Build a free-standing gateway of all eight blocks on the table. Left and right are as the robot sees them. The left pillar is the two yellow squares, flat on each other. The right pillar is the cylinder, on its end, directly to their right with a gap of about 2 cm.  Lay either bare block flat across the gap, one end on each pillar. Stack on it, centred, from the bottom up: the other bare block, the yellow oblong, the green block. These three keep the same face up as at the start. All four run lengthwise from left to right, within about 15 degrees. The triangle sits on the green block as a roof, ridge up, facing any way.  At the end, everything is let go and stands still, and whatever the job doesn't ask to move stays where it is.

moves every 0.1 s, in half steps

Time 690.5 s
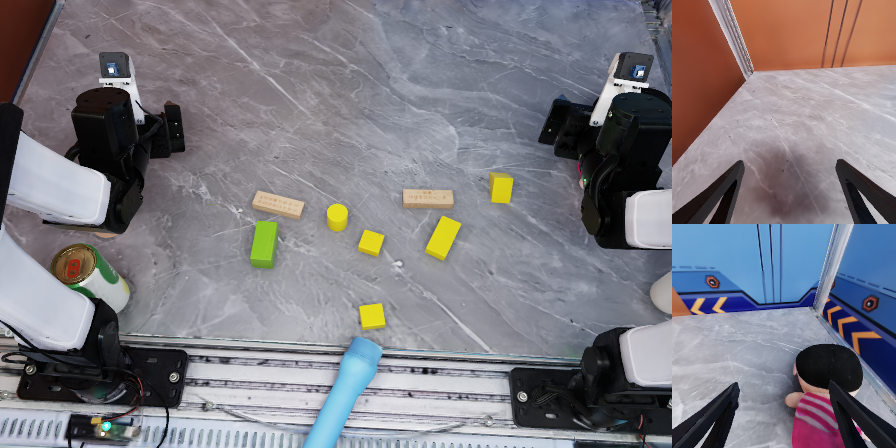C562 R596645377526532591596496473093 L429655385483539591599510514093

R497486500500500500464
R496470498498500501464
R471454490491496502481
R447438487484492503500
R415444480471488506500
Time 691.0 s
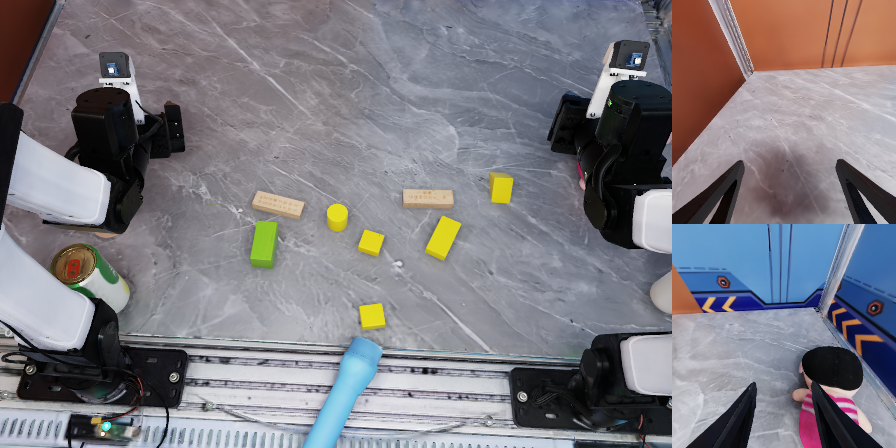C562 R592641375523535591597495477058 L429655385483539591599510514093

R401470466457490508500
R385506448438488508500
R377526431429490505500
R372534422422490503500
R369540417419492500500
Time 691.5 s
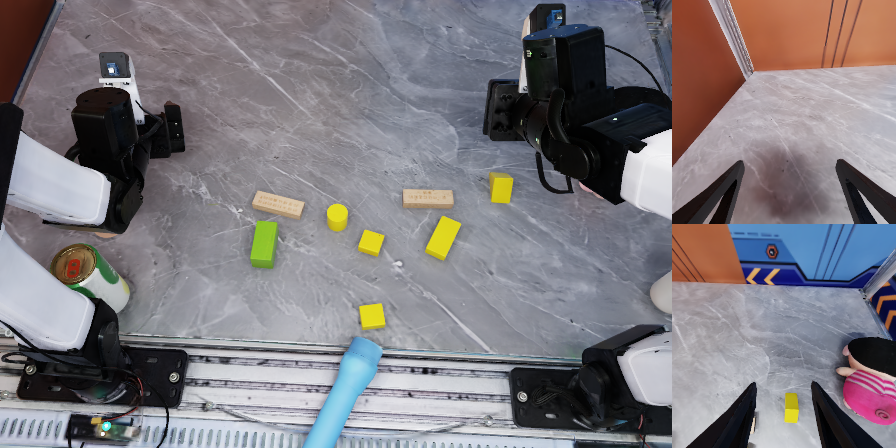C562 R559634369503563578600497499058 L429655385483539591599510514093

R372552414417492497500
R374552410420494495500
R374550410420492495500
R371548410422492495500
R371552410422492495500
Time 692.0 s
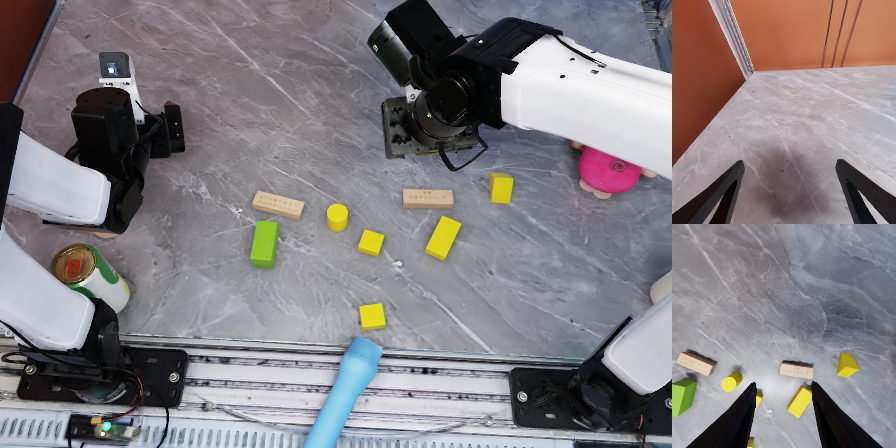C562 R527642358496591542599498514058 L429655385483539591599510514093

R372558407423492492500
R388570414430492491500
R406580420434494490500
R453570435453498490500
R483556452467502491500
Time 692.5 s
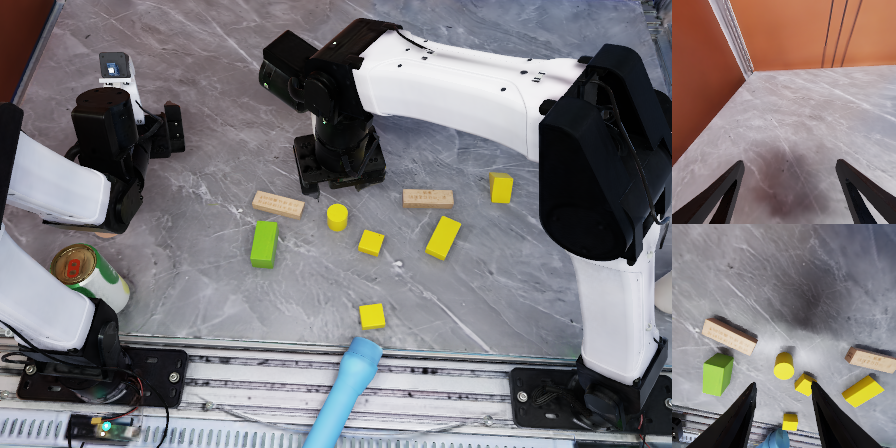C562 R503657348497600508598502522058 L429655385483539591599510514093

R504526465481502493500
R509508477488502495500
R512506480489502493500
R512506480491502492500
R513506481491502492500
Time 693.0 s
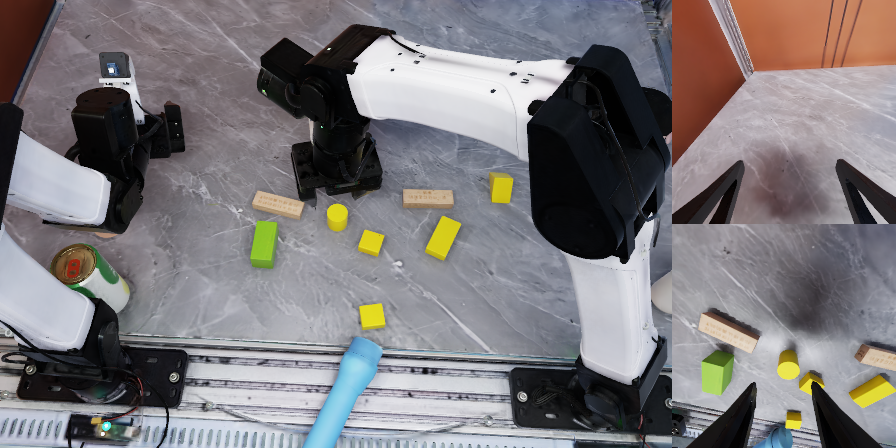C562 R503659346496600504598503521058 L429655385483539591599510514093

R513506481491502492500
R511506483492502494500
R510504487495502494500
R506502492
R503502497
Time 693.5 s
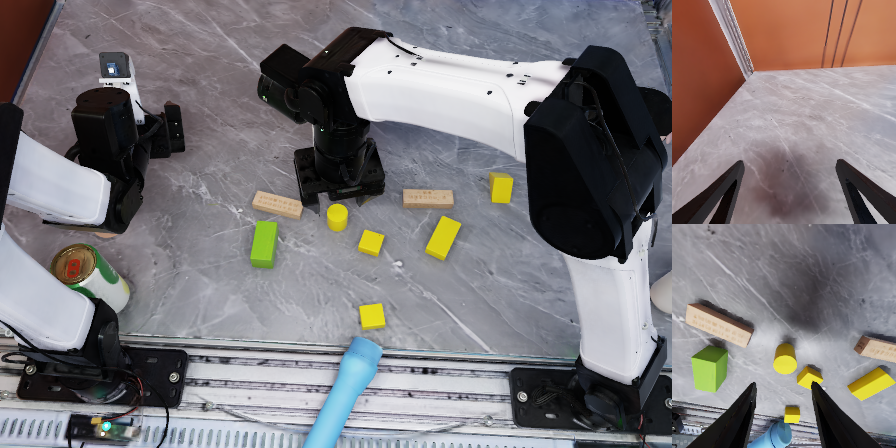C562 R504659344499600501598501520058 L429655385483539591599510514093

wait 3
R500496503
R498496504
R500496503
R500496503
R500496503
R500496503
R500496503
R500498503
R500498503
R500498503
hold
hold
R500508506
R498518510
R498542510
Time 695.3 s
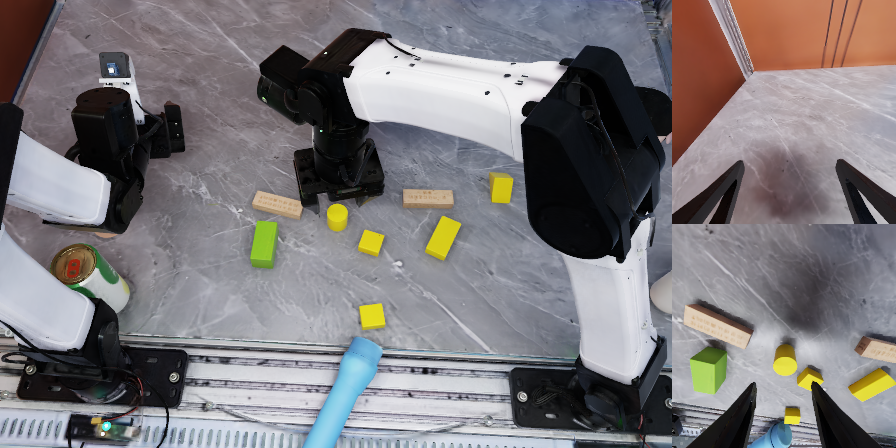C562 R504660345498600502598501520058 L429655385483539591599510514093

R499564508
R504574502
R507570499496498495500
R506552500
R503540500
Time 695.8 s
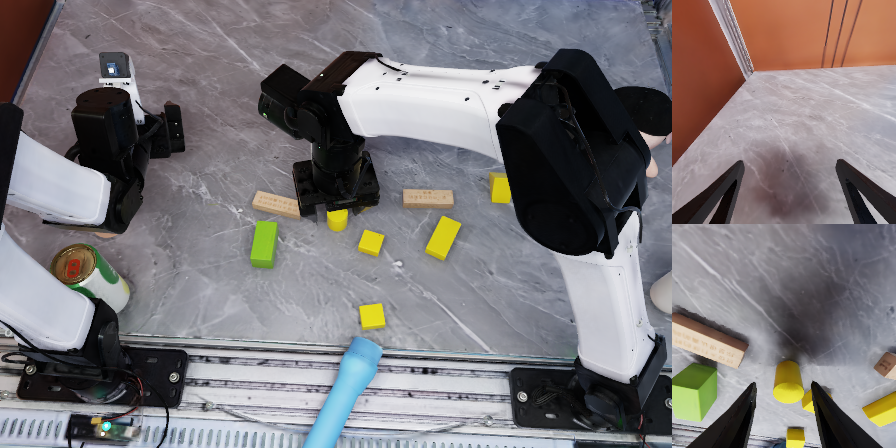C562 R503668345498600502598502520058 L429655385483539591599510514093

R506532498
R509530495
R513528494496498495500
R513526494496498495500
R514526491496498495500
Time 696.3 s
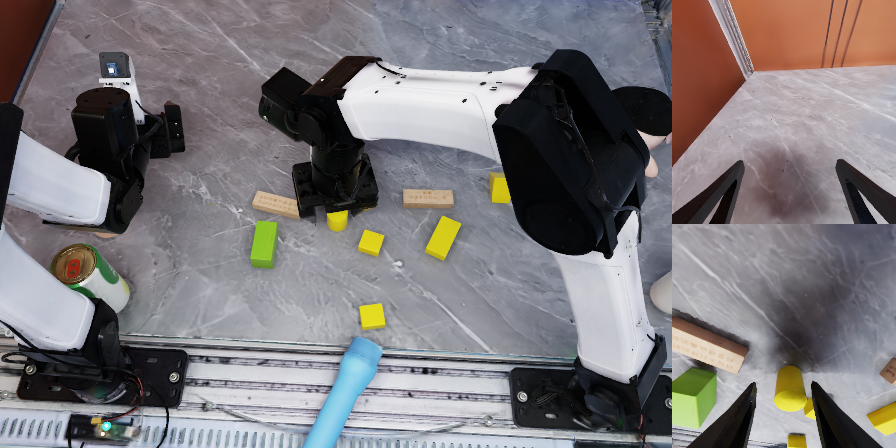C562 R503670346498600503598502520058 L429655385483539591599510514093

R510520494496498495500
R506512498
R503504500
hold
hold
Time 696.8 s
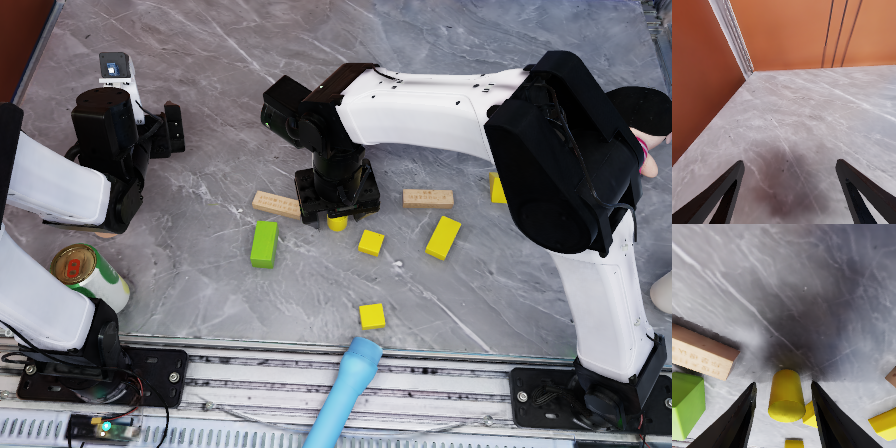C562 R504672345499600501598501521058 L429655385483539591599510514093

hold
hold
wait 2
R500498500500500500460
R500498500500500500460
R500498500500500500462
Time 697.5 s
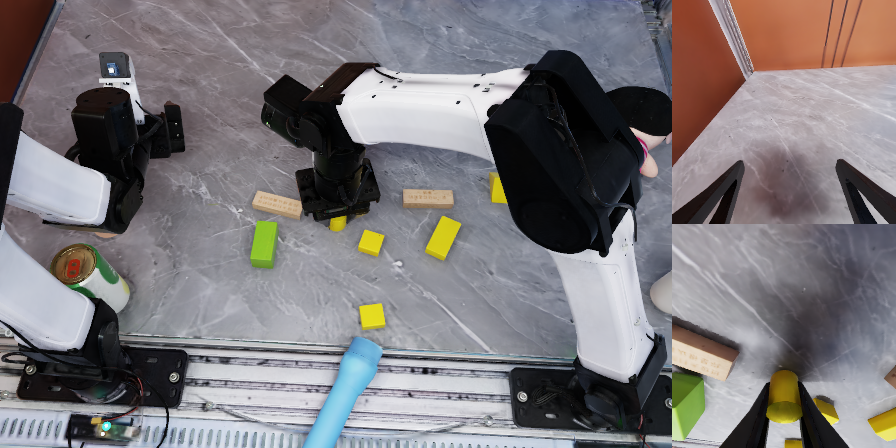C562 R504672345499600501598501521028 L429655385483539591599510514093

R500498500500500500472
R498480504503500503472
R497462505505500506472
R525444539505500506490
R554428570505500506490
R583424608507500505490
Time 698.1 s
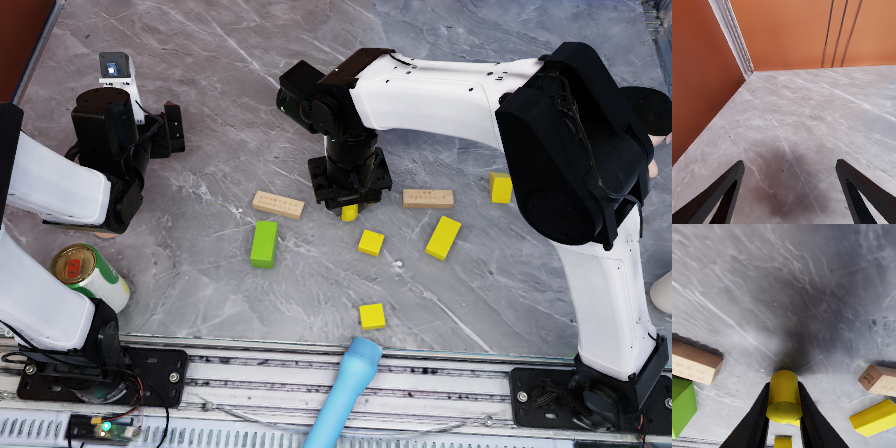C562 R510669351500600501598500519028 L429655385483539591599510514093

R596428626508498506490
R600446625507492505490
R601464619504490502490
R590494607502488499490
R581522593497486497490
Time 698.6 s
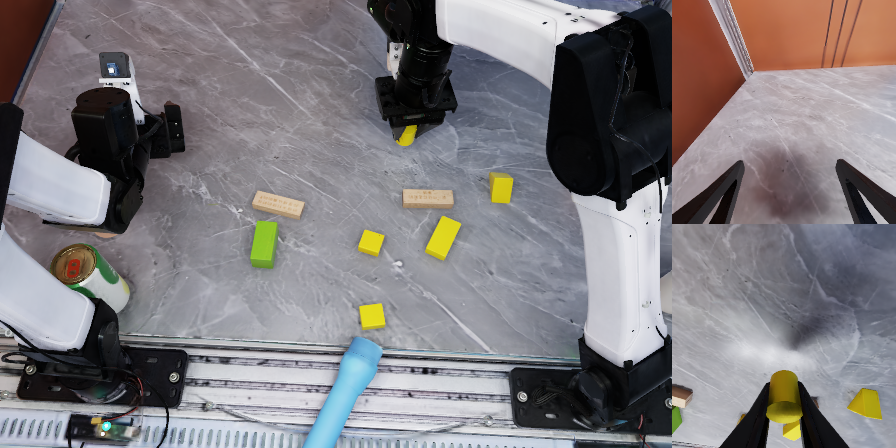C562 R532663378498600505599502516028 L429655385483539591599510514093

R549538555496486498490
R520538527497488500490
R496526511501490502490
R482520507504492502490
R484516503501494502490
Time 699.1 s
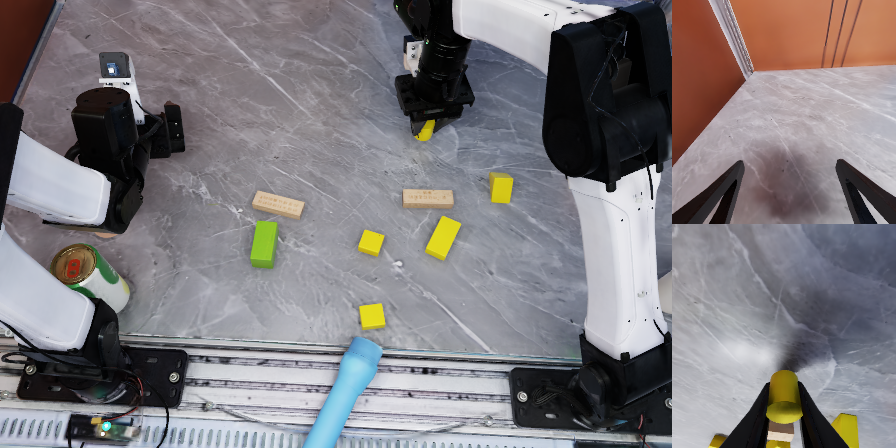C562 R539668384499600503598501519028 L429655385483539591599510514093

R486514499
R486510499
R486506499
R486506499
R486506499
R487506500
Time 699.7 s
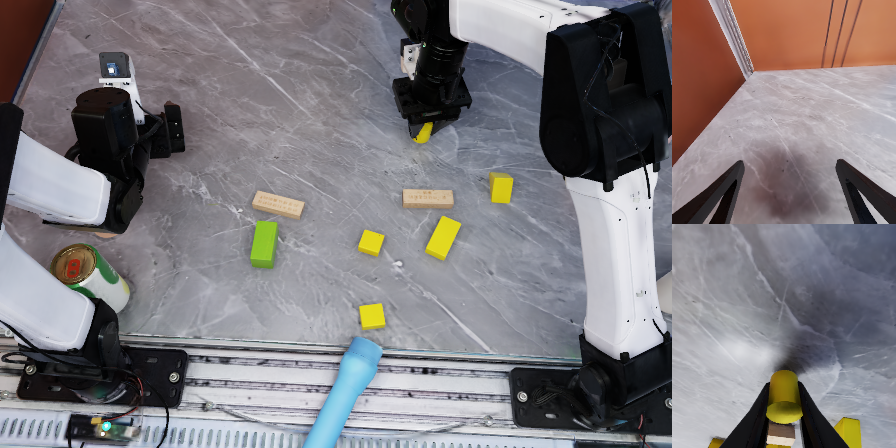C562 R538670383499600503598500520028 L429655385483539591599510514093

R492504499
R496500501
R498496504
R498496501
R498496501
hold
hold
R498496501
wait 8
R498502501 L503486497500502500465
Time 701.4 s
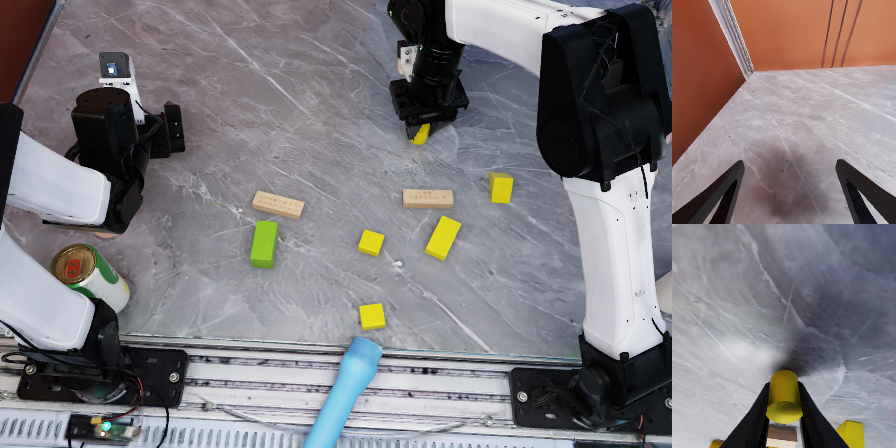C562 R537670384499600503598501521029 L429655385483539591599510513085

R499506498 L505470496498504501465
R499508498 L533452474493532501482
R500510497 L561442454486558502500
R499510496499500498531 L598456427475592505500
R500510494497500500531 L622488405462614511500
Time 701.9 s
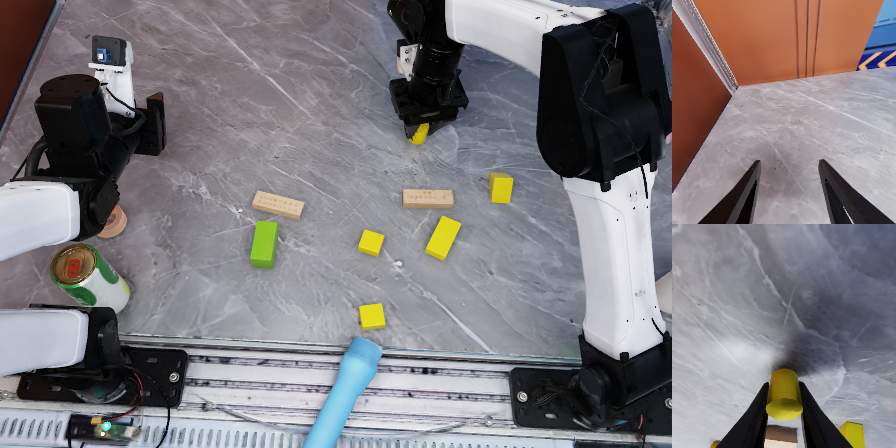C562 R537670384499600504598501521032 L434643379501538593599511495059

R500510494497500500527 L644516389453634519500
R499510493 L657522373451646523500
R500494497500500500500 L663522358455652527500
R497478500504500502500 L661520346461654528500
R503438497511500504500 L659524337466656531500
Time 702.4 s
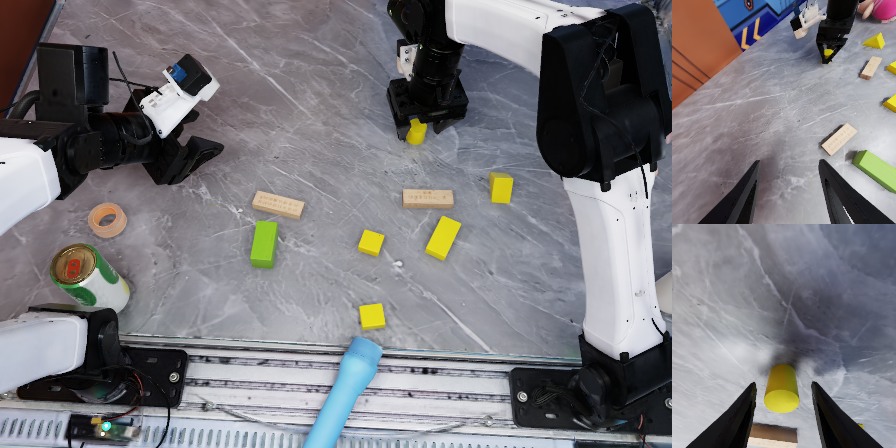C562 R537670384499600504598501521058 L460643362556562555560516421059

R507398496515502506500 L645524333470652533500
R541380465515504506500 L632522334480650535500
R575378431514506504500 L620516338487646537500
R605412401511508501500 L611518343495642538500
R621442398510510499500 L601522352502638540500
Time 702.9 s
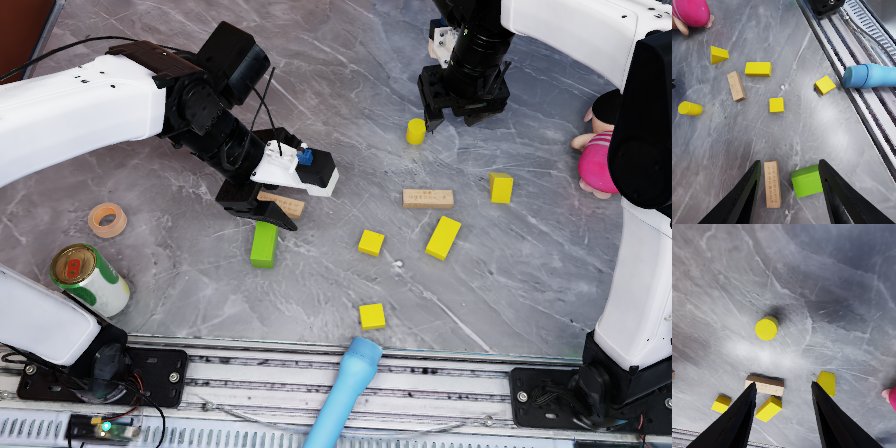C562 R547653372496599510598502518058 L495648333555582482454512412059

R621472401510508499500 L591534363509632539500
R616486408512506498500 L583540372515630540500
R603496421514504498500 L566556389517616535500
R593502430517504499500 L551564405519602531500
R566506455514502498500 L515562440513568525500
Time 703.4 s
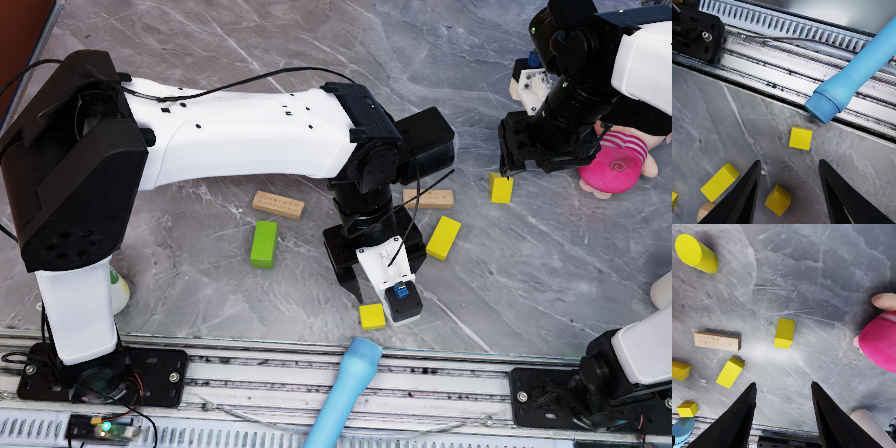C562 R570651352497599513599501511058 L518658310516593466404508474059

R545510473512500498500 L491554468507542520500
R522506495510498499500 L475528492502518514500
R511504501507498499500 L478510495499508511500
R508498504507498499500 L479504491496504511500
R505496503507500499500 L478502490495502512500
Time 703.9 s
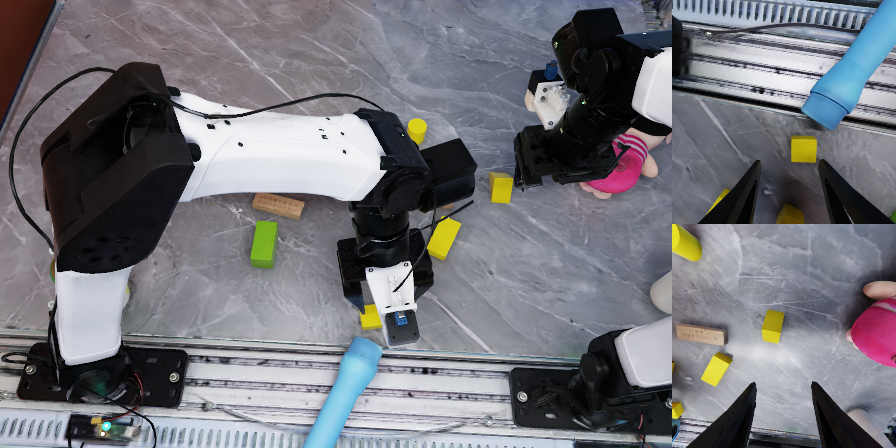C562 R573653350498599515599501512058 L519663309510595469401506486059

R506496500 L478502490493502511500
R507496499 L478502490493502511500
R507496499 L480502488493502511500
R506498500 L483502489493500511500
L488500492495500507500
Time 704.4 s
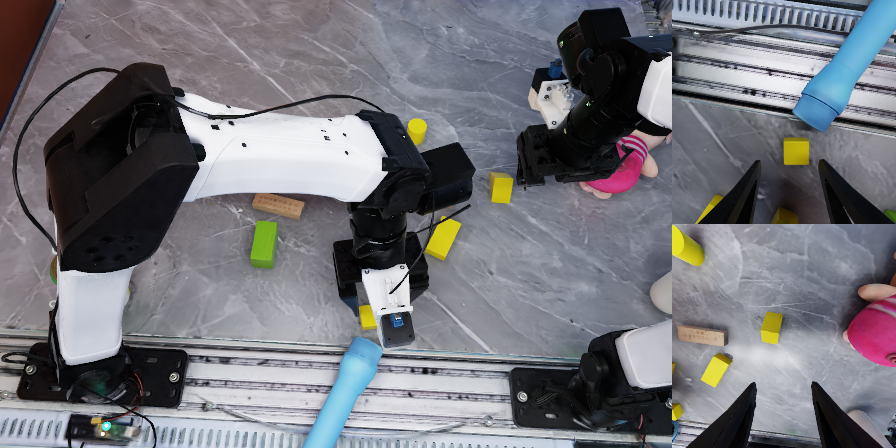C562 R574652350497598518599501512058 L516664308505595468401501487059

L493496495
L500494497
L503494497
L504496499
L504496499
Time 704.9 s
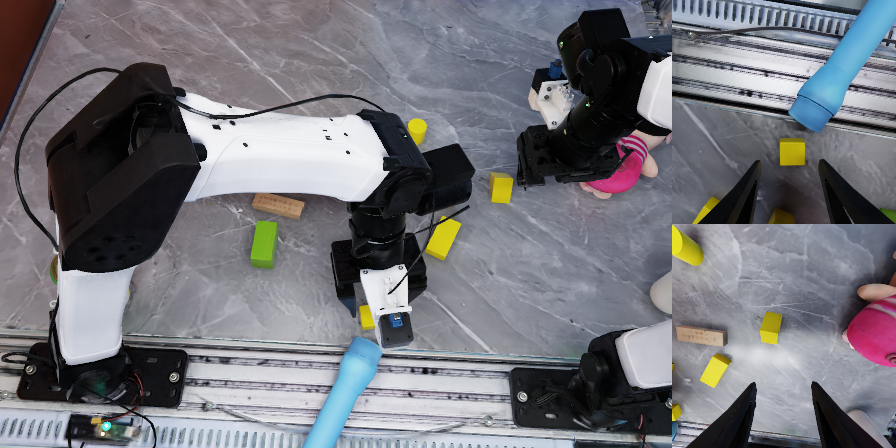C562 R574652350498598518599500512058 L516664308504594467401500487059

hold
hold
hold
L497512500
L496526501
L493540501
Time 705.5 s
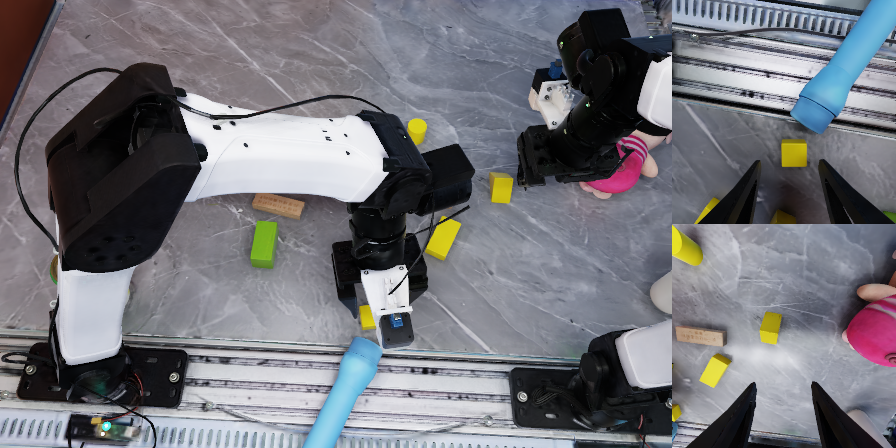C562 R574652350498598518599500512058 L516664308505594467401501487059

L490554501
L493550501
L497544503
L497532503
L494524502
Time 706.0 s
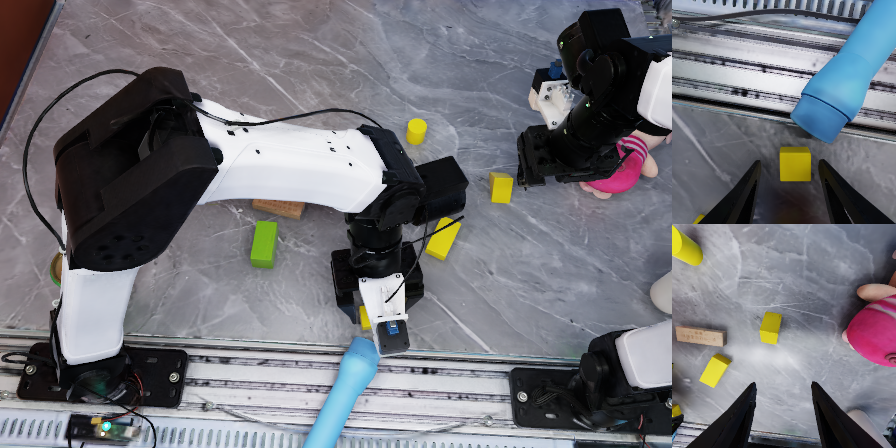C562 R574652350498598518599500512058 L516669308506594467401502487059

L492520499
L489520499
L489520499
L490516501
L496510501
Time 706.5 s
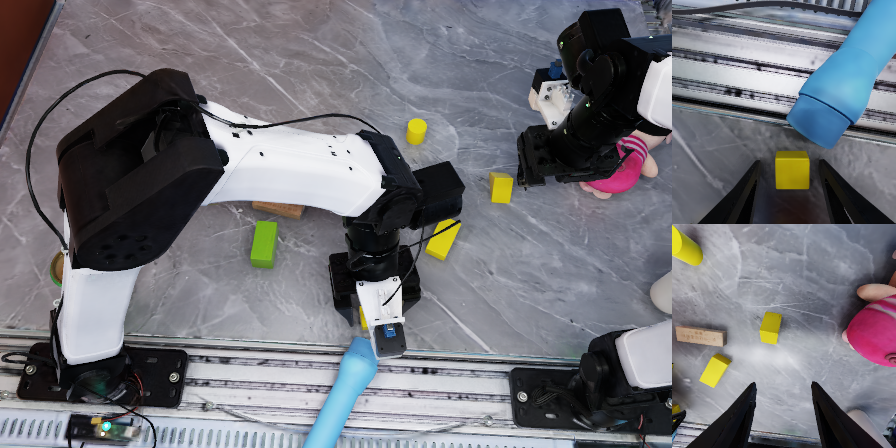C562 R574652350498598518599500512058 L515671307505594467401501487059

L497504503
hold
hold
hold
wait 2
L500500500501500502460
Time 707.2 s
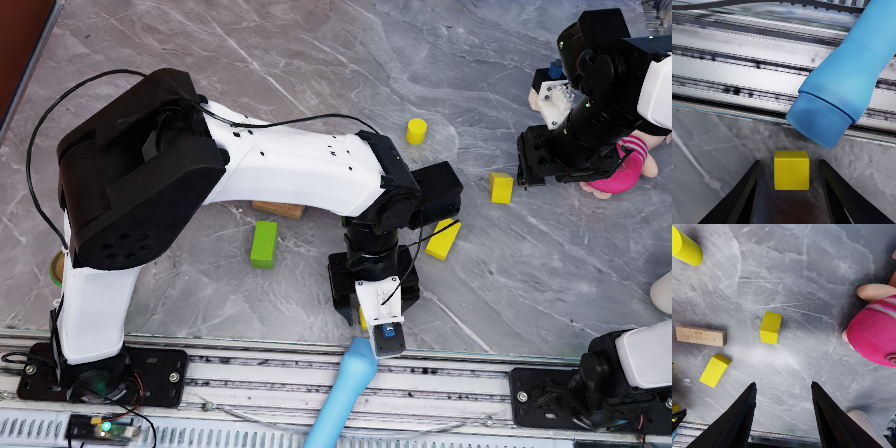C562 R574652350498598518599500512058 L515672308505594467401501487059

L500500500501500502460
L500498500501500502460
L500498500501500502471
L504480502502500496471
L508462504504500492471
L513438544504478492490
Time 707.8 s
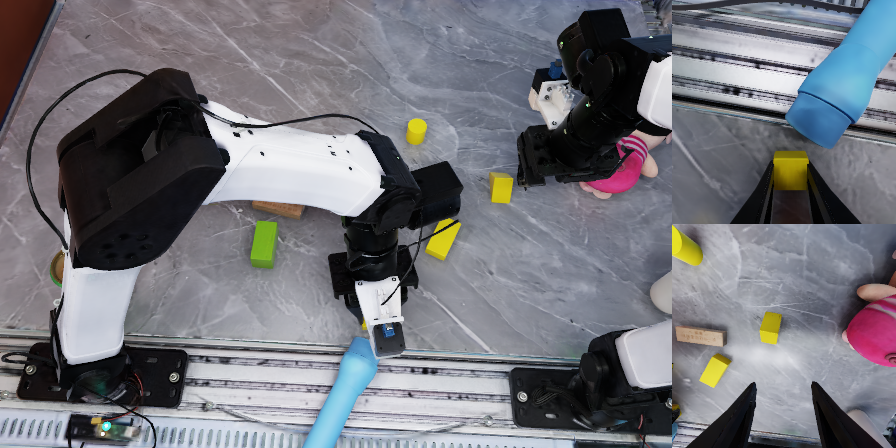C562 R574652350498598518599500512058 L515671308505594467401500486030

L518414584504458492490
L527408634504432492490
L528418657502418493490
L523440661499410496490
L522466657494406500490
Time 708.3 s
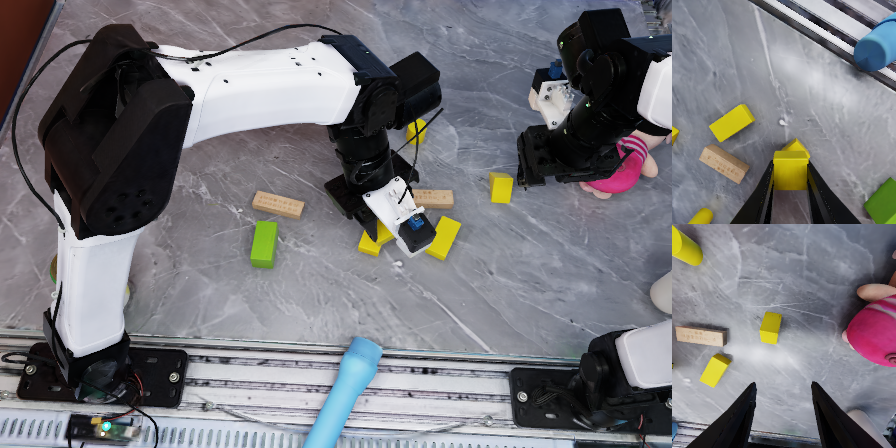C562 R574652350498598518599500512058 L519659337523594476417507445030

L522486654492404499490
L525492657492402499490
L529494664495402497490
L531494670499400496490
L527514656499408496490
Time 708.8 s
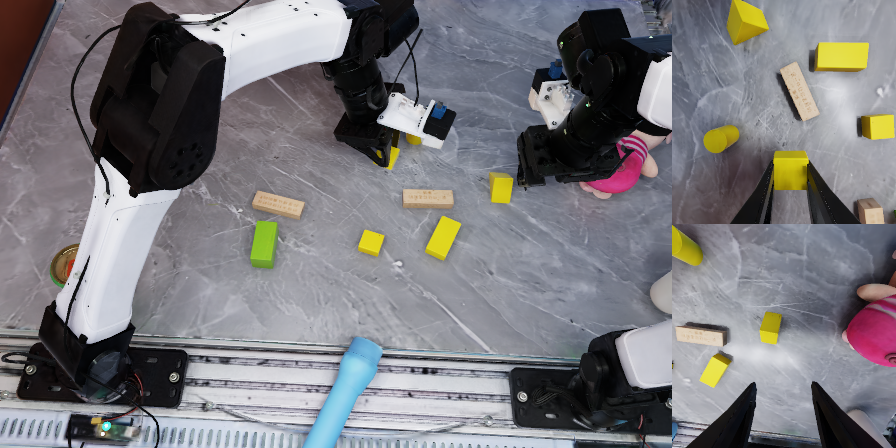C562 R574652350498598518599500512058 L522660365533594487457503410030

L522530644502416496490
L517536598503440497490
L516534562506462498490
L515516537509480495490
L517506530512488493490
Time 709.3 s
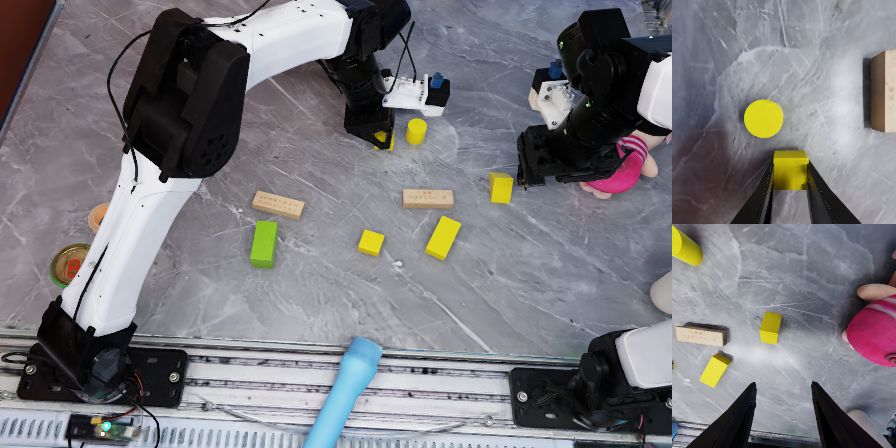C562 R574652350498598518599500512058 L523670380534594496491499400030

L515502524512492495490
L511498519510494497490
L512492521510496497490
L511492519510496497490
L510492518509496498490
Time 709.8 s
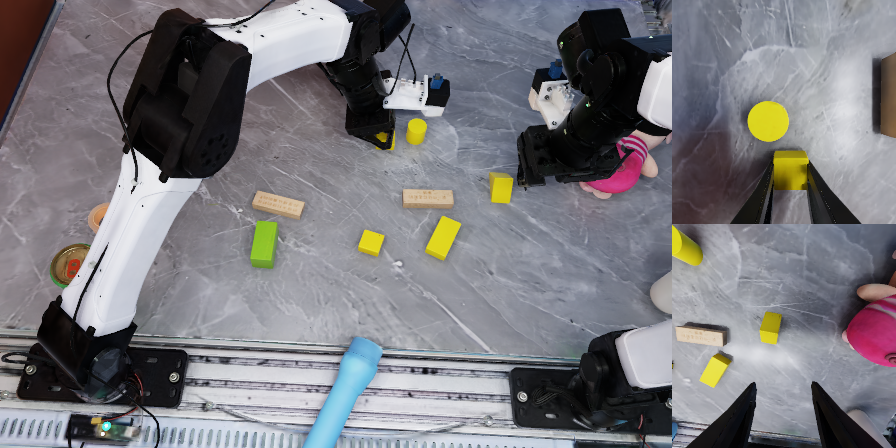C562 R574652350498598518599500512058 L523671381535594497493500400030

L510492518509496498490
L509492514507498496490
L507494512506498498490
L506494508
L503494503
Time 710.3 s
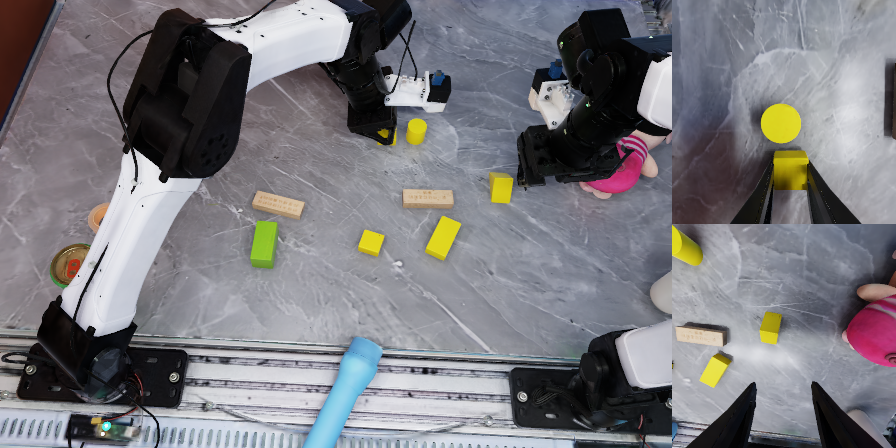C562 R574652350498598518599500512058 L524671383535594501494503400030

L501494502
L501496502
L501496502
L501496502
L501496502
L503496500
L503496500
L501496502
L501496502
L500496500
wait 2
L495502507
L490504513498504501490
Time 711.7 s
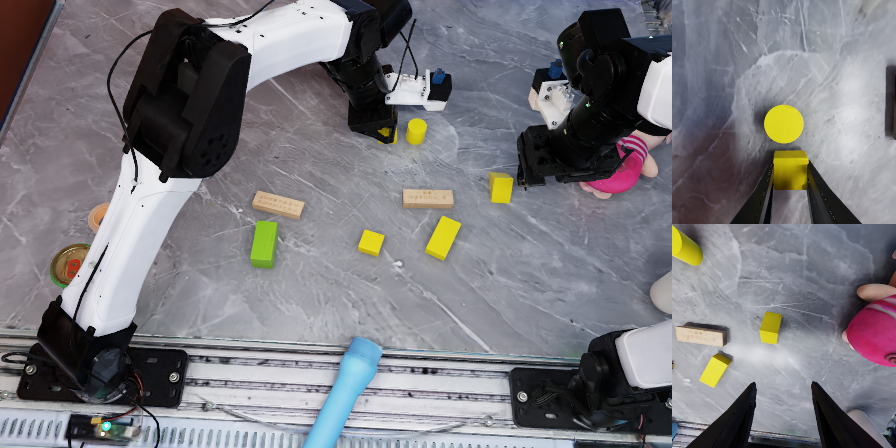C562 R574652350498598518599500512058 L524670383536593501494504400030

L493504511
L492510506
L487518498
L488520495494502502490
L490518498
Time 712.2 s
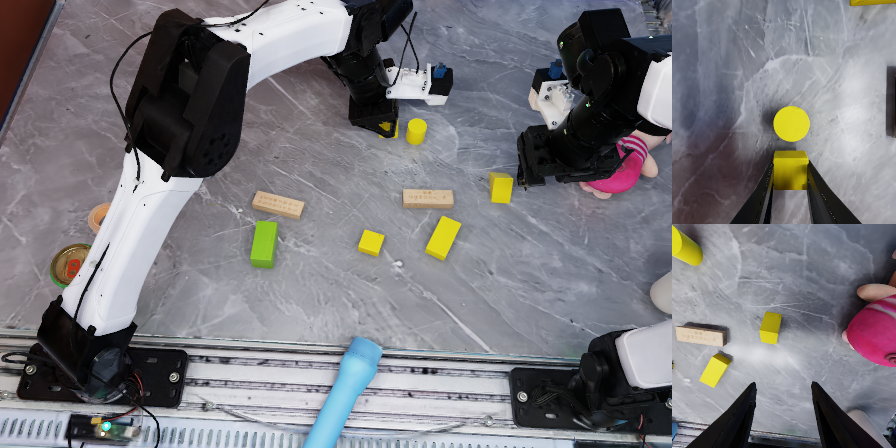C562 R574652350498598518599500512058 L525668385536593502494505400030

L490516498
L492516496
L495512494
L498508494
L499506493
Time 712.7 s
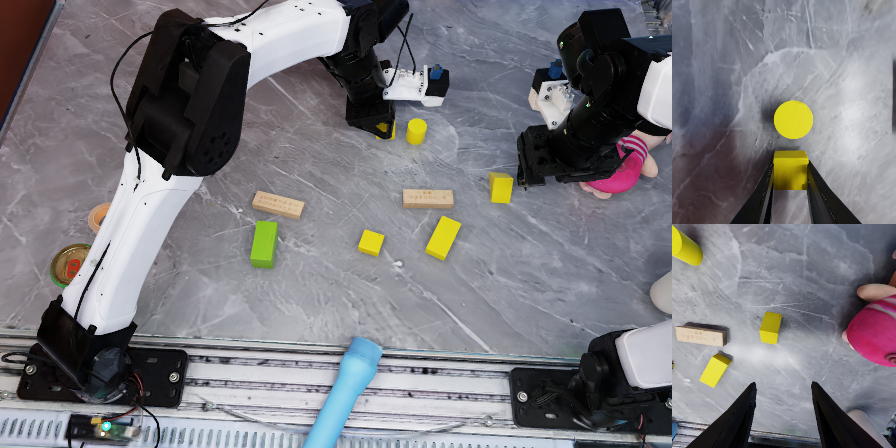C562 R574652350498598518599500512058 L524670386536593501493504400030

L499506493
L499506496
L499504496
hold
hold
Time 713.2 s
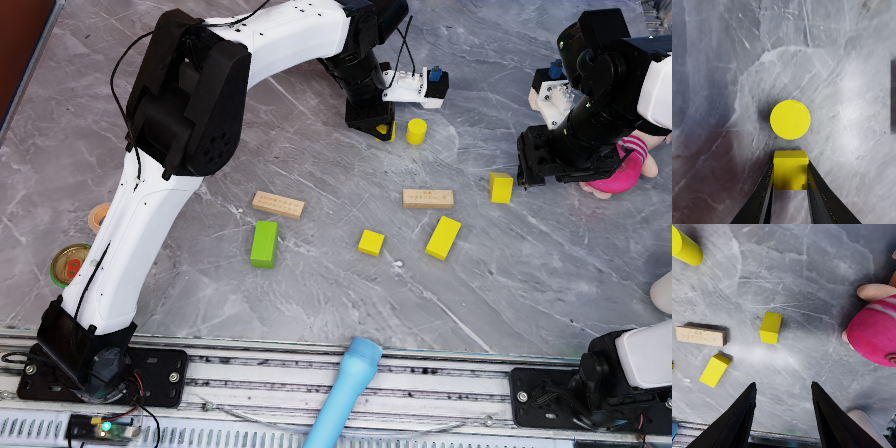C562 R574652350498598518599500512058 L524670385536593500493503400030

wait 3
L498504501
L497508503498498501490
L497508503
L498508504
L498504504500498500531
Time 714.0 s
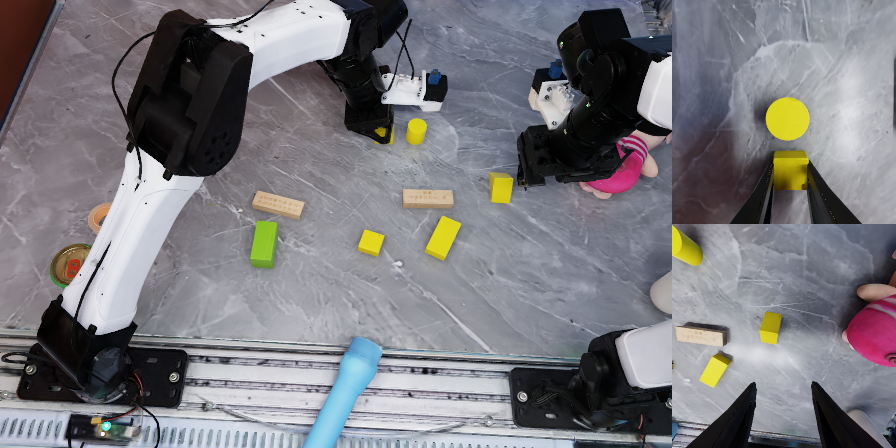C562 R574652350498598518599500512058 L523672384535594499493502400032

L498504504500498500531
L498504504500498500526
L498504504
L501486507503500497500
L502468509507500496500
L490430501508500494500
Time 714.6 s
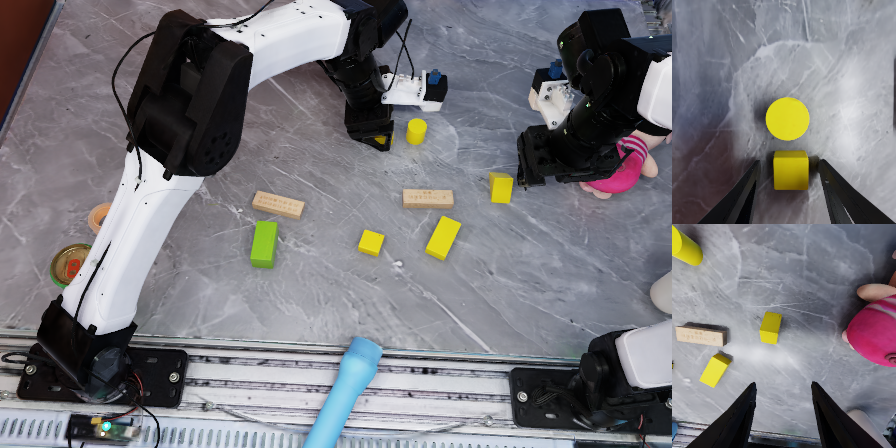C562 R574652350498598518599500512058 L523672384535594499493502400059

L476390494509502492500
L437370469507506489500
L406358451508512485500
R483500496500490500500 L382382432504516483500
R468500493500482500500 L377408429504518483500
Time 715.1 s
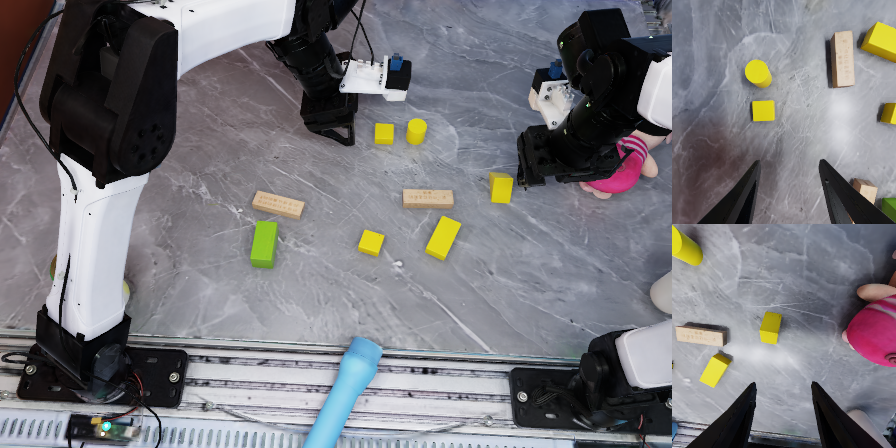C562 R573652350498598518599500513058 L506656375538592496490500400059

R432500484500462500500 L379440422503522485500
R398500476500444500500 L378456417501524486500
R371502465500428500500 L381464417503526485500
R360504461500420500500 L379466416503526485500
R354508463498416501500 L388476419503526485500
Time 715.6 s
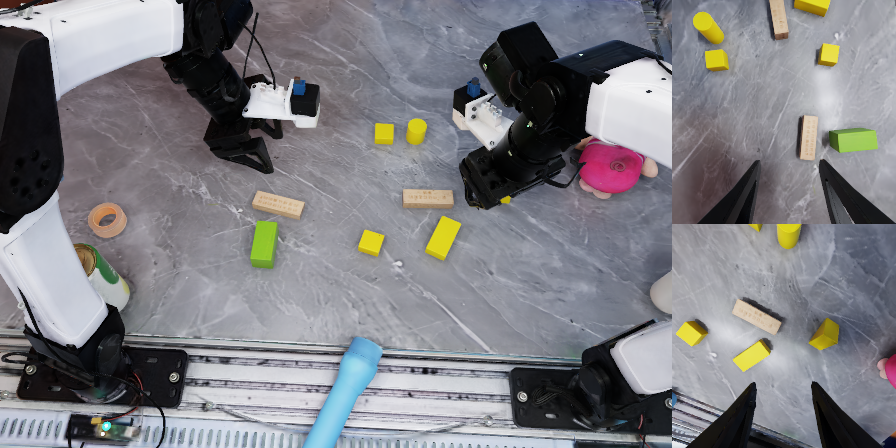C562 R552652343492598516586499551058 L478652359543590490482498402059

R351510466498414501500 L399486420501526486500
R347516474498414501500 L430492439501524489500
R344520477500414503500 L454494452502520490500
R362534483501424504500 L483490470504516492500
R382548484502436506500 L495486478502512493500
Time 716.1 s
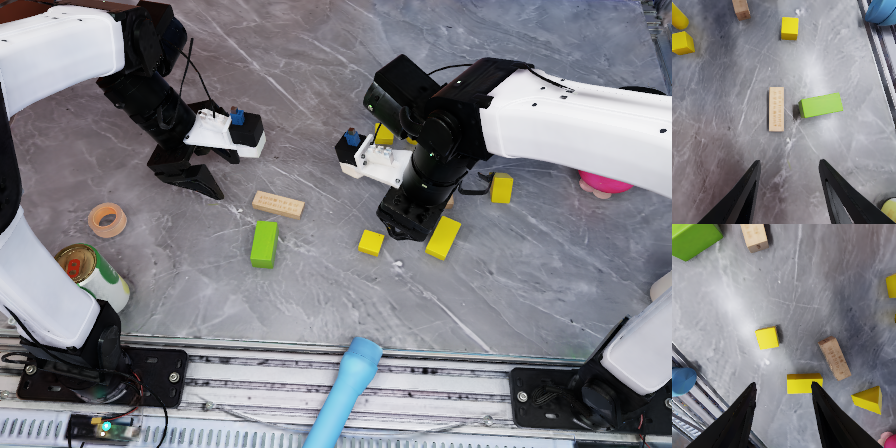C562 R525657336487599508548499588058 L465654351545588486473498404059

R424548494502458506500 L501480486502508496500
R449540501502474506500 L502480487502504496500
R468524506502486506500 L501482489
R480516504501490504500 L501482489
R486514499500494503500 L501484489
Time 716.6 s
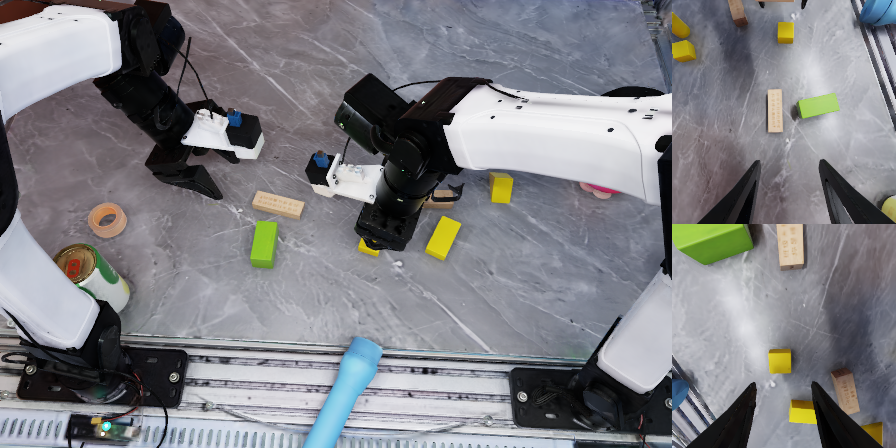C562 R518662336484598508536498593058 L465653350546588486471500404059

R489514496 L501490492
R490516495 L500496494
R492516494496496498500
R494516492496496498500
R495510494
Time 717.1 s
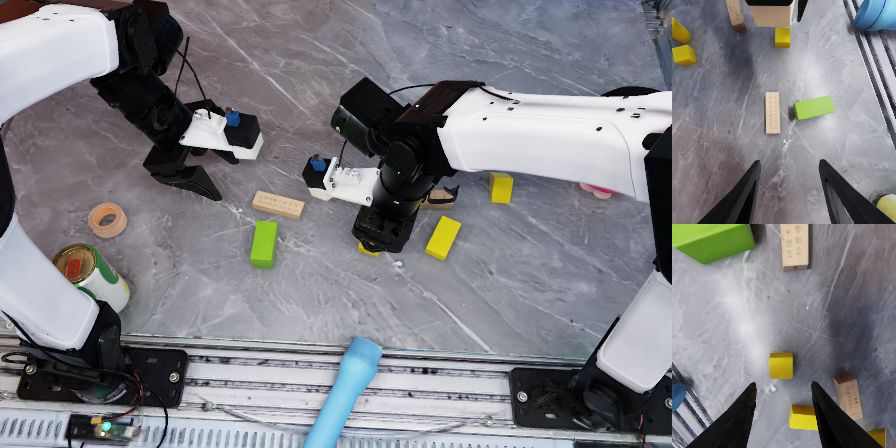C562 R517663336484599507534499594058 L465652349547587485470500404059

R496502498
hold
hold
hold
R496514501
R493528501498500501500
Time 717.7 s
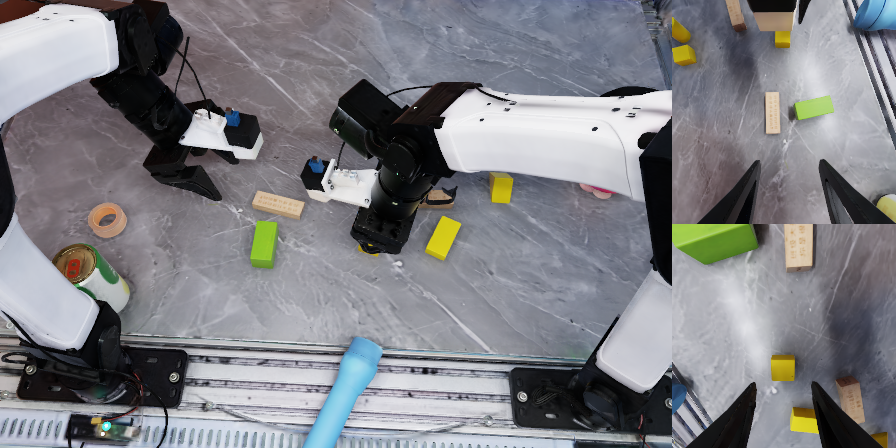C562 R516664336484598506534500594058 L465652349547587485470500404059

R493544501
R497552500
R498542501
R497528503
R495512504
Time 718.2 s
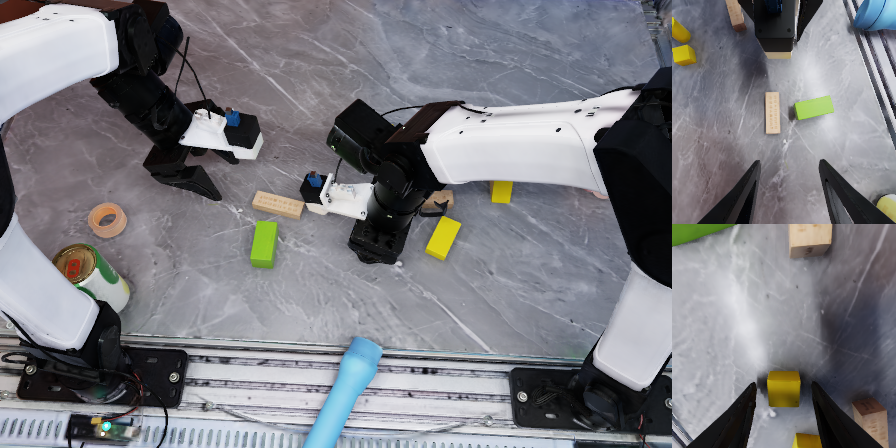C562 R516672336484599505534501594058 L465652349547587485470500404059

R498506501
R502506499
R503506497
R503504497
R505504496
R505504496
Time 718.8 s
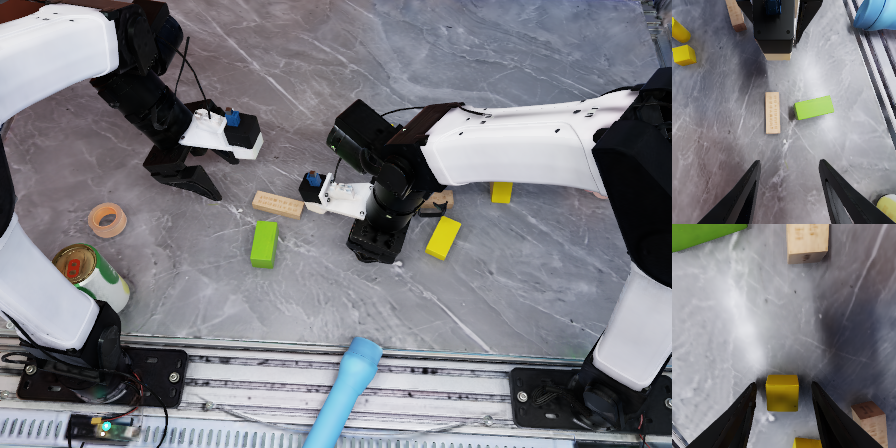C562 R515672336483598506533500594058 L465652349547587485470500404059

R503504497
hold
hold
hold
R500500500500500500460
R500500500500500500460
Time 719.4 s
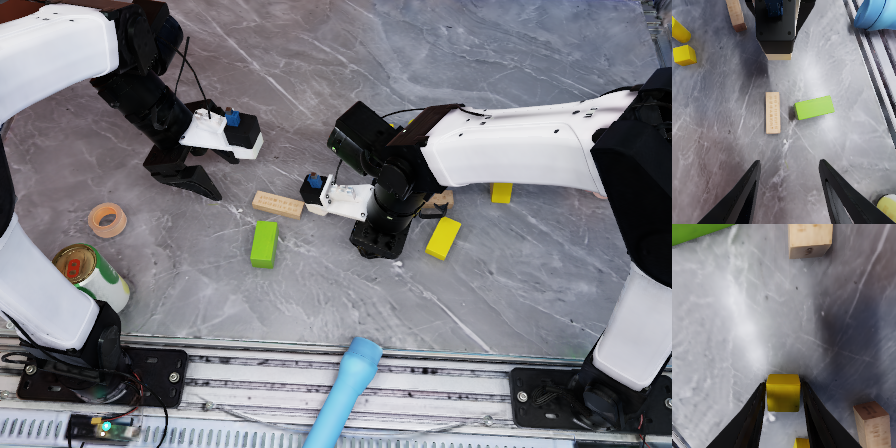C562 R516673336483598506533500594034 L465652349547587485470500404059

R500498500500500500460
R500498500500500500472
R497480503504500505472
R494462508506500508472
R499434545506494508490
R507406583505488506490
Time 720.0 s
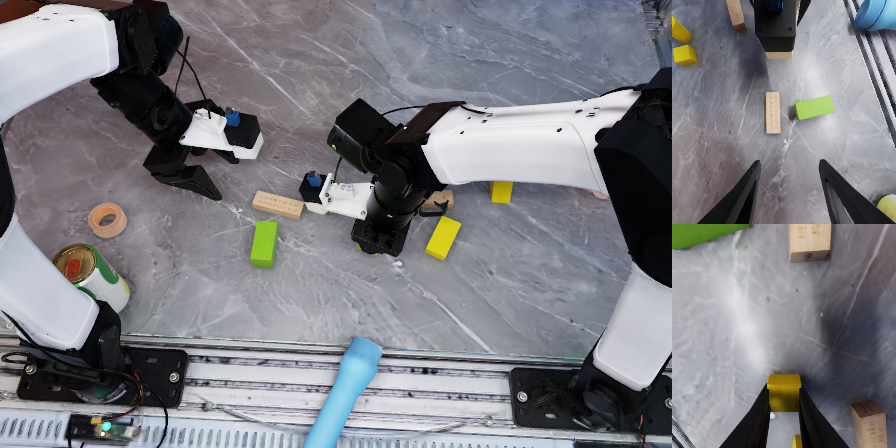C562 R516670338482598505532501595028 L465652349547587485470500404059

R513402636505480506490
R526424661504474502490
R539472655496466493490
R546496642493460488490
R540508628492460491490
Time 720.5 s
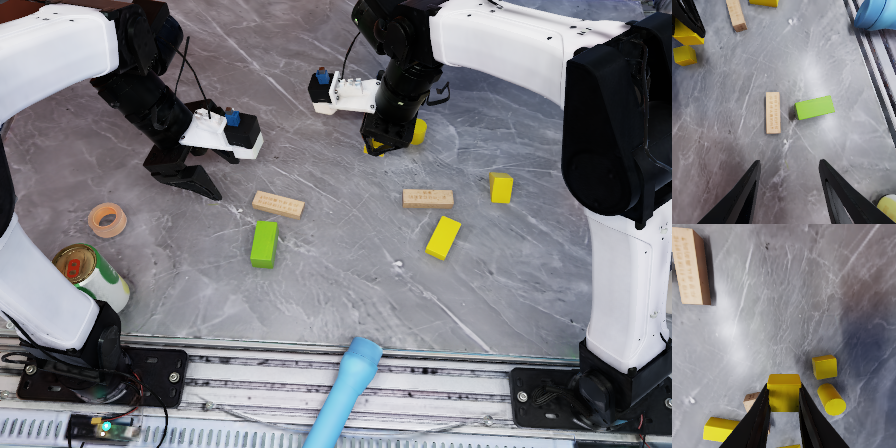C562 R519660373480598507522497598029 L465652349547587485470500404059

R537512618495462494490
R528520571495470497490
R520528527495478497490
R513522494493484498490
R504514492497490500490
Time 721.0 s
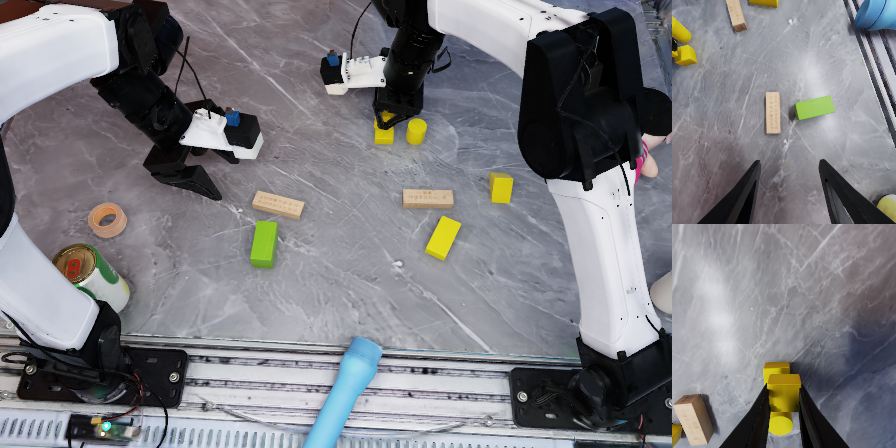C562 R523666387481598504509498600028 L465652349547587485470500404059

R503510495497494500490
R503508495
R503502497
hold
R503502497
R503502497
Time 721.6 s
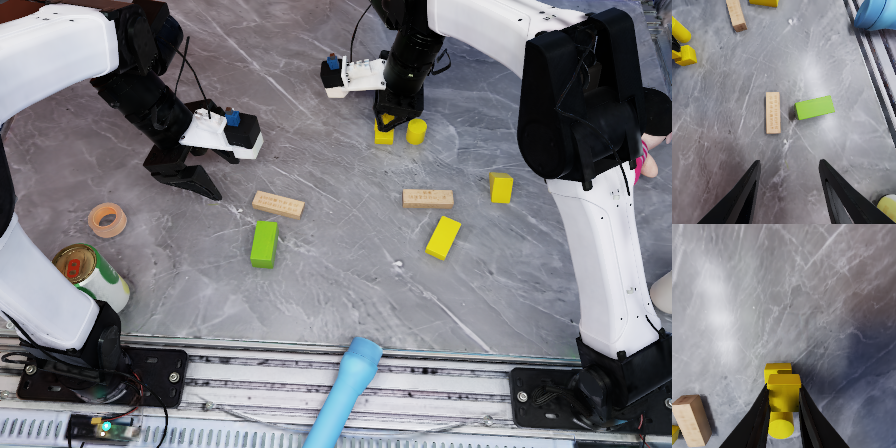C562 R523667386482598503508498600029 L465652349547587485470500404059

R503502497
hold
hold
hold
hold
hold
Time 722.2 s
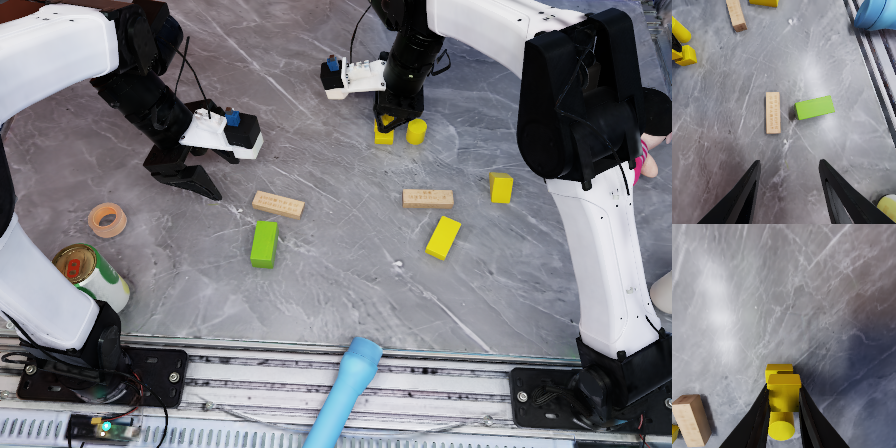C562 R523667386481598502507499600029 L465652349547587485470500404059

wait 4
R499506498
R500514497497500500490
R500516497
R502516499
R500510500497500500532
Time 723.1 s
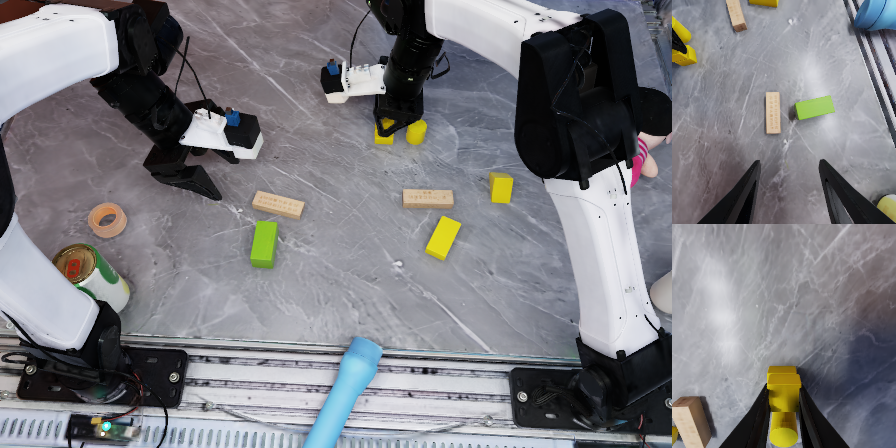C562 R523669385482598500507501600029 L465652349547587485470500404059

R500504500500500500532
R500504500500500500527
hold
R498484504504500502500
R497470505508500504500
R502436493510500505487
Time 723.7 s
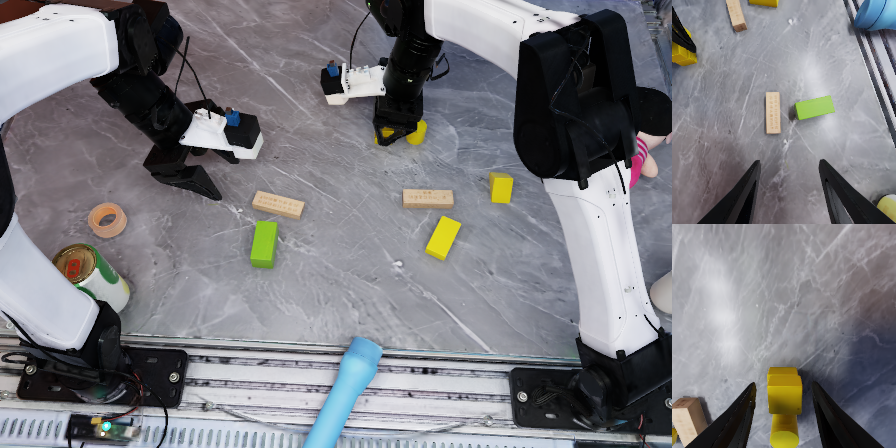C562 R523669385482598500507501600059 L465652349547587485470500404059

R509402482512498505487
R529392441511498504493
R545394404508496504500
R560430376506494500500
R559464377507494502500
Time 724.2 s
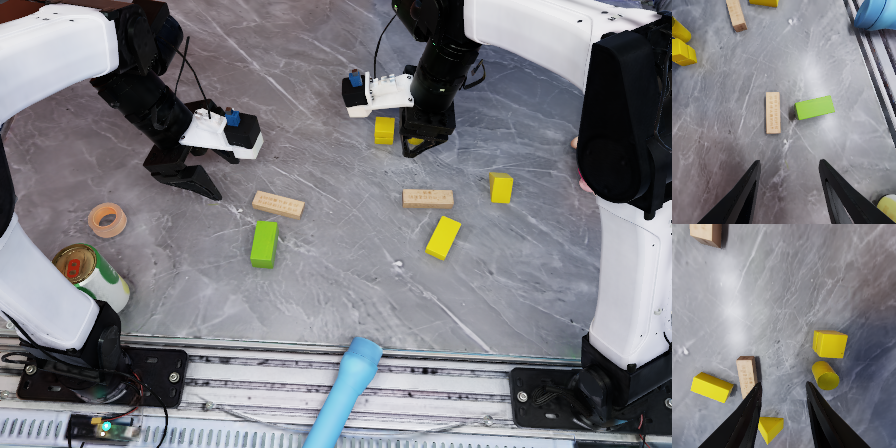C562 R532658367483599498505503600047 L465652349547587485470500404059

R548504402507494502500
R536528428510494502500
R515530471512496505500
R503524497515498506500
R493502519516498507500
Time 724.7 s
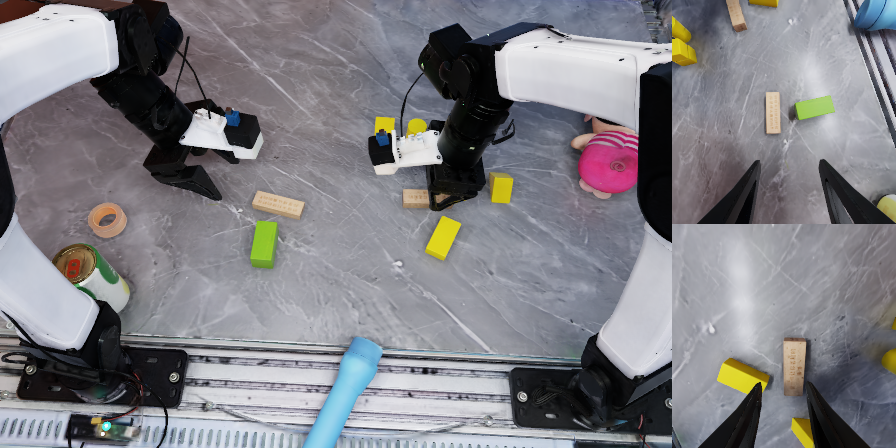C562 R539665351485599494503507600047 L465652349547587485470500404059

R491488521515498506500
R493482516512500505500
R496484511511500504500
R498484510508500504500
R498484507508500504500
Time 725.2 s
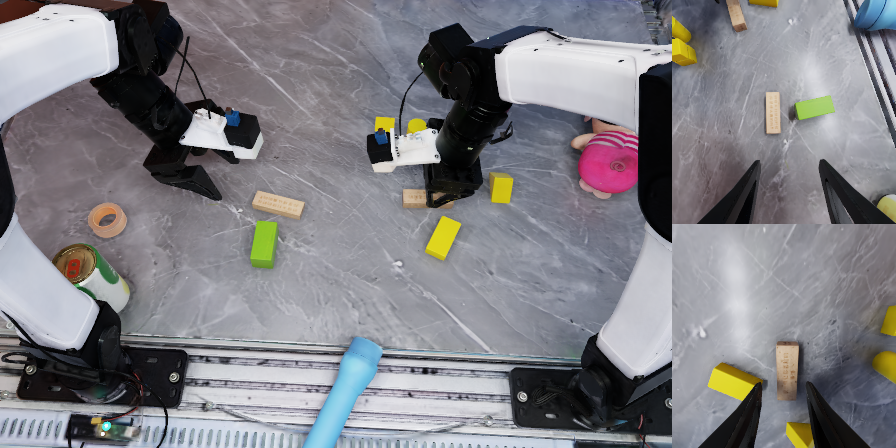C562 R538666353483599497502503600047 L465652349547587485470500404059

R498484507507500502500
R498488504
R500494503
hold
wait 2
R500516500
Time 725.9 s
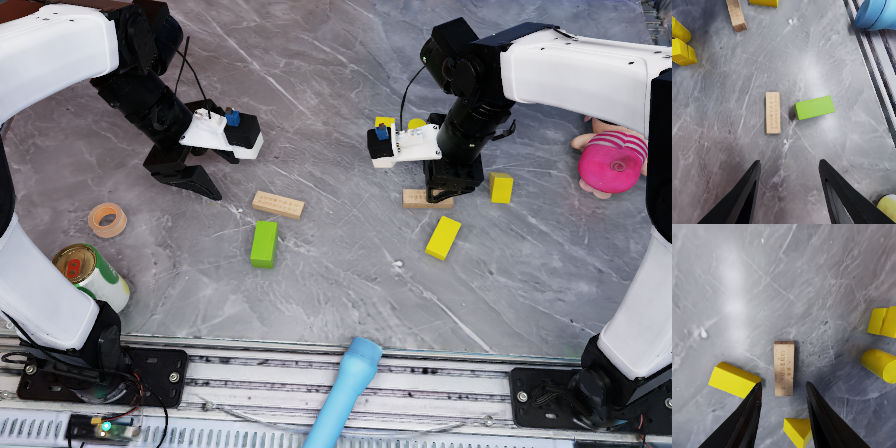C562 R538664354482598500502500600047 L465652349547587485470500404059

R500530500
R501546502
R500556503
R500552506
R500546503
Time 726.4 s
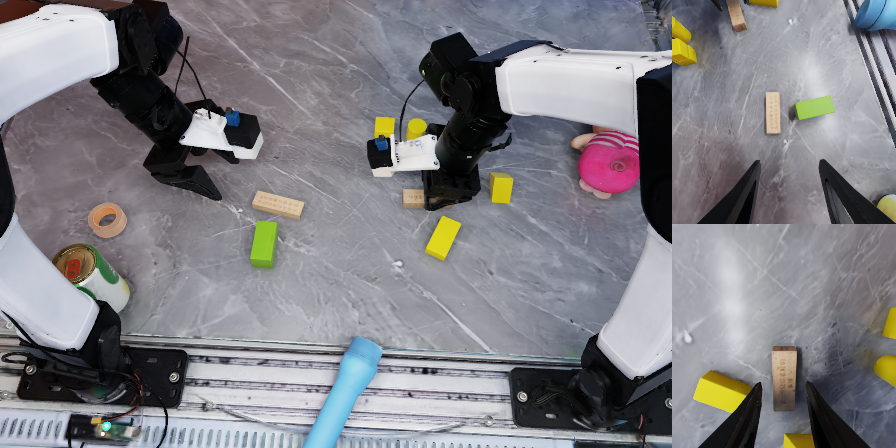C562 R538669354481598501502499600047 L465652349547587485470500404059

R500532503
R501524502
R503522500
R503522497495502497500
R505522496493502495500
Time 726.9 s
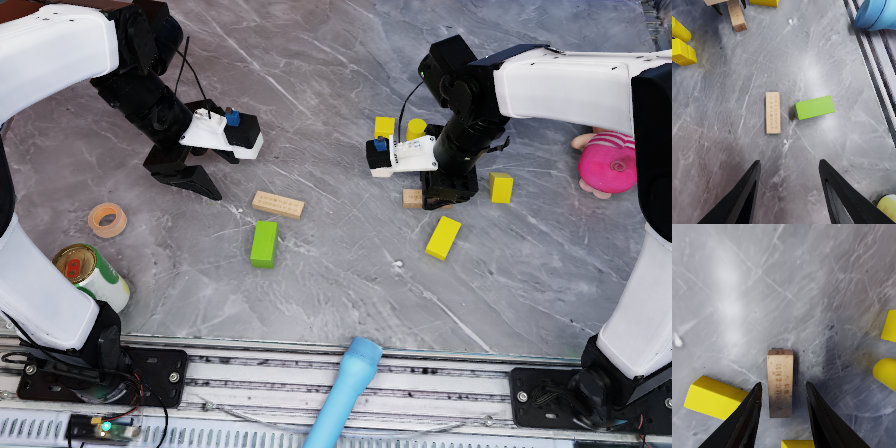C562 R538670355481598503502498600047 L465652349547587485470500404059

R503522495493502495500
R505518496495502497500
R502508499
hold
hold
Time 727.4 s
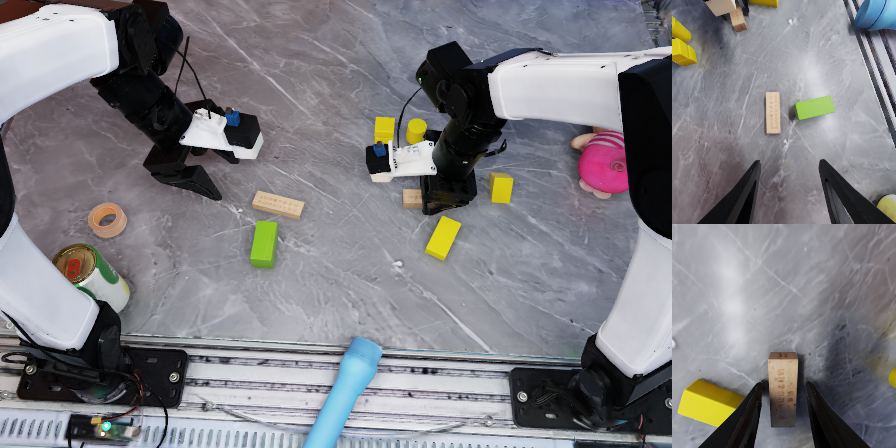C562 R538673354482598500502500600047 L465652349547587485470500404059

R501500502500500500460 L510506502500500500487
R500500500500500500460 L521512503500500500487
R500500500500500500474 L550524507500498500493
R500500500500500500477 L576538509
R498482504504500502477 L581552510
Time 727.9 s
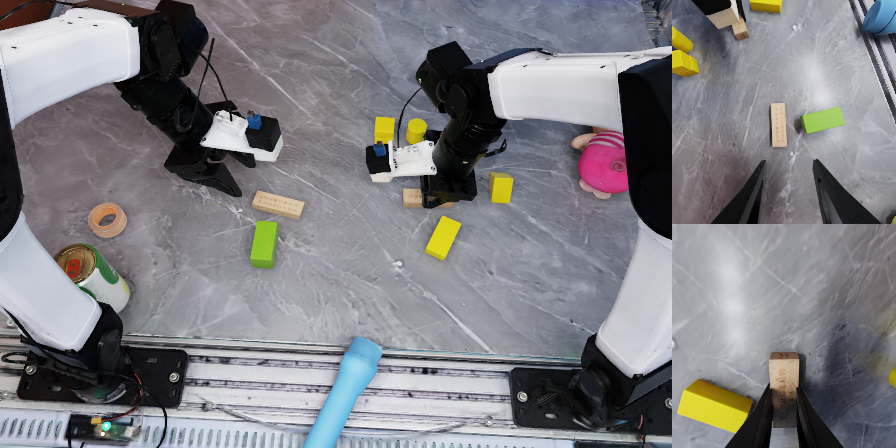C562 R538673354482598500503500600023 L473654350546587486469501405047

R496464508508500504477 L573560512499492498500
R491424533508500504490 L549550511499490498500
R484384558507502505490 L530540511500492497500
R470378607507502505490 L517524511502494499500
R468406632 L510518505
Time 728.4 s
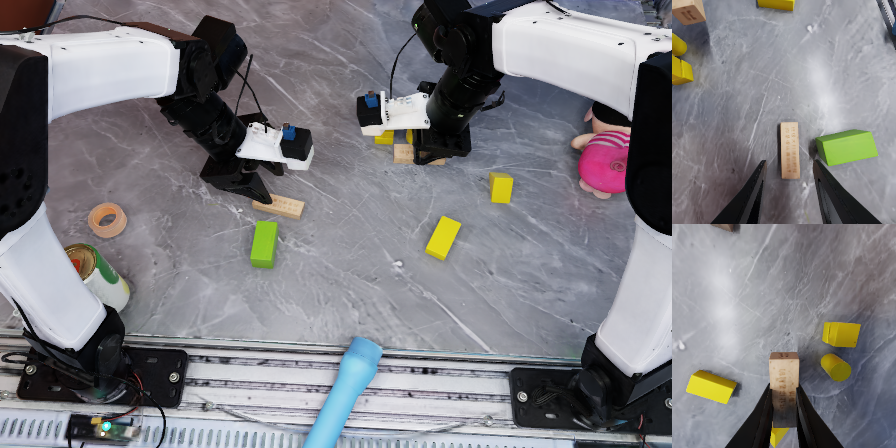C562 R534659364479598507503493600023 L481661352547587487471501404047

R476478620489502496490 L507514499
R483522601482500494490 L503514495
R494536549483498496490 L502514493
R501530517490498498490 L502514493
R506516492494496500490 L502510496
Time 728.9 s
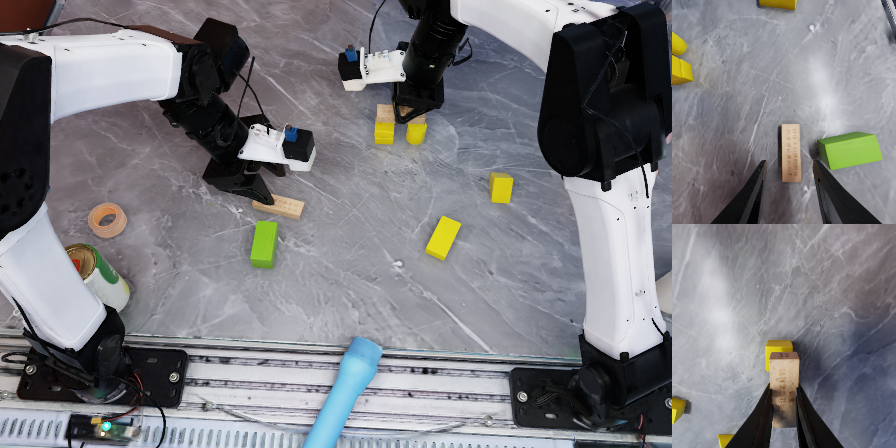C562 R529662386482598503506498600023 L481661352548587488472502404047

R503508495 L502506499
R503508495
R500504497
hold
R498496501
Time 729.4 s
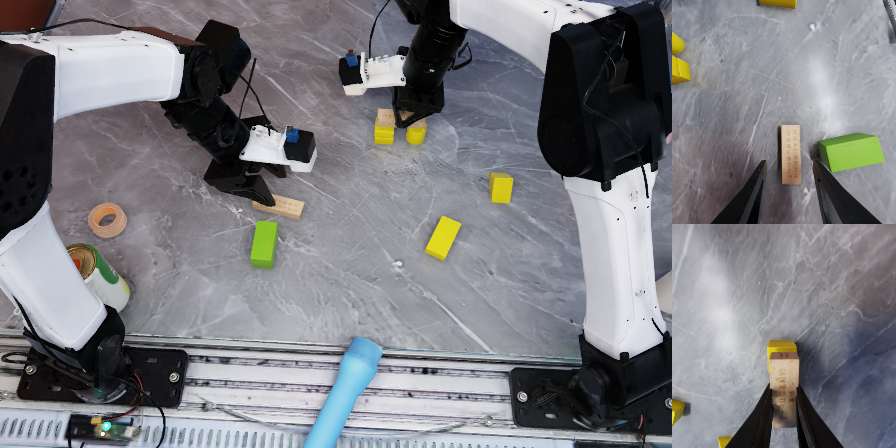C562 R529664385482598502506499600023 L481662352547587487472501404047

R500496500
R500496500
R500496500
R500494500
R500496500
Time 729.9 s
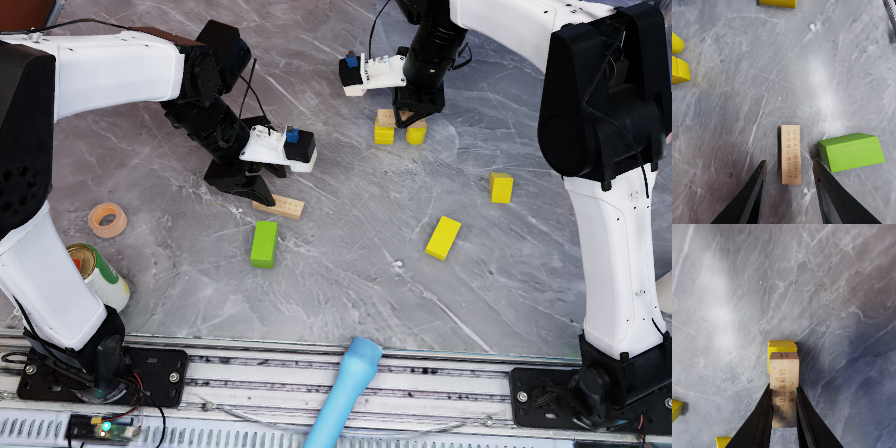C562 R529664385482598502505499600023 L481662352547587487472501404047

R500496500
R500494500
R498494501
R498494501
R500494500
R500494500
R500494500
R500494500
R500496500
R500496500
R500496500
R500496500
R500496500
R500494500
R498494501
R498494501
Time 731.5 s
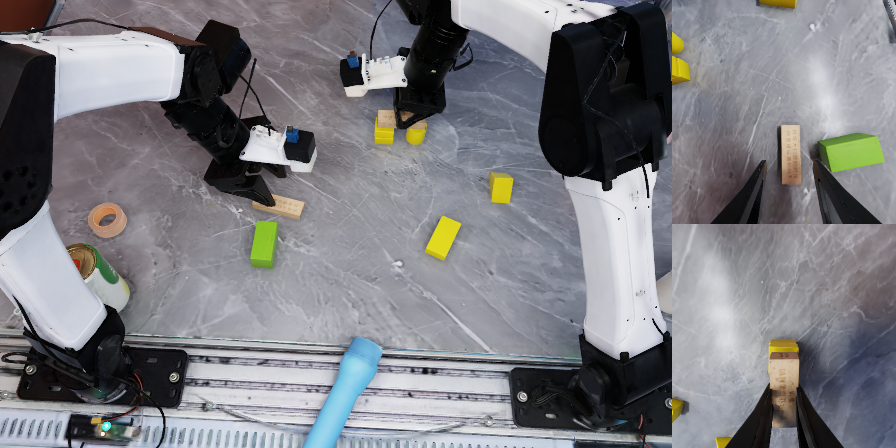C562 R530664385481598502504499600023 L481662352547587487472501404047

R498496501
hold
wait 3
R500504500497500500490 L502510499
R502510499 L503518497
R502512499 L505536496499500498500
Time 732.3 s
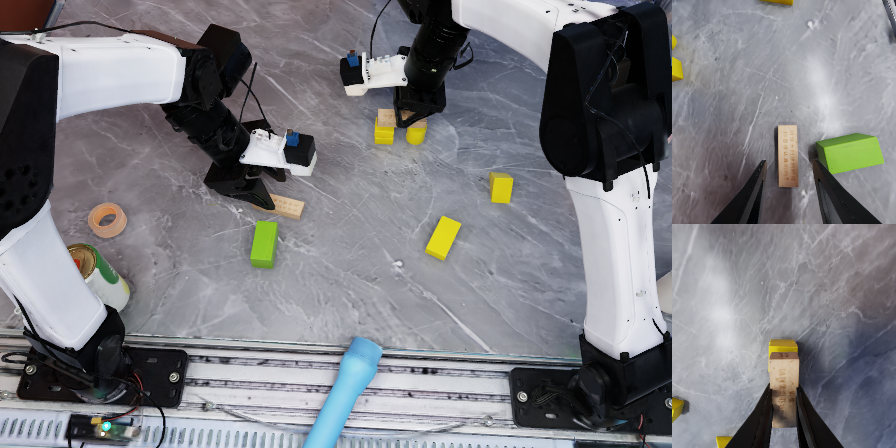C562 R530663385481598502504499600023 L481663351547587486472500404047

R502514499 L507548502
R502514499496500498532 L506544508
R502514499496500498532 L507532512
R502514499496500498526 L510516515506498495500
R502514499 L510510515506498495500
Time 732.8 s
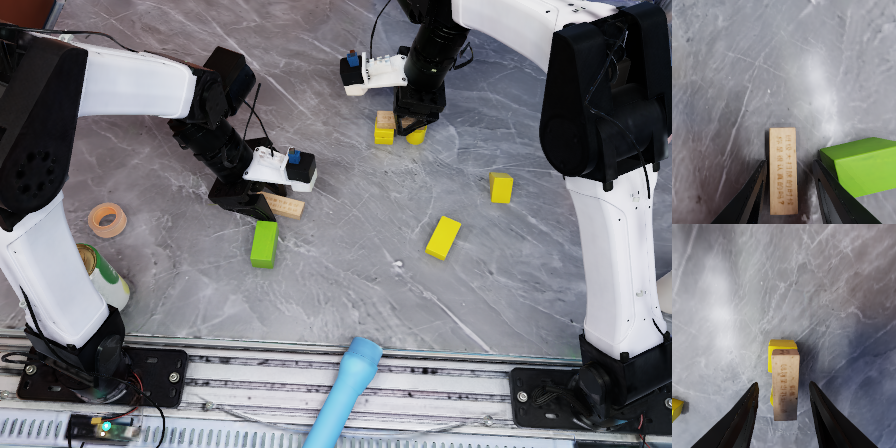C562 R529663385481598502504499600054 L481672350546587484471498404047

R500496500500500500500 L507506512505498496500
R500478503504500502500 L506502508
R504456483504526502500 L505500506
R509436461507552502500 L505498506
R517440430506588500500 L505498506
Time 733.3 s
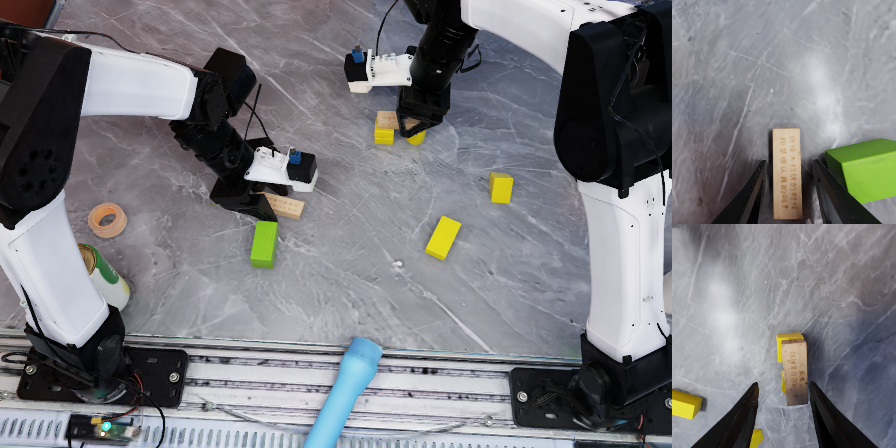C562 R532659380481598504518499598054 L481672350547587485472499404047

R521456419504616499500 L505498506
R518486416502632499500 L504498505
R521506419500642497500 L504498502
R525516421502648499500
R528516424504652499500
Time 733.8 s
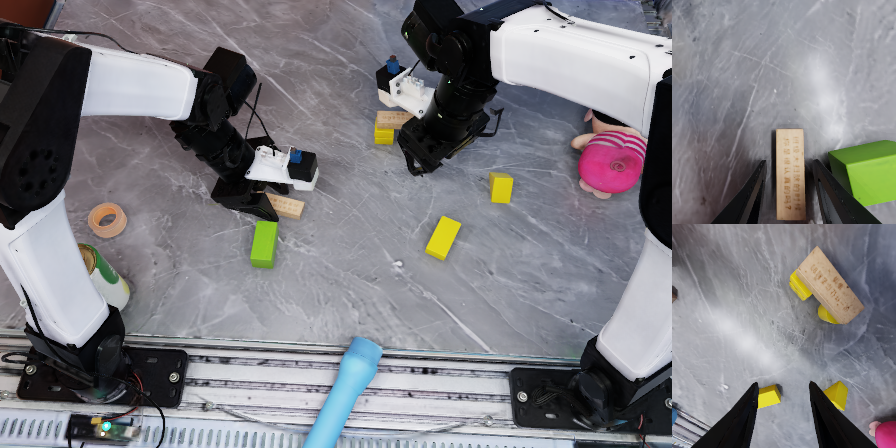C562 R536657358491599511580500559054 L482672351547587486472500404047

R526516423506652500500
R529518423507654502500
R527526427507646502500
R529532431508638501500
R522530455509608498500
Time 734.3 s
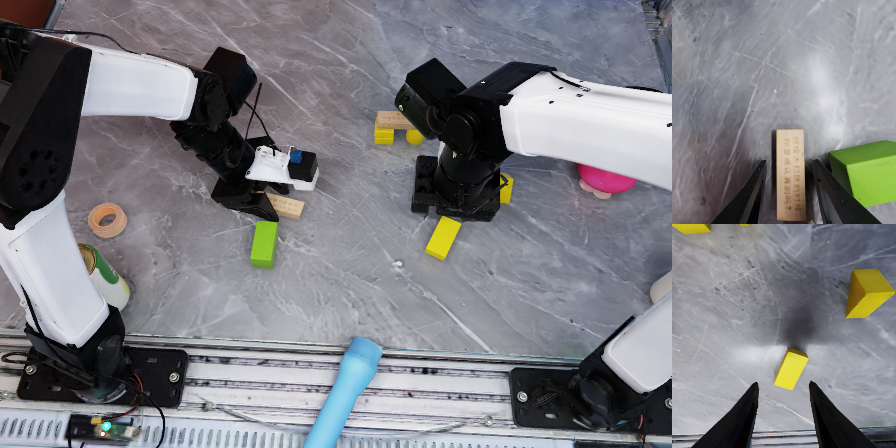C562 R541661340502599512598500481054 L482672351547587486472500404047

R519528473510584497500
R512516495510554497500
R508508504510532497500
R506502510510518497500
R508502509509510495500
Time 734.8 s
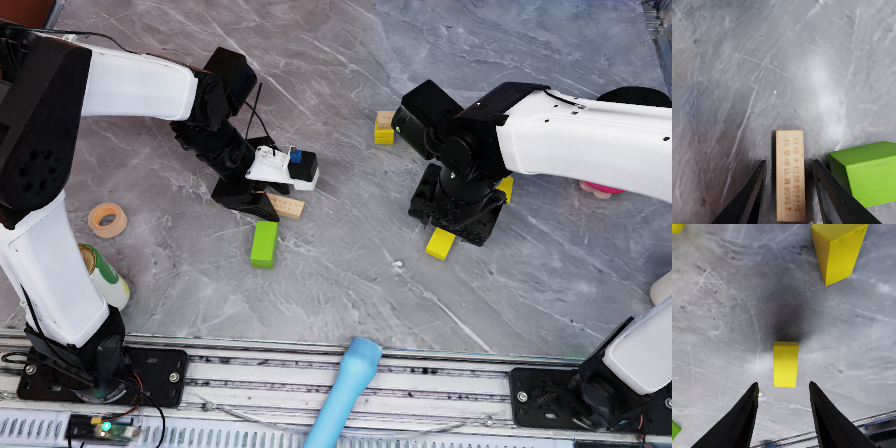C562 R542663337505599512589501455054 L482672351548587486472500404047

R506502508508506494500
R508504506508504494500
R507502505506502495500
R505502503
R503500503
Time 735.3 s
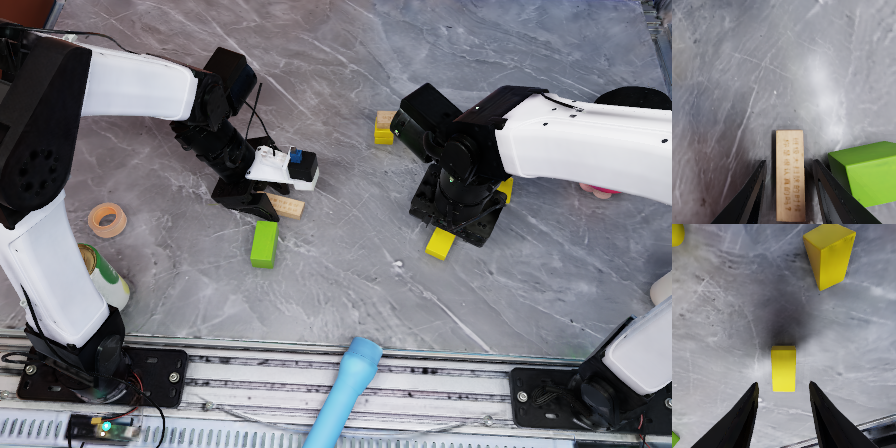C562 R543664338508599515588501452054 L482672351548587486472500404047

hold
hold
hold
hold
R499514498 L500500500500500500460
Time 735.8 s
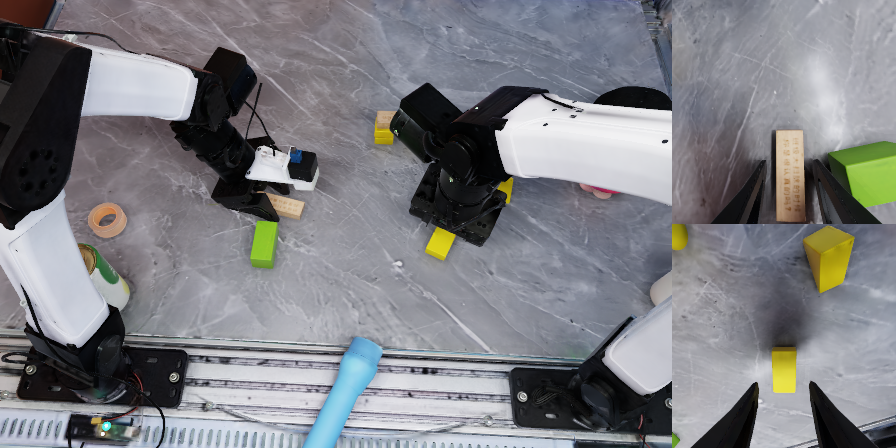C562 R543664338508598516588501452054 L482672351548587486472500404037

R499530498 L500500500500500500460
R499544498 L500498500500500500474
R498552501499498498500 L500498500500500500477
R495546504 L502480506504500499477
R495538504 L503464510510500497477
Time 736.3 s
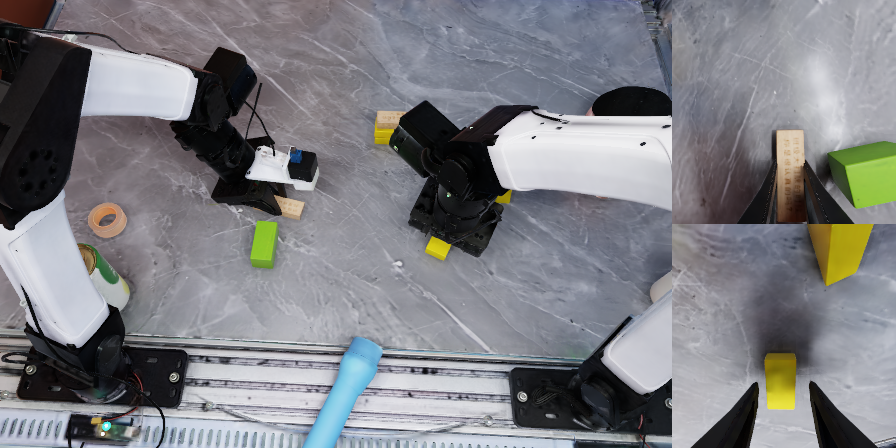C562 R543670337508598516588501453054 L482672351548587486472500404024

R495524504 L522424523509498495490
R498518504 L542392538507494496490
R500516500 L580388564503488497490
R502516499 L607398580500482500490
R503516497 L619436585494478502490
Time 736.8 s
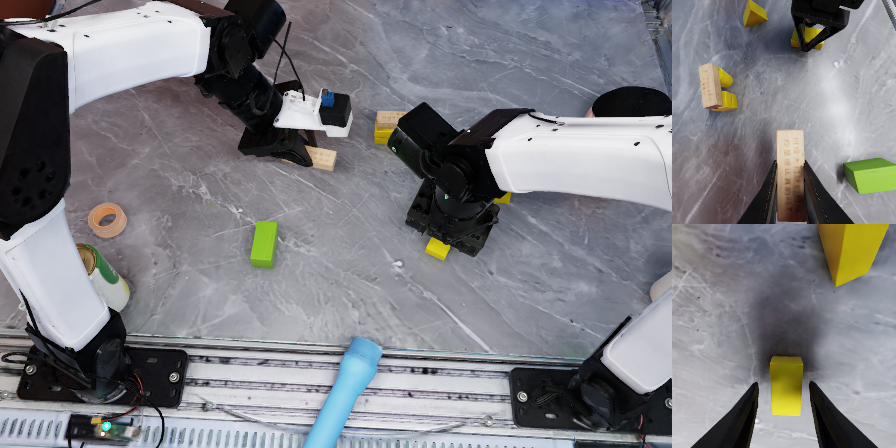C562 R542671338507598518588502453054 L497651361553585494475509404024

R503516497 L620474590488474507490
R503512497 L616502594486470509490
R502506499 L619506601491468508490
L611516597495470507490
L601528592498472507490
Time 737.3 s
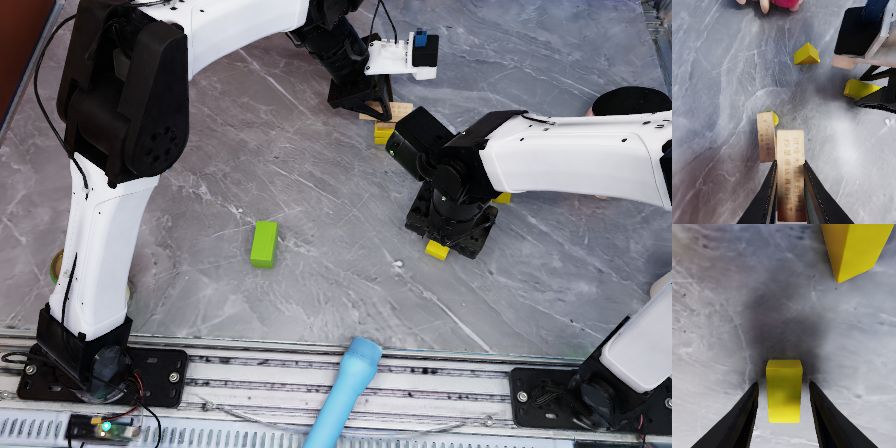C562 R543673338508598516588500453054 L522650377553584494485502401024

L560542562498478507490
L525550539499482508490
L500542521501488507490
L498532523504492505490
L498530523505494503490
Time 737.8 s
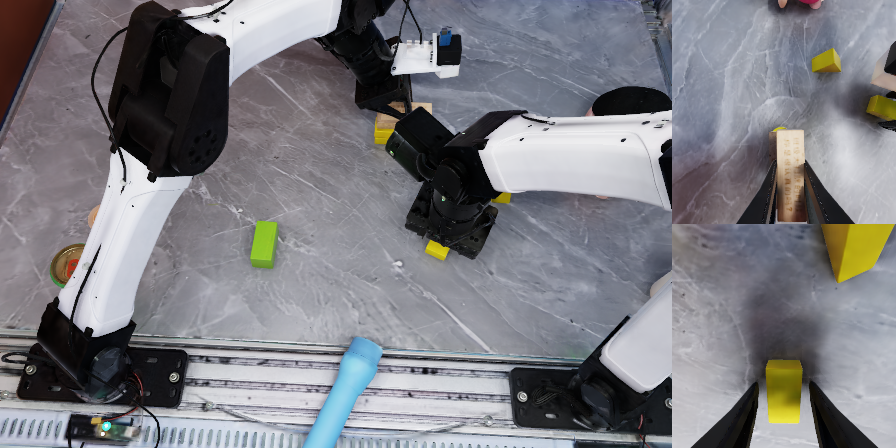C562 R543673338508598516588500453054 L530655382552585495492499400024

L498526523505494503490
L498524523505496503490
L498520523508496504490
L500520521508496504490
L500520521508496504490
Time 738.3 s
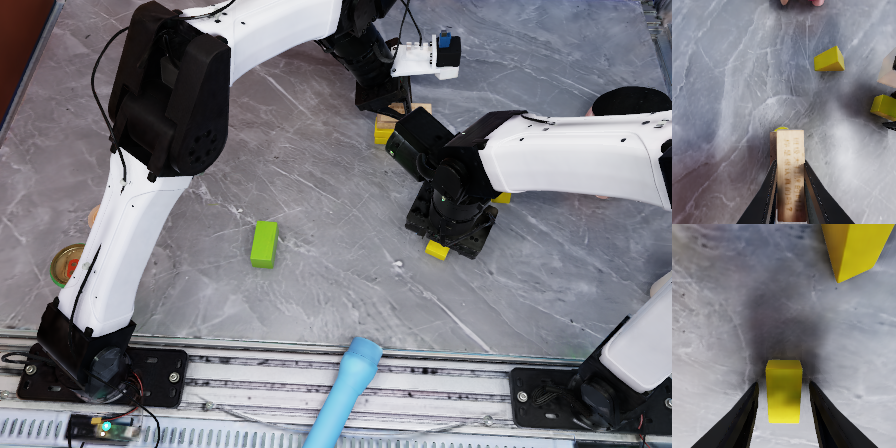C562 R543673338508598516588500453054 L530656382552585496493500400024

L500518518505496503490
L499514514
L499508508
L500498506
L501490504
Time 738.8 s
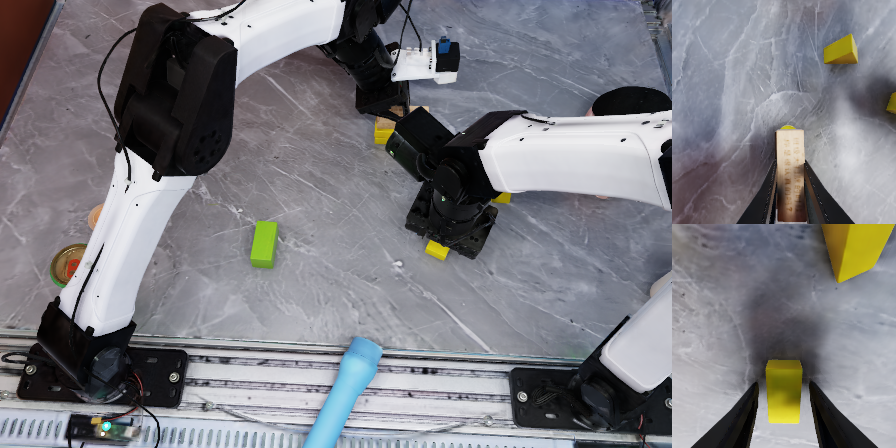C562 R543673338508598516588500453054 L530660384550586498494501400024

L501490502
L501490502
L501490502
L501490502
L501490502
L501490502
L501492502
L501492502
L501492502
L501492502
L500494500
L499496498
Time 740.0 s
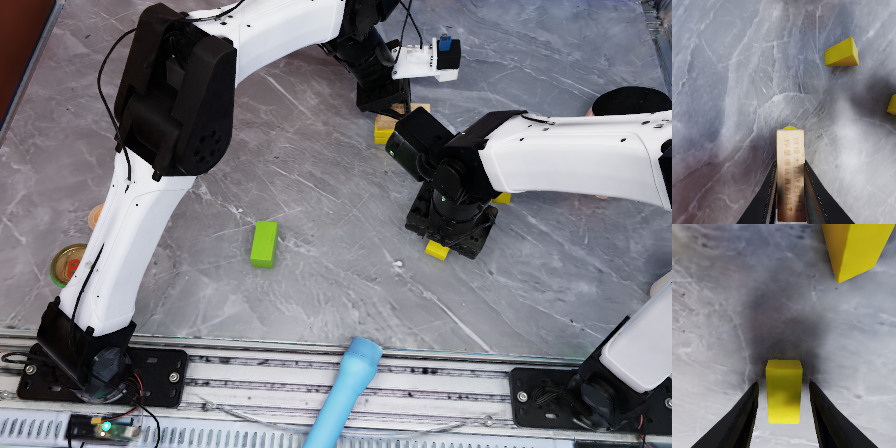C562 R543673338508598516588500453054 L530659385551586499495502400024

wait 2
L497504497
L496510498497500503490
L496512498
L496514498
L499514498497500500532
L499514498498500501532
L499514498498500501526
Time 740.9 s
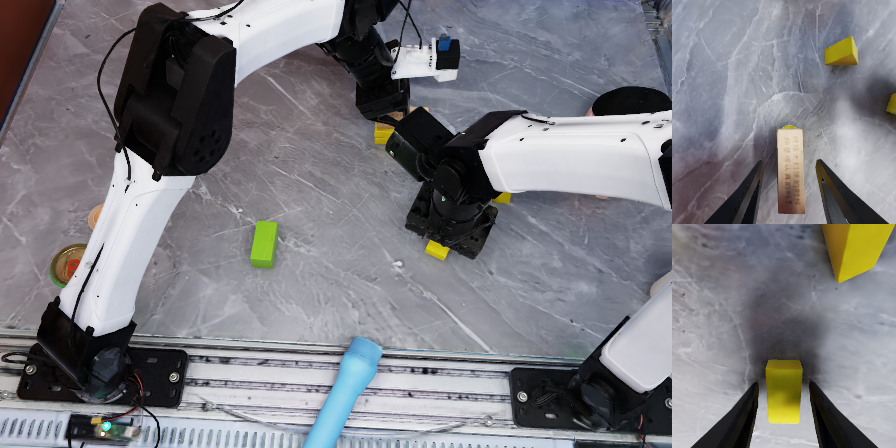C562 R543673338508598516588500453054 L530659384550586498495501400054

L499514498
L500498500502500499500
L501480502503500497500
L487454488503488495500
L474428475505478493500
R500498500500500500460 L452426452506458492500
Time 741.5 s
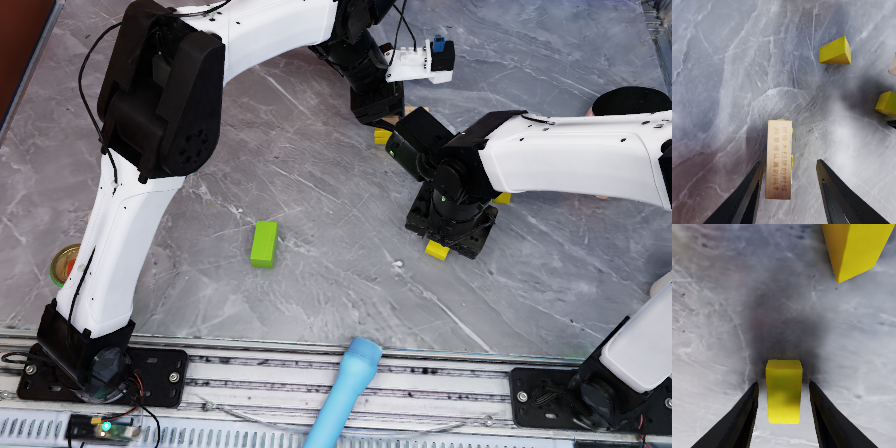C562 R543673338508598516588500453045 L526656380550586500501499400054

R500498500500500500460 L443428448511442488500
R500498500500500500465 L428454433511424488500
R500498500500500500471 L422474432512410487500
R497480503504500505471 L417490426512400487500
R494460508508500506471 L414492432516394484500
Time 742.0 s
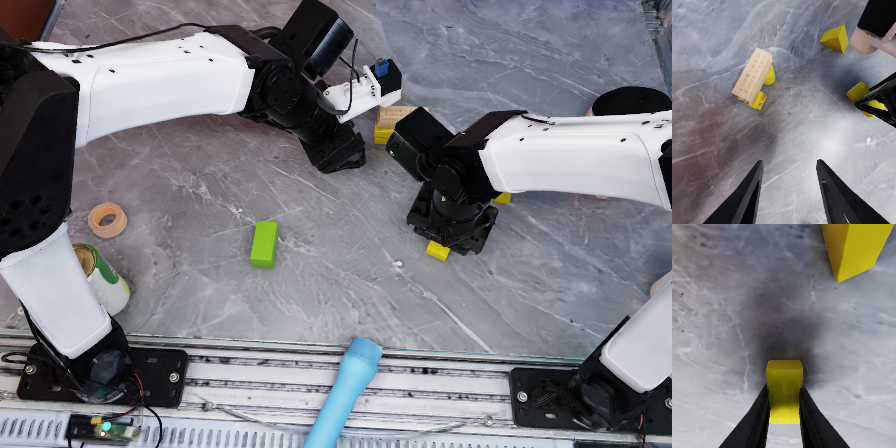C562 R543673338508598516588500453029 L509652362547586520540500408054

R488416526508476506490 L407496437518388485500
R482376547507454505490 L402500436518384485500
R472370579504416505490 L395512434518382485500
R474390590501386502490 L385524432518382487500
R477430587496364495490 L389540442516390491500
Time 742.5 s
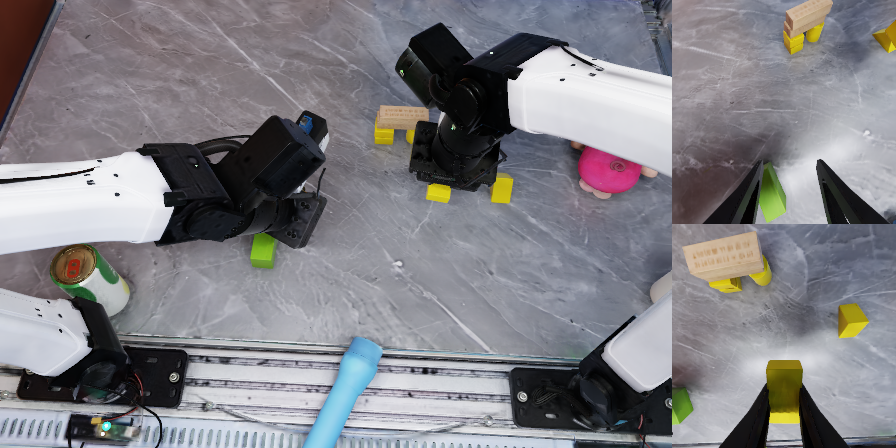C562 R539653350500597523598504481029 L492654341530582549585500448054

R473462583492352491490 L392552453516400494500
R466480584494346492490 L414550476516424500500
R461480588496342495490 L434542493514446501500
R460484592498340501490 L455522509513466502500
R460490592500340503490 L468514511512480505500
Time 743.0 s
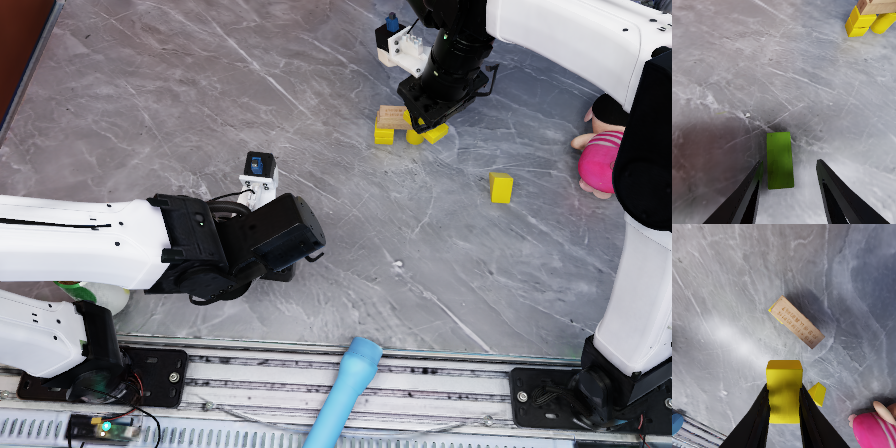C562 R534648374490598514572497570029 L481662333511579560599497486054

R463504581500348503490 L475508511511488507500
R467516570498356504490 L478508508511492509500
R474528535497394505490 L478510508509494511500
R484534509495430507490 L478510505507496512500
R491528484492460506490 L481508505506496510500
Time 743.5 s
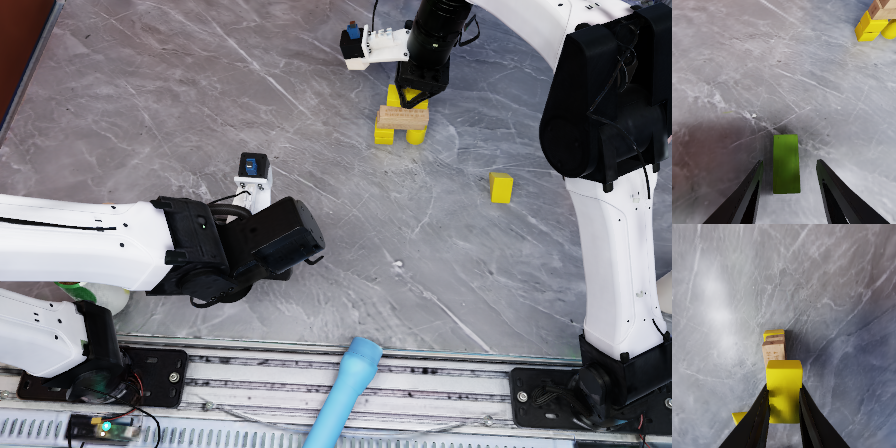C562 R531653387485599506512496599029 L479663334507578562599499490054

R490520488496478508490 L488502505505498506500
R491518489494488508490 L494500502
R491514492495494510490
R489504496498498510490
R489504496498498510490
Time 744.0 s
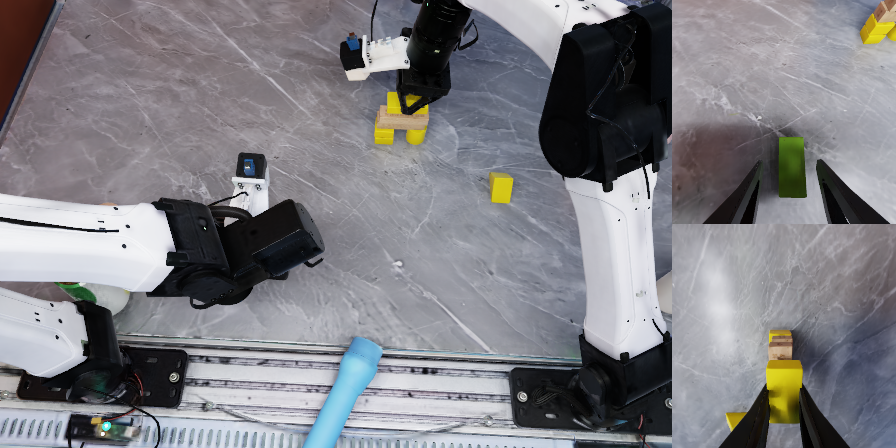C562 R531656386485599504505497600029 L478663334505576564600501491054

R489504496496500508490
R489500496496500508490
R490500498498500507490
R494500500
hold
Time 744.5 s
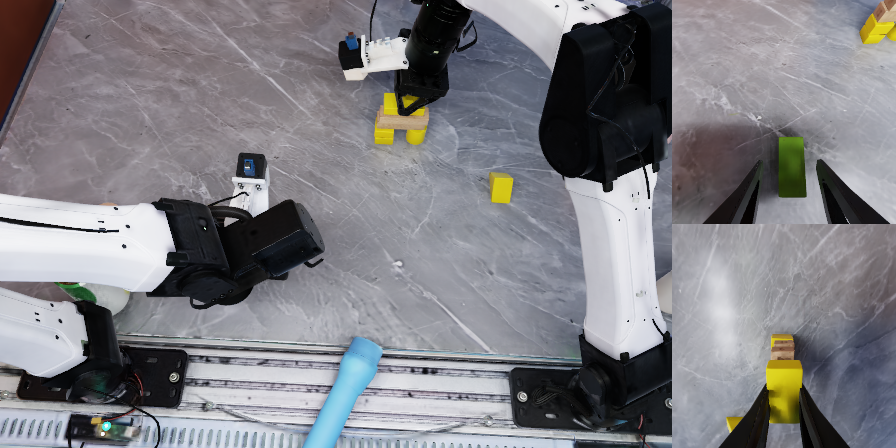C562 R529656385482598503505498600029 L478663334505576564600501491054

hold
hold
hold
hold
R502508499497498500490 L502514499
R503514497 L504526499502500499500
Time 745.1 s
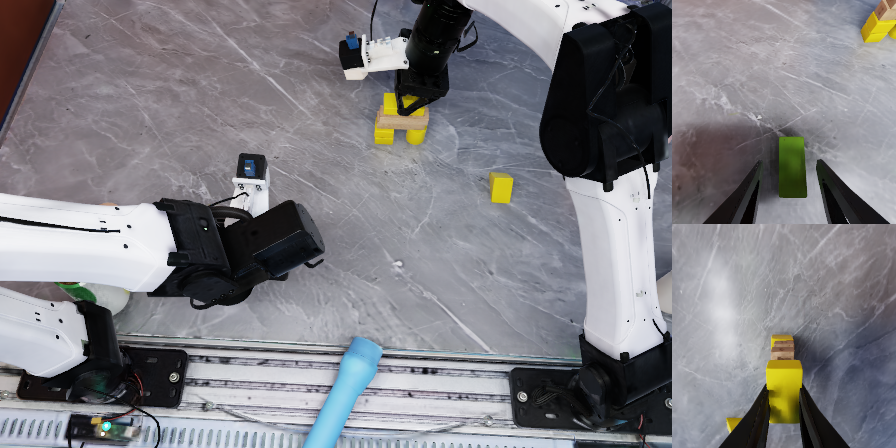C562 R529656385481598502504499600029 L478664334505577564600502491054

R503516497 L504538499
R502516499496498498490 L507540502
R500512500497498497532 L511526507504500492500
R498508501499498498532 L515514508505498490500
R498502501499500498527 L515502508505498490500
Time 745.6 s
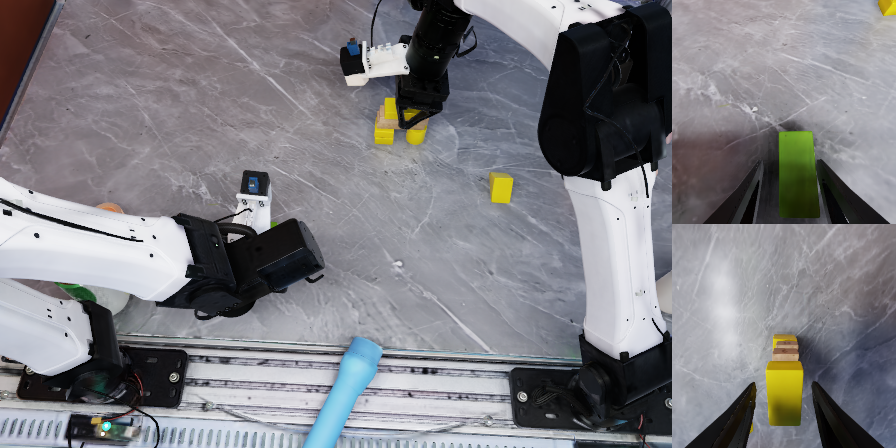C562 R530658385482598500504500600059 L477671333504577563599504490054

L511498507504498492500
R498480504504500502500 L507496505502498493500
R497460505510500502500 L504496505
R518434493511526507500 L504498505
R537408479512552508500 L504498505
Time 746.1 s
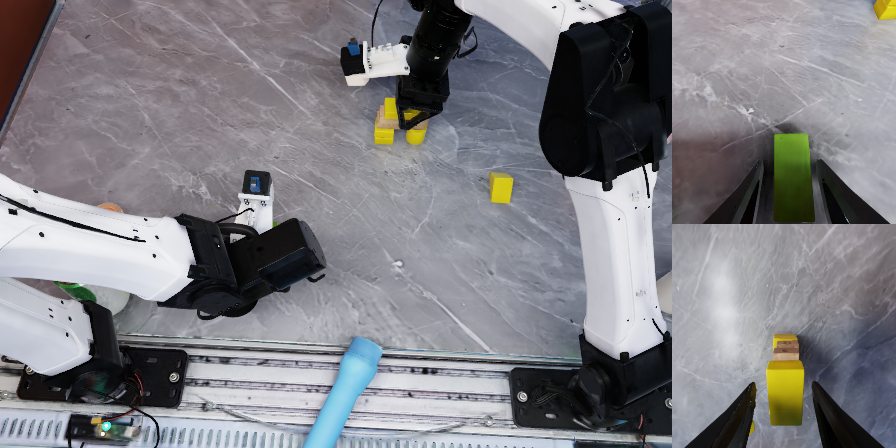C562 R530658384482598500505501600059 L478671334505577564599502490054

R570414459512590511500 L504498502
R589430454514618514500
R601468452516636513500
R600494460517644511500
R596512468522648510500
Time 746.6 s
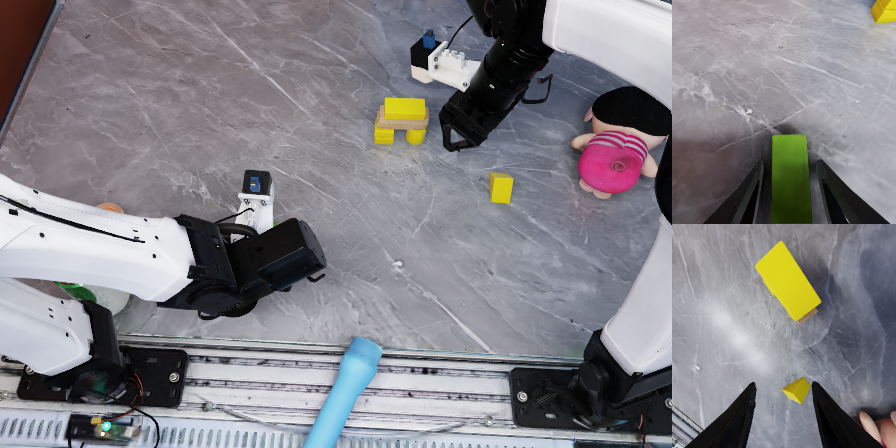C562 R550652367484598513570502571059 L478671334506577564600500490054

R599518474525650511500
R592530482528642508500
R588540489531632505500
R560536507529596504500
R538524523528564502500
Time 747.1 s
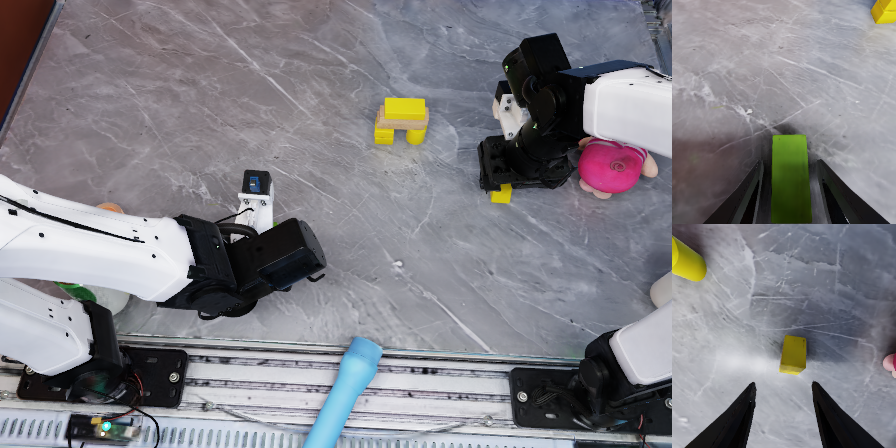C562 R565664356499597524600500506059 L479671334506577564600500490054

R519498539527536501500
R509484539524522501500
R509482529518514500500
R510484521514512498500
R510486518513510497500
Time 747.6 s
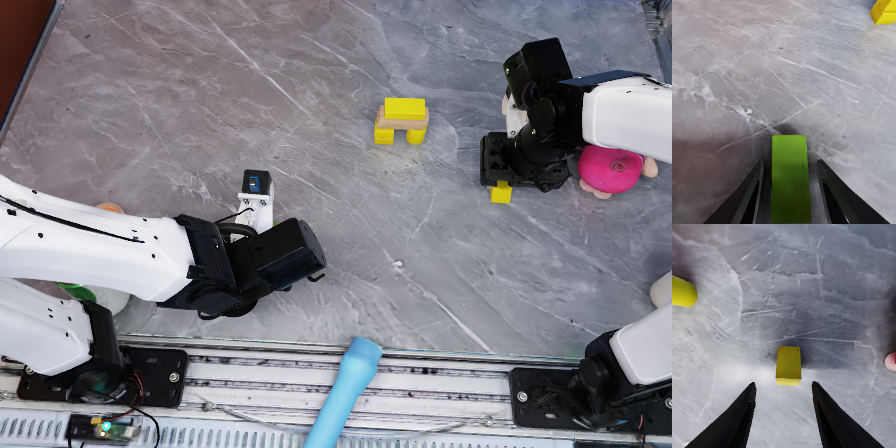C562 R566665359500596529600501496059 L479671334506576564600500490054

R510486515513508497500
R507488512510506497500
R505490509507504499500
R502492506
R500496503
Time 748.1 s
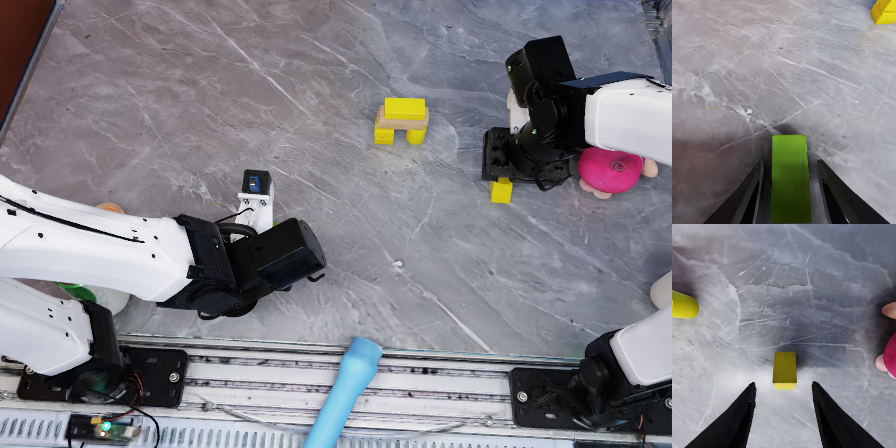C562 R567664361502594534600500493059 L479671334506576564600500490054

hold
hold
hold
hold
R501514502 L500500500501500502460
R503528503 L498500501501500502460
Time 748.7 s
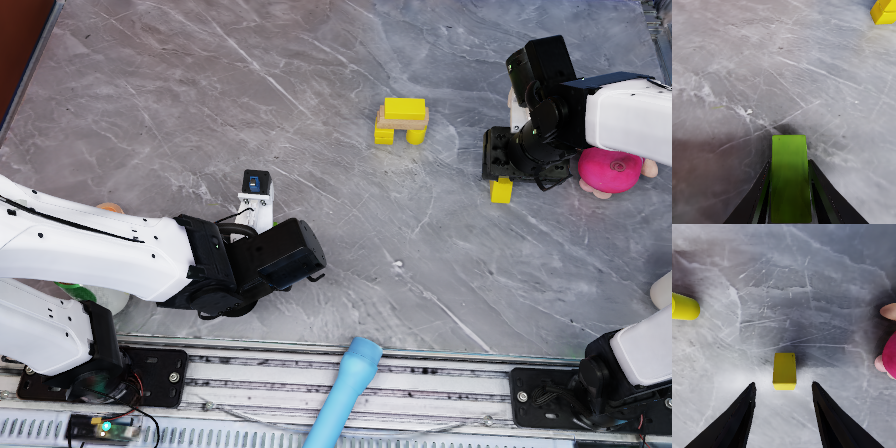C562 R567663361502594534600501493059 L479671334506576564600500490036

R501542502 L498498501501500502464
R501552502 L498498501501500502472
R498548501 L503482503502500496472
R498538504 L507466505505500490472
R497524505 L516424513504508492490
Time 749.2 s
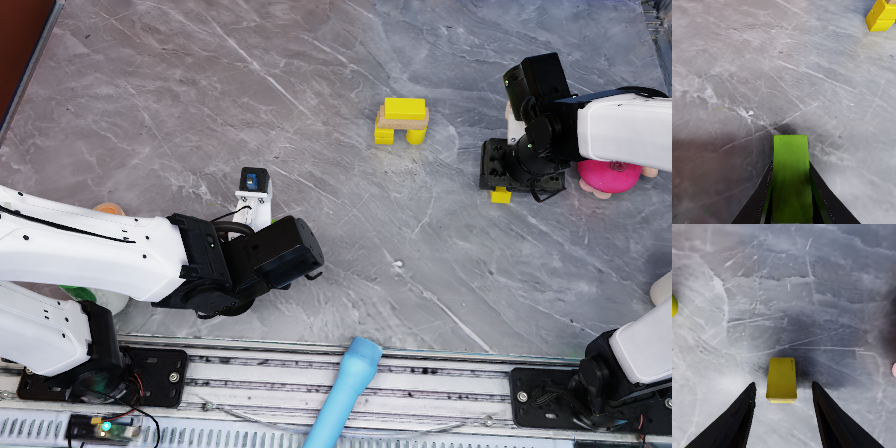C562 R568669361502594535600501492059 L479668334508576565599498490029

R498518504 L524392519502516496490
R499518498 L550372544500536500490
R499518496 L571372563498558504490
R499518496 L590402579498582513490
R499518496494498500500 L608422584498600513490
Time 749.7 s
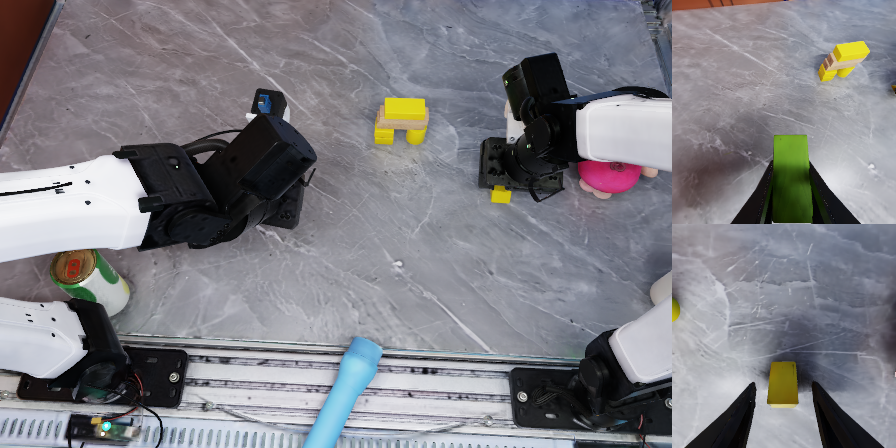C562 R567670362502593536600501492059 L487646347522575563596496471029

R499516496 L630442589499616511490
R497508497 L647446593503626503490
R499504498 L659450599507632496490
L660452600511634491490
L655466597509636489490
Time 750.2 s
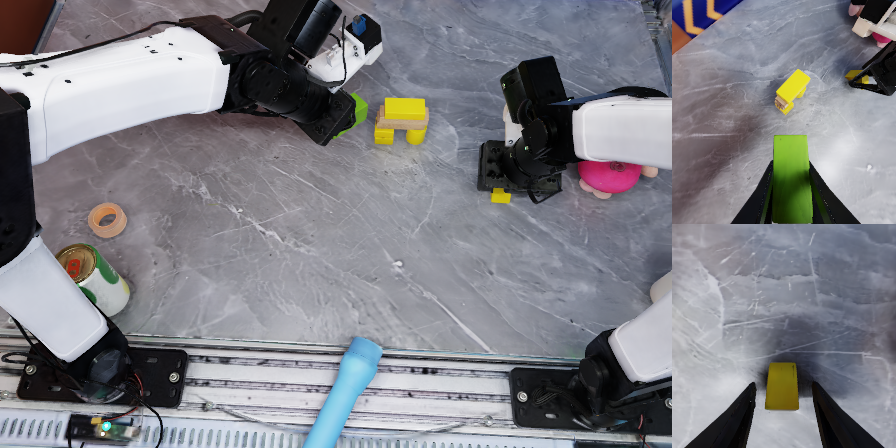C562 R568672361502594534600501492059 L509641371548580535559501419029

L646480589509634489490
L622506567508620488490
L599528542504606489490
L558534503499574490490
L531526484498548488490
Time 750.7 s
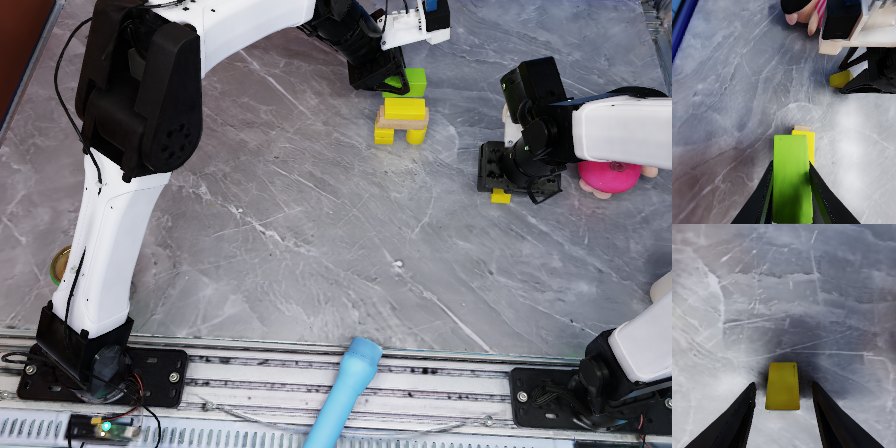C562 R567672361502594534600501493059 L528647388560580507507503400029

L511512473497528490490
L513502484498518486490
L515496490498514486490
L515492493498510486490
L516488497501510486490
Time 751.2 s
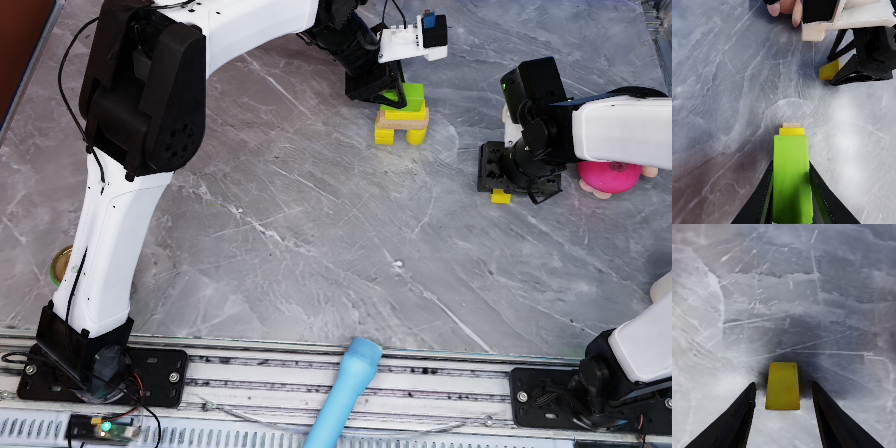C562 R567672361502594534600501493059 L528651385560580500498502400029

L516486497501508486490
L514486498500508487490
L514486498500508487490
L513486500500506487490
L511488501499504490490
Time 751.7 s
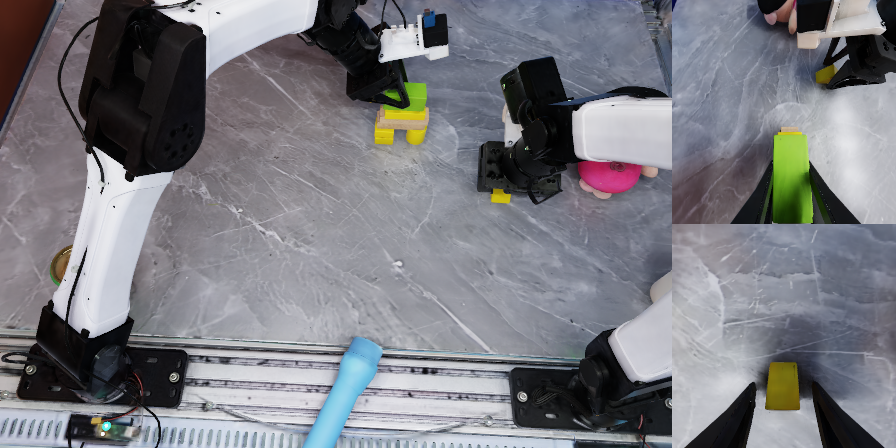C562 R567672361502594534600501493059 L529650385563578499496502400029

L507492502499502493490
L503496500
hold
hold
hold
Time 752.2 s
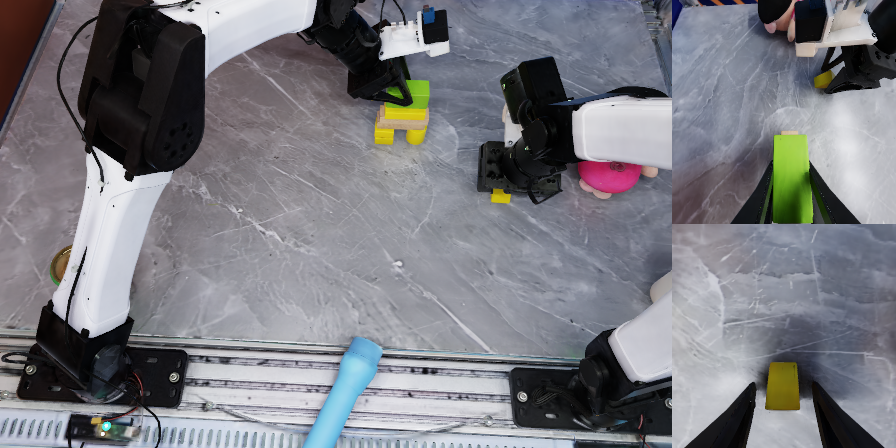C562 R567672361502594534600501493059 L530649385565576498495502400029

hold
L498508501
L498516501498500504490
L498518501
L497520500
R500498500500500500460 L497518500497500503531
R500498500500500500460 L497518500497500503531
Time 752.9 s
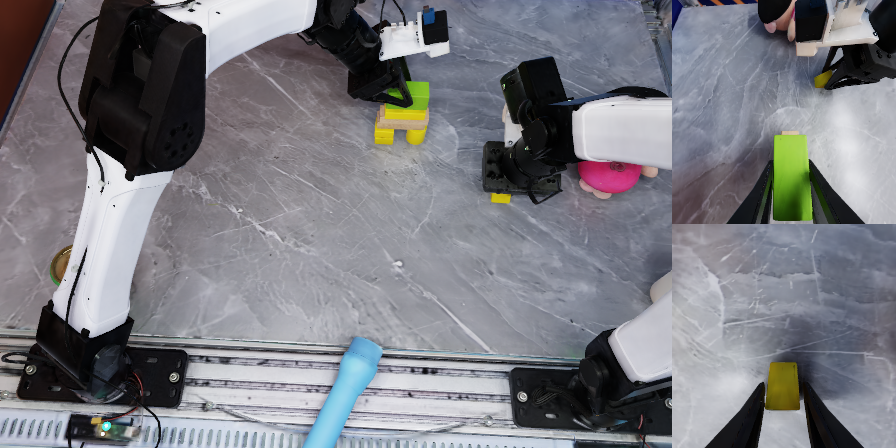C562 R567672361502594534600501493034 L530650385565576498494502400045

R500498500500500500460 L497518500497500503527
R500498500500500500473 L497518500
R498480504506500500473 L499502498500500503500
R496460508510500502473 L499484498501500502500
R496412517511498501490 L495440497506500498500
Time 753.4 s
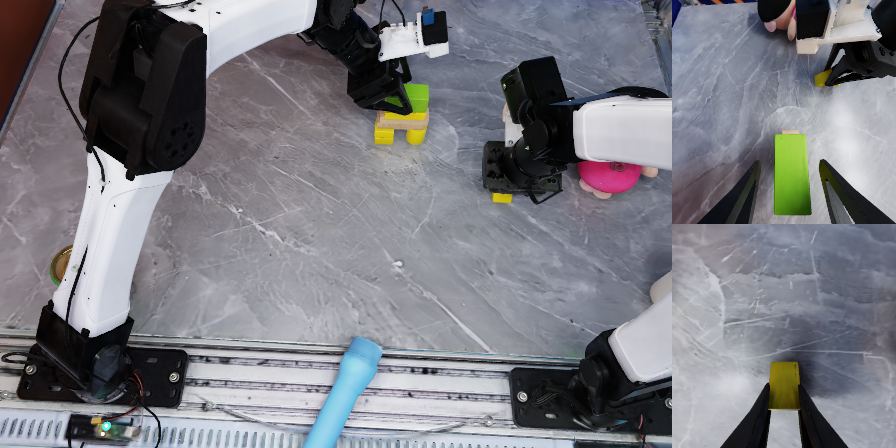C562 R567671361502594534600501493028 L529650385565576497494501400060

R494364526511498501490 L490398495510500494500
R486326551514488501490 L447394474509500495500
R479316562516478500490 L405396452507500496500
R460334549510446499490 L371428431503500497500
R442354533506420498490 L363466425500502500500
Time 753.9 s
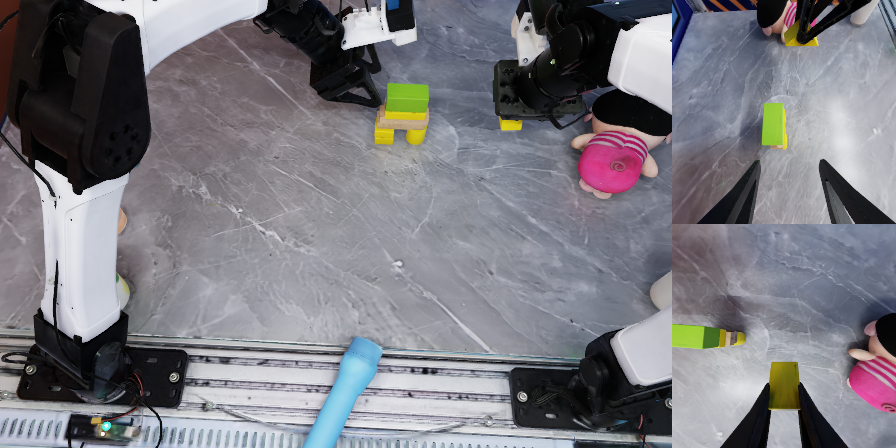C562 R563639374495589546600502507028 L514639378565576499496502400060

R421398506502390496490 L370510424497504503500
R406438485498370494490 L377532426497506503500
R395480466494358492490 L399544436500508500500
R387494462494352492490 L418546449503508497500
R378512485492350491490 L457534471506508495500
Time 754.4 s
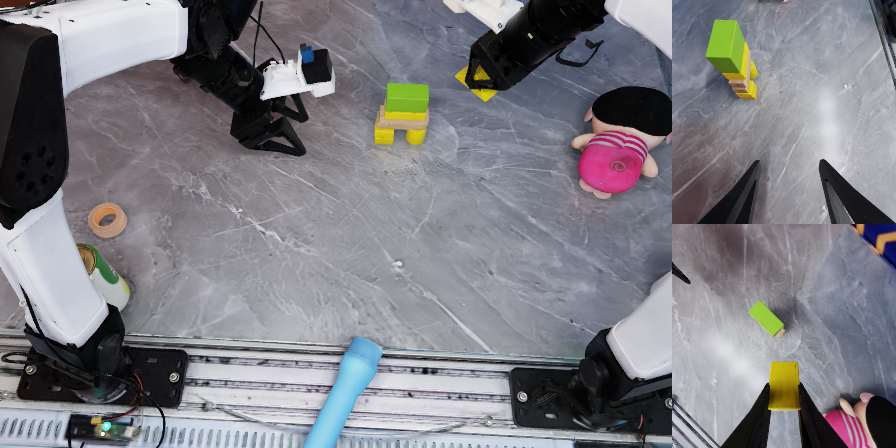C562 R547631375470591528568499574028 L490650365562578494496495400060

R370524507494350490490 L481524484509506495500
R391540542497378490490 L499502496509506495500
R419554556495406491490 L503492497507504496500
R456546532496442495490 L503486497505502496500
R479532502496466498490 L502486493
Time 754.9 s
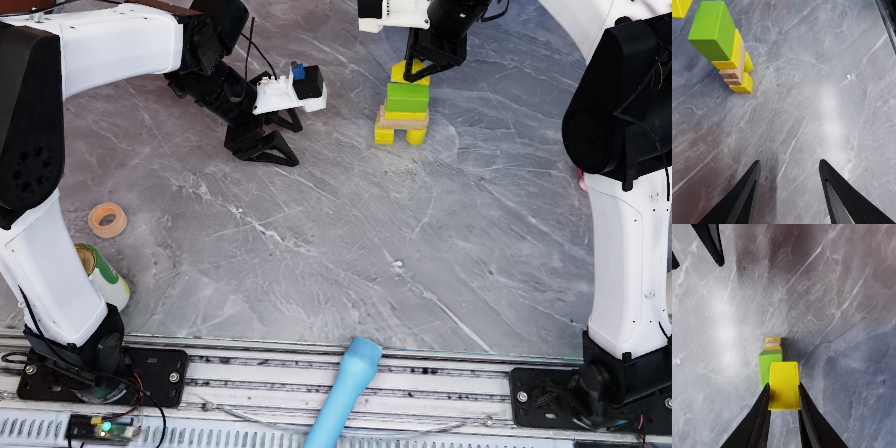C562 R530642389466594506512498599028 L489654365563578495494498400060

R492514475494480500490 L501486492
R492506478497488503490 L499488490
R492502481495492504490 L499488490
R491496484497496505490 L501490492
R491490486 L499496493
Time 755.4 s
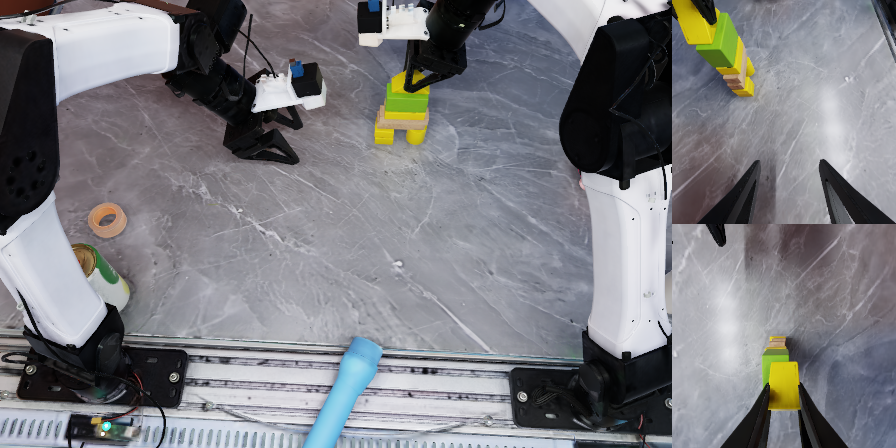C562 R530645387466594503506499600027 L489652364564577496494500400060

R491490486 L498500494
R491490486 L499502496
R493488485
R493488485
R495490488
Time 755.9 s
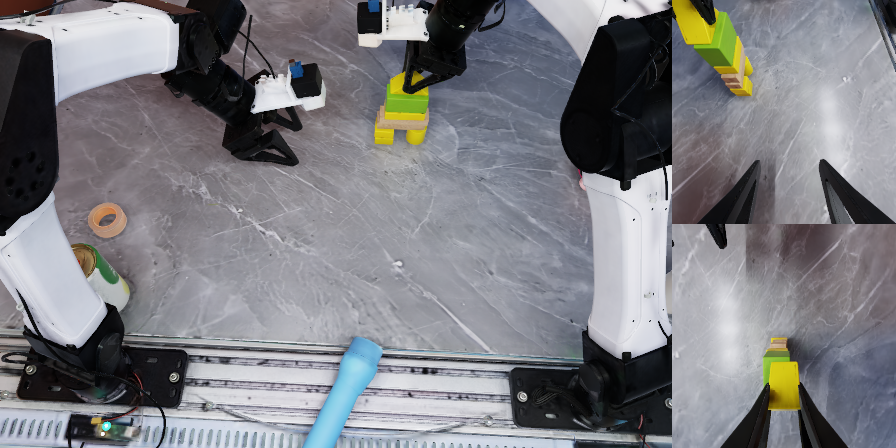C562 R530645387465594503506499600027 L489652364564577495494499400060

R495490491
R495490494
R496490495
R497490497
R499490498
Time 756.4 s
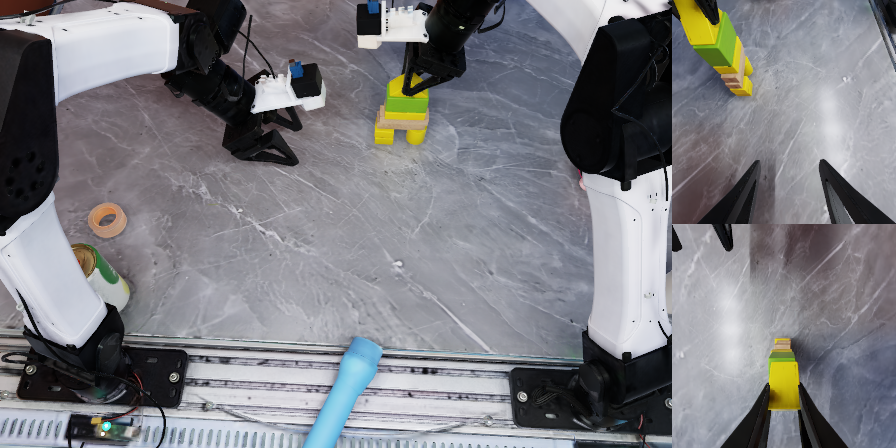C562 R530645385465594501506501600027 L489652364564577495494499400060

R498490501
R498494501
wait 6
R500506503499500498490
R500512503
R500514503
R500514503497500497490
R500516503497500497532
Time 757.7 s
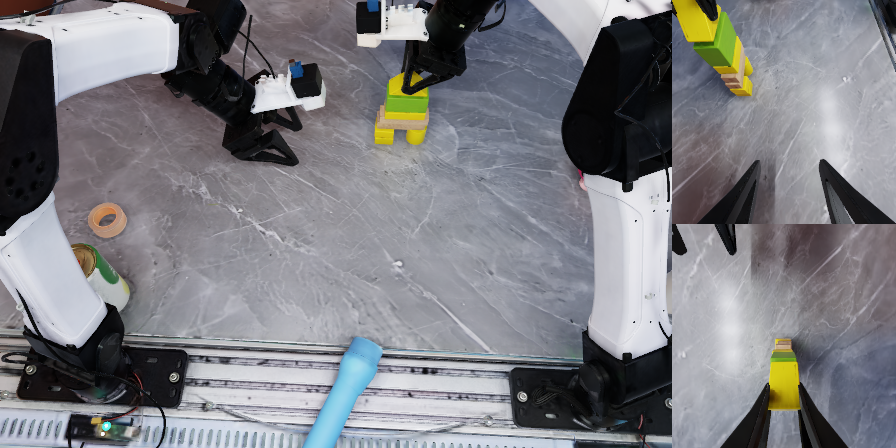C562 R529644385465594502505500600027 L489652364564577495494499400060

R500516503497500497532
R501516504497500497527
R503516503
R503500503500500500500
R503482503503500500500
R504440502508500501500
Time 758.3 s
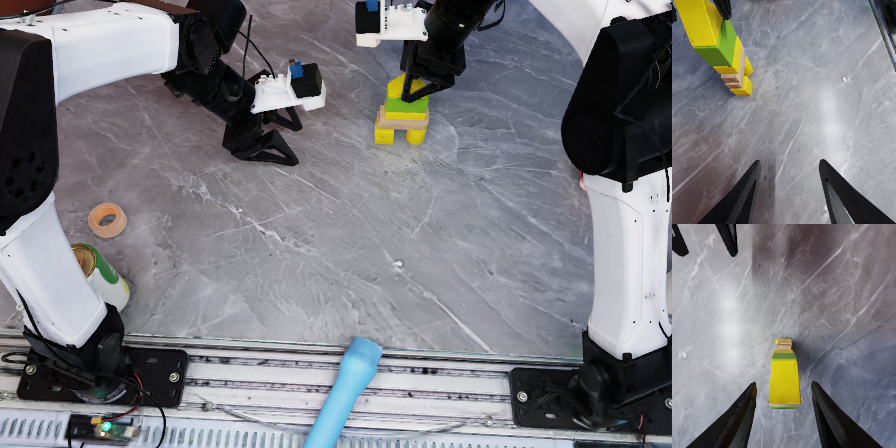C562 R529643385464593502505500600058 L489652364564577495494499400060

R506398498514500504500
R526390457507500502500
R547398410496500498500
R559450387488500495500
R559502390485500494500
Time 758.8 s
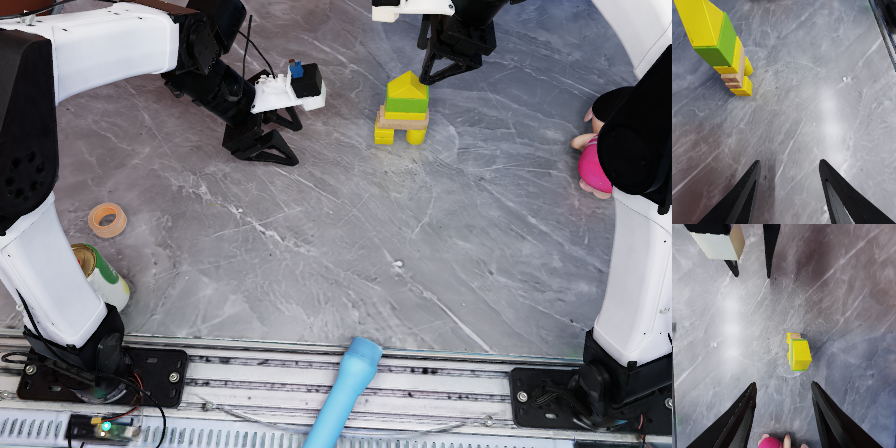C562 R533626374464593504504497600058 L489652364564577495494499400060

R544542431486502493500
R525550477493502498500
R510532505
R507516512
R508504509
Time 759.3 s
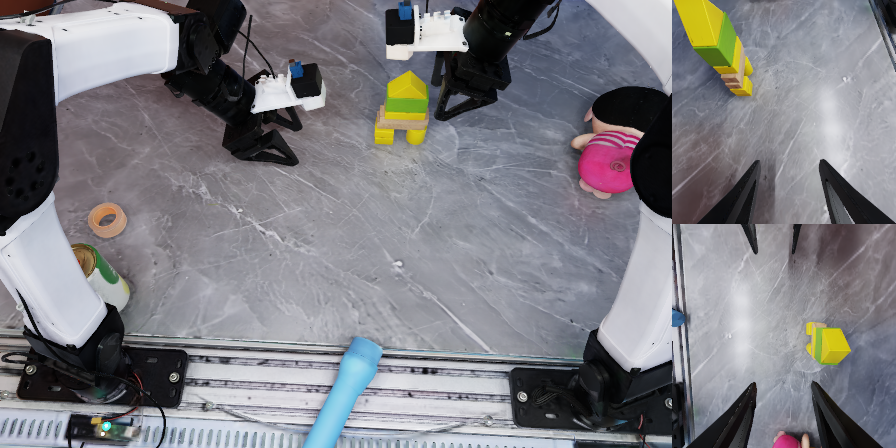C562 R537632367466594499504503600058 L489652364564577495494499400060

R508502506
R508502504
R510502502
R507500502
R503500500
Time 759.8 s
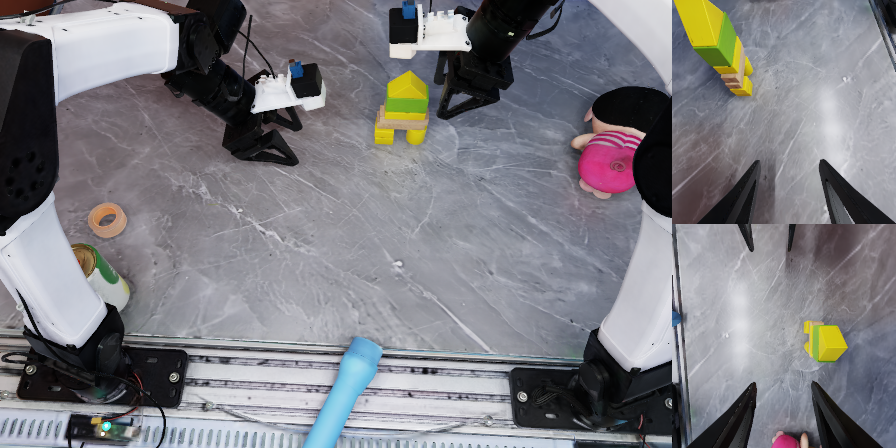C562 R538632368465594500505502600058 L489652364564577495494499400060

R500498500
hold
hold
hold
hold
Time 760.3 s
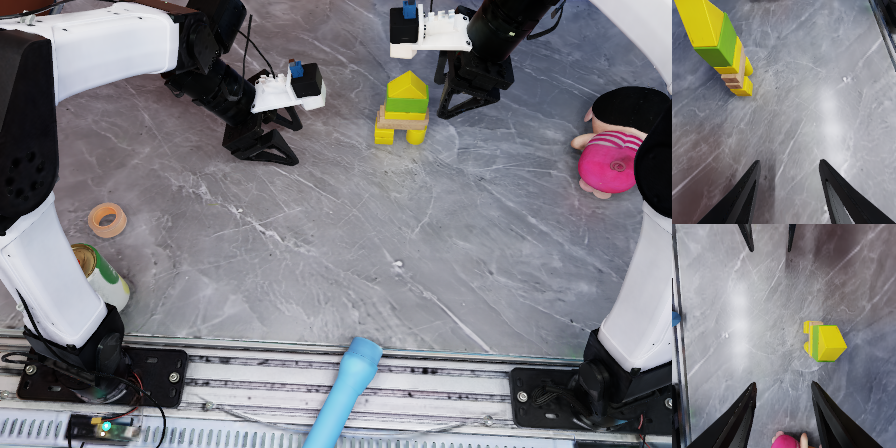C562 R538632368465594500505501600058 L489652364564577495494499400060

hold
hold
hold
hold
hold
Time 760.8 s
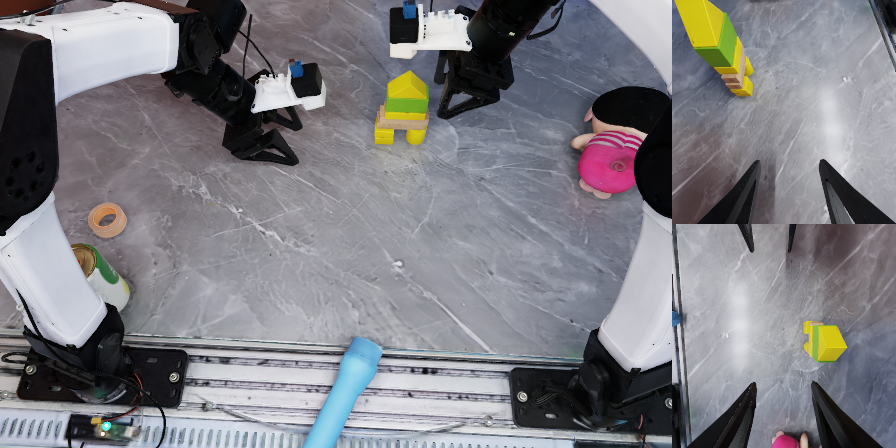C562 R538632368465594500505501600058 L489652364564577495494499400060

hold
hold
hold
hold
hold
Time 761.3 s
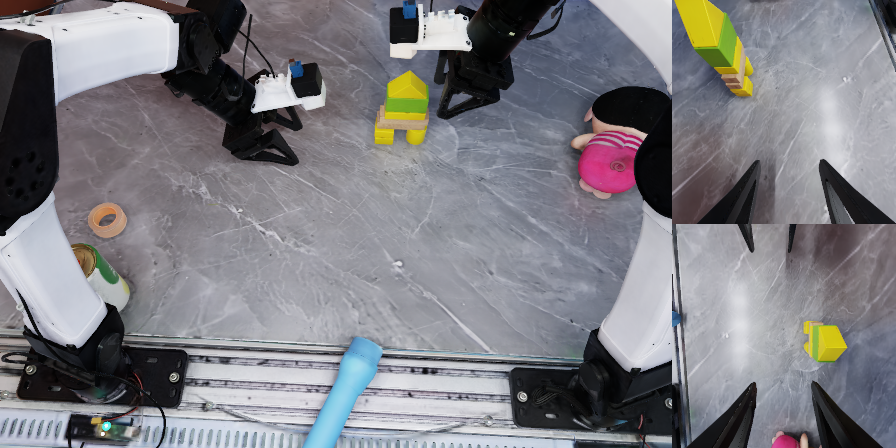C562 R538632368465594500505501600058 L489652364564577495494499400060

done
